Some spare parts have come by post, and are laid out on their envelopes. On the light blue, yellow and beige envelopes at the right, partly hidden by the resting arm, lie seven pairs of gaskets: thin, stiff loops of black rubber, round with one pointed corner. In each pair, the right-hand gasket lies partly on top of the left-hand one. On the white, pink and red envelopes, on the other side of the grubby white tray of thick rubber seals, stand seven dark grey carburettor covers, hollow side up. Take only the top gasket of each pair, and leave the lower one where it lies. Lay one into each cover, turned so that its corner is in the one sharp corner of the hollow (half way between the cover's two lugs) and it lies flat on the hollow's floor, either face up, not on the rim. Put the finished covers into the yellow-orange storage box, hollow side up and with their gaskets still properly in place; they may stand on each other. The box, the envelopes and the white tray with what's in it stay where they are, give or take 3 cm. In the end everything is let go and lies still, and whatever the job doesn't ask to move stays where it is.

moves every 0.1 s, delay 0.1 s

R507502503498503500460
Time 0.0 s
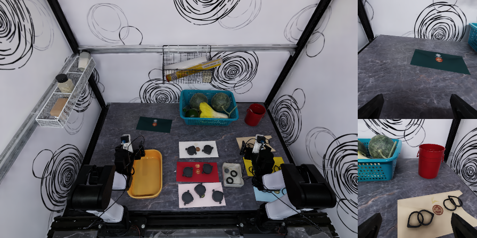C550 R601698374517525595599496484094 L439697376499526596600491504093

R514503507496505500460
R518504510491511501477
R520503511488516502500
R521504509485520503500
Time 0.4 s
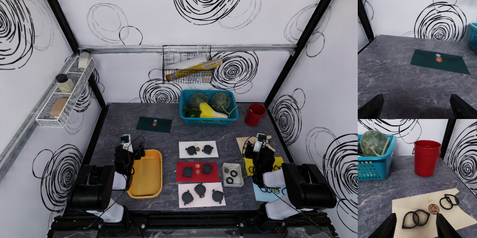C550 R604699376522530593598495479054 L439697376499526596600491504093

R520506505484522504500
R522510502482524506500
R523512500481524507500
R523512499482525507500
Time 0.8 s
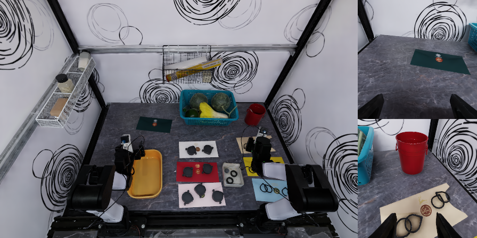C550 R609699380536542583592495462053 L439697376499526596600491504093

R521514498481525508500
R521518496481525509500
R520517494481524510500
R520515493482524510500
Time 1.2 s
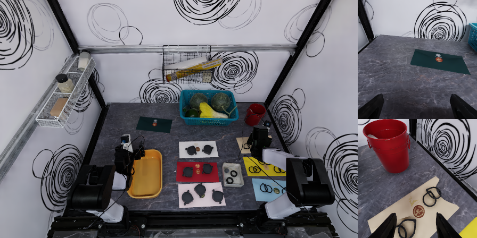C550 R615700384549559565581496442053 L439697376499526596600491504093

R520514493483524511500
R522514492484525511500
R521514491484525512500
R520514491485525512500
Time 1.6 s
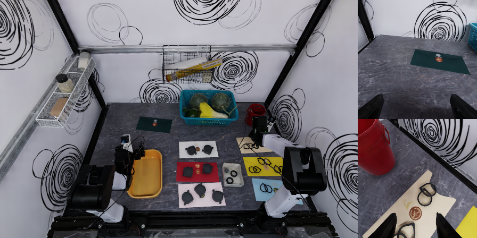C550 R619702386552570548570497428053 L439697376499526596600491504093

R518513491486525513500
R516514490487524514500
R514514490487523515500
R512515490488523516500
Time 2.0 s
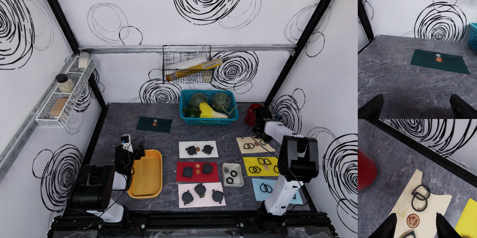C550 R626704388551582527549497413053 L439697376499526596600491504093

R510516490489523517500
R508517490490523517500
R507518489490522518500
R504518489491521518500
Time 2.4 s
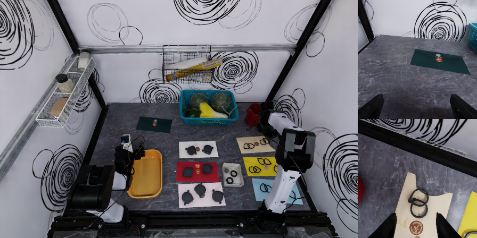C550 R631707390543589514532499405053 L439697376499526596600491504093

R502518488492520516500
R499516488493517514500
R497514488494513511500
R496513489494510509500
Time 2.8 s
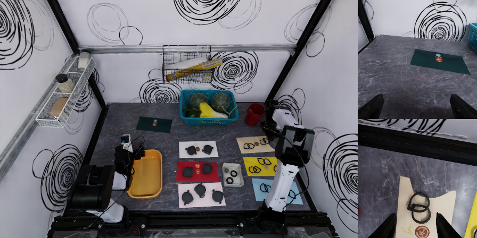C550 R633711390532595505515500401053 L439697376499526596600491504093

R497513490495509508500
R498513492496509507500
R498512492496507506500
R499508493496505504500
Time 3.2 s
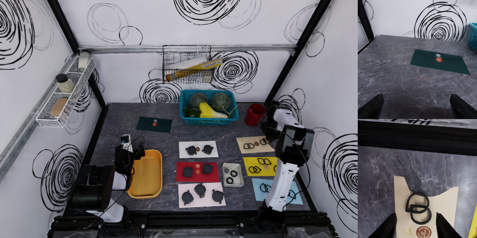C550 R633714390525597502506500400053 L439697376499526596600491504093

R499505494496503503500
R499503494496502502500
R499504493495502502500
R499504492495502501500
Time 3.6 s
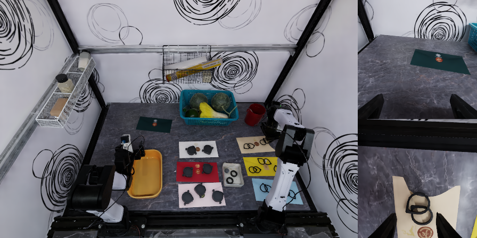C550 R632714390523597502504501400053 L439697376499526596600491504093

R499504492495502501500
R499503493497501501500
R500501497
hold
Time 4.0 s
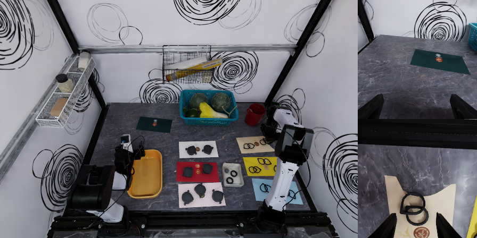C550 R632715388522598498503497400053 L439697376499526596600491504093

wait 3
R502503503
R504506504
R506508505
R505506505
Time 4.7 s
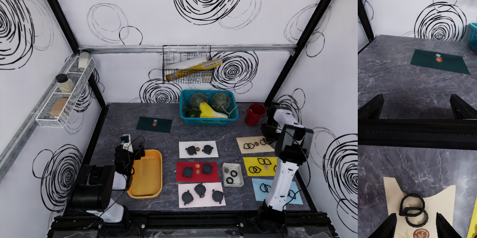C550 R632716388522598497502496400053 L439697376499526596600491504093

R504506505
R502506506
R502507507502500499500
R502509506
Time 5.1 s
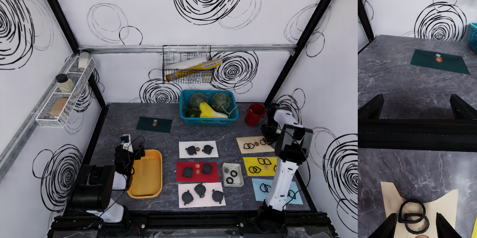C550 R633718388521598496502496400053 L439697376499526596600491504093

R502508505
R502504504
R502502504
R501501503
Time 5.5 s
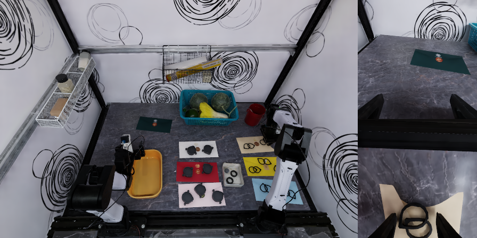C550 R634720389521598496502496400053 L439697376499526596600491504093

R501501503
R501501503
R501501502
hold
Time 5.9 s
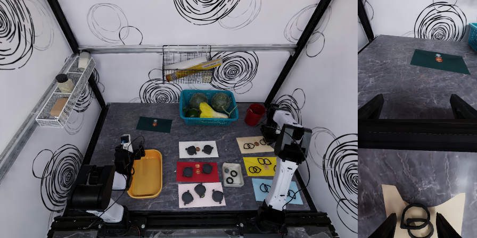C550 R634720389522598497502497400053 L439697376499526596600491504093

hold
hold
R500501498
R500501498
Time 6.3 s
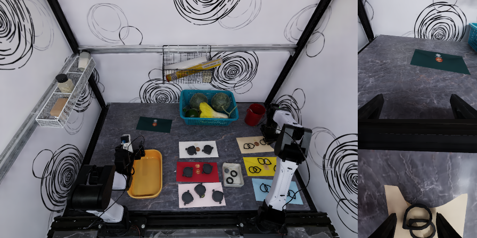C550 R634720390522598498502498400053 L439697376499526596600491504093

R500501498
R500501498
R500502498
R500503498
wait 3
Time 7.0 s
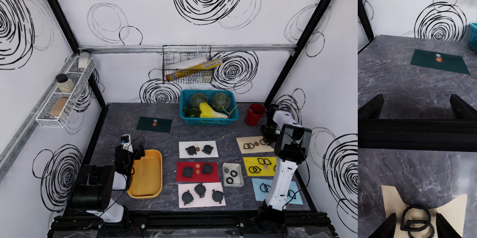C550 R634721389522598497502497400053 L439697376499526596600491504093

hold
R500500500500500500478
R500500500500500500478
R500500499499500500488
R500500498499500500494
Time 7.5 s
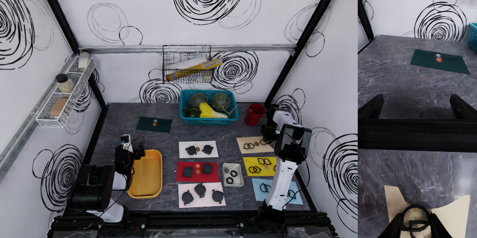C550 R634721390522598498502498400038 L439697376499526596600491504093

R500500498499500500494
R500500498499500500494
R500500498499500500504
hold
R500495500500500499500
R501490501501500499500
R499481501501495499500
R498472501501491500500
R493463500501484501500
R489456501502478501500
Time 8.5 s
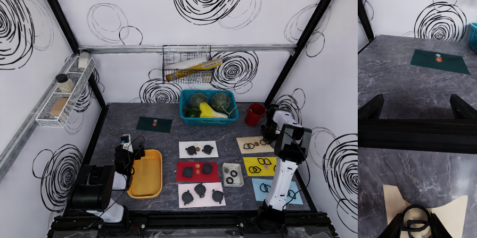C550 R634720388522598495507493400038 L439697376499526596600491504093

R482451504505474502500
R476452506507472503500
R468461504506470504500
R464471502504470504500
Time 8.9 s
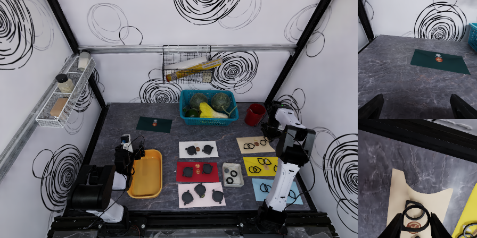C550 R631712388521598500527494404038 L439697376499526596600491504093

R462478501503470504500
R463480502504470504500
R463480503505470504500
R464480505506470504500
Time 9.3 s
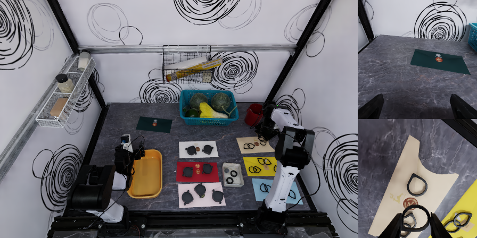C550 R621710385517599501553492415038 L439697376499526596600491504093

R464480507507470504500
R463481508507470505500
R463482507506471505500
R463482507506471505500
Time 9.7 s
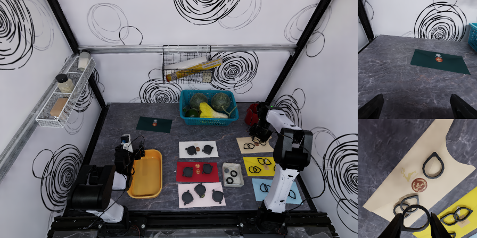C550 R612709383513599502574492433038 L439697376499526596600491504093

R462482506506471504500
R462482505506470504500
R462482504506470504500
R462482504506470505500
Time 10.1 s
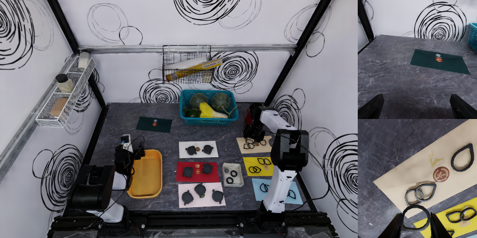C550 R602709382509600502590493456038 L439697376499526596600491504093

R462482504506471505500
R462482504505471505500
R461483503505471505500
R461483502505471505500
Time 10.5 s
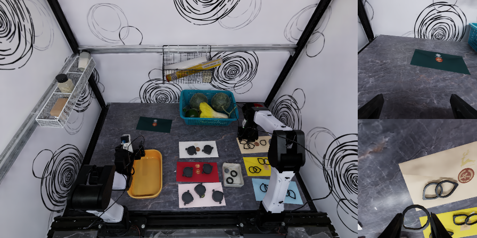C550 R592709382507600503598494483038 L439697376499526596600491504093

R461483500504471505500
R461483498503471505500
R461483498503471504500
R461482498503471504500
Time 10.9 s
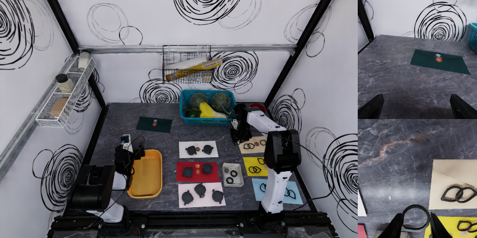C550 R582709381505600503599495510038 L439697376499526596600491504093

R461482500503471505500
R461482501503471505500
R461483502503471505500
R460486501502471504500
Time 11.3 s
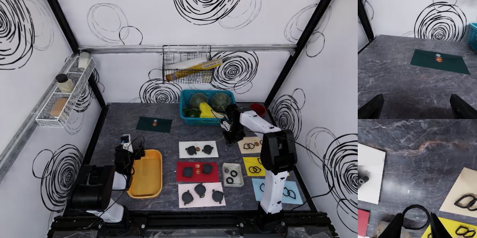C550 R573708379504600502593495537038 L439697376499526596600491504093

R460490499500471504500
R460493498499471504500
R461496497499471503500
R462497496499472503500
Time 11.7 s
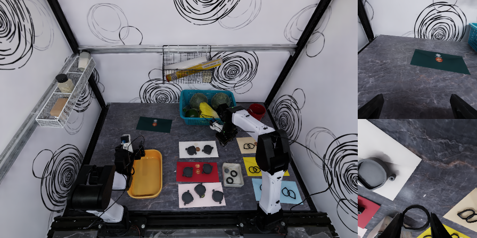C550 R562706378504600502579496562038 L439697376499526596600491504093

R471495498500480504500
R474497500500481504500
R476498501500483504500
R475499501500483504500
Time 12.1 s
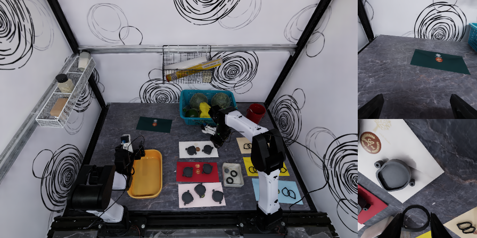C550 R555707377504600500564497577038 L439697376499526596600491504093

R477498500501486504500
R481499500501488504500
R484499502501491504500
R485502503501492504500
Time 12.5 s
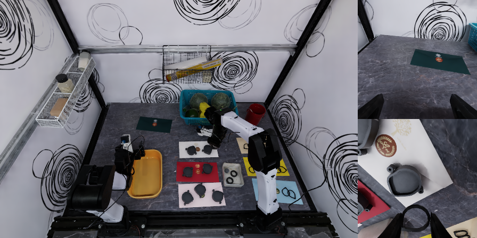C550 R551709376505600500554498584038 L439697376499526596600491504093

R485504503501492504500
R484504504502491504500
R484503504502492504500
R486502504502494504500
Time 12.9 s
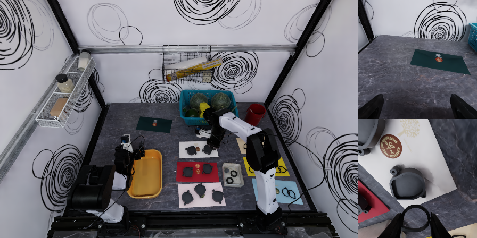C550 R549711376505600499548498588038 L439697376499526596600491504093

R488501503502496504500
R489499503502497504500
R490499503502497504500
R490498502501498504500
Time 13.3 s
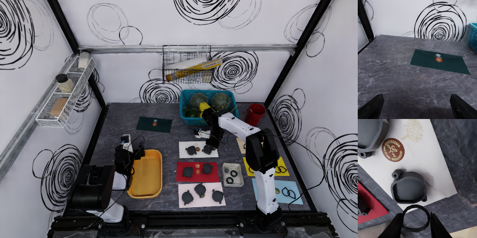C550 R549711376505600500546498589038 L439697376499526596600491504093

R490498502501498504500
R491498501501498503500
R493498501501499503500
R495498501
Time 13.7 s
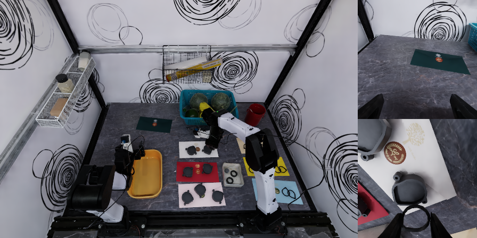C550 R547711376504600501545498589038 L439697376499526596600491504093

R497499501
R499499500
R500498500
hold
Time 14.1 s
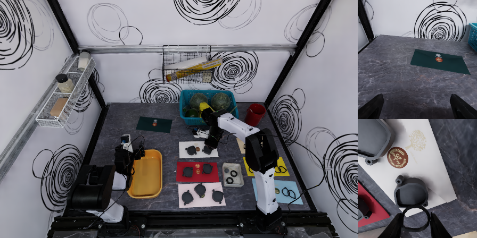C550 R546711377502600501544498590038 L439697376499526596600491504093

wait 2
R496502500500499500500
R491505500500498500500
R491505500
R491509501
R493512502500498500500
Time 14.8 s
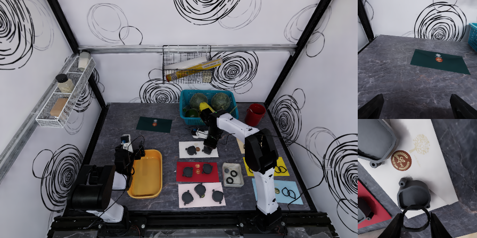C550 R545712376502600501543498590038 L439697376499526596600491504093

R495514503
R496513501
R497513500
R498512498
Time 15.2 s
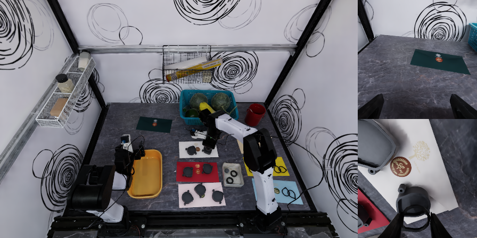C550 R543713377501600502542497591038 L439697376499526596600491504093

R499512498
R499511498
R499510498
R499509498
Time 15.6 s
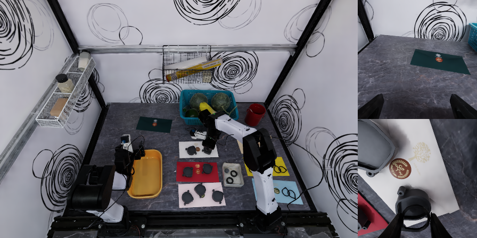C550 R543714377501600503542497591038 L439697376499526596600491504093

R497508499
R495508499
R495508499
R496505500
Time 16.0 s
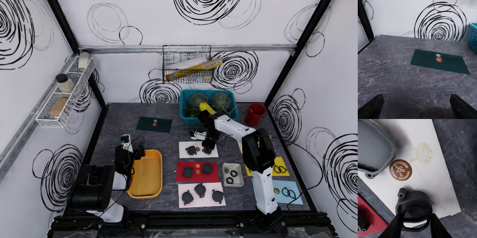C550 R543715377501600502542498591038 L439697376499526596600491504093

R497503502
R498502502
R498502502
R498502502
R498502502
hold
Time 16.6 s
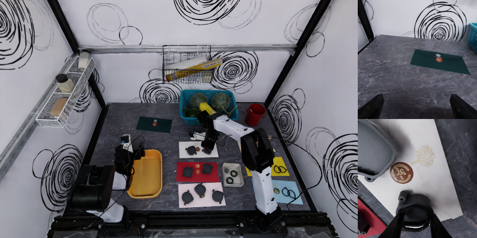C550 R542716377501600501541498591038 L439697376499526596600491504093

hold
hold
hold
R500500499499500499514 L500500500500500500471
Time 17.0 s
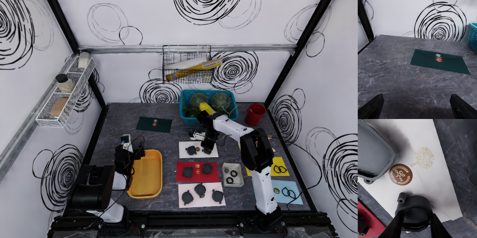C550 R542717377501600501541498591038 L439697376499526596600491504093

R500500499499500499511 L500500500500500500471
R501500499499500499507 L500500500500500500484
R502500498
R502500499
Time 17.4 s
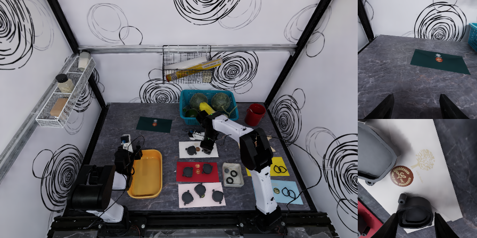C550 R541717377502600501541498591049 L439697376499526596600491504065

hold
R501495501501500501500
R500491502503500501500
R504483501503507502500 L504499500
R508474500503513502500 L509498500
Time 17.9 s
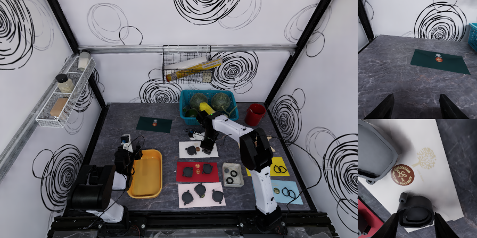C550 R541717377502600500542499591049 L439697376499526596600491504064

R518470497503520502500 L516498500498501500500
R525467494504524503500 L519498500496501499500
R533470493505527503500 L524497501494502498500
R536477490504529503500 L527497502492502498500
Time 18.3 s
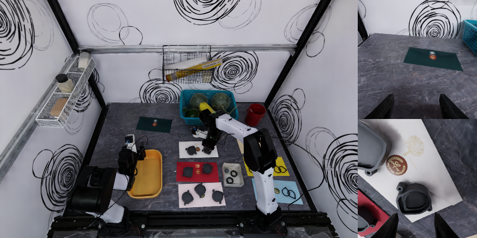C550 R546712376502600501557498582049 L445698375502529596600492500064

R534484491504528503500 L530500501489502498500
R533489492505528503500 L531504499487502498500
R531490495507528503500 L530507498486502499500
R531489496508528504500 L530509497485502500500
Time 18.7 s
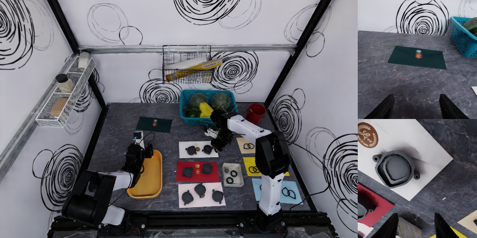C550 R558709371502600500577498564049 L457695377509535593599489494064

R531489498508528503500 L529508497485502500500
R532489498508528503500 L530506497486502500500
R532490498508528502500 L530505497486502501500
R532491496508528502500 L530507497486502502500
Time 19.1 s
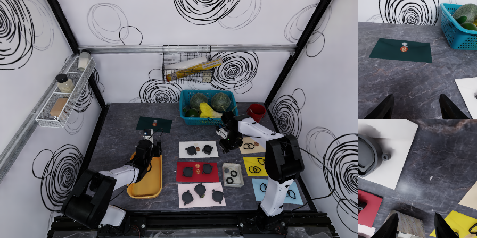C550 R569709367502600502592497539049 L469696377515546588599488489064

R532491496508528501500 L530509497485502503500
R533492496509527501500 L529513496485502503500
R534492497509527500500 L529513495484503504500
R535492497508527500500 L529512495485503504500
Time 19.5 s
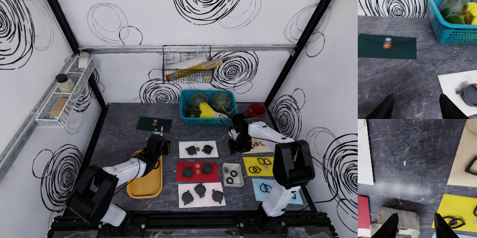C550 R579708363502600503599498513049 L481695377520555581598487485064

R535492497508528499500 L530510496485503505500
R536493496508528499500 L530510496485503505500
R536493495508527498500 L529511495485503506500
R537493495508527497500 L528511494485504506500
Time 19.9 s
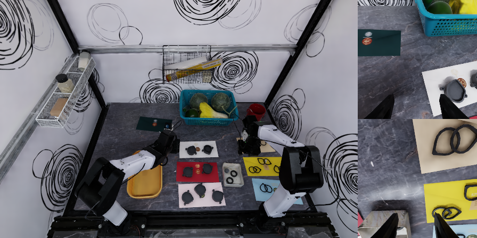C550 R590708360503600504599498485049 L493696378523564573597488480064

R537493495508527497500 L529511493485504506500
R538494494507527496500 L530511493485505507500
R538494494507527496500 L531511492485505507500
R538494494507527495500 L531511491485506507500
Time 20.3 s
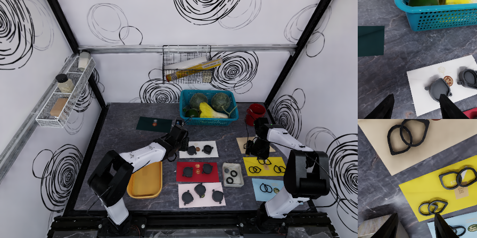C550 R600708357505600505591497458049 L505696378524572565596489476064

R538494493507527495500 L530512490485506507500
R539494493507528495500 L530512490485506508500
R539494493507528495500 L530512490485506509500
R539494493506527494500 L529512490485506509500
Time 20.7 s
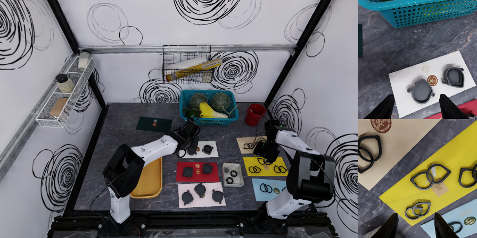C550 R612708353509599505573496432049 L519696379525580554595491469064

R539494492506527494500 L528514489485506510500
R539494491505527494500 L526516488485506510500
R540495491505527493500 L526518487484506511500
R540496491505527493500 L525520486484507512500
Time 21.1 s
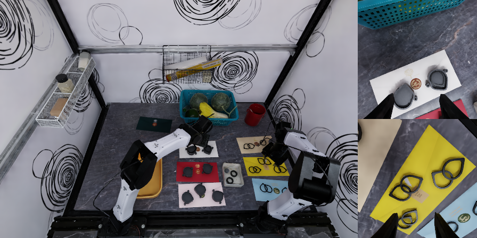C550 R621708350512599503555496417049 L530696379524585546593493464064

R540499492504527493500 L523524486485507512500
R539502492504527493500 L519528485485507513500
R530502496503520493500 L507526484487505511500
R526505498503518493500 L500525485489505511500
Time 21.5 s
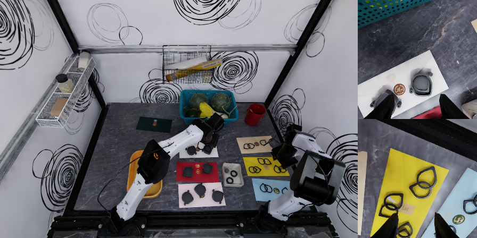C550 R632709346515599500528496404049 L542701380522591536591495458064

R524507499502516493500 L494523485490504510500
R524509499502516494500 L498520490492504508500
R521507498502513494500 L498518491493504507500
R517506499502511494500 L496518490494504507500
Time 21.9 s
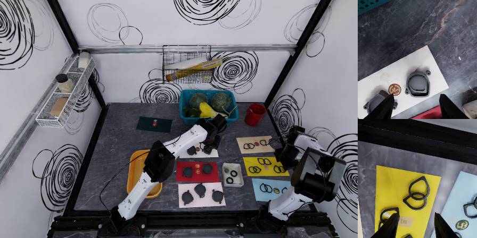C550 R635711345516599498516495401049 L542704378518593532590497457064

R514505500502509494500 L496516490494503506500
R512508499501508495500 L496515490495503505500
R511510498501508495500 L497514492496503505500
R511510497501508495500 L497515492496502505500
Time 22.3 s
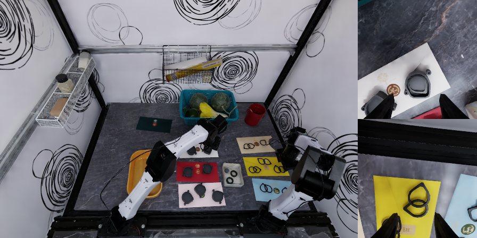C550 R637713346517598498508496400049 L543706378517594529590498456064

R511510496500507495500 L497516492496502505500
R511508496500506495500 L496516493496502504500
R510505496500504495500 L496513493496502504500
R509503495500503495500 L496512493496502504500
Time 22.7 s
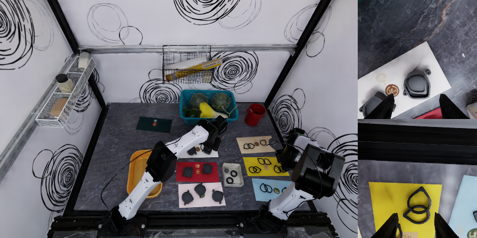C550 R637716346518598497503496400049 L543707377516594529589498455064

R508502495500502495500 L496511494497502504500
R508501495500502496500 L496511494497502504500
R508501496500502496500 L496511494497502504500
R507499497500502496500 L496511494497501504500
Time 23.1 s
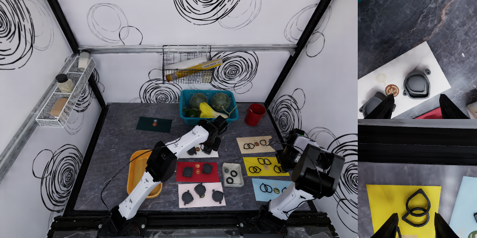C550 R638717345519598496501496400049 L543707377516595528589499454064

R504499499500501497500 L496510494497501503500
R502498500 L498505496
R501498500 L499501498
hold
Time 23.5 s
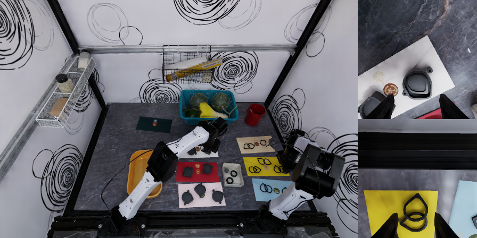C550 R640717344521598496500496400049 L542710376514596526589500453064

hold
R499498500
hold
hold
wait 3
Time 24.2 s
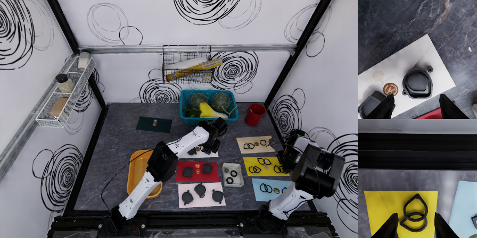C550 R640716345522597496500496400049 L542710376514596525588500453064

L500498500
L500498501
L501497501
L501496501
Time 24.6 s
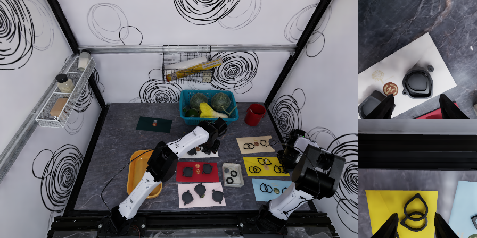C550 R640716345522597496500496400049 L541711376513596525588500453064

L501496501
R500504500501499500500 L502503503502499498514
R499507500501498500500 L502508504504499498514
R499508501501497500500 L502511504505499497508
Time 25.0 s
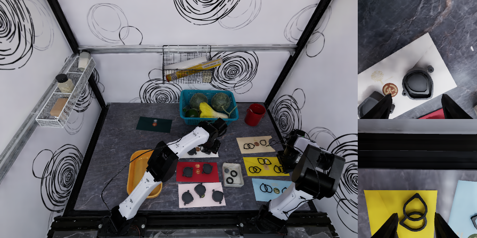C550 R639717344522598496500496400049 L541713375513596525588500453074

R501505503501497500500 L504500506505499496500
R502504505501497500500 L508489510507499494500
R501505504 L510482512508499494500
R501506503 L507486510508499495500
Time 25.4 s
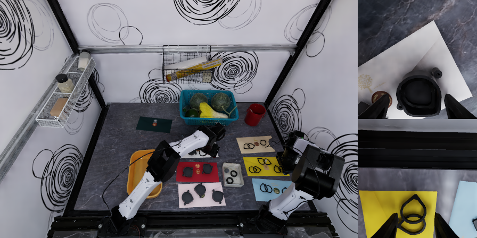C550 R639718344522597496501496400049 L541720375513596524588500453078

R500508502 L505490508507499496500
R499509502 L504491507507498496500
R499509501 L504491507506498497500
R500508502 L503491507505499497500
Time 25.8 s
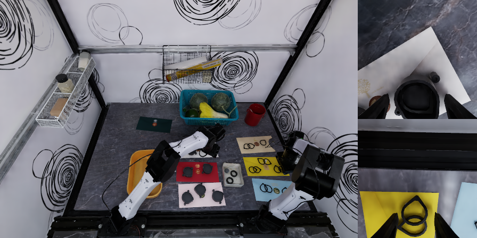C550 R639719344523597497502497400049 L542720376515595527588500453078

R500508501 L503491507504499498500
R499507501 L502492505504499498500
R499507501499497501500 L501492505504498499500
R499507501499498502500 L501492505503498499500
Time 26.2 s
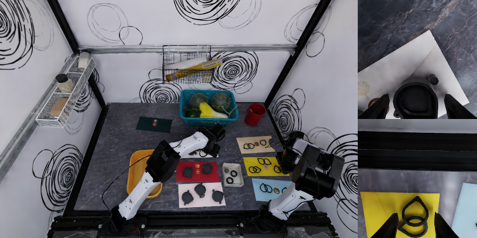C550 R640719344523597498502497400049 L542720376516594529588499453078

R499507500 L501492505503499499500
R499505500 L500492504
R499503501 L501492503
L500493502
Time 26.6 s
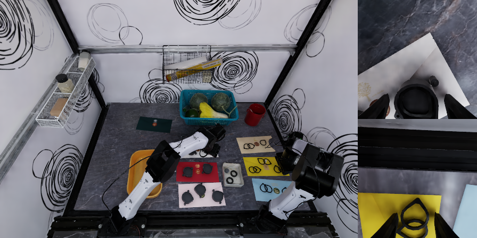C550 R639720344522598497503496400049 L543720377516594530589500454078

L500494501
L500496500
hold
hold
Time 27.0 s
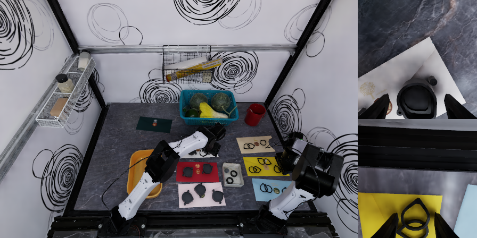C550 R639721344521598497503497400049 L543718377517593532589500454078

L499502499
hold
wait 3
R500499500500500500481 L500501500500500500466
R500499500500500500481 L500501500500500500466
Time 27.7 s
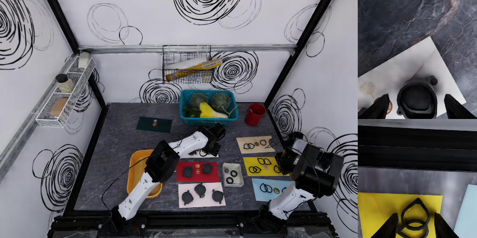C550 R639721345521598498504497400041 L543718377516593532589500454063

R500499500500500499490 L500501500500500500481
R501499500500500499494 L500500500500500500495
R501499499500500500494 L500500500500500500495
R501499499500500500494 L500500500500500500495
R500500499500500500504 L500500500500500500505
hold
R501494501501500498500 L501495501500500499500
R502489502503500497500 L502490501501500498500
R501480502503495498500 L501486501
R500470502503491498500 L501483501
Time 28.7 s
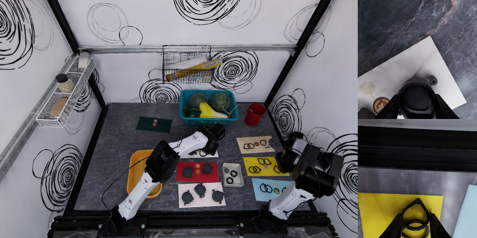C550 R639720345522598498504497400036 L543718377517593532589500454049

R494464501502484499500 L500479500
R489461500502478500500 L499476499
R481466498501474501500 L496472498500498499500
R475471495500472502500 L493467498501497499500
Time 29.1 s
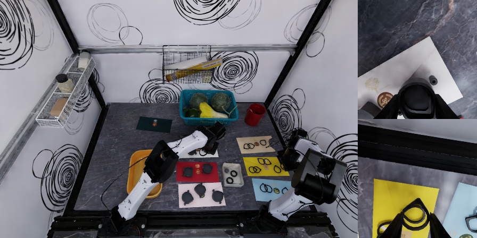C550 R638712344523597503517499402036 L542715377516593532589500454049

R468478495499471503500 L489464496501496498500
R464485493499470503500 L484463495502495498500
R461492490498470503500 L479468492501494499500
R461496488498470503500 L475477490500494501500
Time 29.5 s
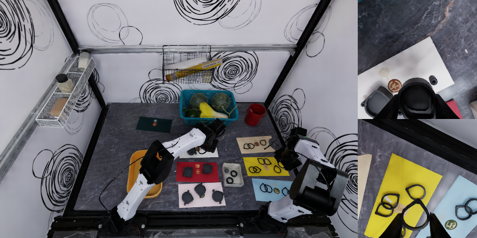C550 R629705343519598509547499412036 L538704374518593534590498457049

R462497490498470503500 L473485489499494502500
R463497491499471503500 L470490489499494502500
R463497491499471502500 L468491490499494501500
R462498490499471502500 L468490492500493500500
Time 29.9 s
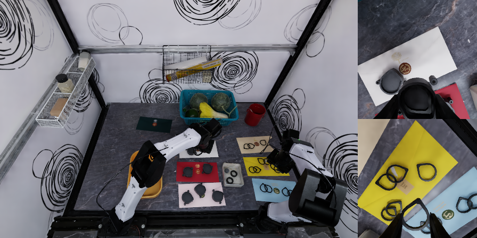C550 R620705341514598511567499426036 L531701370515593533592499461049

R463498490499471502500 L471489495502493499500
R463499490498472502500 L474489496503493499500
R464499490498472502500 L474491495502494499500
R464499489498472502500 L474493495502494499500
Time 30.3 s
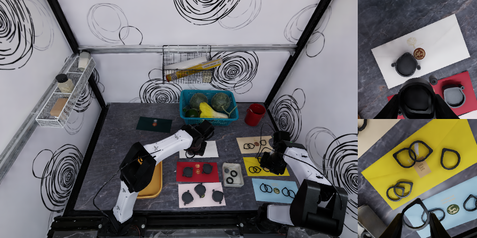C550 R609705339510599512586498448036 L521698365512594533594500466049

R464499488498472502500 L472495495502494499500
R464499488498472502500 L472495495502493499500
R464499488498472502500 L473496495502493499500
R464499488498473502500 L473496495502494499500
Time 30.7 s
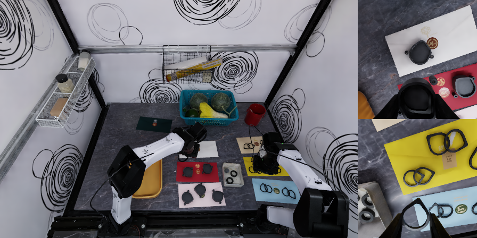C550 R599704337506599512597498475036 L512697361510594533596500471049

R465499487498473502500 L473497495502494500500
R465499487498473501500 L472497495502494500500
R466500487498473501500 L472498495502494500500
R466500487497473501500 L472498494501494500500
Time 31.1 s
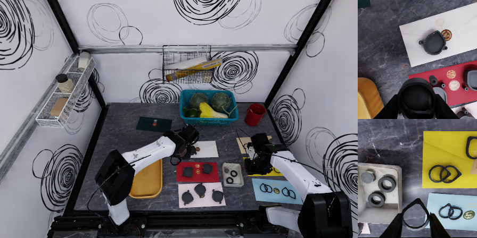C550 R588704336502599512600497503036 L503696358509593534597499476049

R466500487497474501500 L472499494501494500500
R466500487497474501500 L473499494501494500500
R466499488497474501500 L472500493501494500500
R466499489497474501500 L472500492501494500500
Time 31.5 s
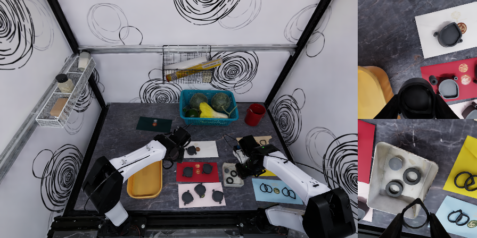C550 R577705332500600509595497531036 L494696354507593535598499482049

R466497491498474501500 L471499492501494501500
R465496493499474501500 L472500493501494501500
R465495493499474501500 L471500493500494501500
R465495492498473501500 L470501491500494501500
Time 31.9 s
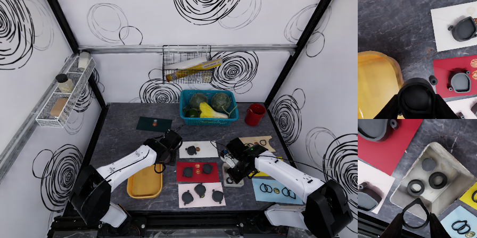C550 R566705330499600506583497556036 L485696350506593536599499487049

R465496492498473500500 L470501490499494501500
R465496492498473500500 L470502489499495502500
R465496491499473500500 L470502489498495502500
R466496491499474500500 L470504487498495502500
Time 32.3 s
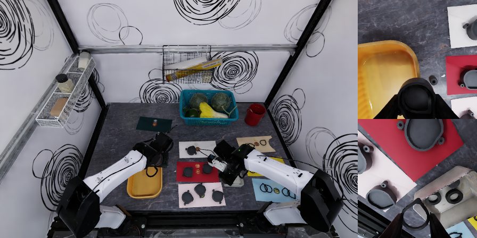C550 R554705327499600504561497579036 L475695347504592538600497495049

R466496491499473500500 L470504486497496502500
R466496491499473500500 L470504486497496503500
R467498491499473499500 L472505486497497503500
R467499491499473499500 L474506486497498502500
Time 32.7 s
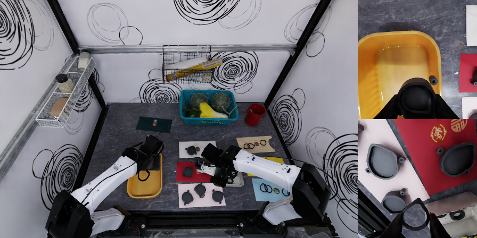C550 R544705325499600503540497592036 L466695344502592539600497501049

R478499493499481499500 L482506490496500502500
R481501494499483499500 L487506492496501502500
R483502495499484499500 L492506494496502502500
R481503495499483499500 L492507493496501501500
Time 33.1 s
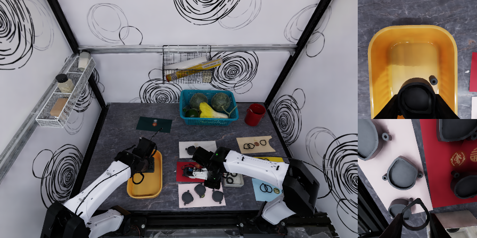C550 R536707323500600502519498598036 L460696341499592539600499505049

R485502496500486500500 L493505494497501501500
R489503497500489501500 L495505495497502501500
R490504498500491501500 L497506496497502501500
R490506499500492501500 L497507496496502501500
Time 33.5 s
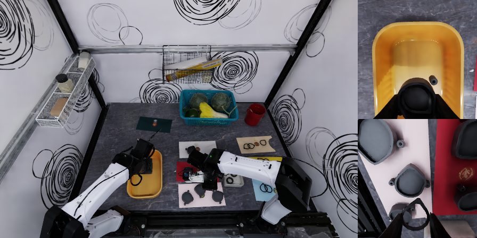C550 R533708322502600501508499600036 L458696340499592539600499506049

R490507499500492501500 L498507497497502500500
R490506499501492501500 L498506498497502500500
R491507498501492501500 L499505498497502500500
R493505498501494501500 L500503500
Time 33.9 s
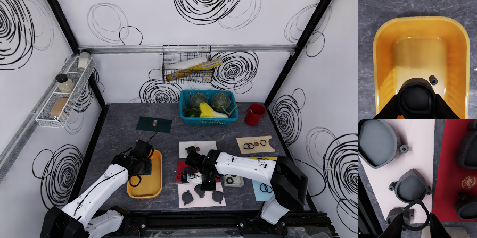C550 R531710322502600501502499600036 L457697339498593538600499506049

R495504499500496501500 L501503500
R497502499 L500503500
R499502498 L501503500
R499502498 L501503500
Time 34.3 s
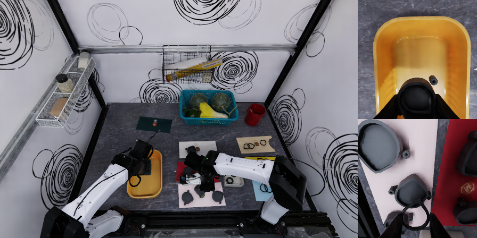C550 R530711322501600502498498600036 L457697339499593537600499506049

R499502498 L501503500
R499502498 L501503500
R500502498 L500502500
R500501498
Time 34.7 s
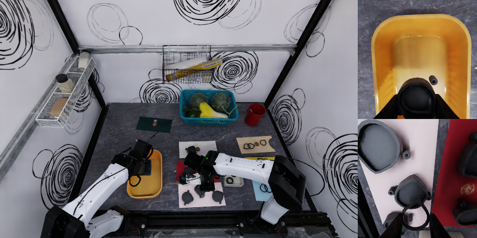C550 R530711322501600502498498600036 L457698339499593536600499504049

hold
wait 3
R499502498500501499500 L500507500
R496503497500502500500 L499514500
R495506496500504500500 L498526500
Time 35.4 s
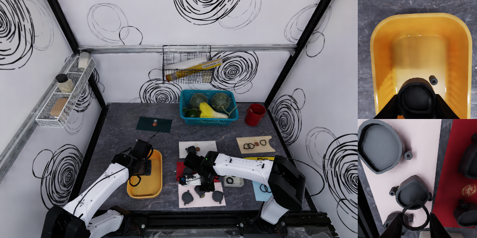C550 R530712321501600501497499600036 L457699339499593536600499504049

R494508497500506500500 L497533500
R495506498500506500500 L499524502
R496507500500505500500 L502518505503500499500
R497507500501504501500 L504515508504500498500
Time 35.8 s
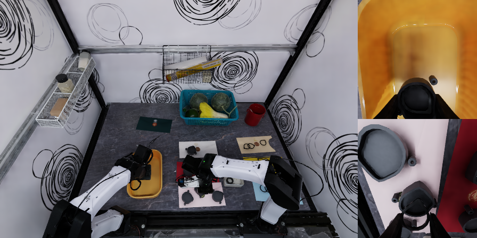C550 R528714320502600501499499600036 L455708337498594533600501504049

R498505500501503501500 L503512506503500499500
R499504500 L501514503
R498503502 L502512503
R498502502 L501511502
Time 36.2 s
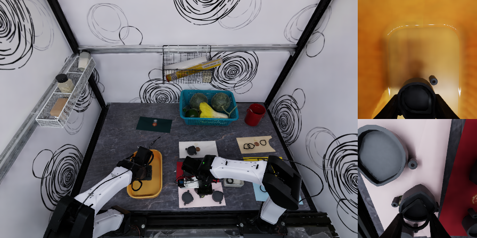C550 R528716319502600501500499600036 L456712338499594534600500504049

R499502502 L501511502
R499502501 L501510502
L501509502
L500508501
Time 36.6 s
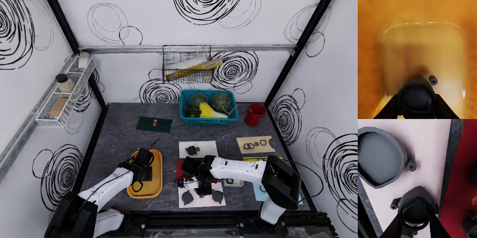C550 R528716320501600502500498600036 L456715339499594535600500504049

L500507501
R497500501 L500506501
R495500501 L500506500
R495500501 L500505500
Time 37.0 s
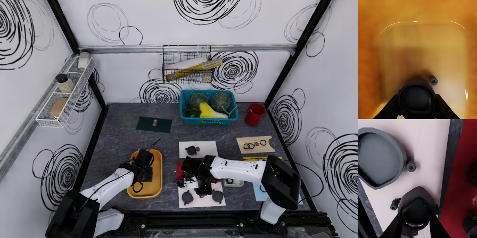C550 R528716320501600502501498600036 L456717339499594535600500504049

R495500501 L500504500
R496500501 L500503499
R496500502 L499503499
R496500501 L499503499
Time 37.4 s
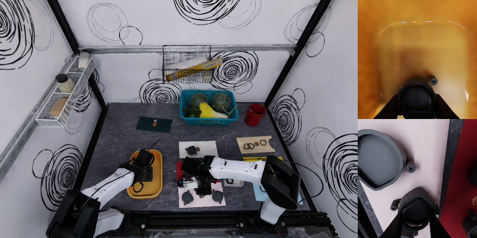C550 R527716320502600502501498600036 L456717339499593536600499504049

R497500501 L499503498
L499502499
hold
hold
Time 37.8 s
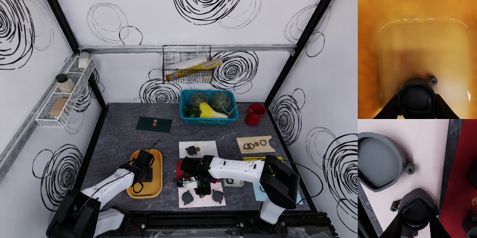C550 R527716320502600502502498600036 L456718339499593536600499504049

hold
hold
hold
R499500500500500500514 L500500499500500500516
R499500500500500500511 L500500500500500500516
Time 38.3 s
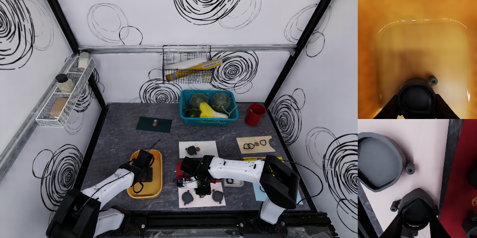C550 R527716320502600502502498600038 L456718339499593536600499504051

R500499500500500500507 L500500499500500500510
R501500499
hold
hold
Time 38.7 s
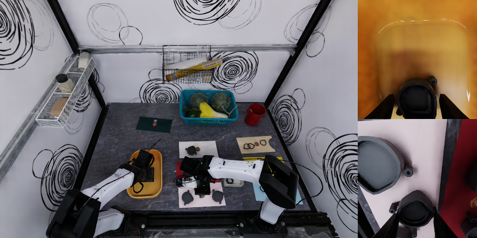C550 R526716320502600502502498600047 L456718339499593536600499504064

R500495500500500502500 L500495499
R498490500501500503500 L500491499
R502483500501507504500 L500488500
R505475500501514504500 L500486501
R513471500501521504500 L501483503
R522471500501526504500 L502481504
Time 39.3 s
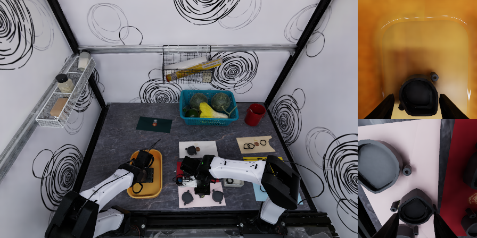C550 R527714320500600503508497600047 L456717338499594535600500504064

R529477499501528503500 L502479503
R535484497500529501500 L502477502
R537490496499529500500 L503475501
R536492497500529500500 L504473500
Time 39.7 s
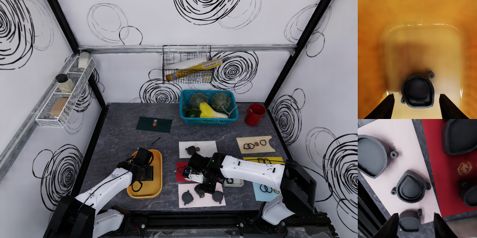C550 R533708320497600505533496594047 L456712339499593536600499504064

R536493498500530501500 L506472499500502500500
R536494498501529501500 L508472498499504500500
R535495498501529501500 L511474496498506500500
R535495498501529501500 L514476495498507500500
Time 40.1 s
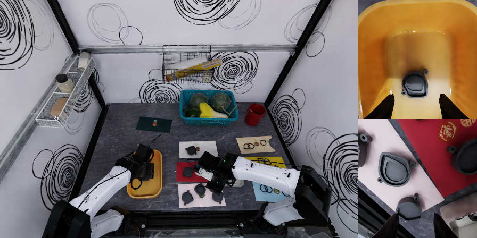C550 R543707320497600505558497581047 L458705339500593536600499502064

R535496498502529500500 L519481492497509500500
R535496498502529500500 L522485491497509500500
R535497498502529500500 L523490491497509500500
R536497499502529500500 L524494492497508500500
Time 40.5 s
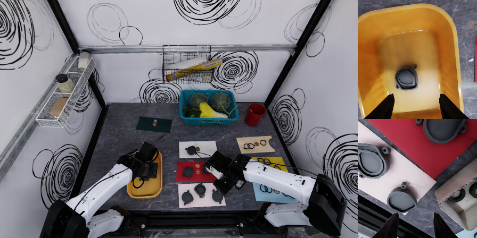C550 R552707319497600506579499562047 L463701337503594535600500492064

R537498498502529499500 L524496493497507500500
R537498498502528498500 L525495494497507500500
R537498497502528498500 L525494495498506499500
R538498497503528498500 L525494495498506499500
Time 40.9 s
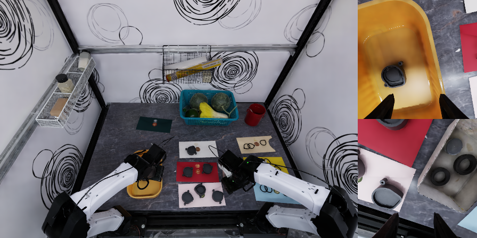C550 R562707319498600508593499537047 L471701335505595531598501481064

R538499497503528498500 L525494495498506499500
R538499497502528497500 L525494495497506499500
R537499497502528497500 L526494494497506499500
R537500496502527497500 L526495494497507499500
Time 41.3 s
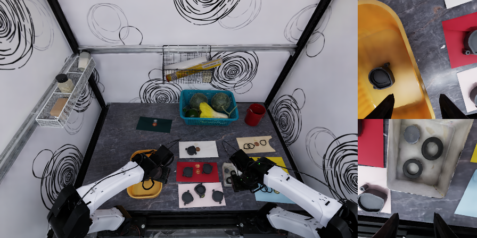C550 R573706319500600510600500505047 L479701333507595529596501472064

R537500495502527497500 L526495493497507499500
R537500494501527496500 L526495493497507499500
R536500494501527496500 L527495493497507499500
R536500494501526496500 L527495492497507499500
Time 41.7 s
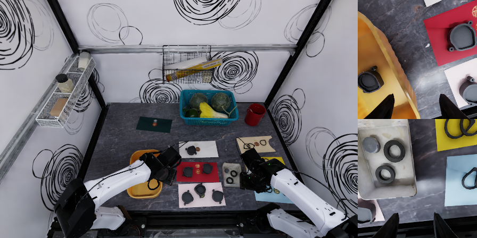C550 R581706319502599511598500479047 L485701331509596527593501464064

R536500494501526496500 L527496492497507500500
R536500493501526496500 L526496492497507500500
R535501493501525496500 L526496492497507500500
R535501492501525496500 L526497492497507500500
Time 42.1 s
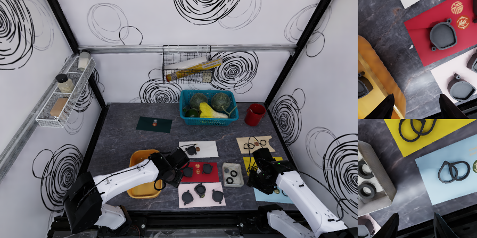C550 R591706318506599510588500452047 L493701329511596524590501456064

R534500493501525496500 L526497492496508500500
R534500493501525496500 L526498491496508500500
R533500494501525495500 L526498491496508500500
R533500494501525495500 L526499490497509501500
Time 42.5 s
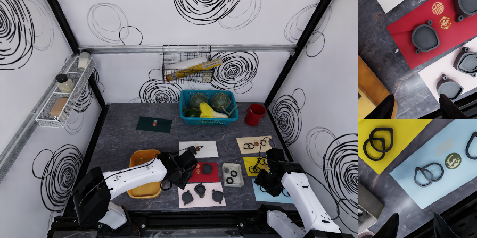C550 R601706317509599508571499429047 L501701327512597522586501450064

R533500495501525495500 L526499491497510501500
R535499497501525495500 L526500491497510501500
R535498499501525495500 L526500491497510501500
R535496501502525494500 L526501490497510501500
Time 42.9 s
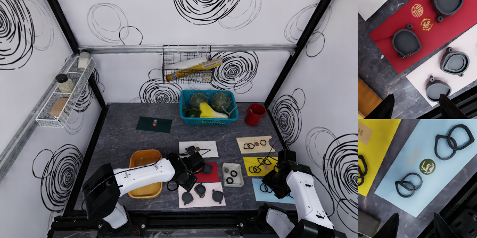C550 R609707314512599504549498413047 L508702325513597519581501442064

R536493503503526493500 L525502490497510501500
R537492503504526492500 L525503490496510502500
R538492502503527492500 L525505491496510502500
R538493501502527493500 L525506491497510502500
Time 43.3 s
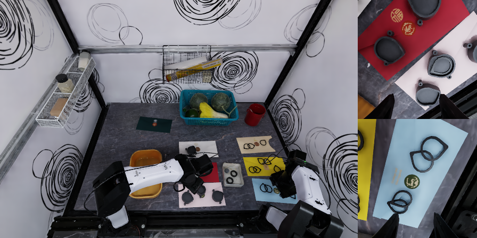C550 R618708314513599499524496403047 L516703323513598516576501435064

R538495501502527493500 L522509490497510502500
R538496500502527492500 L521510490497510501500
R537499499501527492500 L519510492497509501500
R537500499501527492500 L518510494498508500500
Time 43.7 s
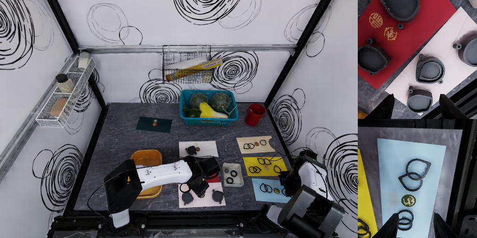C550 R626709314513599495497495400047 L521707321511599513570501428064

R529498500501520492500 L515506496498506499500
R525500500501518492500 L513505497499505499500
R523502499500517492500 L511504497499504499500
R522504498500518493500 L511504497499504499500
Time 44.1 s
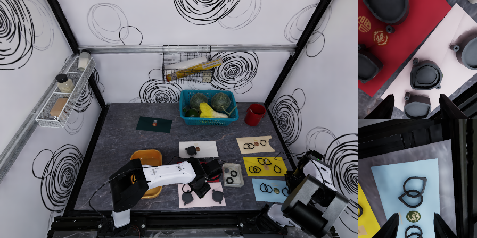C550 R632711314514599492477495403047 L523710320511599512566502425064

R519501498500514493500 L510503497498503499500
R517499498500512493500 L509502497498503499500
R514499498500510493500 L508502497498502499500
R513501497499509494500 L507502497
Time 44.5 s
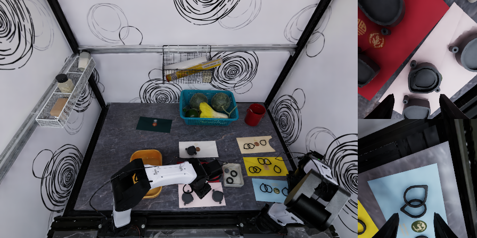C550 R635715314515598490464496407047 L524711320511599512564502424064

R512502496499509494500 L507503497
R511504495498508495500 L506504497
R510504494498508495500 L505504497
R508502493498506496500 L505504496
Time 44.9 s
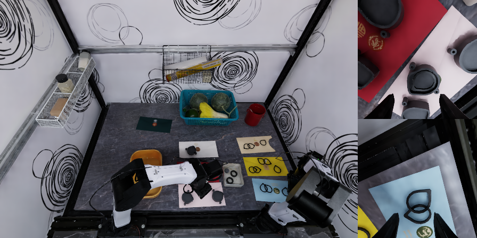C550 R636716315515598490459497409047 L525711321512599512564501423064

R507500492498505496500 L504504496
R506498492498503496500 L504504496
R505498491497502496500 L503502497
R504499491497502497500 L504499498
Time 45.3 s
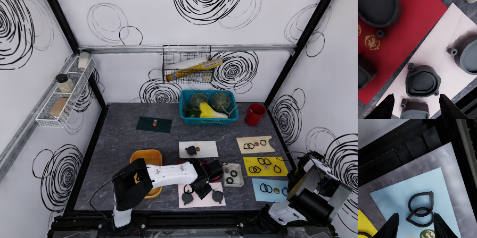C550 R637717316516598490456498410047 L525713320511599510564501423064

R504499491497502497500 L503497499
R503499492497502497500 L502497500
R502498494
R501498497
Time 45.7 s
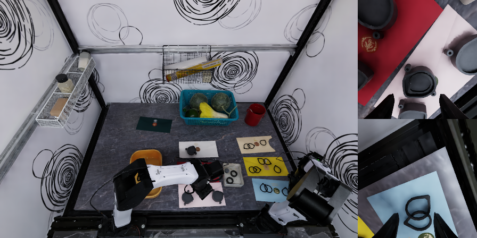C550 R638717314517598487454497411047 L526712320512599510564500423064

R500498499
R500498500
hold
hold
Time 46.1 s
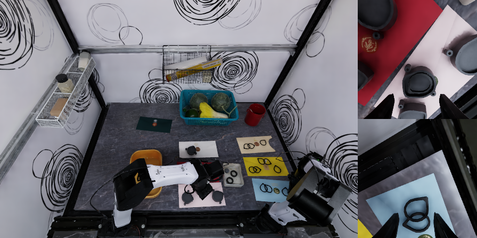C550 R638717313519597487454497411047 L526712320512599510564500423064

hold
hold
R499503500501499501505 L502505501501500500514
R499506500501498501505 L504510501501500500514
R499508500 L504513501500500500508
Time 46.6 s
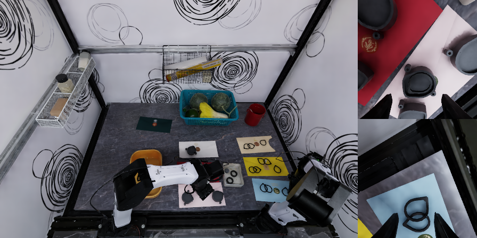C550 R638717313519597487454497411050 L526712320512599510563500423073

R500506502 L503512500
R501505503 L502511500
R501506504 L502510500
R501508503 L501513500
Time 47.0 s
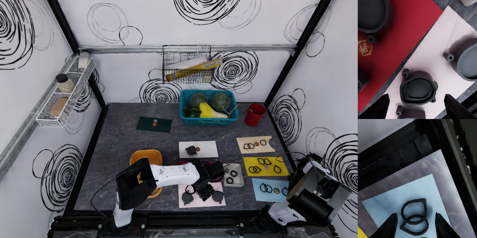C550 R638718312519597487454497411051 L527714320513599510563500423077

R501508503 L500515500
R500508503 L499515499
R500508502 L498512499
R499507502500498502500 L497510498
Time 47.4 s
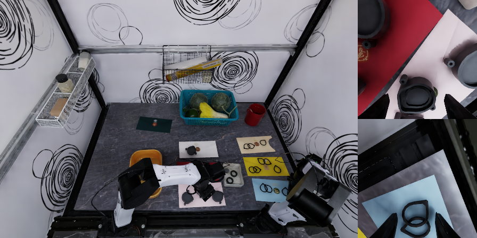C550 R638719313520597488454498411051 L529716321513599510563500423077

R499506502500498502500 L495509498
R499506502500498502500 L495509498
R499506501500498502500 L495509497
R499505501 L494509497
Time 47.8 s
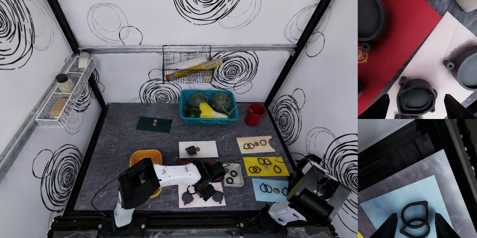C550 R638720313520597487454498411051 L529717321514598511563499423077

R499503501 L495508498
R499501502 L497505498
hold
hold
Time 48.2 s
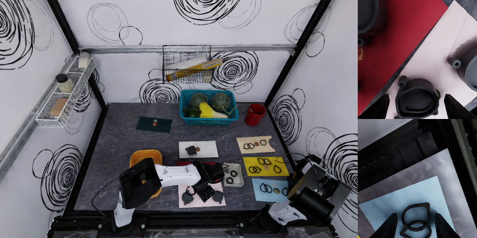C550 R638720313519597488455498411051 L528719320512599510563500423077

hold
hold
hold
R500500500499500500479 L499500500500499500468
R500500500499500500479 L500499500500499500468
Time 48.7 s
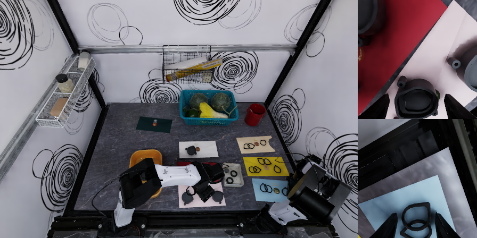C550 R638721313519598488455498411047 L528719320512599510563500423070

R500499500500500500488 L500499500500499500482
R501499499500500500494 L500499500500499500495
R500499499500500500494 L500499500500499500495
R500499500500500500494 L500499500500499500495
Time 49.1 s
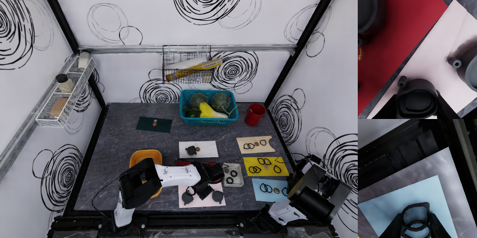C550 R638721313518598488455497411037 L528719320512599510563500423051

R500499500500500500504 L500499500500499500505
hold
R502494501501500498500 L501494501501500498500
R504489503503500495500 L503489501501500497500
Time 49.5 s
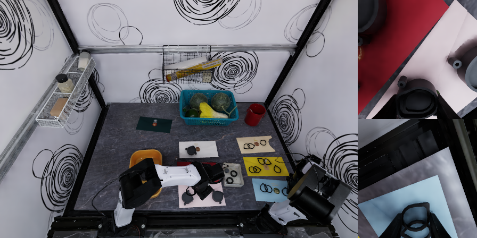C550 R638721313518598488455497411037 L528719320512599510564500423051

R503479503503497496500 L502483501501500497500
R501469502503494497500 L501477502501500497500
R489462501502487499500 L498466504502498497500
R478458501501481501500 L496456507502497496500
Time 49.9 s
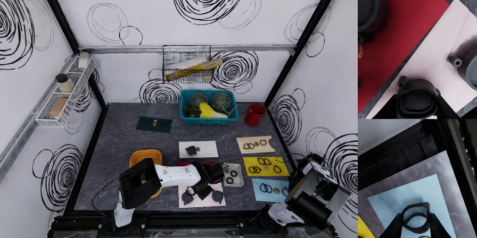C550 R638716313521597491458501409037 L527719320511599510564500423051

R464467499500477503500 L491451512502494496500
R455477498499476505500 L484451515502493496500
R462488496499482506500 L483462515501493497500
R460495494498483506500 L476469516501493498500
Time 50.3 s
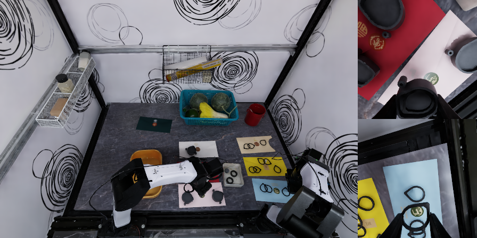C550 R630705315523597498479503402037 L524708321513599511567499426051

R457500493498482506500 L473472517501493498500
R461502495498484505500 L477475515501494498500
R461501495499484504500 L472478515501494498500
R459501495498484504500 L468483514501494499500
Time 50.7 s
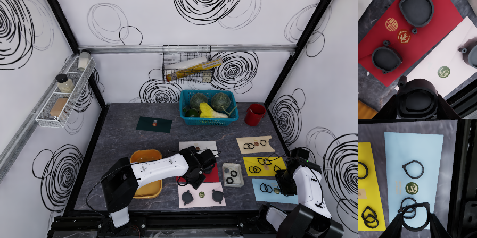C550 R617704314519598501500501400037 L517701327513598512574499432051

R464502495499486504500 L471487512501496500500
R463501493499488504500 L469487514501496500500
R461502493498487504500 L469487515501496499500
R465502494498489504500 L472489514501497499500
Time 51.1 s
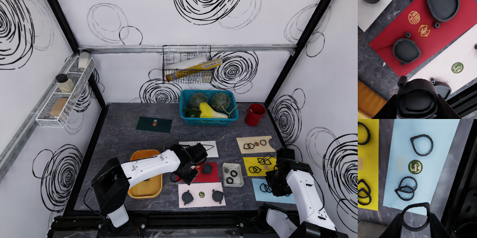C550 R607704314516599503518501402037 L508700330511599512578499438051

R465502493498489504500 L470489515501497499500
R463502493498489504500 L469490515502497499500
R467501493498490503500 L472492512502497499500
R465501493498491503500 L470492513502497499500
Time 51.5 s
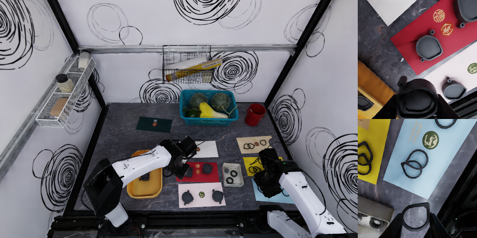C550 R595704314512599505538500408037 L499699336509599513583500444051

R464501494498490503500 L469492515502497499500
R468500495498491503500 L473493514501497499500
R467499497498491503500 L471493514502497499500
R463498499499490503500 L470493514502498499500
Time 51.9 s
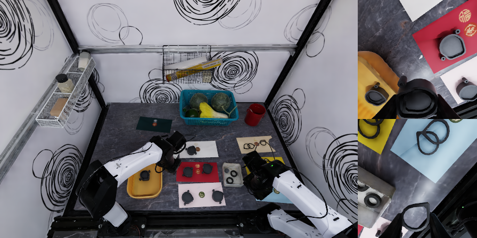C550 R584705312509599504553498415037 L490698341508599513586500450051

R465496501500490503500 L474493512502498499500
R462496503501490505500 L472492514502497499500
R459496504501489505500 L471493514502498499500
R462495504501490505500 L473493512501498499500
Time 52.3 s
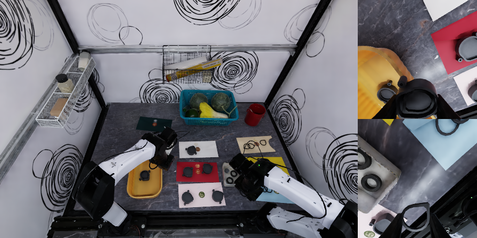C550 R574706311509600501565494424037 L481698345507599514589500455051

R459496505500488505500 L470494512502498499500
R457497504500487505500 L471494513502498499500
R461497503500488505500 L474494511502498498500
R463500503500489506500 L478496510502499499500
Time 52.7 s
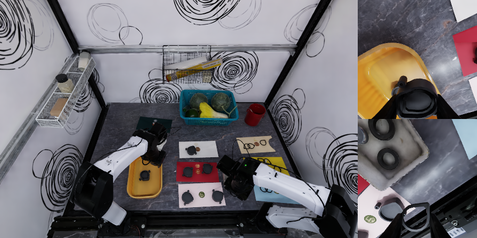C550 R561706311508600500578494438037 L470699350505599514593501462051

R468502502500490505500 L483497508502500498500
R468503502500489504500 L485499507502500499500
R471502502500490504500 L486500506
R477500503500492505500 L491499506
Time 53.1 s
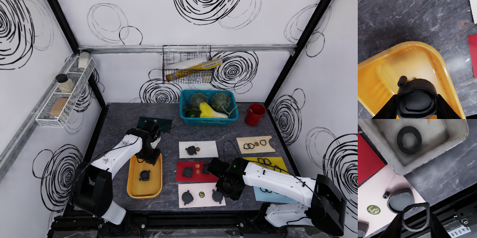C550 R555707311507600499583494445037 L465699352505599513594500465051

R482502503500494505500 L494500506502501499500
R486504502500495504500 L496501505
R487505502500495503500 L497502505
R488506501500495503500 L497504504
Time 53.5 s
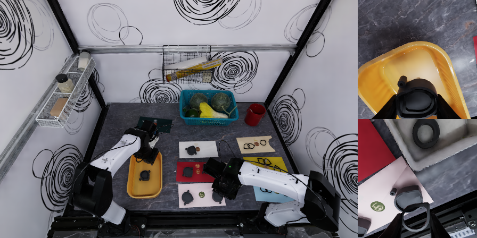C550 R551709311505600498586495450037 L464700352504599513594501465051

R489507500500495503500 L496504505
R489507500500495502500 L496505505502501499500
R492507499500496502500 L497504505
R495506498500497501500 L498502504
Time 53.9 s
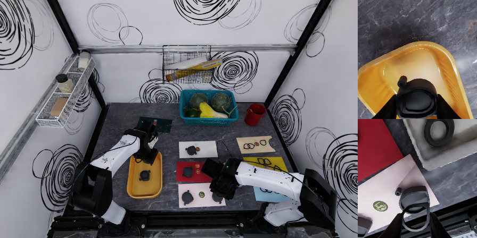C550 R549711312504600499588496453037 L463701353504599514594501466051

R496503499 L499500504
R497502498 L498500504
R498502498 L498500503
R498502498 L498500503
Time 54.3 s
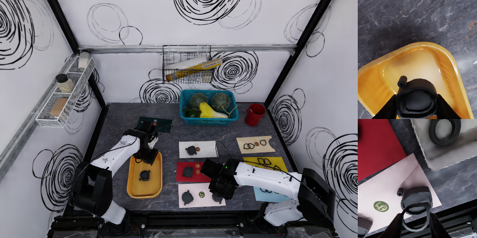C550 R548711312503600499589497454037 L463701353505599514594501465051

R499502498 L499500503
R500502498 L500499502
hold
hold
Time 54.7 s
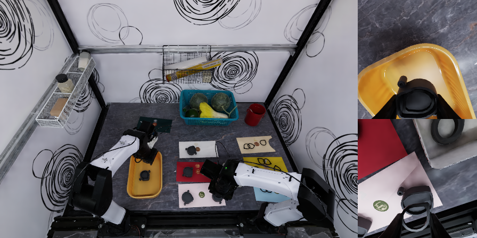C550 R548712312503600499589497455037 L462701354505599515593500465051

hold
hold
R500504499 L500511500
R499507498 L500523500
R499510498 L499532500
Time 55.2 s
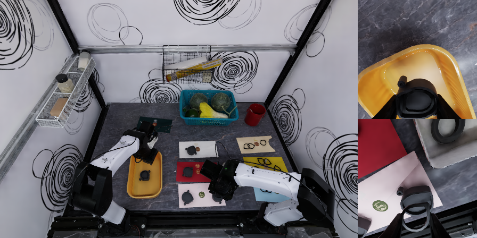C550 R548713311503600499590497456036 L462704353505599515593500464051

R498509499 L500532503
R498507500 L501524506
R498505501 L502518508
R498504501 L502515507
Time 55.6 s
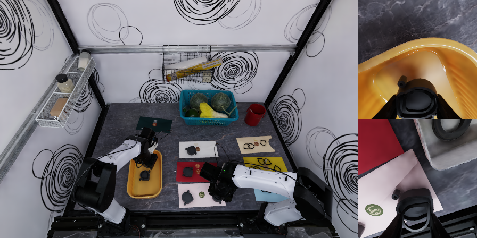C550 R548715310503600498590496457036 L462712352505599513593500464051

R499503501 L502512505
R499502501 L501511503
L501510503
L501509502
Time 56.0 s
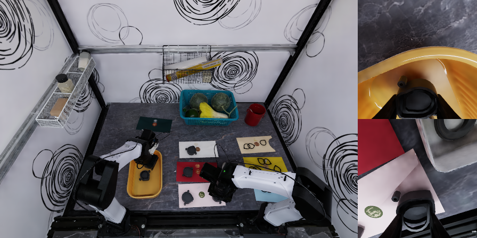C550 R548716310503600499590497457036 L462716353505599515593500464051

L501509501
L500508501
R501501503 L500507501
R503501505 L500507500
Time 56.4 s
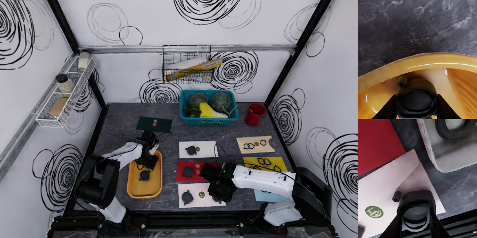C550 R547716311503600499590497456036 L462718354506599516593500464051

R503500506 L500505500
R503500505 L500504499
R502500503 L500503499
R502500503 L500503499
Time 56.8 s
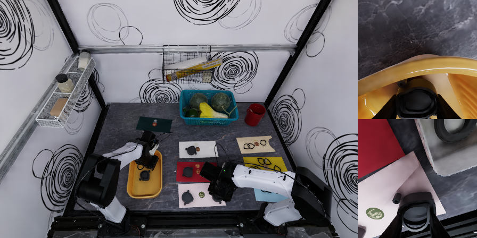C550 R548716311502600498589497455036 L462719354506599516593500464051

R502500502 L500503499
R502500502 L500503499
R501500502 L500502499
R501500502
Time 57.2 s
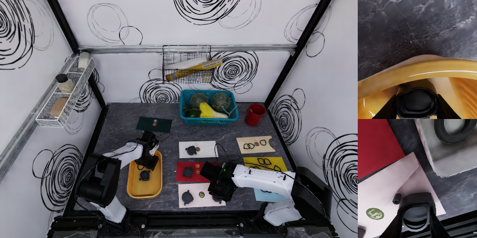C550 R548716311502600498590497455036 L462719354506599515593500464051

hold
hold
hold
hold
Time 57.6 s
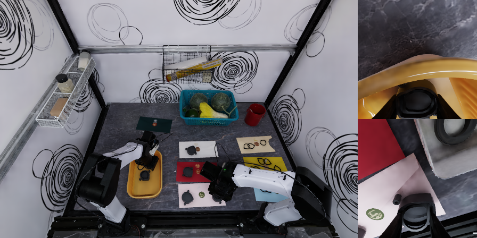C550 R548716312502600498590497456036 L462719354505599515593500464051

R501500501500500500514 L500500500500499500514
R501500501500500500511 L500500500500499500513
R500500501500500500507 L500500500499499500509
R498500502
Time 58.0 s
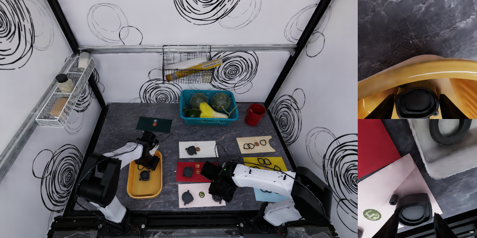C550 R549716311503600498590496456047 L462719354506599515593500464064

R497500502
R497500501
R496496502502500503500 L500494500
R495491503503500505500 L500490500
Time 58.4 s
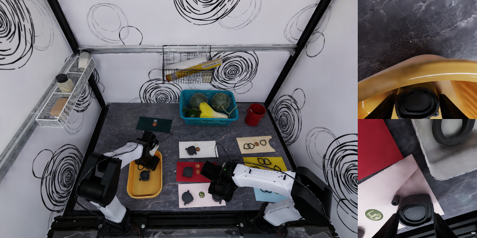C550 R548716312502600498590497456047 L462720354505599515594500465064

R501482503504506503500 L501478501
R507473502504511502500 L502467502
R518472502504516500500 L507456501
R525475503503519499500 L512449497
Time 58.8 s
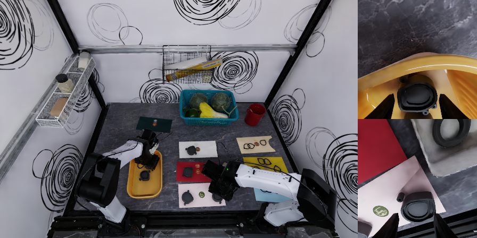C550 R548713313499600502588501452047 L462716354505599513594500465064

R530480502502519497500 L513449492
R533485500501519496500 L522462484
R535490498500518496500 L528475478
R537493498500518496500 L533485474
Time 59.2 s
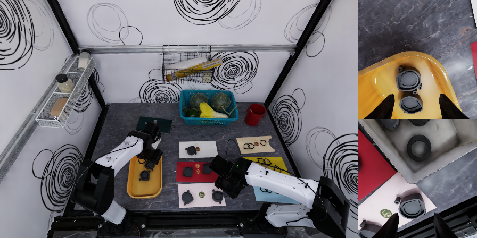C550 R556708315500600505576503435047 L470703352507599515593499464064

R538496496500518495500 L535488476500497501500
R536497496500517495500 L535488481503495500500
R536497496500517495500 L536488485504494500500
R526497496500512496500 L523489492504494500500
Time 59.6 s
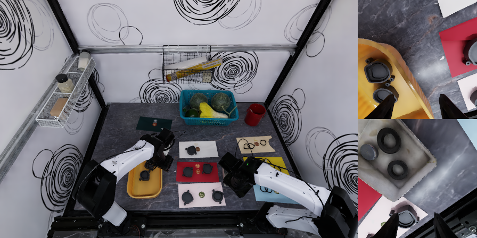C550 R565707316503600506564502423047 L482702343507599512592498462064

R526498496499512496500 L524490493504494500500
R528498496499513496500 L527493490503495501500
R534499496499516496500 L533495487502495502500
R526498494500511497500 L526496490502497502500
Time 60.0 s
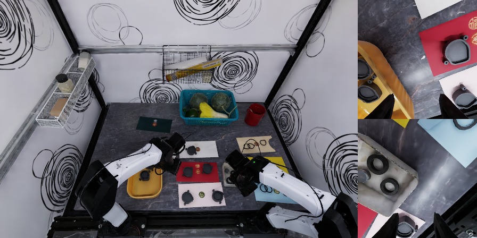C550 R574707317507600505550501414047 L493701338508599513593498463064

R524497494500510497500 L524496492502495502500
R526498495499511496500 L526496490503495502500
R531498496499514496500 L533495487503496501500
R524499494498510496500 L525496490503497501500
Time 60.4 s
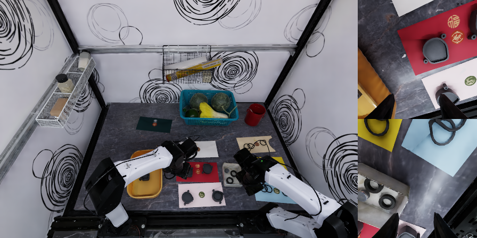C550 R580707318509599506539502408047 L501701334507599513594498465064

R523498494499509496500 L524496491502496501500
R525498495498510496500 L526496490502496502500
R531498495499513496500 L534496487503496502500
R523498494498509497500 L525496489503498502500
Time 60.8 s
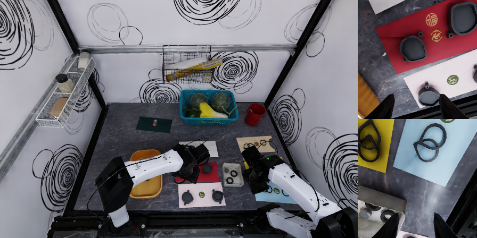C550 R587707319512599504526501403047 L512701329507599513594498466064

R522498494498508497500 L523497489503497502500
R523499495498509497500 L525497489503496502500
R529499496498512496500 L533498487503496502500
R520499496498508497500 L525499489502497502500
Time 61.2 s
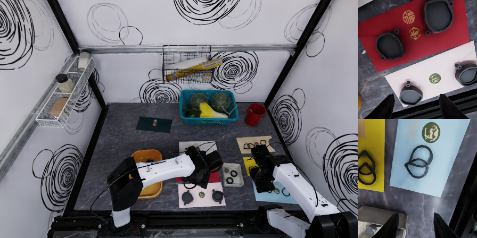C550 R595707319515599501512500401047 L522701324507599513594498466064

R520500498499508497500 L523501489502497502500
R521501500500509497500 L524502489502497503500
R527502501500513497500 L532503487503497502500
R519501501500508497500 L523502489503498502500
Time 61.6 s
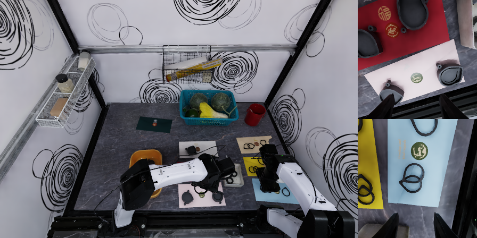C550 R603708318517599497497498400047 L534702319507599513595497468064

R517504502500508497500 L519506489503498502500
R516506503500508497500 L516507492503497503500
R517508502500509497500 L520509494503497502500
R516508501500509497500 L518510495503498502500
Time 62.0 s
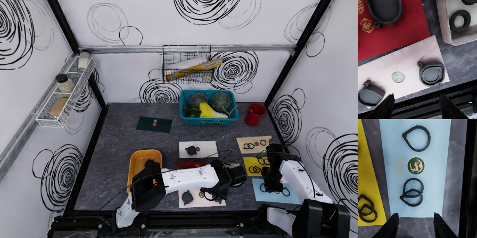C550 R608710319518598494487497401047 L542705315507599513595497469064

R512506501501507497500 L513507494503499502500
R509507500500506498500 L509506497503499502500
R506508500500505498500 L505506500503499502500
R504508499500505498500 L502507502503499502500
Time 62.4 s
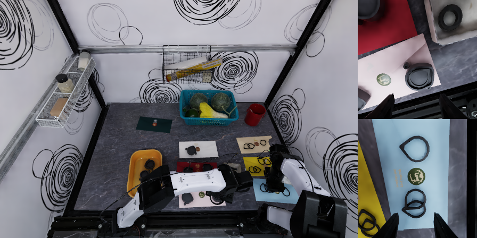C550 R611713319519598493481496402047 L546708312507599513595498469064

R504508499500506498500 L502508502504499502500
R504507499501506498500 L503508501504500501500
R504507499501506498500 L504509501504500501500
R503507498500506498500 L504509501503500501500
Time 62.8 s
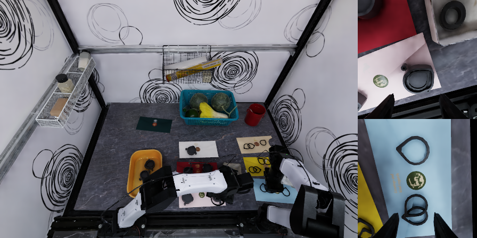C550 R612715319520598492478496402047 L546710312506599513595498470064

R503504499500505498500 L502508502503500502500
R502501498500503499500 L500505503503500502500
R501499498 L500502503503500501500
R501499497 L501500503504500500500
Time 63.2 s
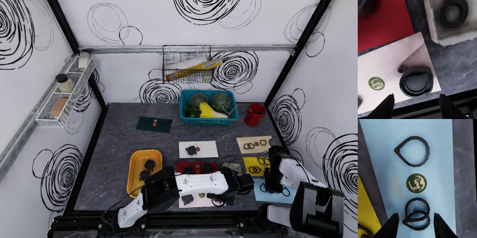C550 R613717320520598492475497403047 L547712311505599513595499470064

R500499497 L501500503503500500500
R500499497 L500500503503500501500
R500499497 L499500502503500501500
R500498497
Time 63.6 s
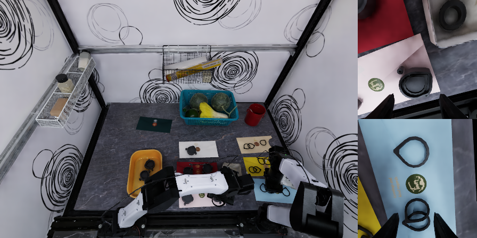C550 R613717320520598492475497403047 L547712312506599514595499470064

R500498498
R500499498
R500500498
R499500498
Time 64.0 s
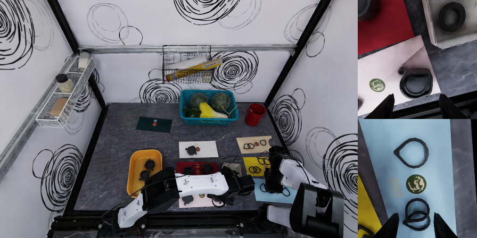C550 R613716319521598492474498403047 L547712312505599516595500470064

R499500498
hold
hold
hold
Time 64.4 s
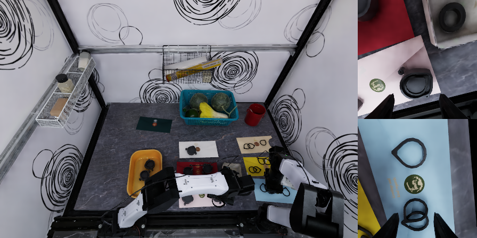C550 R613716319520597491474497404047 L547712312505599516595500470064

hold
R500503500500500500505 L499506501500500500514
R500506501500499500505 L498511502499500501514
R500507501 L498514503499500501508
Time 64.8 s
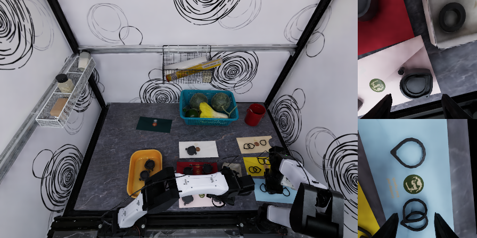C550 R613717318520597491474496404050 L547712312505599516595500470073

R501506504 L498512502
R501506505 L499511501
R501506505 L501510502
R501507505 L501511502
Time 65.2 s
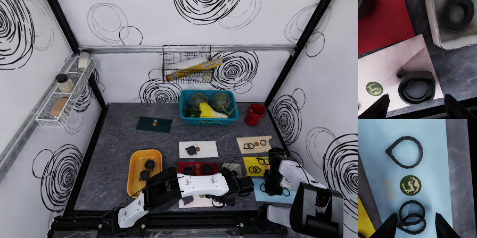C550 R612718318520597490474496404051 L547715312504599516595501470077

R501507505 L501513502
R501507505 L500513502
R501506505 L500509502
R501504505 L499506502
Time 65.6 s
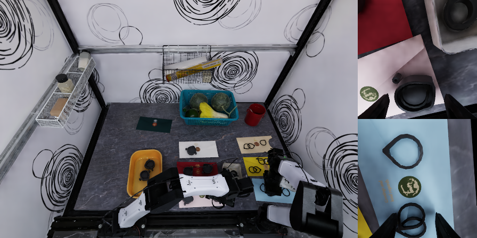C550 R612720318520597490474496404051 L548718312504599516595501470077

R501503505 L499504502
R501502505 L499503502
R501502504 L498503502
R501502504 L498503502
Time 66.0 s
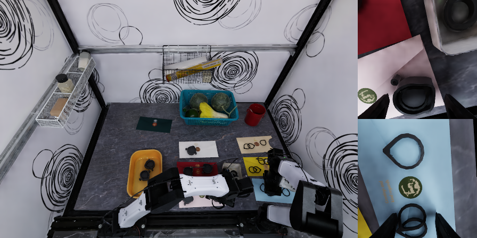C550 R612720318520597491474496404051 L548718312504599516595501470077

R501502504 L498502502
R501501503
R500500502
hold
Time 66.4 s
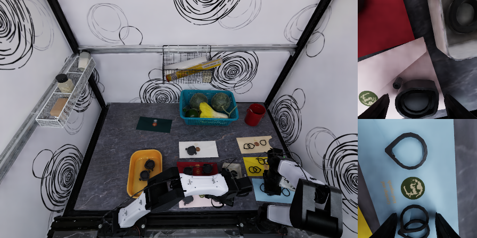C550 R613721319520597491474497404051 L547719313504599516595501470077

hold
hold
hold
hold
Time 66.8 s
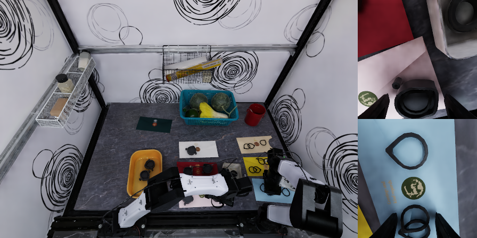C550 R613721319520597491474497404051 L547719313504599515595501469077

hold
R500500500500499500479 L500499499500500499468
R500500500500499500479 L500499499501500499468
R500500500500499500488 L501499500501500499482
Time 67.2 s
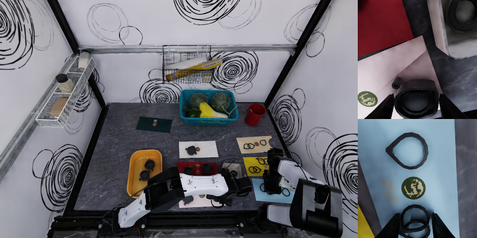C550 R613721319520597491474497403040 L547719313504599515595501469057

R500500500500499500494 L501497500501499499495
R500500500500499500494 L501497500501499499495
R500500500500500500494 L501497500501500499495
R500500500500500500504 L501498500501500499504
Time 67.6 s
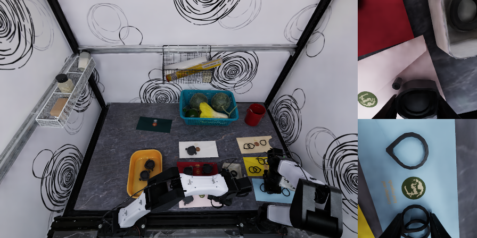C550 R613721319520597491474497403037 L547720313504599515595501469052

L501498501
R502495503504500498500 L502493501
R503490506507500496500 L503488502501499497500
R502481506507495497500 L503483502501499497500
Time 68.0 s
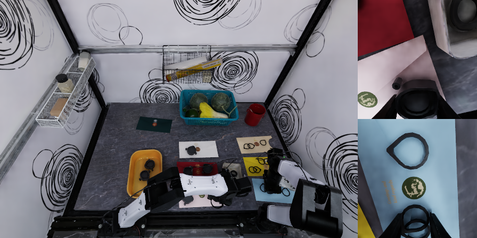C550 R613720319521597493475498403037 L547720313504599515595500469052

R500475505504491498500 L502478502
R495472502500484500500 L500472501501502497500
R491469502499479501500 L498466502501504498500
R485471503499475502500 L494463502501509498500
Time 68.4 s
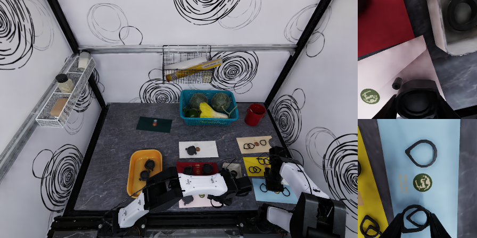C550 R613714321524597501484504401037 L547717313505599515595500469052

R480474502498473503500 L491462503501512499500
R473480502497472504500 L487464504500515499500
R470484503497473505500 L481469505500515500500
R468488504497473505500 L476476504499516501500
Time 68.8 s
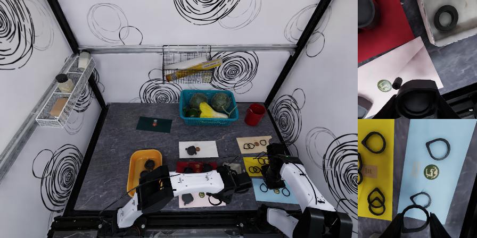C550 R608707323523597506512503401037 L545708313509598516591498460052

R468490505498474505500 L474480503499517501500
R467492507499474505500 L476482502499517501500
R467493507499475505500 L477483503499518500500
R467493508500475505500 L478484503499518499500
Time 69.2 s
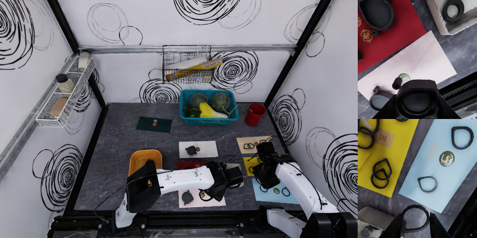C550 R597705324518598509544500410037 L536703315510598515584500446052

R467494509499475505500 L477485503499518499500
R467495509499475505500 L478486503499518498500
R466496510498475505500 L479487503499518498500
R465496510499474505500 L479489504499518498500
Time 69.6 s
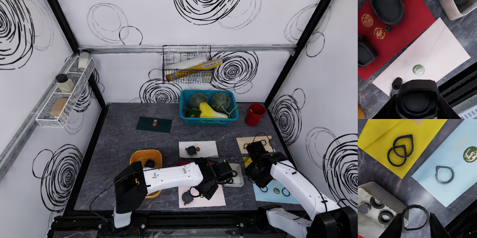C550 R589705326515598511564499423037 L527700316509599512576501435052

R465495512499474505500 L481489504499518498500
R464495512500474505500 L481490504499518497500
R464495513500474505500 L481491503499518497500
R463495513500474505500 L480492503499518497500
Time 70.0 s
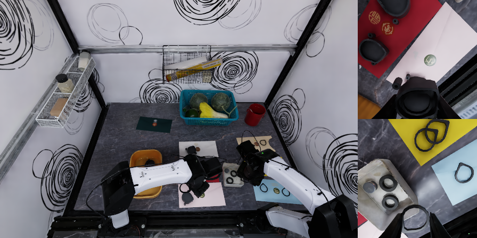C550 R581705327511599510583497444037 L519699317510599510566501424052

R463495513499474505500 L481492503499518497500
R462495513499474505500 L481493503499518497500
R462495512499473505500 L481494503499519497500
R462495511499473505500 L480494503499519497500
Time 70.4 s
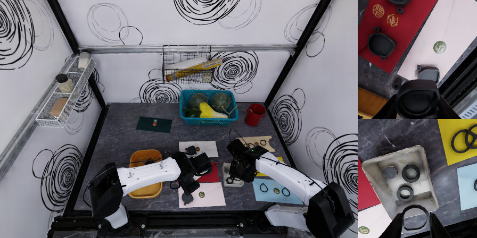C550 R571705330508599509595496468037 L510698319511599508554501416052

R462495511499473505500 L481494503499519497500
R462496511499473505500 L481494502499519497500
R462496511498473505500 L480495501499519497500
R461496511498473504500 L479496500499519497500
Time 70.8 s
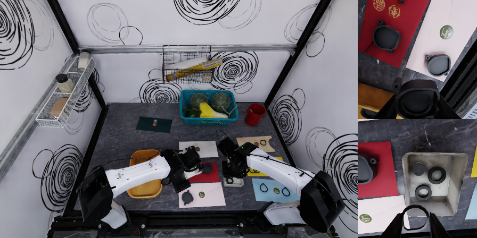C550 R562705332505600508600496496037 L502698320513599507541501409052

R461496510498473504500 L478496500499519497500
R461496509498472504500 L479495501499519497500
R462497508498472504500 L479495500498520498500
R462497508497472504500 L479496500498520498500
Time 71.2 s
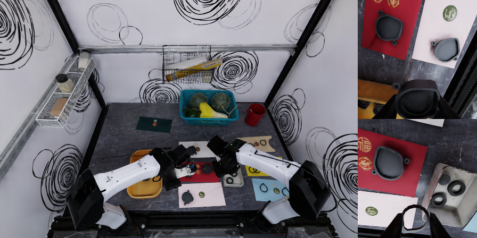C550 R552705335503600507597496523037 L494698322514599506527501404052

R462497507497472503500 L478497498497520498500
R463497507497472503500 L478497498497520498500
R464497506497472502500 L478496497497520498500
R465497504496472501500 L478496497498520498500
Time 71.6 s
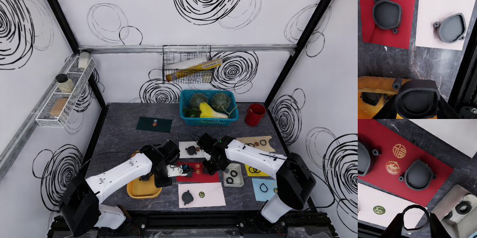C550 R541705339501600507587496550037 L486698324514599503513501401052

R466498503496472501500 L478496497497520497500
R466499502495472501500 L478497496497521497500
R468500501495472500500 L478497497497521497500
R467501501495472500500 L479499496497521497500
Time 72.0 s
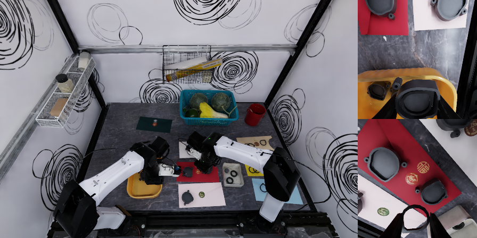C550 R531705341501600506570495572037 L477697325514599501498501400052

R468503501495472500500 L480499496497521497500
R478503499495480500500 L488499494497516497500
R481505498496482500500 L491500494497515497500
R483506497496483500500 L493501493497513496500
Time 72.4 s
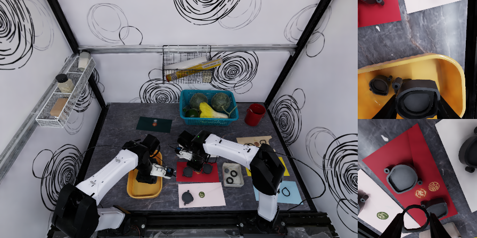C550 R522706343502600505550495587037 L470698326513599499484501401052

R481507499496483500500 L492502494497512496500
R484506499496487501500 L496501494497510496500
R489507499496490501500 L500500495497508496500
R492507498496492501500 L503500495497506496500
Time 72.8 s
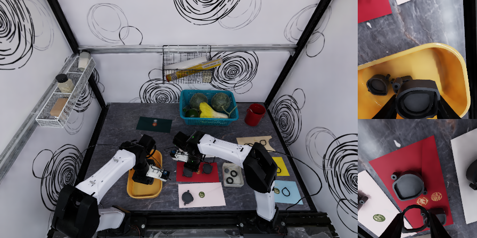C550 R518708344503600504536495593037 L466700326512599497475501403052

R491508498497493501500 L503501495497504496500
R490509499497493501500 L503502495497503496500
R489509499497493502500 L503502496497503496500
R488508500498493502500 L504501498498502495500
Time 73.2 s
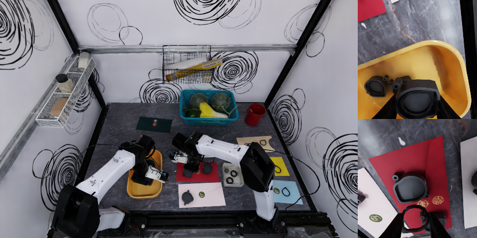C550 R518710343504600503528496596037 L465701325512599496471500404052

R489506501498496503500 L505500498498502495500
R489503501498497503500 L506499498498501495500
R490501501498499503500 L506498498498501495500
R491501501498500503500 L506498498498501495500
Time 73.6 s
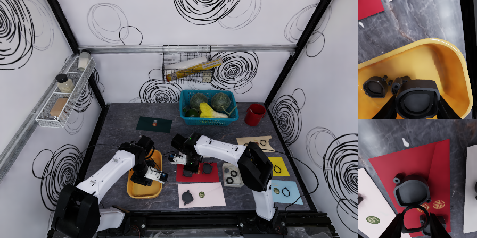C550 R517711343504600503525496597037 L465702325512599496471500404052

R492502500498500503500 L506498498497501496500
R492502500498500503500 L505498498498501496500
R493502500498500503500 L504498498498501497500
R494501499 L502498499
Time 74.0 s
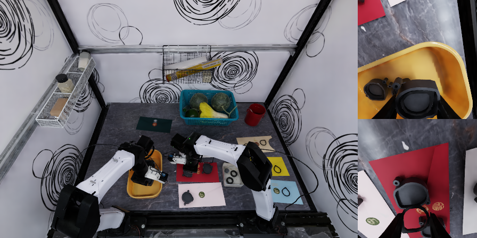C550 R516712344503600502524497597037 L466701325515599495470500405052

R496500499
hold
hold
hold
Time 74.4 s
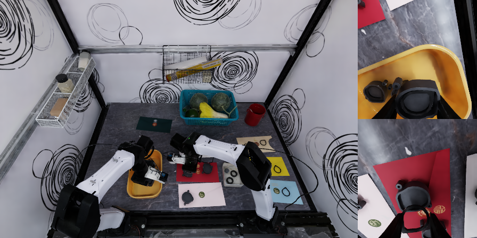C550 R515712343502600501525499597037 L466701325516598494469499405052

hold
hold
hold
hold
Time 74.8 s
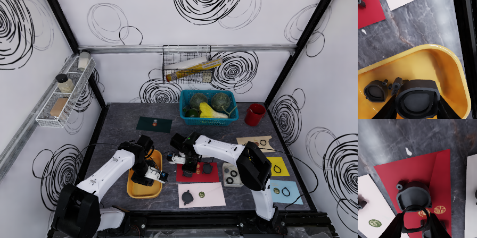C550 R515712343501600501525499597037 L466701325516598494469499405052

hold
R498503500 L500512500
R494506500 L500524500
R493509500 L500534500
R493510500 L500536499
R495508499 L501529502
R497506499 L502523505504500500500
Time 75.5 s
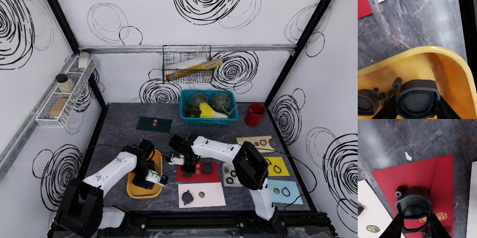C550 R513715344502600501524499597037 L466709323515598491469496405052

R498505499 L502521505503500500500
R500505498 L501517503
R501505497 L500516501
R501505496 L500515500
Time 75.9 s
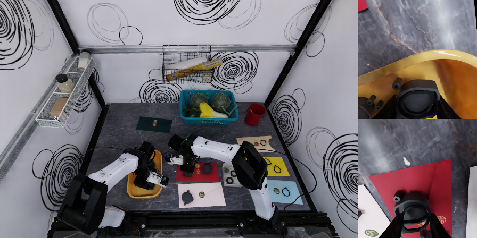C550 R512715344500600502524498597037 L467714325516598493469498405052

R502505496 L499514499
R502505496 L499513498
R503504496 L499512498
R501503497 L499511498
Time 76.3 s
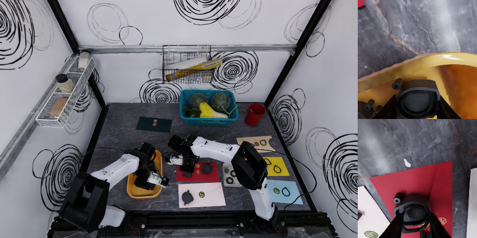C550 R512716344500600502524498597037 L467716325516598493469498405052

R498502499 L499511497
R497501500 L499509497
R497500501 L498508497
R498500501 L498507496
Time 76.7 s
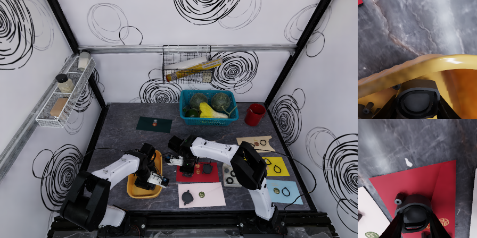C550 R512717343501600501525499597037 L467717325516598494469499405052

R498500501 L498507496
R498500501 L498505497
R498500501 L499503499
hold
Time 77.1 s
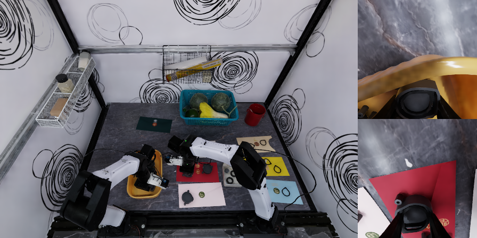C550 R512717343501600501525499597037 L466719325516598493469498405052

hold
hold
hold
hold
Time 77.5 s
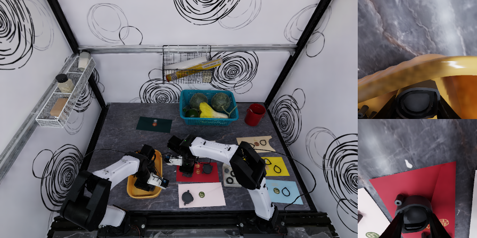C550 R512717344502600501525499597037 L466719325516599494470499405052

R499500500501499500514 L500500500500499500514
R499500500501499500511 L500500500500499500513
R500500500500500500507 L500500500500500500509
hold
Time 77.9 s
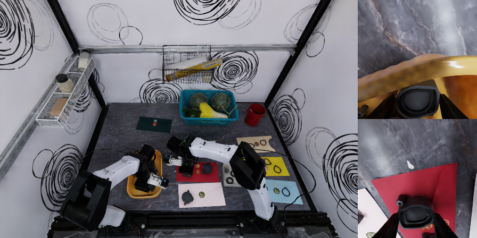C550 R511717343502600501524498597047 L466719325516599494470499405064

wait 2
R500495502501500501500 L500495500
R499491503502500502500 L500491500
R503482503502507502500 L500484500
R507474503502513503500 L501477501
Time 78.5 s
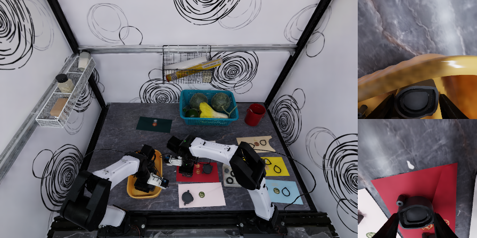C550 R511717343502600501524498597047 L466719324515599493470497405064

R517469504502520503500 L503466503
R527465505503525504500 L505459503
R536467505503528504500 L506461501500495500500
R540473503503529503500 L505466499499490500500
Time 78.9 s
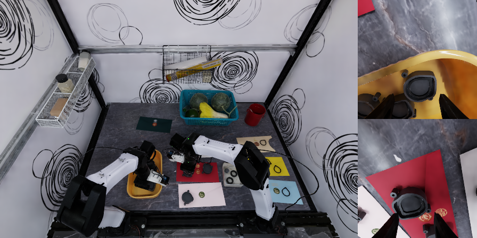C550 R517712345500600502544498590047 L468709326516599496470501405064

R539481503502528503500 L506473497498485500500
R537486503503528503500 L507477498498482500500
R536487505504528504500 L511479502500480500500
R534486506505528504500 L513481505500479500500
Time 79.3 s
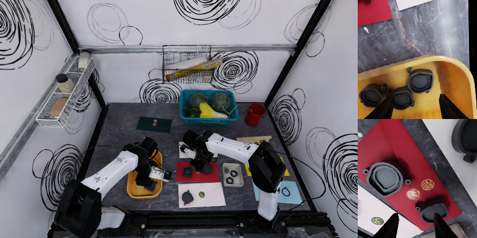C550 R529710345502600502564498577047 L470704326516599495482498402064

R533486507506528504500 L515484507501479500500
R533487507506528504500 L516487508501478500500
R535488507506528503500 L517490509501478500500
R536488507506528503500 L519493510501478500500
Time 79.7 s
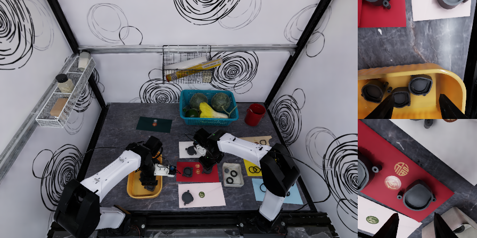C550 R540709346501600502583498556047 L474701326516599498500498400064

R536488508506528502500 L520494513502477499500
R536489507507528502500 L521494515503477499500
R536489507507528501500 L521493516503477499500
R537490507507528501500 L522493517504477499500
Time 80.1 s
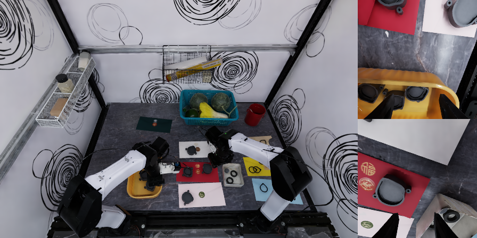C550 R553709348501600504596498527047 L480701327515599500522497402064

R537490508507528501500 L522493517504478498500
R538491507507528500500 L522493516504478498500
R538491506506527500500 L522493516504478498500
R538491506506527499500 L523493516504478498500
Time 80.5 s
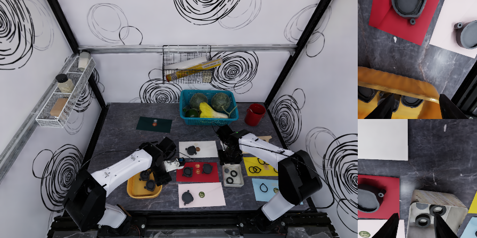C550 R563708349503600506600497502047 L485701329513599502538497407064

R539491506507527499500 L523494517504477498500
R539491505507527498500 L523494517504477498500
R539491505507527498500 L523494517504477498500
R539491506506527498500 L523494517504478498500
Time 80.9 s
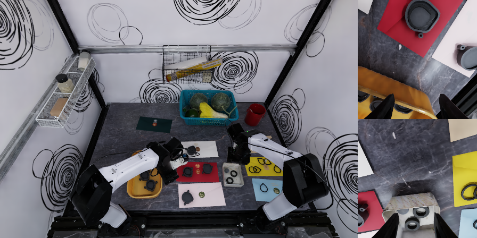C550 R575708350505600507597497475047 L490702331512599505555498416064

R539492505506527498500 L523495517504478498500
R540492504506527497500 L522496516504478498500
R539492504506527496500 L522496516504478498500
R539491504506527496500 L522496516504478499500
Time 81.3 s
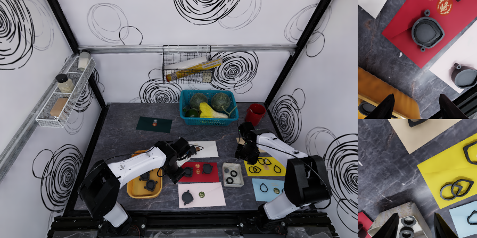C550 R586708352508599507586496449047 L496703333510599507570498429064

R540491504506527496500 L523497516505478499500
R540491505505527496500 L523498516504478499500
R540491506505527496500 L521499515504478498500
R540491508505527495500 L521499516504478498500
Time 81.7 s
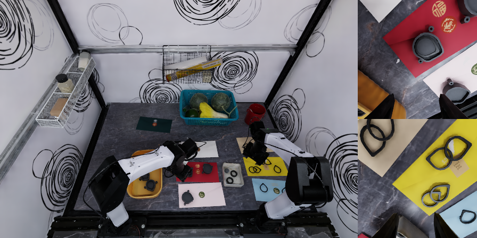C550 R598708352511599505569496428047 L502704335507599509582499443064

R540493508504527495500 L520500515505478499500
R540494507504528495500 L521502515505478499500
R540496507504528494500 L519504514504478499500
R539498507503527494500 L518505514504478499500
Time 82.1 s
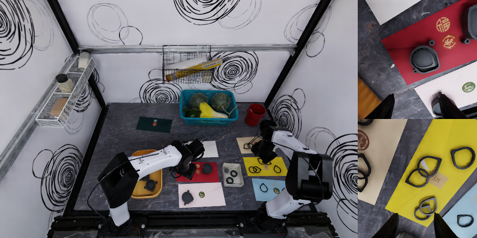C550 R610709354515599502543496410047 L507706337504599511593500462064

R529497506503519494500 L513502513504484499500
R525500505503518495500 L512502512505485499500
R522501504503517495500 L510502511505487498500
R522503505503517495500 L510504511505487499500
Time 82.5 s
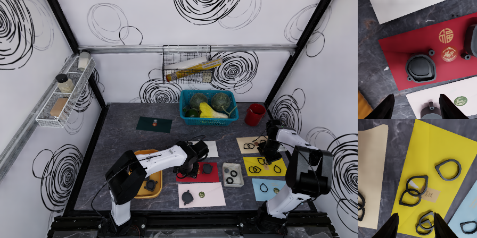C550 R617711354517599500527495404047 L510709338503599512597500475064

R519501505503513495500 L509502511504490499500
R515500504503511494500 L508502511504492499500
R512499504503509494500 L507501510504494499500
R511501503503508495500 L507501510504495499500
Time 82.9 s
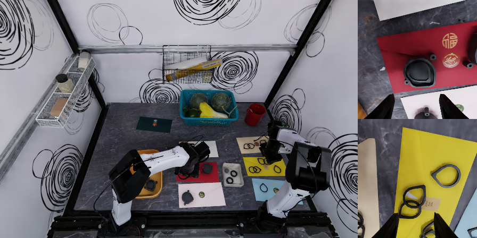C550 R620714355518598498515495401047 L511711338502599512599500484064

R511502502502508495500 L506502509504495499500
R510503501502507495500 L506502509504496500500
R510504499501507496500 L505502509504496500500
R509502498501506496500 L504502508504497500500
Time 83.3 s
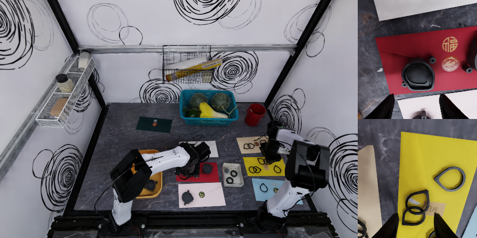C550 R621716357519598499509497400047 L511712339502599513599500489064

R508500496500505496500 L504501508504498500500
R507499496500503496500 L503500508504498500500
R506498495500502496500 L502500507503499501500
R506498495499502496500 L502500506503499501500
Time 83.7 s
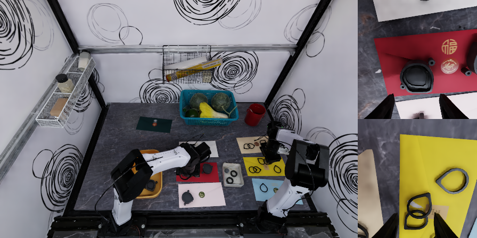C550 R621717357519598499506498400047 L512712339502599514599499490064

R506498494499502496500 L502500506503499501500
R505498495499501497500 L502499506
R503498496 L503498505
R502497498 L503497504
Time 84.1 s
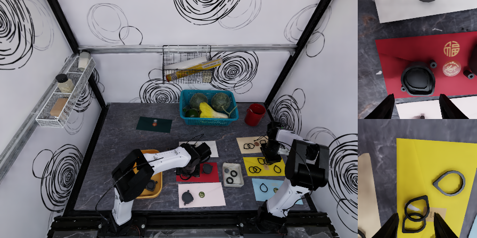C550 R623717356521598497505496400047 L512713340501599515600501491064

R501496499 L502497503
R500497500
R500497500
R500497500
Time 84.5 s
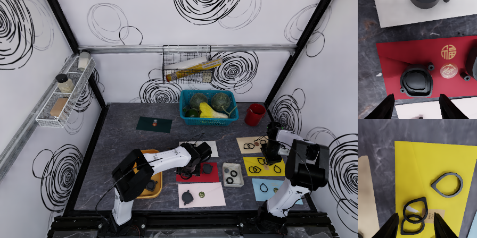C550 R623717356522597497505496400047 L512712341501599517600500491064

R499497500
R499497500
hold
hold
hold
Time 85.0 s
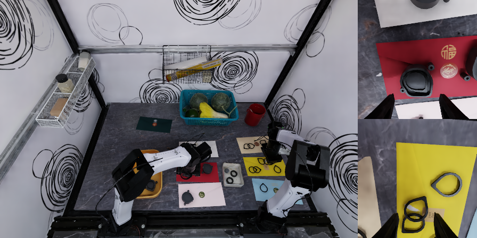C550 R623716356522597498505496400047 L512712341501599517600500491064

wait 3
R499504500 L500505502500501500515
R499506501 L499509505500501500514
R499508501501499500500 L499512506500501500508
R500507503 L499512504
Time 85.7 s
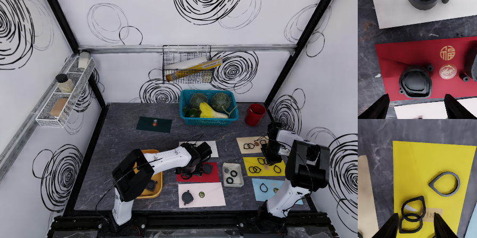C550 R623717355522597497505496400047 L513713341502599517600500491077

R500507504 L497512503
R501506505 L497513502
R501507505 L496514502
R500508504 L495517501
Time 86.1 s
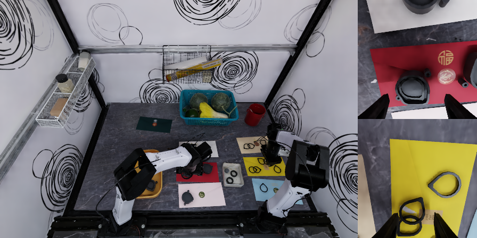C550 R623718355522597497505496400047 L514714343503598518600499491078

R500509505 L494517500498502502500
R500508505 L494515499498502502500
R500507504 L494512498498502502500
R500507504 L494509497
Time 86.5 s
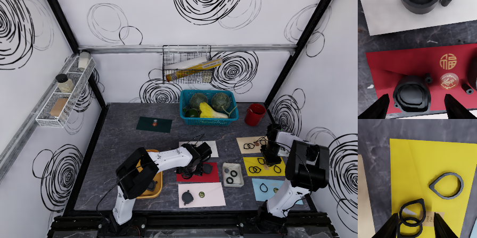C550 R623719355523597498505497400047 L514717344502598518599499490078

R500507503 L493509497
R500506503 L493509497
R500506503 L493509497
R500506502 L495507497
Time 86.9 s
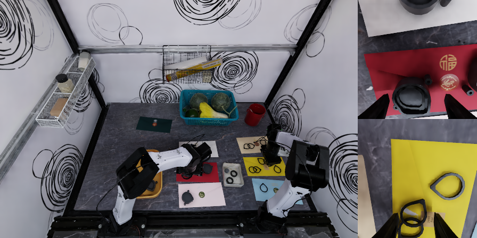C550 R623719355523597499505498400047 L514718344503598518599499489078

R499506501 L497504498
R499504500 L499502498
R499502500
hold
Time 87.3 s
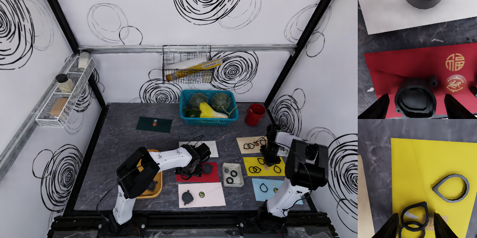C550 R623720356523597499505497400047 L513719343501599516599501489078

hold
hold
hold
R499500500499499501483 L500499501500500499466
R499500500499499501483 L500499501500500499466
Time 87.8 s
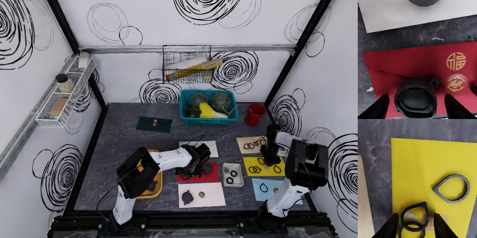C550 R623720356523597498505497400044 L513719343501599516599500489070

R499500500500499501490 L500499500500500500481
R499499500500500500494 L500499500501500500495
R499499500500500500494 L500499500501500500495
R499499500500500501494 L500499500501500500495
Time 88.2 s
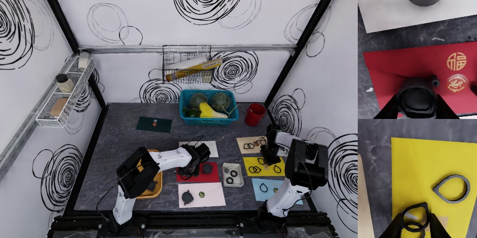C550 R623721356523597498506497400036 L513719343502599516599500489049

R500499500500500500504 L500499500500500500505
hold
R500494502502500500500 L501494501501500499500
R501489503503500499500 L502489502503500497500
R499479504503497499500 L502484502502500497500
R498469504503495500500 L502480502502500498500
R489458506503489501500 L501475503
R481452508504484501500 L500470503502500498500
R478459506503484501500 L502468505503500497500
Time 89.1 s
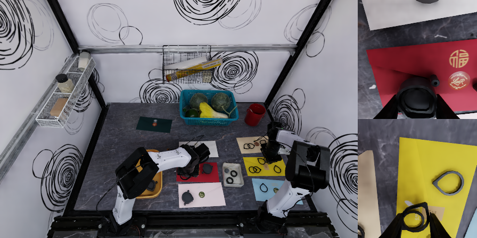C550 R621714356521598500512498401036 L512718342501599515599501489049

R470469504501483502500 L499463507503500497500
R465478503499483502500 L495462508503500497500
R466482503500485502500 L493464507502500498500
R464484506501484502500 L489465507
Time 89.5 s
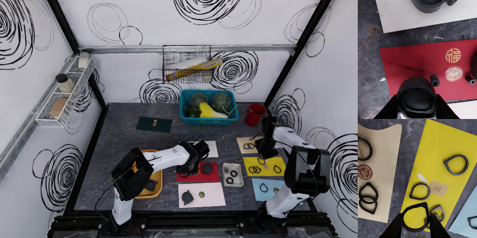C550 R611708358518598503530497405036 L510712343502599516599500489049

R464486507502484502500 L486466506
R467487508503486502500 L486469506
R464488509503485502500 L483470506
R463488510503485502500 L481473506
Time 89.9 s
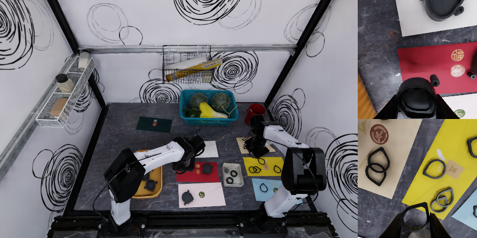C550 R599707359515599503547496412036 L505706345501599516599500490049

R465489510502486502500 L481476505
R463491510501485502500 L478480503
R463495509500484502500 L476484501
R466497507499485502500 L478487500
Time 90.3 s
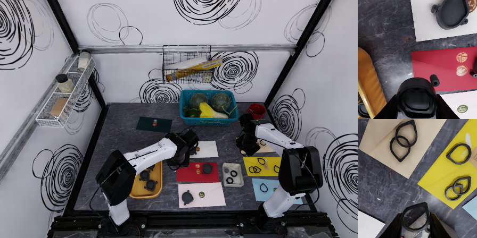C550 R585705362512599507563498422036 L498701347502598517600500490049

R464497507499485502500 L477487501
R462496508499484502500 L477487502
R464496508499485502500 L478488502
R462497508499484502500 L478489503
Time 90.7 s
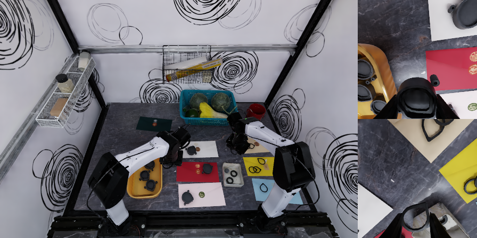C550 R574705364509599506574498433036 L491700348502599517600500491049

R462497508499484502500 L477490503500502499500
R465497507499485502500 L480491502
R463496507499484501500 L479491503
R462496507498484501500 L478491502
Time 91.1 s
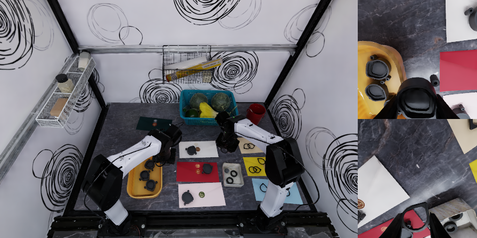C550 R560705366506600506586498448036 L483699350501599516600501491049

R465497507498485501500 L479492502
R463498506498484501500 L478492503
R463498505497483501500 L479492504501503498500
R465497505498485501500 L481492504501503498500
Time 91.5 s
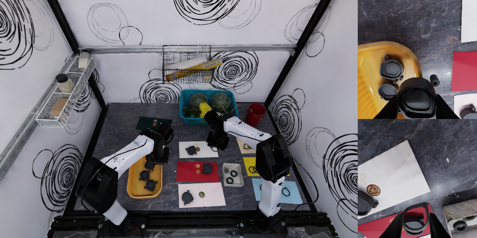C550 R549705368504600505592498462036 L475699351501599515600501491049

R463498505497484501500 L481493504501503498500
R463498504497483500500 L480494504501503498500
R466499504497484500500 L482495503502503498500
R468502502497485500500 L486496503502502498500
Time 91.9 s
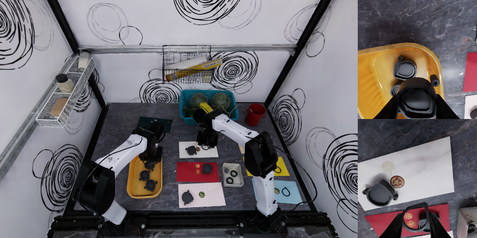C550 R536705371503600503598498479036 L467700352500599514600501491049

R474504500497486499500 L491496503502503498500
R477504502497488499500 L494496505503502498500
R480504502497490499500 L495496505503502498500
R486503501498492500500 L497495505503502498500
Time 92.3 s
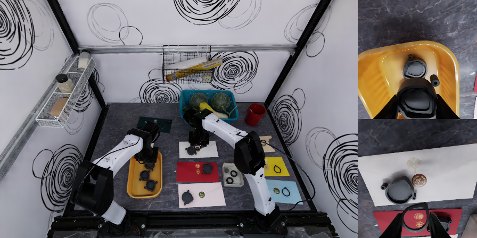C550 R527707372502600501600498493036 L463701352499599513600502490049

R491505500498494500500 L499495505503501497500
R495506499499495500500 L500495505504501497500
R494507501499496500500 L501496504503501497500
R493507502500496500500 L502496504503501497500
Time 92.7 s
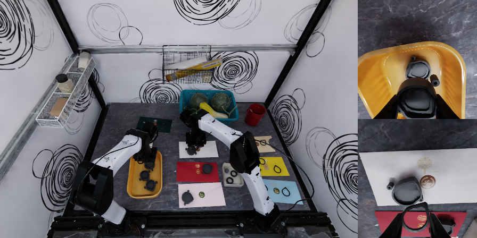C550 R524709372503600499600497500036 L461702352499599513599502490049

R493508503500496500500 L502495505504501497500
R493508503500496501500 L502496505503501498500
R494505504501497501500 L501496504503500498500
R494502505 L502494505503500498500
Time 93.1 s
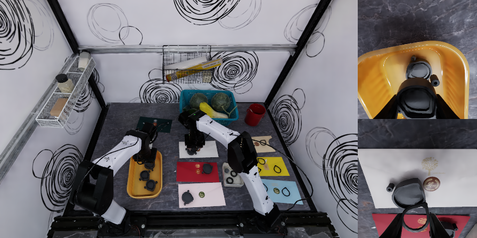C550 R523711372504600498600496503036 L461703352499599513599502489049

R495500505 L502494504503500498500
R495500505 L502494504503500498500
R496500505 L502494504503500498500
R496500505 L502494504503500498500
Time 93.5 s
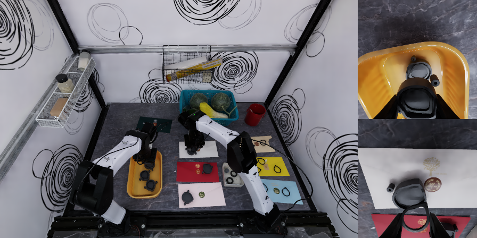C550 R522711372504600497600496504036 L461703352500599513599502489049

R496500505 L502494504503500498500
R497500504 L501495503502500498500
R498500502 L501496502
L501498501
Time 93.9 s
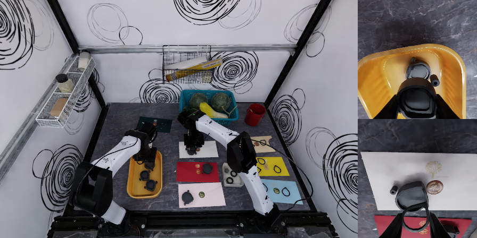C550 R521711373503600499600497504036 L461702353501599515599501489049

L501498501
L501498501
L501498501
hold
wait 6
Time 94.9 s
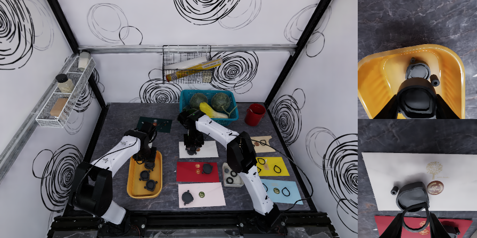C550 R521711373503600499600497504036 L461702353501599515599500489049

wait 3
R498504501500499500500 L500508500
R495507501499497500500 L500515500
R494511502500497500500 L500522500
R495513501500497500500 L500529498
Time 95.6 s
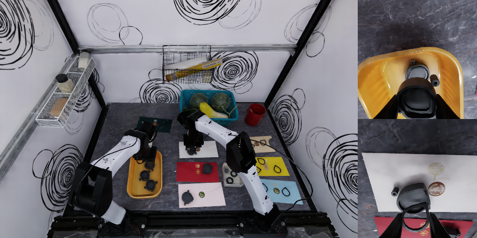C550 R521713373503600499600497505036 L462702354502599517599500489049

R498510500 L499531497
R500509500 L500530498
R502508499 L500526498
R502508498 L500524498
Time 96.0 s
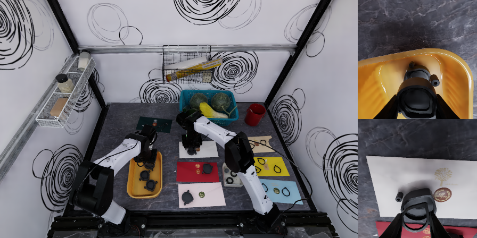C550 R519714374502600500600498507036 L462707354502598517599500489049

R503508497 L499523498
R503508497 L498522497
R503507497 L498522495497500501500
R503506497 L498521495497500501500
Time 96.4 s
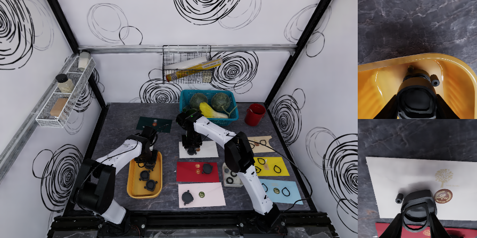C550 R519715374502600500600498507036 L462710355503598519599499489049

R504506500 L498520495497500501500
R505506503 L498518495496500501500
R505505504 L498517495496500501500
R505503504 L498516494496500501500
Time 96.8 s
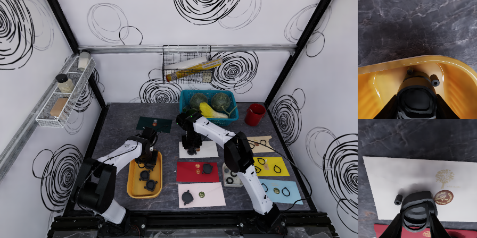C550 R519716374503600500600498508036 L462711355503598519599499489049

R503500504 L498516494496500501500
R503500503 L498516493496500501500
R503500503 L498513494496500501500
R503500503 L498507496
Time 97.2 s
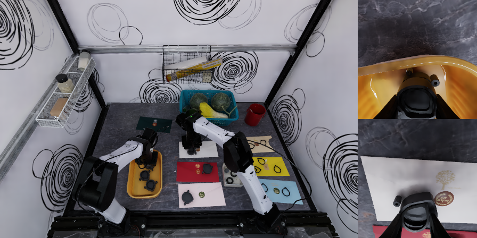C550 R519716374503600499600497508036 L462714354502599517599500489049

R503500503 L499502500
R503500502
R502500500
hold
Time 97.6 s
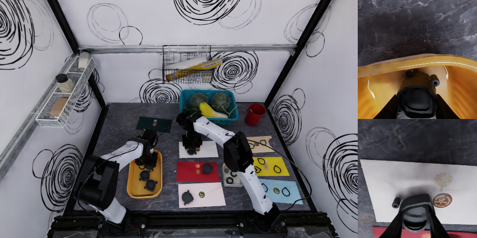C550 R519716375503600499600497508036 L462715354502599516599500489049

hold
hold
R501500499499500500514 L500501499500500501515
R501500499499500500511 L500501499500500501515
R501500499499500500507 L500501499500500501511
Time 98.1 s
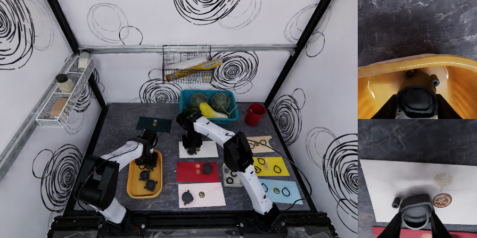C550 R520716375503600499600497508043 L462715354502599516599500489058

hold
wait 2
R499495500501500501500 L500495499
R498490501 L500491500
R503481502503505501500 L500486500
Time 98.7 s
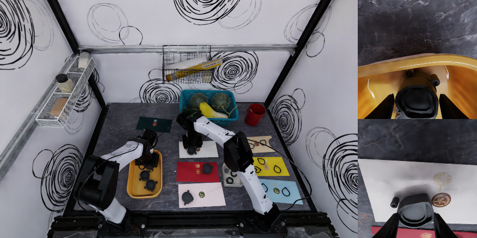C550 R520716375503600499600497508047 L462715353502599516599500489064

R508473502503510501500 L500480501
R523471503504518501500 L502471504
R535467505506523501500 L504464506
R530468505507520502500 L504467505503499499500
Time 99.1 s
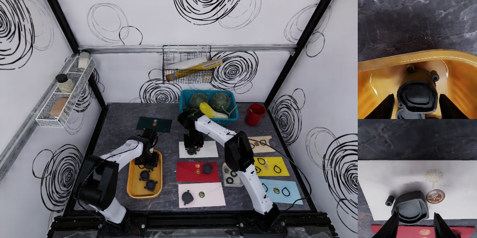C550 R525714374505600496600495497047 L462712354501599514599500489064

R531471509509520502500 L510466505503496499500
R532478510510522501500 L516465504501494499500
R526485506508517500500 L515469504501494500500
R530485509509519500500 L520477508501492500500
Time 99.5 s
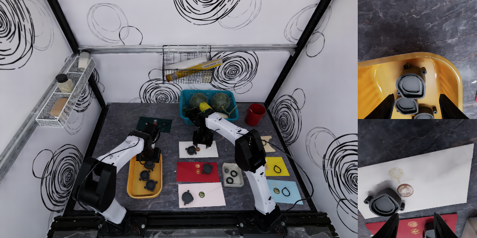C550 R535710374504600497598495480047 L465704355503599516600499490064

R534485512510522500500 L523489507499490501500
R528485510509518500500 L519494505499492502500
R532483511510520500500 L522494508500491502500
R535484511511521499500 L524492511501490501500
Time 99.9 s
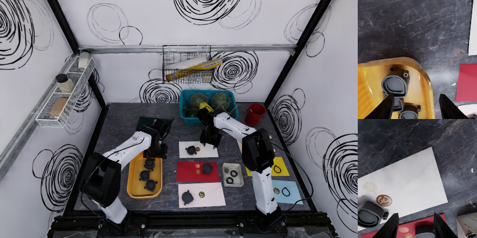C550 R545710375506600498592494462047 L473702357502599515600498495064

R528485507509518499500 L520492512501491501500
R532485509510519499500 L523493512501491501500
R536485511510522498500 L524494511501490501500
R530487508509518498500 L520493510501491502500
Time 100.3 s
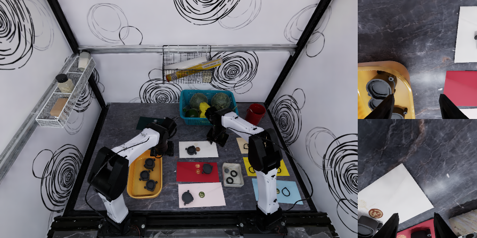C550 R556710376507600500583494444047 L482701361501599515600499502064

R534486509509520498500 L524494510501491501500
R537486509509521497500 L525494510501490502500
R530486506508517497500 L519494510501491502500
R535486507508519497500 L522495510501491502500
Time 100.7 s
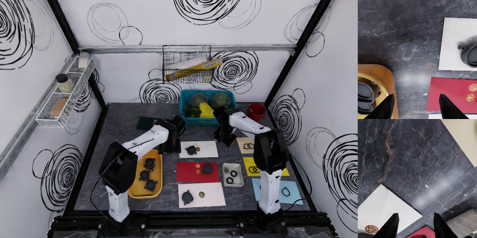C550 R565710377509600500572494431047 L490701364501599515600498507064

R539486507508521496500 L523496509501490502500
R531487505508518497500 L519495509501492502500
R536487506508520496500 L522497509501491502500
R539487505508521495500 L523498509500491502500
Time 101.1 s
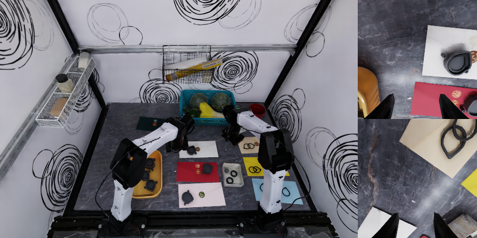C550 R576710378511599500558493419047 L499702367500599516599498513064

R531486505507517496500 L518497509501492502500
R536486505507519495500 L521500508500492502500
R539486505507521495500 L522502507500491503500
R532486504507517495500 L518500508500492503500
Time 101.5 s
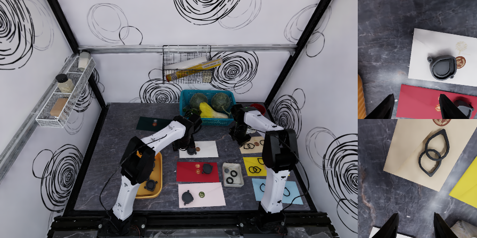C550 R586710379513599499543493410047 L507703370499599516598498519064

R536488504506519494500 L519505506500491503500
R538490505506521494500 L518507505500491503500
R531490505505518494500 L514505506500492503500
R530496505505517494500 L511507504500493503500
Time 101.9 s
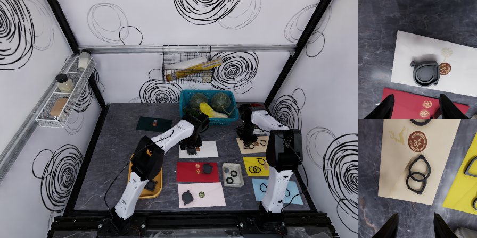C550 R596709379516599498525494403047 L515706373499599516597497526064

R527502504504516494500 L505507502500493503500
R525507503502515495500 L504506502500494503500
R522509504502514495500 L504505502501495503500
R518510504502512495500 L502504501501496503500
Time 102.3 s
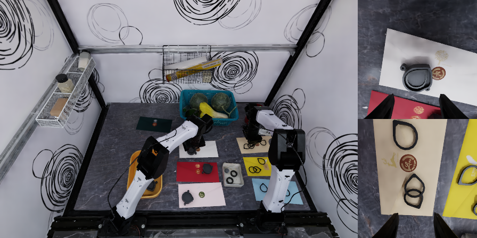C550 R603710380517598496511494401047 L519709374497599515595498530064

R513507506503509495500 L500503500501497503500
R509506506504508495500 L499502501501497503500
R508506505504507495500 L498502502501498502500
R508507504503506495500 L499503502501498502500
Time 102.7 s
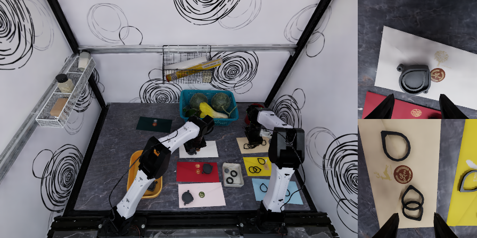C550 R606713380518598495503494400047 L519711374496599514595499532064

R508509502502506495500 L499502502501498502500
R508510500501506496500 L499503502501498502500
R507507499501505496500 L499503502
R507504498501504496500 L499501502
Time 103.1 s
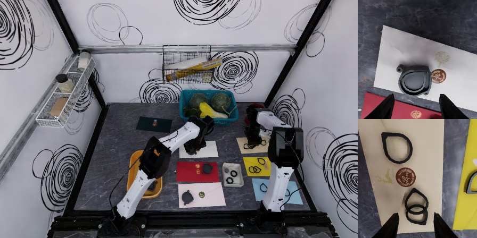C550 R606716381519598495499496400047 L519712374496599514594499533064

R506503498501503496500 L499500502
R506502498501502496500
R506502498501502496500
R506502498500502496500
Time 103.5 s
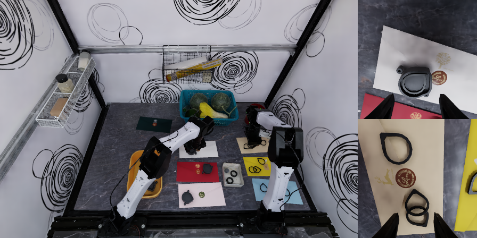C550 R606716381519598496498496400047 L519712374495599514594500534064

R505500498501502497500
R504499500
R502499500 L499499499
R501497501
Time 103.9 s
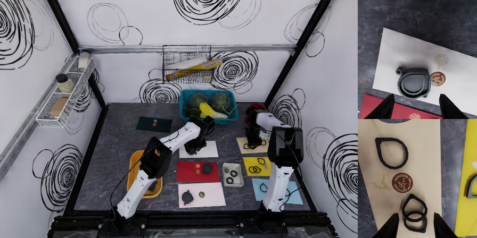C550 R607717380521598495496496400047 L519712375495599516594500534064

R500497501
R500497500
R500497500
R500497500
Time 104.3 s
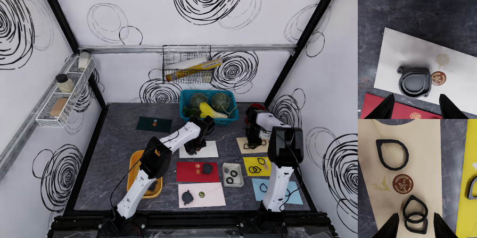C550 R608717380522597495496496400047 L519712374494599515594500534064

R499496501
R499496501
R499497501
R499500501500500500504 L498506501500500500514
R499502501 L496510501500500500514
R498504501 L495513502500500500508
R499504501 L495512501
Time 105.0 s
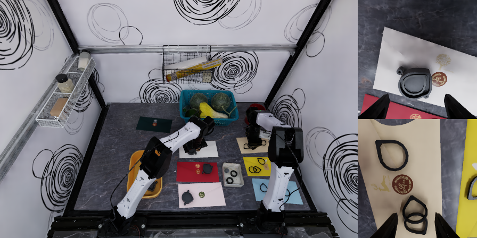C550 R608717380522597495496496400050 L519713374494599515594501534077

R499506501 L498508503
R499507500 L500508504
R499509500 L500509504
R499510500 L499511503
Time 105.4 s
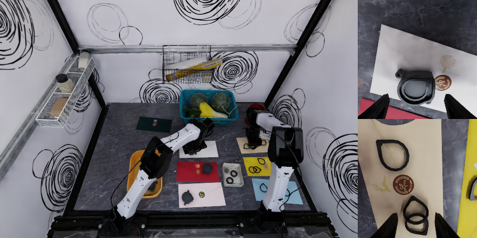C550 R608718381522597496496497400050 L519715374494599515594501534078

R499510500 L498513502
R499509500 L497512502
R499508500 L497510502
R499507500 L497507502
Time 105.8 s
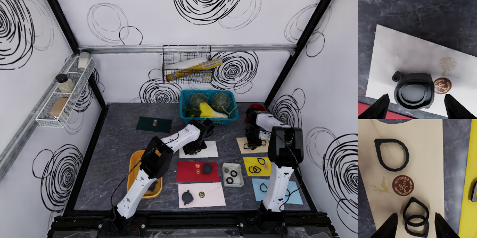C550 R608718381522597496495497400050 L519717374494599515594500534078

R499507499 L497506501
R499507499 L497506501
R500507499 L496506501
R500507498 L497504501
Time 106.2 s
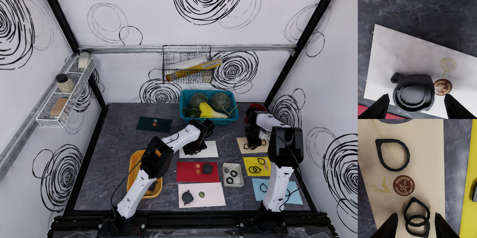C550 R608719381522597497495498400050 L519718374494599515594500534078

R500507498 L497502502
R500506498 L499500502
R500505499
R500502499
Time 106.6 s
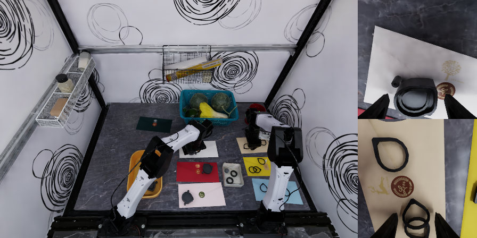C550 R608720381522597496495497400050 L519719375494599515594500534078

hold
hold
hold
R500499500500499500479 L500499499500499500468
R500499500500499500479 L500499499500499500468
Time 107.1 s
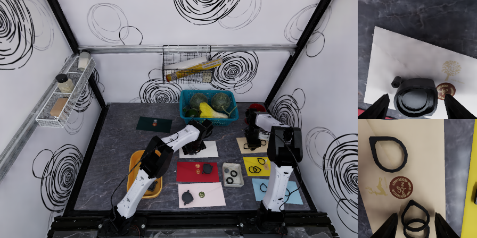C550 R608720381522597495495496400042 L519719375494599515594500534064

R500499500500499500488 L500499500500499500482
R500500500500499500494 L500499500500499500495
R500500500500499500494 L500499499500499500495
R500499500501499500494 L500499500500499500495
R500499500500499500504 L500499500500499500505
hold
R500494502502500500500 L501494500501500499500
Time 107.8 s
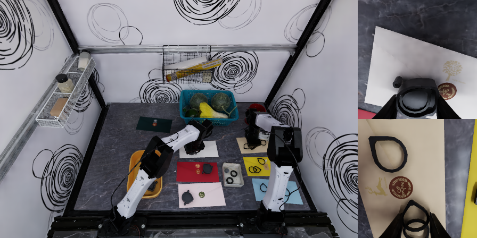C550 R608720381522597495495496400036 L518719375494599515594500534051

R500489503503500500500 L501489501502500498500
R499480502503496500500 L501484501
R497470502503492501500 L501480501
R491461498503485502500 L498471499
R485455494503480503500 L496463498502499498500
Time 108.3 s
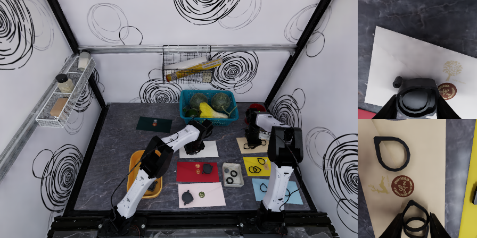C550 R608718381522597496500496400036 L518719375494599515594501534051

R476459490502475504500 L491454495503498498500
R468467485500473504500 L487445494504498497500
R463478481498472505500 L481444492504497496500
R462485480498472505500 L473450488504497497500
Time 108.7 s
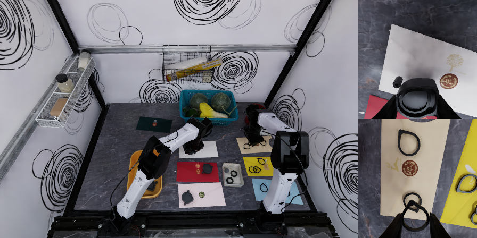C550 R603708378521598503522499402036 L516712372493599514594502535051

R463488481498472506500 L467462484502497498500
R463488483499473506500 L466470482502497499500
R462488485500473506500 L468474483502497498500
R462489485501473506500 L470476485504497497500
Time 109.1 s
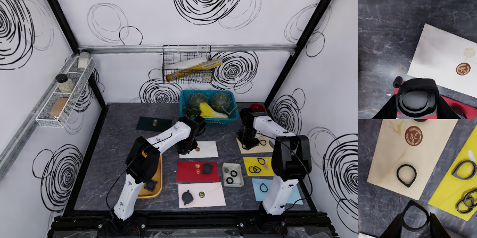C550 R593707371517599503548495412036 L505704366491599513592503538051

R462490486501473506500 L471477487505497496500
R462490487501473506500 L471479487505497496500
R461490488501473506500 L471481487505498496500
R461490487501473506500 L471483487505498496500
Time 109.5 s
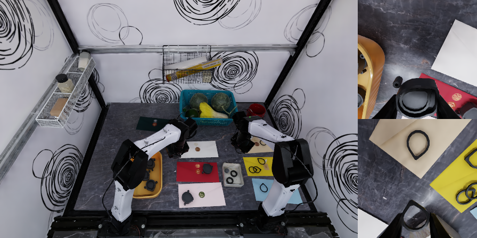C550 R582707366513599504569494428036 L494701359490599511591504541051

R461490486501473506500 L471485487505499496500
R462490486501474506500 L471486487505499496500
R462490485500474505500 L471488486505500497500
R462490485500474505500 L471489486505500497500
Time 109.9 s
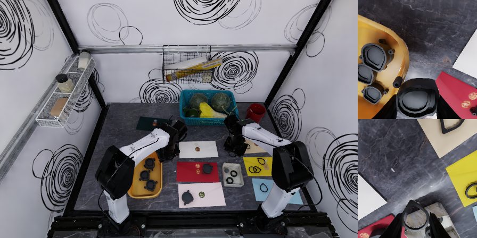C550 R572707361509599504586494450036 L483699353490599511589504545051

R462491484499473505500 L471489486504500497500
R463491482498474505500 L471490486504500497500
R463491480498474505500 L471491486504500497500
R464491479497474504500 L471492485504500497500
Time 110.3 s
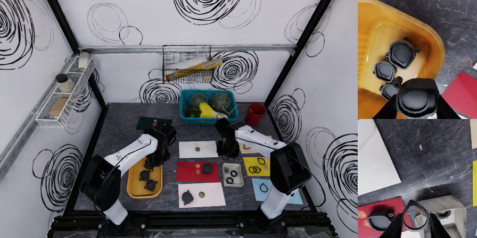C550 R561707357507600504597495475036 L472699347490599511587503548051

R464492479497474504500 L471494485504501497500
R466493479496475504500 L472495485504501498500
R474493486497482504500 L482495491503502498500
R476496488497484503500 L488497494503502498500
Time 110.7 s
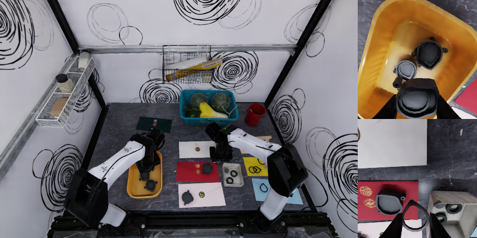C550 R552707351505600503600495501036 L461698341490599512586503551051

R478498491498485503500 L491499496503503498500
R476500491498485503500 L491501494502502498500
R479500493498487503500 L493499497503502497500
R482502496498490503500 L498498501504502497500
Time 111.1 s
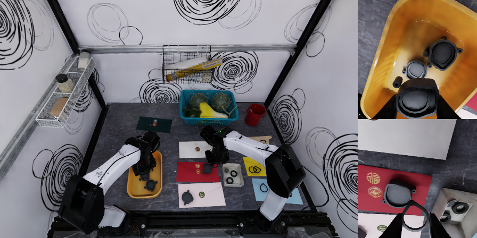C550 R547708347505600501599495516036 L457700338489599511586504552051

R485503498498492503500 L500499502504503497500
R486504499498493504500 L501499502504503497500
R485504499499494504500 L501499502504502497500
R485505499499494504500 L501499502504502497500
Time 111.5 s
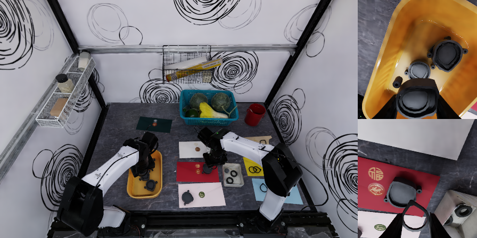C550 R545709346506600500597494523036 L456701338489599511586504551051

R486506498499494504500 L501499503504502497500
R488506497498495503500 L502498503504502497500
R490504497498497503500 L502497504504502497500
R491502498498498503500 L503495504504502497500
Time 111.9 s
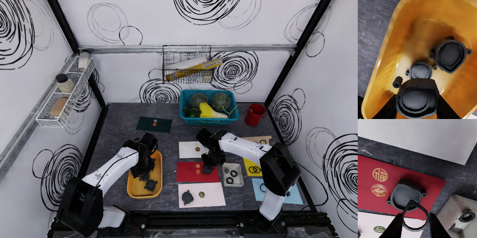C550 R543711346505600501596495528036 L455702337489599511586504551051

R492501498499499503500 L503495503504502497500
R492500498498499503500 L503495503503502497500
R492500498498499503500 L503495503503502497500
R493500498499499503500 L502496503503502497500
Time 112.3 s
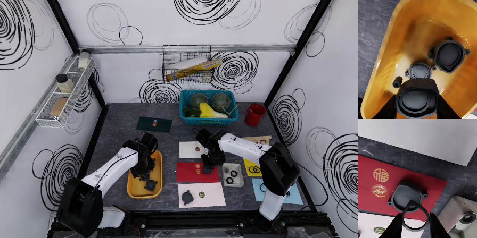C550 R543711346505600501596495528036 L456702338490599512586503551051

R494499499 L502498502
R496498501
R498498501
R500498501
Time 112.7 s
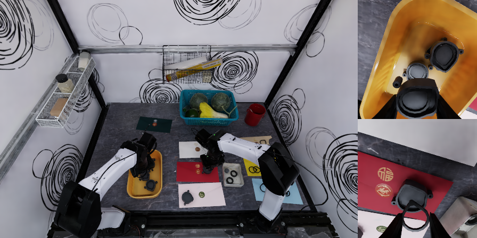C550 R541712345503600499596497529036 L456701338492599515587499550051

R500498501
R500498501
R500498501
R500498501
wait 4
R497502501 L500507500
R495505502 L500514500
R494509502 L499520500
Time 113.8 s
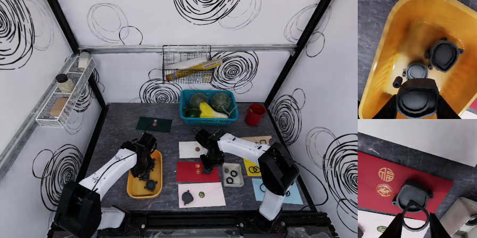C550 R541712346502600500596498529036 L456702338492599515587499549051

R495513501 L500522501
R496514500 L501521504
R499515499 L502519505
R501514497497501498500 L502513506
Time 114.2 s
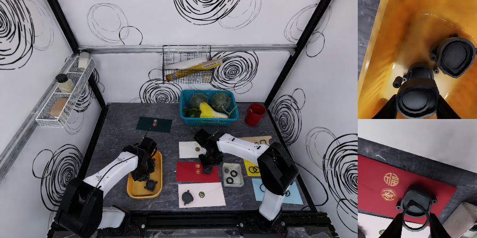C550 R539713347501600502595499530036 L456709337492599514587500549051

R502513496497501498500 L502511505
R503512495497501497500 L501510504
R503511495497501497500 L501509503
R503511495497501497500 L500508502
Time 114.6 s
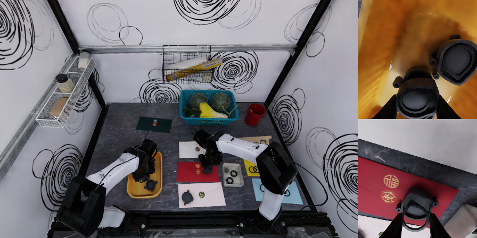C550 R539713347501600502595499530036 L456712337492599515587499550051

R503511495497501498500 L500507503
R503509499498501498500 L500507502
R503505503 L500507501
R501502505 L500505501
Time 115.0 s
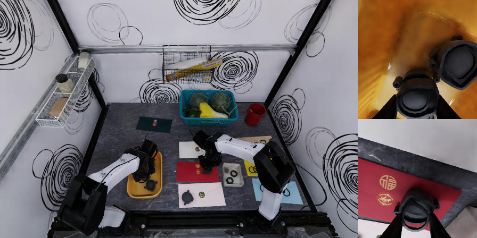C550 R539716347502600500595498530036 L456713338493599515587499550051

R501500505 L500503501
R500499504 L500502501
R500499504 L500502500
R500499504 L500503500
R500499505 L500502500
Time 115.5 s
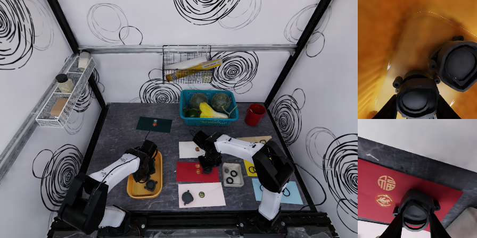C550 R539716346503600499595498530036 L456714338493599515587499550051

R500499504
R500499503
R501499502
hold
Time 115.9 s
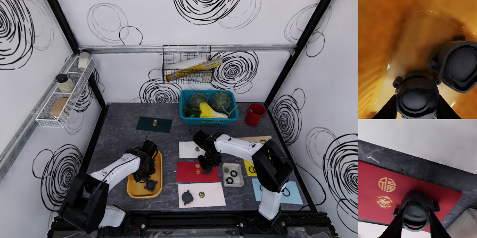C550 R539716347503600500596498530036 L456715338492599515587499550051

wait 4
R500499500500500500514 L500500500500500500514
R500499500500500500511 L500500500500500500513
R500499500500500500507 L500500500500500500509
hold
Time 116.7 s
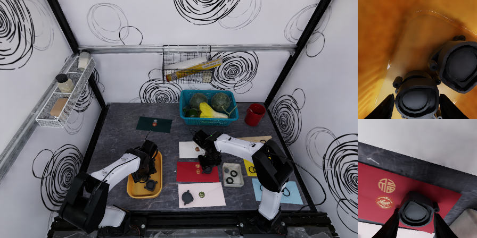C550 R539716347502600500596498530047 L456715338492599515587499550064

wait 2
R500496500501500501500 L500495500
R499491501502500502500 L500491500
R503483501503506502500 L500484500
R507475501503513502500 L501478501
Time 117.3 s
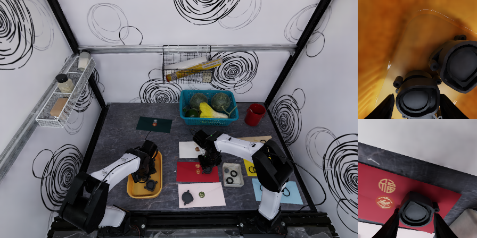C550 R539716348502600500596498529047 L456714338492599514587500550064

R517471501504520502500 L505468502501501500500
R524471501505525502500 L507461501501503500500
R531477499505527501500 L518462501500506500500
R536486495504528499500 L527466499500509500500
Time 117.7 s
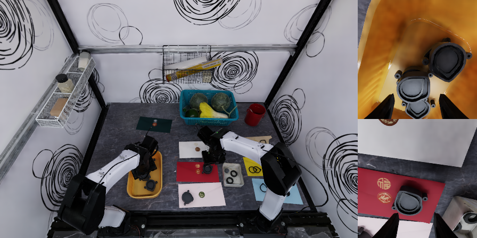C550 R544709349500600503599500512047 L458707340493599515588499548064

R538494493502528498500 L536478498499510501500
R537497494503527498500 L539490497498509502500
R526498495503520499500 L526497497497505502500
R526497496504520499500 L526497500499504502500
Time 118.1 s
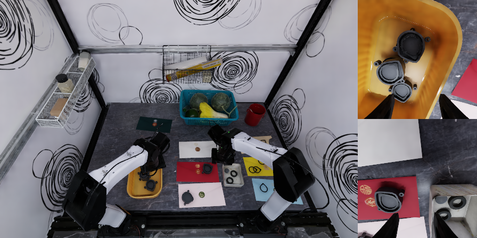C550 R556707348503600504598498483047 L472701340495599516594499534064

R527497498504521499500 L530495503500505501500
R522498498504517499500 L525494504501503500500
R525498500505519498500 L530495503501505500500
R527498499505521498500 L533495504501505500500
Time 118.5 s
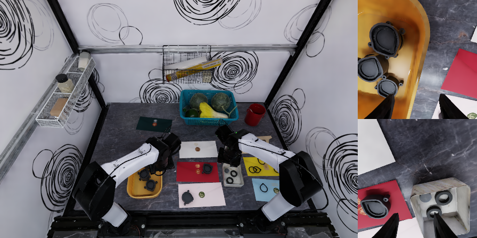C550 R562707347504600505595498467047 L480701340496599515596500528064

R522498499504517499500 L528495505501504500500
R526497500505519498500 L532496504501506500500
R528498499505521498500 L533496503501506500500
R523499497504517498500 L527495504501504500500
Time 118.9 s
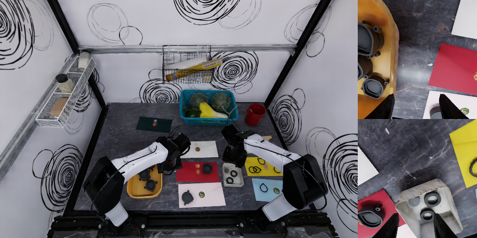C550 R569707347506600506587497451047 L490701341497599515598500521064

R526498498504519498500 L531496504501506500500
R527498499505521497500 L533496503500507501500
R522499497504517497500 L527496503501505501500
R526499497504519497500 L531497502500507501500
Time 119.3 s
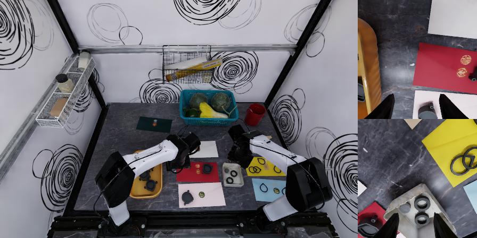C550 R576706347509599506576497435047 L501700343499599516599499513064

R528499498504521497500 L532498502500508501500
R524499497504517497500 L527497504500506501500
R526499497504518496500 L530499502500508501500
R528499497504520496500 L531500500500509502500
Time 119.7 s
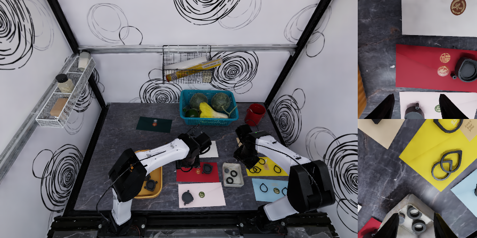C550 R584706346512599505562497422047 L512701344500599516600499506064

R523499497503517497500 L526499501500508501500
R527500497503519496500 L530502500500509501500
R528501496503520496500 L531504501499510502500
R523501496503516496500 L527502502500508501500
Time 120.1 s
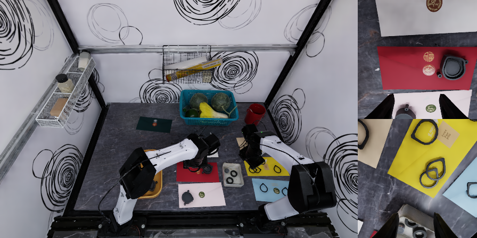C550 R591706346514599504548497412047 L521702345501599517600499498064

R526504495502518496500 L530506500500509501500
R525505496502519496500 L528508498499509502500
R521506497502517496500 L527506500499508501500
R521510496502517495500 L522511500499508501500
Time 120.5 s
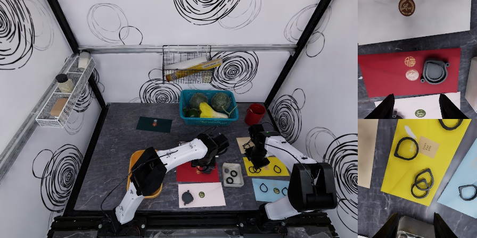C550 R599707346517599502529497404047 L533704347503598517599499489064

R518514496501516496500 L515512498499507502500
R517516496500515496500 L514512498499507501500
R515514497500513496500 L514510498499506500500
R511514497500511496500 L511508498499505500500
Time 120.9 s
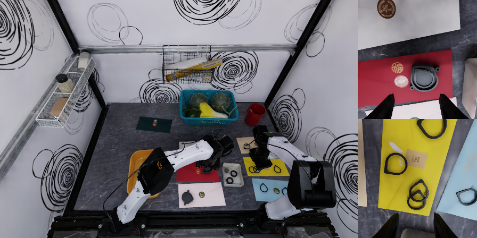C550 R602709345518598500517497402047 L535708347502599517599501484064

R508513497500509496500 L510505499500503499500
R507514496500508496500 L509504499500503499500
R507513496500508497500 L508504499
R507513496500508497500 L508506499
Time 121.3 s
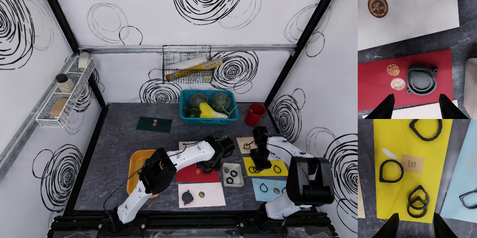C550 R604712345519598499510497401047 L537710347502599516598501482064

R507513496500508497500 L507507499
R506511495500506497500 L507505499
R505508495500504497500 L506503498
R504505495500503497500 L505502498
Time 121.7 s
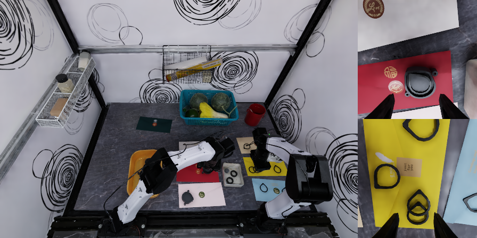C550 R604715345519598498504497400047 L537711347502599516598501481064

R504504495500502497500 L505503497
R504504495499502497500 L504503497
R504504494499502497500 L504503497
R503503496 L504502498
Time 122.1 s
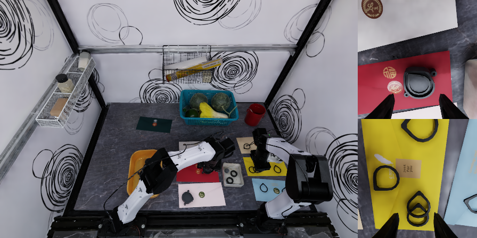C550 R605716345520598498503497400047 L538712347502599516598501481064

R502502497 L503501499
L502499500
L502497501
L501497501
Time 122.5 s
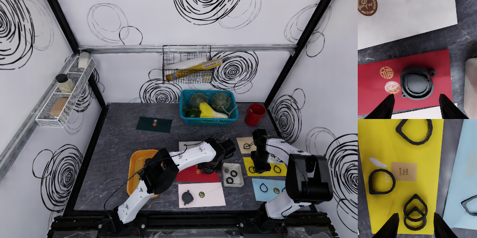C550 R606716344522597497501497400047 L538713346502599516598501480064

hold
hold
hold
R499503500500499500505 L498505501500501500515
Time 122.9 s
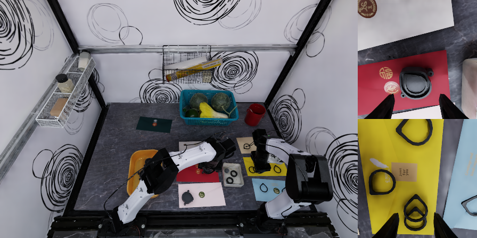C550 R606716344522597497501497400047 L539712346503599516598500480064

R498506500500498500505 L498510503500501500515
R498508501 L498513504500501500508
R498506501 L497513502
R498505502 L497514500
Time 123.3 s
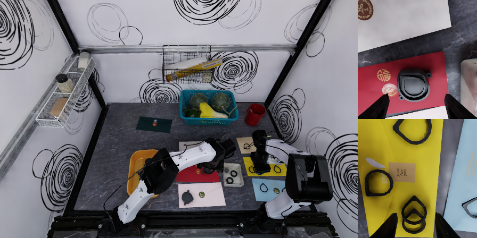C550 R606718344522597497501497400051 L540713347505598517598499478078

R498505502 L496515501
R498506502 L496517501
R498507501 L496518501
R498507501500497500500 L496518501
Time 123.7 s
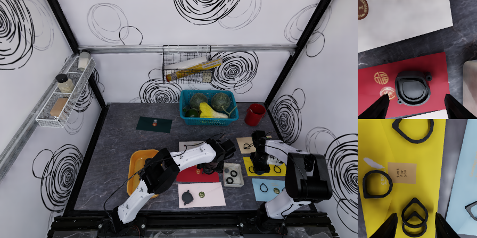C550 R606719344522597497501497400051 L540715347504599516598499478078

R498504502 L496514501
R498502502 L495511501
R498501502 L495508501
R498501502 L494508500
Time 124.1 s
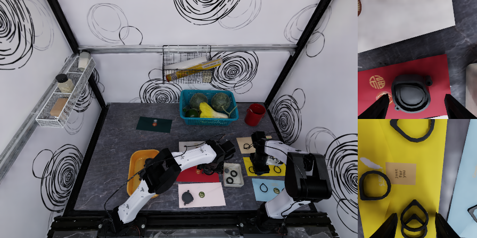C550 R606720344522597498501498400051 L540717347504599517597499478078

R498501501 L494508500
R498501501 L494508500
L495506501
L496504501
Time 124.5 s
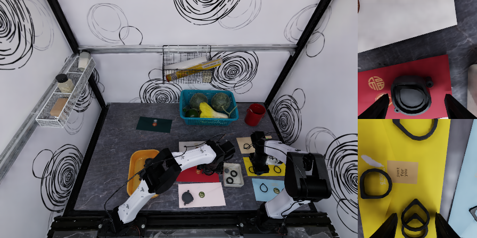C550 R605720344522597498503497400051 L540718347504599516597500478078

L498503501
hold
hold
hold
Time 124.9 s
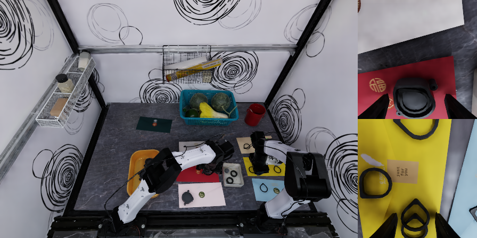C550 R605721344522597498504497400051 L539719347503599516598500478078

hold
L500500500500500500465
L500500500500500500465
L500500500500500500481
L500500500500500500495
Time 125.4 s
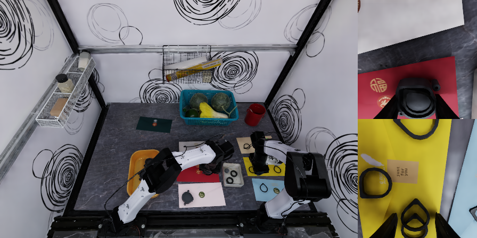C550 R605721344522597498504497400051 L539719347504599516598500478049

L500499500500500500495
L500499500500500500495
L500499500500500500505
hold
R501494503503501500500 L501494500501500499500
R501489505505501499500 L502489501501500498500
R501485503503497500500 L501486501
R500481500500493500500 L501483501
R500483500499485500500 L500477501
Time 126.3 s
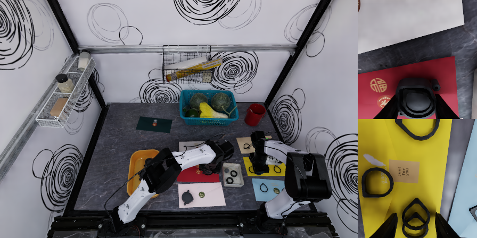C550 R605720345523597499505498400051 L539719347504599516598500478049

R500487499499479499500 L499472500
R500492498500475499500 L496465501
R500494497500473499500 L495459502502500497500
R501497497500471499500 L491453502503500496500
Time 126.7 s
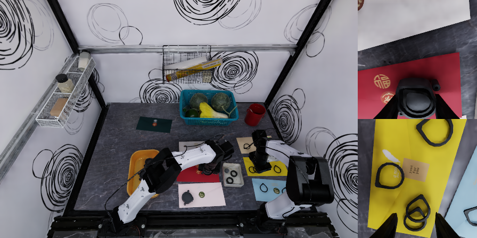C550 R605717345523597502523497403051 L538718346501599514598502478049

R501497499501471499500 L488447502503500495500
R500497501502471500500 L484447501504500494500
R500497503503471500500 L478454499503500496500
R499497504503471501500 L473464497502500497500
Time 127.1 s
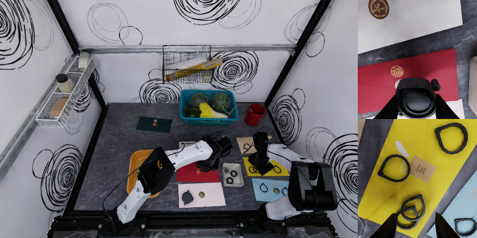C550 R606716344524597507549494413051 L534709347503599515598501478049

R498498504503470501500 L472469497
R497498504503470502500 L471472496
R497497504504470502500 L473471497502501497500
R497497504504470502500 L474472498503501496500
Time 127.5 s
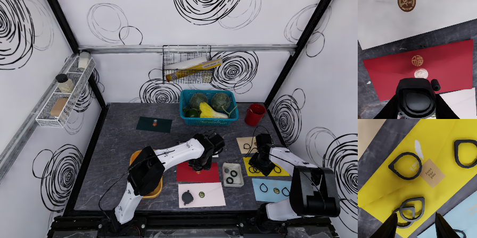C550 R607716344521597512571493430051 L524705345501599514598502479049

R496497505504470502500 L475474499503501496500
R496497505504469502500 L474477498503501496500
R495497505504469503500 L475478499503501495500
R495497505505469503500 L475479499503501495500
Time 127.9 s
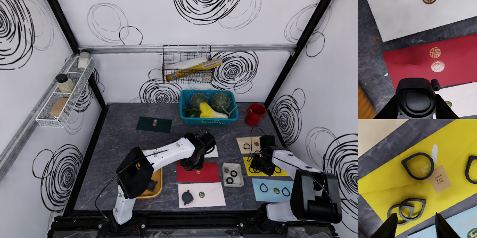C550 R607717344516597518589494455051 L513702344500599513598503479049

R495497505505469503500 L475480499504501495500
R494497505505469503500 L476481499504501495500
R494496505505469503500 L476483499504501495500
R494496506506469503500 L476484500504501495500
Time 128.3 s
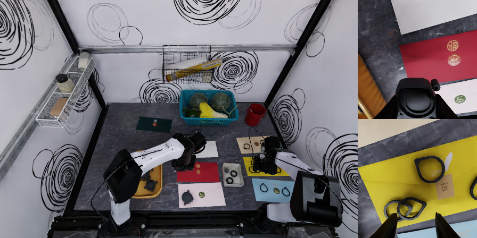C550 R607717345510597521598495481051 L503701343500599513598502479049

R493496505506469503500 L475485500504501495500
R493496505506469503500 L475485499504501496500
R493496505506468504500 L475485499504501496500
R493496504506468504500 L476486499504502496500
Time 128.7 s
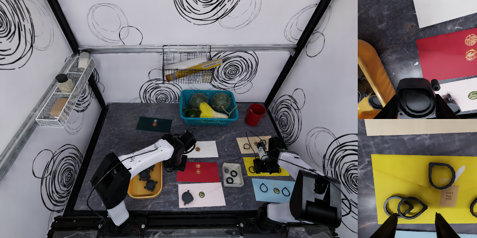C550 R607717345503597523600495505051 L495700342500599513598502480049

R492496504505468504500 L475487499504502496500
R491497504505468505500 L475487499504502496500
R491496505504468505500 L475488499504502496500
R493495505504469505500 L475488499504502496500
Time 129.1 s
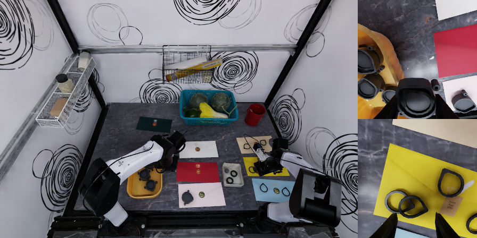C550 R607717345495597524594496533051 L485699341500599513598502480049

R492494506505469505500 L475489499504502497500
R492494504504469506500 L475489499504502497500
R491495503504469506500 L475489498503502497500
R491494502504469506500 L474490497503502497500
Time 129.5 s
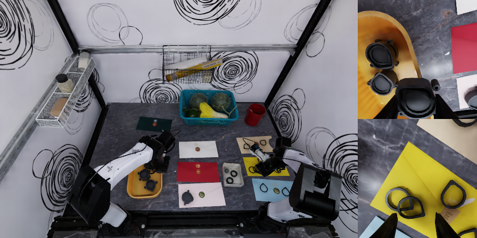C550 R607717347487597522580497561051 L475699340501599513598501480049

R491495501504469507500 L474490497503502497500
R491494500503469507500 L474492497503503497500
R491495500503471507500 L475492497503503498500
R490495499503478507500 L484493497503503498500
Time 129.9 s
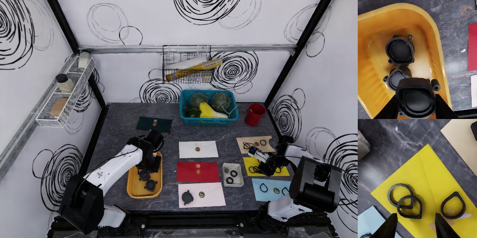C550 R607717347481596518562498579051 L466699340502599514598501481049

R490495499502479507500 L487494497503504498500
R491494498502481507500 L488496497503503498500
R491494500502482507500 L487496497503502498500
R491495498501482507500 L490496499504502498500
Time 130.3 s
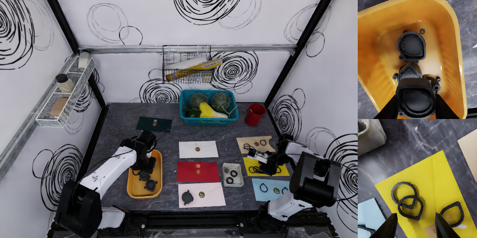C550 R607717347476596514544498590051 L461699339501599513598501480049

R491495498501483508500 L493496500504502498500
R491495498501483508500 L495497500504502498500
R491495497501486507500 L497496501504502498500
R491495496501484507500 L499497503505501497500
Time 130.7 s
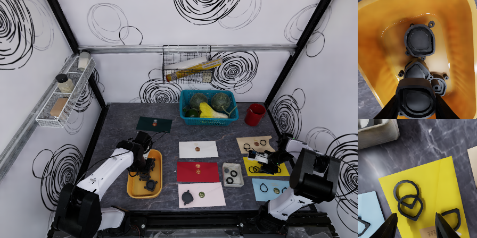C550 R607717348473596509526498596051 L457701337501599511598502479049

R491495496500482508500 L499498504505501497500
R491495497500484508500 L500498504505501497500
R491495496500489507500 L501495504505501497500
R491495495500494507500 L503493505505500497500
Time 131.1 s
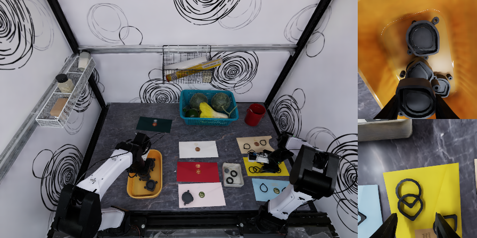C550 R607717348471596505511498599051 L456703337501599511598501478049

R491494495499497507500 L503492504505500497500
R492495497499499506500 L503492504505500498500
R492495497499500506500 L503492504505500498500
R493496497500501506500 L502494503504500498500
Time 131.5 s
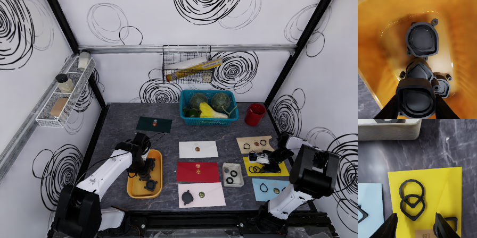C550 R606716347469595504508499600051 L456702338502599513598501478049

R494497498500501504500 L502496502503500499500
R496498499 L501499501
R498499500
hold
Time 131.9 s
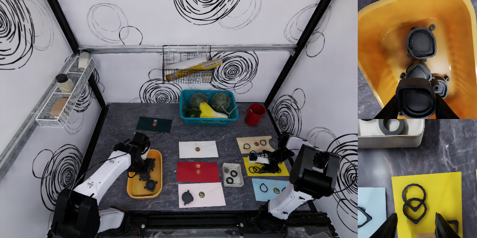C550 R604716347466594504509499600051 L456701338503599516598500478049

hold
hold
R500504499 L500507500
R500506499 L500513500
R500509498 L499516500
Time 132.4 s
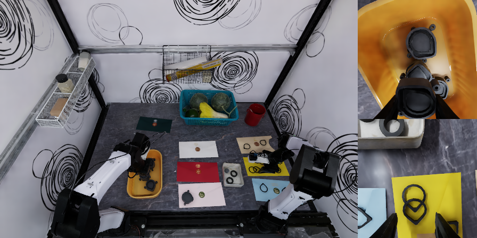C550 R604716347465594504509499600051 L456702338503599515598500478049

R500509499 L500511502
R501509499 L500509504
R501509500 L501509504
R501510500 L500511502
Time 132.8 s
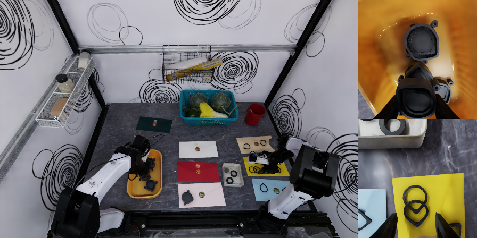C550 R604717346465594504509499600051 L456705338503599516598500478049

R500510500 L500512502
R501511500 L500512502
R501511499 L500512502
R501510499 L500509501
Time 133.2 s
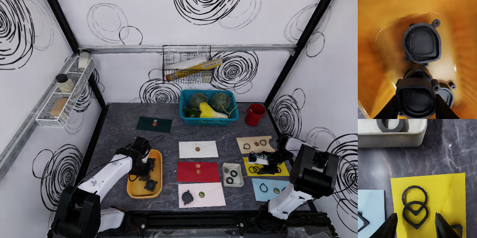C550 R604718346465594504509499600051 L456708338504599516598500478049

R500508499 L500506501
R500507500 L500504501
R500506499 L500504501
R501506499 L500504500
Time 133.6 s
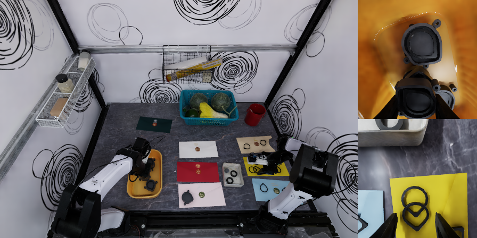C550 R604719346466594504509499600051 L457709338504598517598500478049

R501505499 L500504500
R501504500
hold
hold
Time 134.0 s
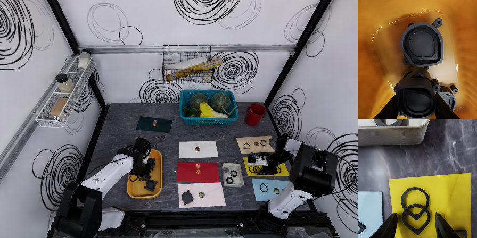C550 R604720346465594504509499600051 L457710338503599516598500478049

hold
hold
hold
R500500499499500500479 L500500500500500500516
R500500499499500500479 L500500500500500500516
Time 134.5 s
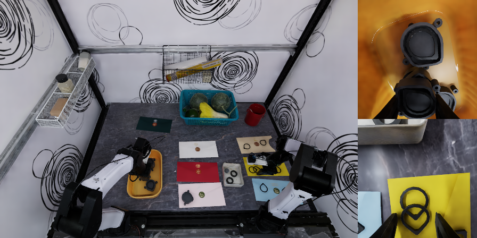C550 R604720346466594504509499600047 L457710338503599516598500478051

R500500499499500500488 L500500500500500500510
R500500499499500500494
R500500499499500500494
R500500499499500500494
R500499499499500500504
hold
R501495501502500500500
R501489504504500499500
R499479503504500499500 L499498499
R497468502504501498500 L499497499
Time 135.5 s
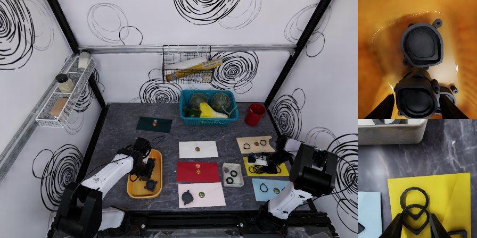C550 R604720346465594504509499600036 L457710338503599516598500478064

R488459499504502496500 L500495499
R480456497504504495500 L500494499
R473460493502504495500 L500493500
R468471488500505495500 L500492501
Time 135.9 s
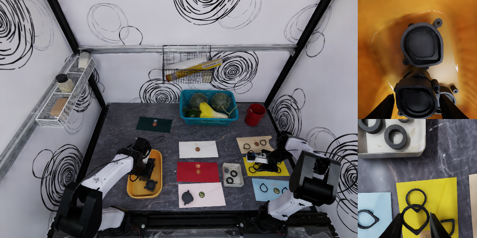C550 R599709346469595508510495599036 L457710338503599515598500478064

R464482485499506495500 L500490502
R461489482499507495500 L501489503
R461494481499508495500 L501487504
R462495484500510495500 L501486504
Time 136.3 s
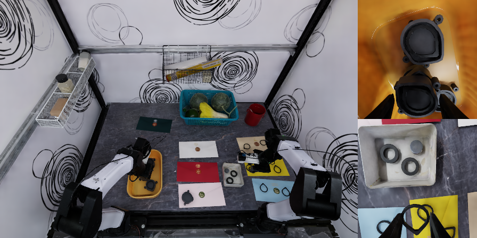C550 R587705341473596506511497599037 L456710338503599514598500478064

R463496486500510495500 L501486504
R462496488501511495500 L501485503
R462497489502511495500 L501484503
R462497490503512496500 L501484503
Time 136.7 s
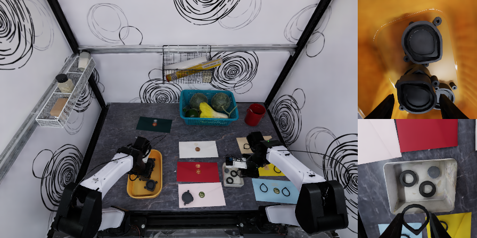C550 R574705334479598502514501599037 L456708338503599514598500478064

R462497492504512496500 L501483503
R461496494505512497500 L501484503
R460496495505512497500 L501483503
R459495496505512498500 L501484503
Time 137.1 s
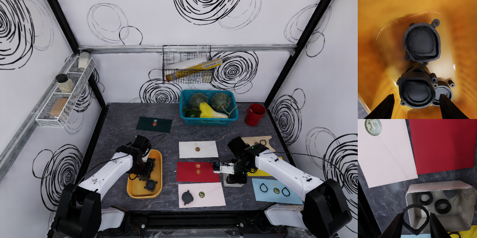C550 R561705328486599501519502598037 L456706338503599514598500478064

R457494498505512498500 L501483503
R454492500506512499500 L501484502
R452492500506512500500 L500484502
R451492498505511501500 L500484502
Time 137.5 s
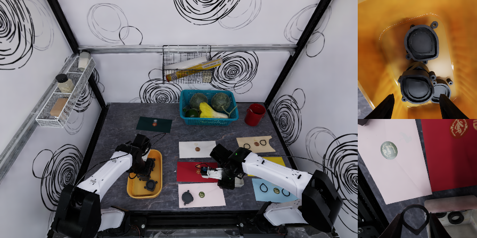C550 R547706322495600500525501597037 L456704338503599514598500478064

R451493497505511501500 L500484503
R450492496504510501500 L501485503
R451493494503510501500 L501485503
R452493493503510501500 L501485502
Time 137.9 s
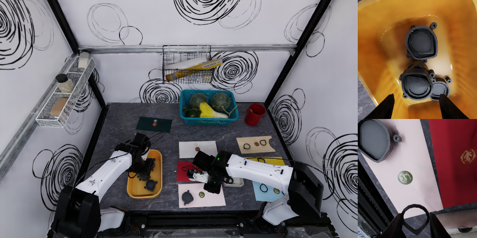C550 R535706318498600501530500595037 L456703338503599514598500478064

R455496492502509500500 L501485502
R460498492502508500500 L501486502
R466500494502507501500 L500487502
R472500495502506501500 L500488502
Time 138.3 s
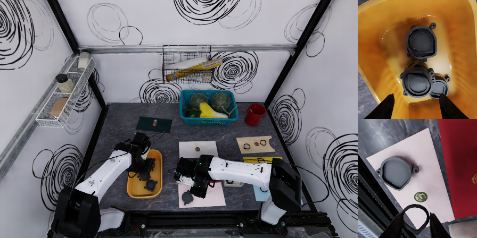C550 R521708314502600500537499593037 L456701338503599514598500478064

R476498497502505502500 L501488503
R479499500502503503500 L501487503
R484501501502502503500 L501487503503500499500
R486502501503501503500 L501489503
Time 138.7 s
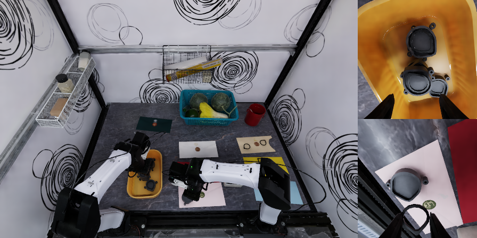C550 R518709312504600499540499591037 L456700338503599514598500478064

R485502501503501504500 L500492501
R483502502503500505500 L500493501
R482503503503500505500 L500493502
R482502504503500505500 L501493502
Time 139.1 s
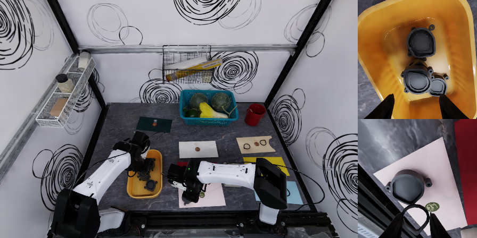C550 R517711311507600498542499591037 L456699338503599515598500478064

R483499504503500506500 L501494502
R483496504503499507500 L500496500
R484494505504499507500
R485494504503499507500
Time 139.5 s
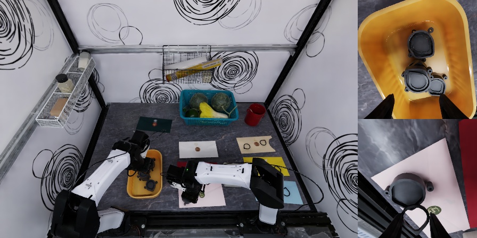C550 R517713311508600498542499591037 L457698339503599516598500478064

R485494504503499507500
R487494504503499506500
R490495503503499505500
R494496502502499503500
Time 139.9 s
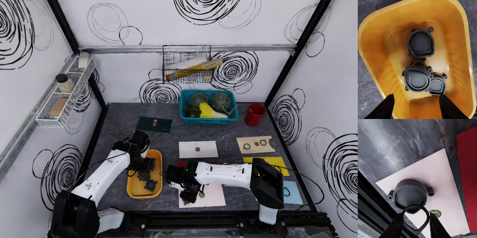C550 R514713312504600499542499591036 L457697339503599516598500478064

R498496502
R500496501
R500497501
R500497501
R500497500
R500497500
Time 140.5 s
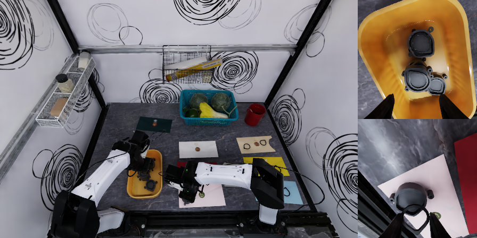C550 R513712312502600501542498591036 L457697339503599516598500478064

R501498500
hold
hold
hold
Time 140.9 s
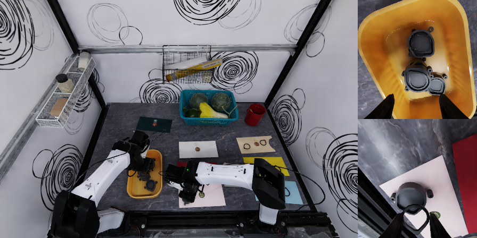C550 R513712312502600501542498591036 L457697339503599516598500478064

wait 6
R498504498
R495507496500501499500
R494510496
R494513496
R494515498
R495516499
R497517499
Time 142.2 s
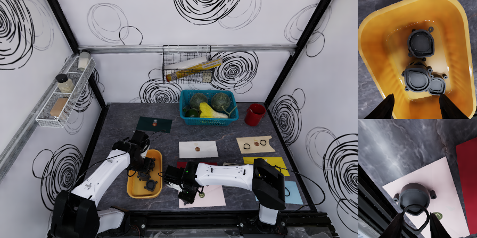C550 R512712311501600502541498591036 L457697339503599516598500478064

R498516499
R499516498
R500516498
R501515498499501497500
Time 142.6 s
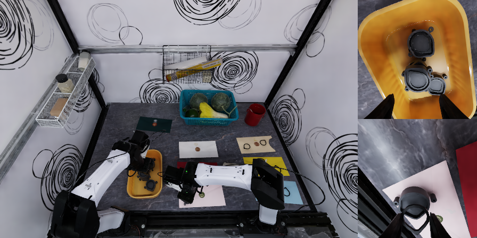C550 R511713312500600502541498591036 L457697339503599516598500478064

R499515500499501497500
R498515502499501497500
R498512502
R497507502
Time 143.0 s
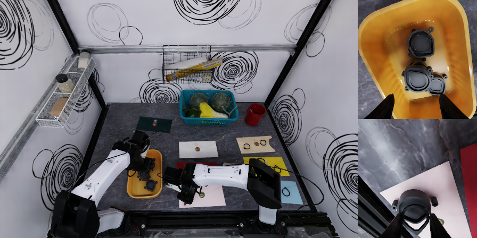C550 R511715312502600501541498591036 L457697339503599516598500478064

R496504502
R496504502
R496504502
R496503502
R497502502
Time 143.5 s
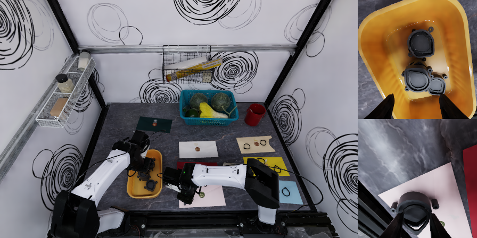C550 R511716312503600501541498591036 L457697339503599516598500478064

R498501501
hold
hold
hold
R500500500500500500514
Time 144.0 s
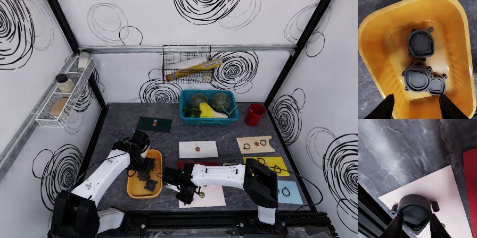C550 R510716312502600501542498591036 L457697339503599516598500478064

R501500500500500500511
R501500500500500500507
hold
hold
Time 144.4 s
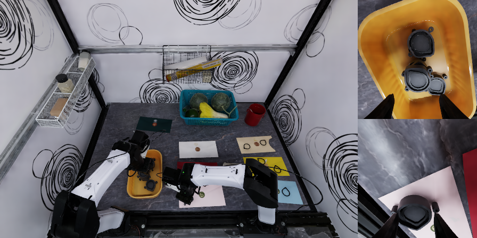C550 R510716312502600501542498591047 L457697339503599516598500478064

hold
R500496500500500501500
R499491501501500503500
R501484501
R503476501
R515469504 L501500500
R527464508 L502500499500501500500
R526470507 L502500499
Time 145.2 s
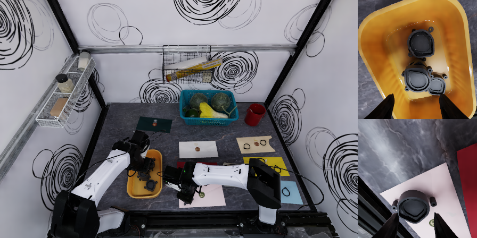C550 R511712313500600502543498590047 L457697339503599516598500478064

R536481505499498499500 L511501494500504500500
R543491503498497497500 L521501489500508500500
R542495501498497496500 L522501488500508500500
R541494503499497498500 L525502484499509499500
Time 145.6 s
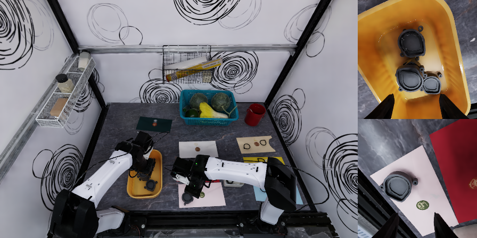C550 R520707317499600502545498589047 L461697337505599516596500471064

R538493504499496499500 L529502481499511500500
R539496504499496499500 L533503478499513500500
R540496505499496500500 L535504476499513500500
R540497504499496500500 L534504477500512500500
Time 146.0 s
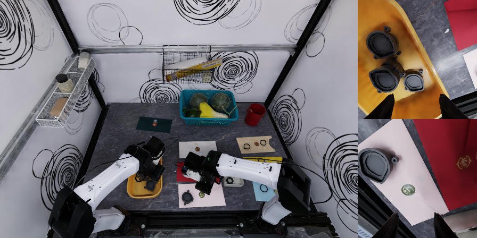C550 R532706320501600502546498589047 L472697331508599515590499456064

R539497503499496500500 L533505479500512501500
R538497503499495500500 L534506480500512501500
R539498503499495499500 L535506483500512502500
R540498502499495499500 L537503485501512500500
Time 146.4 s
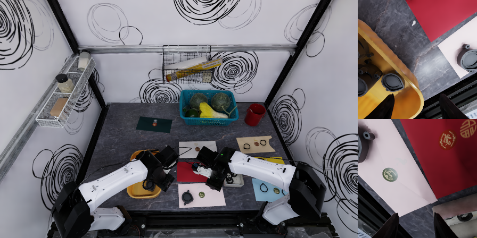C550 R543705323500600502546498589047 L484699322510599511581499441064

R540498502498495499500 L539503487502512499500
R540498501498494499500 L540506487502512499500
R539499501498494499500 L539509486502512499500
R536500499498494499500 L536514488502512499500
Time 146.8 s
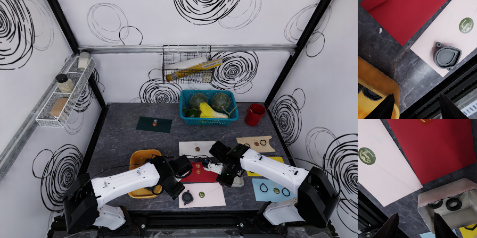C550 R555705327501600502547498588047 L496700315511599509569499428064

R532500497498494499500 L531516491502511499500
R526499496498493499500 L527516494502509499500
R522499495498494499500 L524514496502508498500
R518500494498494500500 L520510498502508498500
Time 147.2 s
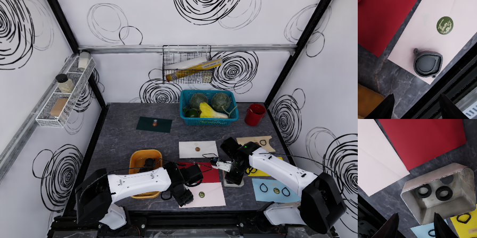C550 R564705329501600502546498589047 L504706310511599507561499420064

R515500493498495500500 L515510500502507498500
R513500493498495500500 L511511501502506498500
R510500493498496500500 L509511501502505499500
R510500492498497500500 L506513500501504499500
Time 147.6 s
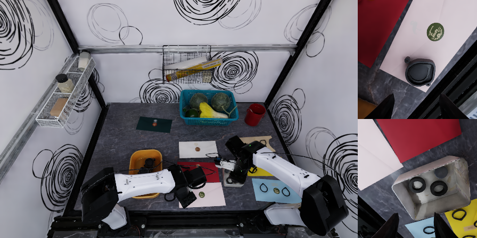C550 R568705330501600502545497589047 L508708310513599508556499417064

R510500492498497500500 L503516498500504501500
R510500492498497500500 L501517498500504501500
R509500492498497500500 L500517497500504502500
R506501491498497500500 L499514497500504502500
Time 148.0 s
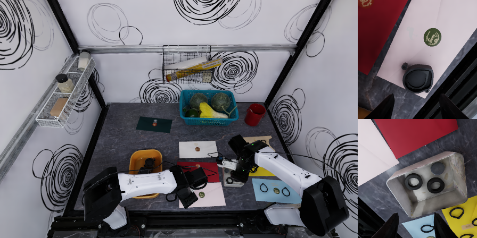C550 R571705331501600502544497590047 L510710310515599508554499416064

R504501490498497500500 L499511497500503502500
R503500490498497500500 L498509498
R503500490 L497509498
R503500491 L496509498
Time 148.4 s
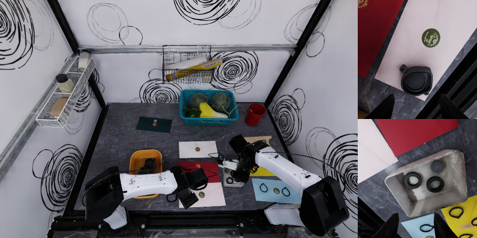C550 R571705331502600502543497590047 L510710310515599508553499415064

R502500492 L496509498
R501500494 L497508498
R500500496 L498505499
hold
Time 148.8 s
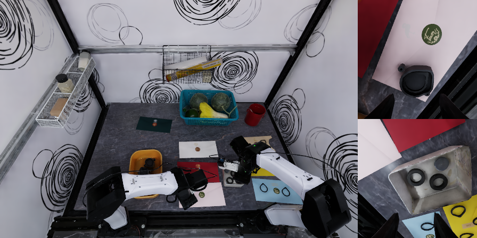C550 R572705329502600501542498591047 L509713309513599507552500414064

hold
hold
hold
L501505502500500500514
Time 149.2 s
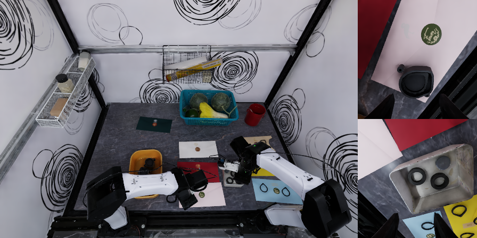C550 R572705329502600501542498591047 L510713309513599508551500414064

L503509503500500500514
L504511504500500500508
L504508503
L504506503
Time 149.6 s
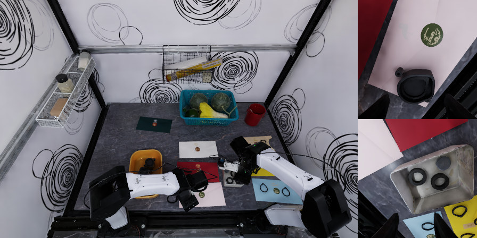C550 R572705329502600501542499591047 L510715310513599507551500414077

L504506503
L503508503
L502510502
L503509502
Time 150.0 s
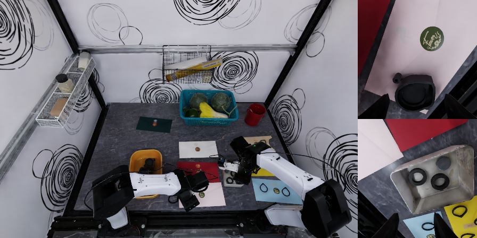C550 R572705329502600501542499591047 L511717310513599507550500414077

L503505502
L502502502
L501500502
hold
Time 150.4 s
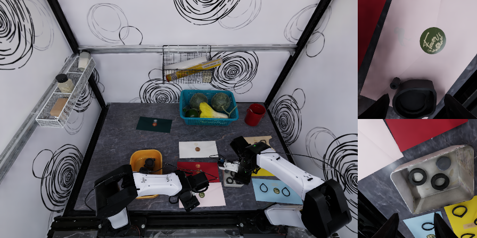C550 R572705329502600501542499591047 L512719310513599508550500414077

hold
hold
L500500501500500500468
L500500501500500500468
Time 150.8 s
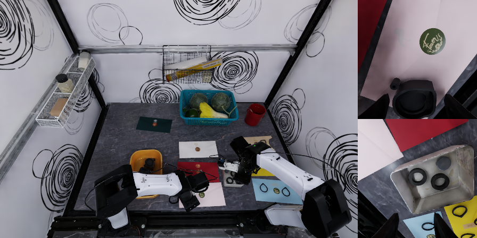C550 R572705329502600501542499591047 L512719310514599508550500414063

L500500501500500500482
L500500501499500500495
L500500500499500500495
L500500500500500500495
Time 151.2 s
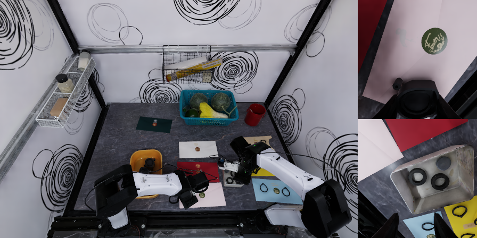C550 R572705329502600501542499591047 L512719310514599508550500413051

L500500500500500500505
hold
L501495501500500498500
L503490502501500496500
L502479503501499496500
L501468503502498497500
L493451510502494497500
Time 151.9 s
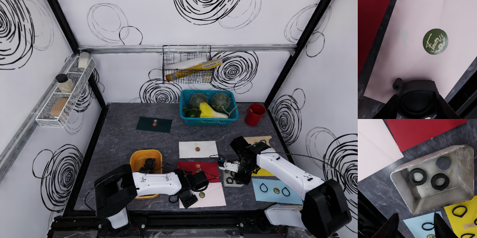C550 R572705329502600501542499591047 L511718311514599507550499414051

L486438517502490497500
L476444524501488497500
L468457525501488499500
L463471522499490501500
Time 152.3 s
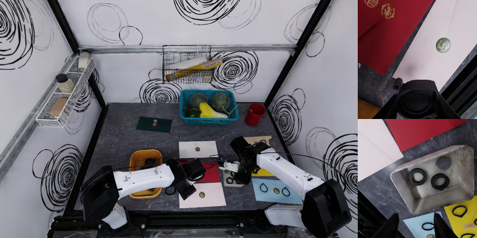C550 R572705329502600501542499591047 L508704318517598511559499419051

L463479521499492502500
L466481523500493500500
L469481525501493499500
L481483515501497498500
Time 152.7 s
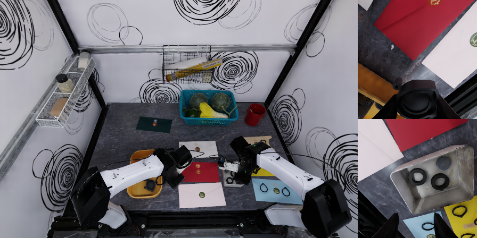C550 R572705329502600501542499591047 L494701327511599511569500428051

L482485515501497497500
L480485518502497497500
L474485525502494496500
L481486519503496497500
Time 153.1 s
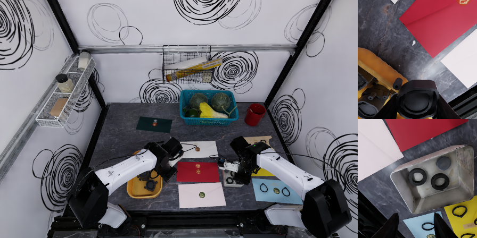C550 R572705329502600501542499591047 L484700335509599511576500435051

L483487518502497497500
L481487520502497497500
L475486526502495497500
L483488521503497497500
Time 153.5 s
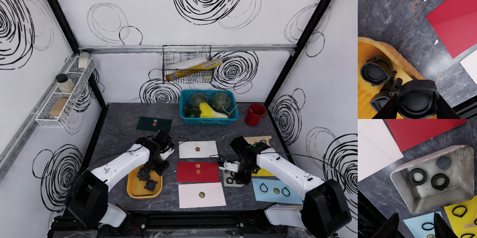C550 R572705329502600501542499591047 L476699341508599511580500440051

L486491518502498498500
L487494517501498498500
L486495519501497498500
L486494520501497498500
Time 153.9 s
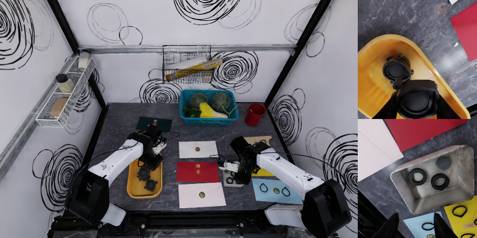C550 R572705329502600501542499591047 L469699347507599512584500446051

L491493516502499498500
L498492511502500497500
L500494509502500497500
L502496508502500497500
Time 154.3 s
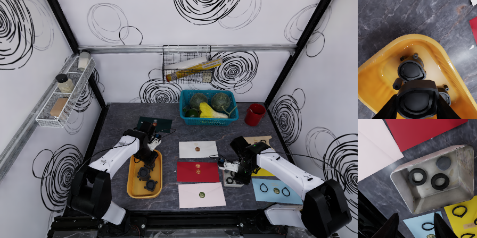C550 R572705329502600501542499591047 L463700350506599511586500449051

L501498509502500498500
L501499510503500498500
L501499510503500498500
L500500510503500498500
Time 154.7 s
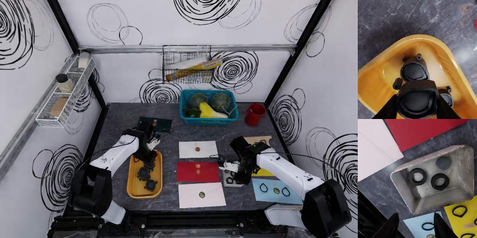C550 R572705329502600501542499591047 L462701351506599511587500450051

L501500508502500498500
L502499506502500498500
L504498504
L504497503502501498500
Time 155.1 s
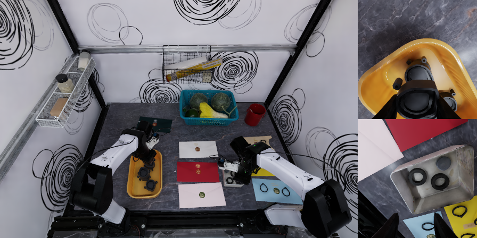C550 R572705329502600501542499591047 L461702353506599512587500451051

L504497502
L504497502
L504497501
L503497501
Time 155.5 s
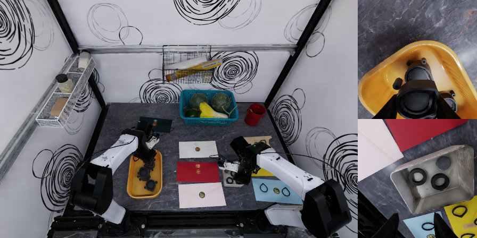C550 R572705329502600501542499591047 L461702354507599512587500451051

L502497501
L502497501
L501497501
L501498501
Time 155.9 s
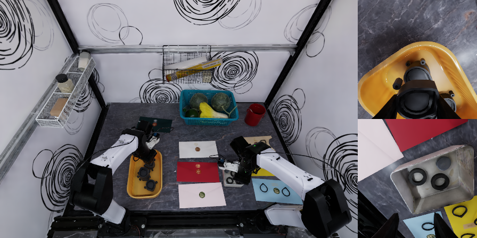C550 R572705329502600501542499591047 L462702354508599513587499450051

L501497501
L501498501
L500498501
L500498501
L500498501
L500498501
L500498501
L500498501
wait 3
L500507501
L500512501
L500517500
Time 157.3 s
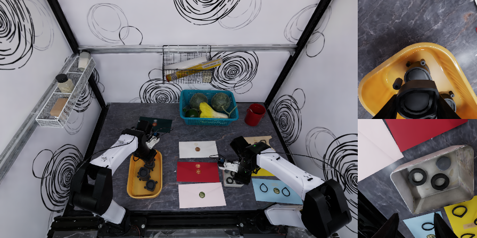C550 R572705329502600501542499591047 L462701355508599515587500450051

L499518497
L499519495
L499518495
L499520495497500501500
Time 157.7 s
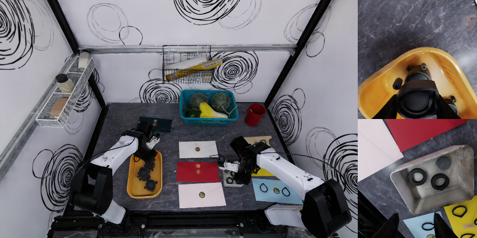C550 R572705329502600501542499591047 L462703355509598516587500450051

L498522494496499501500
L498522494496499501500
L498522494496500501500
L498520494496500501500
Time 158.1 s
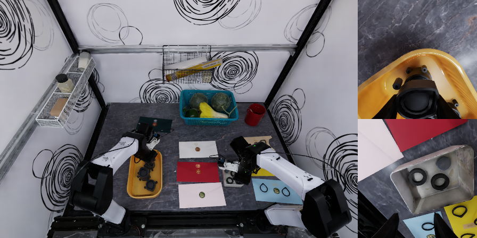C550 R572705329502600501542499591047 L462706355509598517587501450051

L498518494495500501500
L499516494495500501500
L499515493495500501500
L499514493495500501500
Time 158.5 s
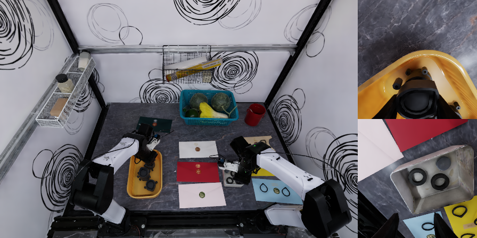C550 R572705329502600501542499591047 L462707355509598517587501450051

L499514493495500501500
L498512493496500501500
L499508494497500501500
L500503497
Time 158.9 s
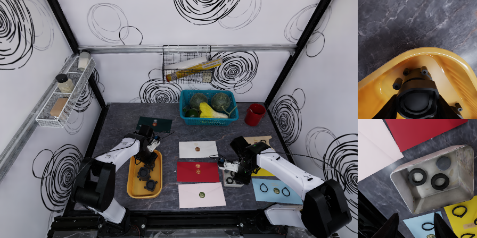C550 R572705329502600501542499591047 L462710354508599513587500450051

hold
hold
L499501500500499500514
L499500500500499500513
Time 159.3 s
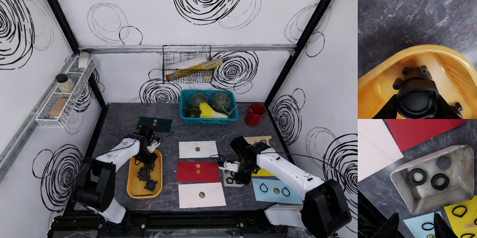C550 R572705329502600501542499591047 L462710354508599513587500450053

L500501500500500500509
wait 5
L499493499
L499486500
L500475500
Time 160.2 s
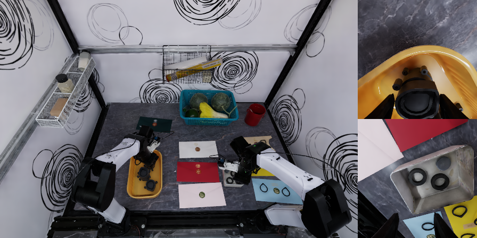C550 R572705329502600501542499591047 L462710354508599513587500450064

L501463502
L501460503
L500461501
L499472497
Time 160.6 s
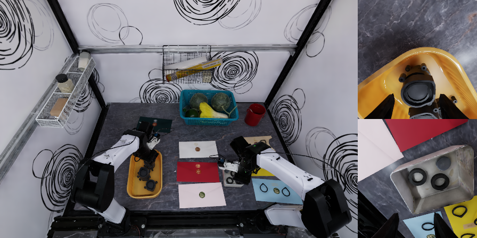C550 R572705329502600501542499591047 L462704355508599513587500450064

L499480497
L499486497
L500487500
L500486502
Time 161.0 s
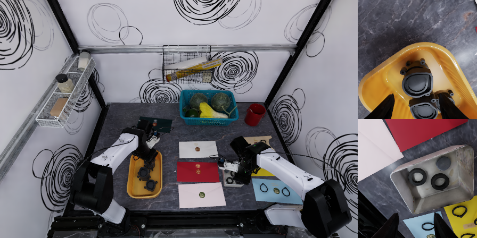C550 R572705329502600501542499591047 L462701354508599511587499450064

L500486502503500499500
L501487503503500499500
L501491502
L501497501
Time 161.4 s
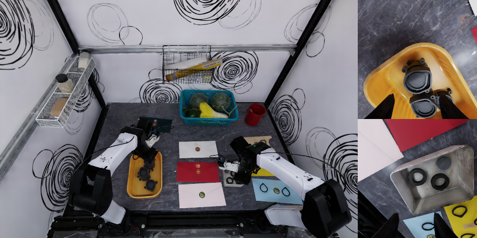C550 R572705329502600501542499591047 L462698354508599514587500450064

hold
hold
hold
hold
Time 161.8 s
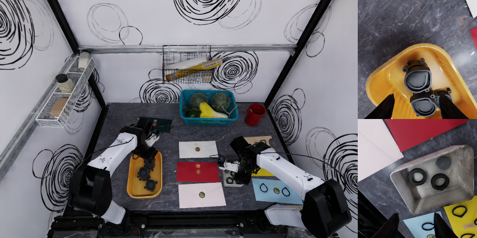C550 R572705329502600501542499591047 L462697354508599514587500450064

hold
hold
hold
hold
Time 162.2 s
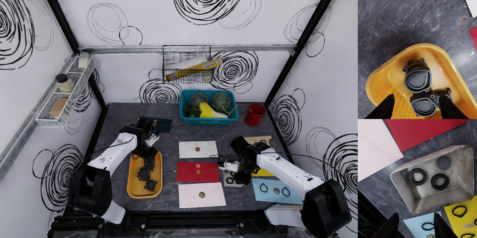C550 R572705329502600501542499591047 L462697354508599514587500450064

hold
hold
hold
hold
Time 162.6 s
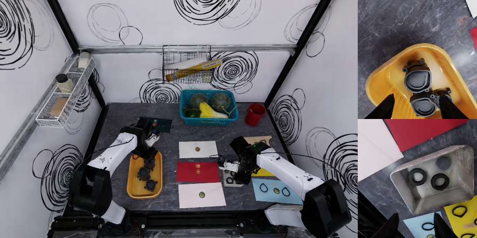C550 R572705329502600501542499591047 L462697354508599514587500450064

hold
hold
hold
hold
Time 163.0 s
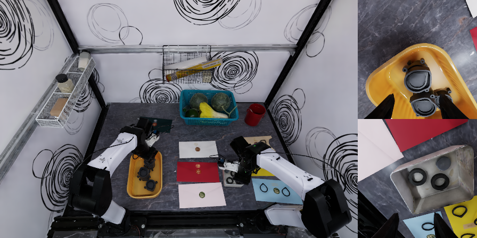C550 R572705329502600501542499591047 L462697354508599514587500450064

done
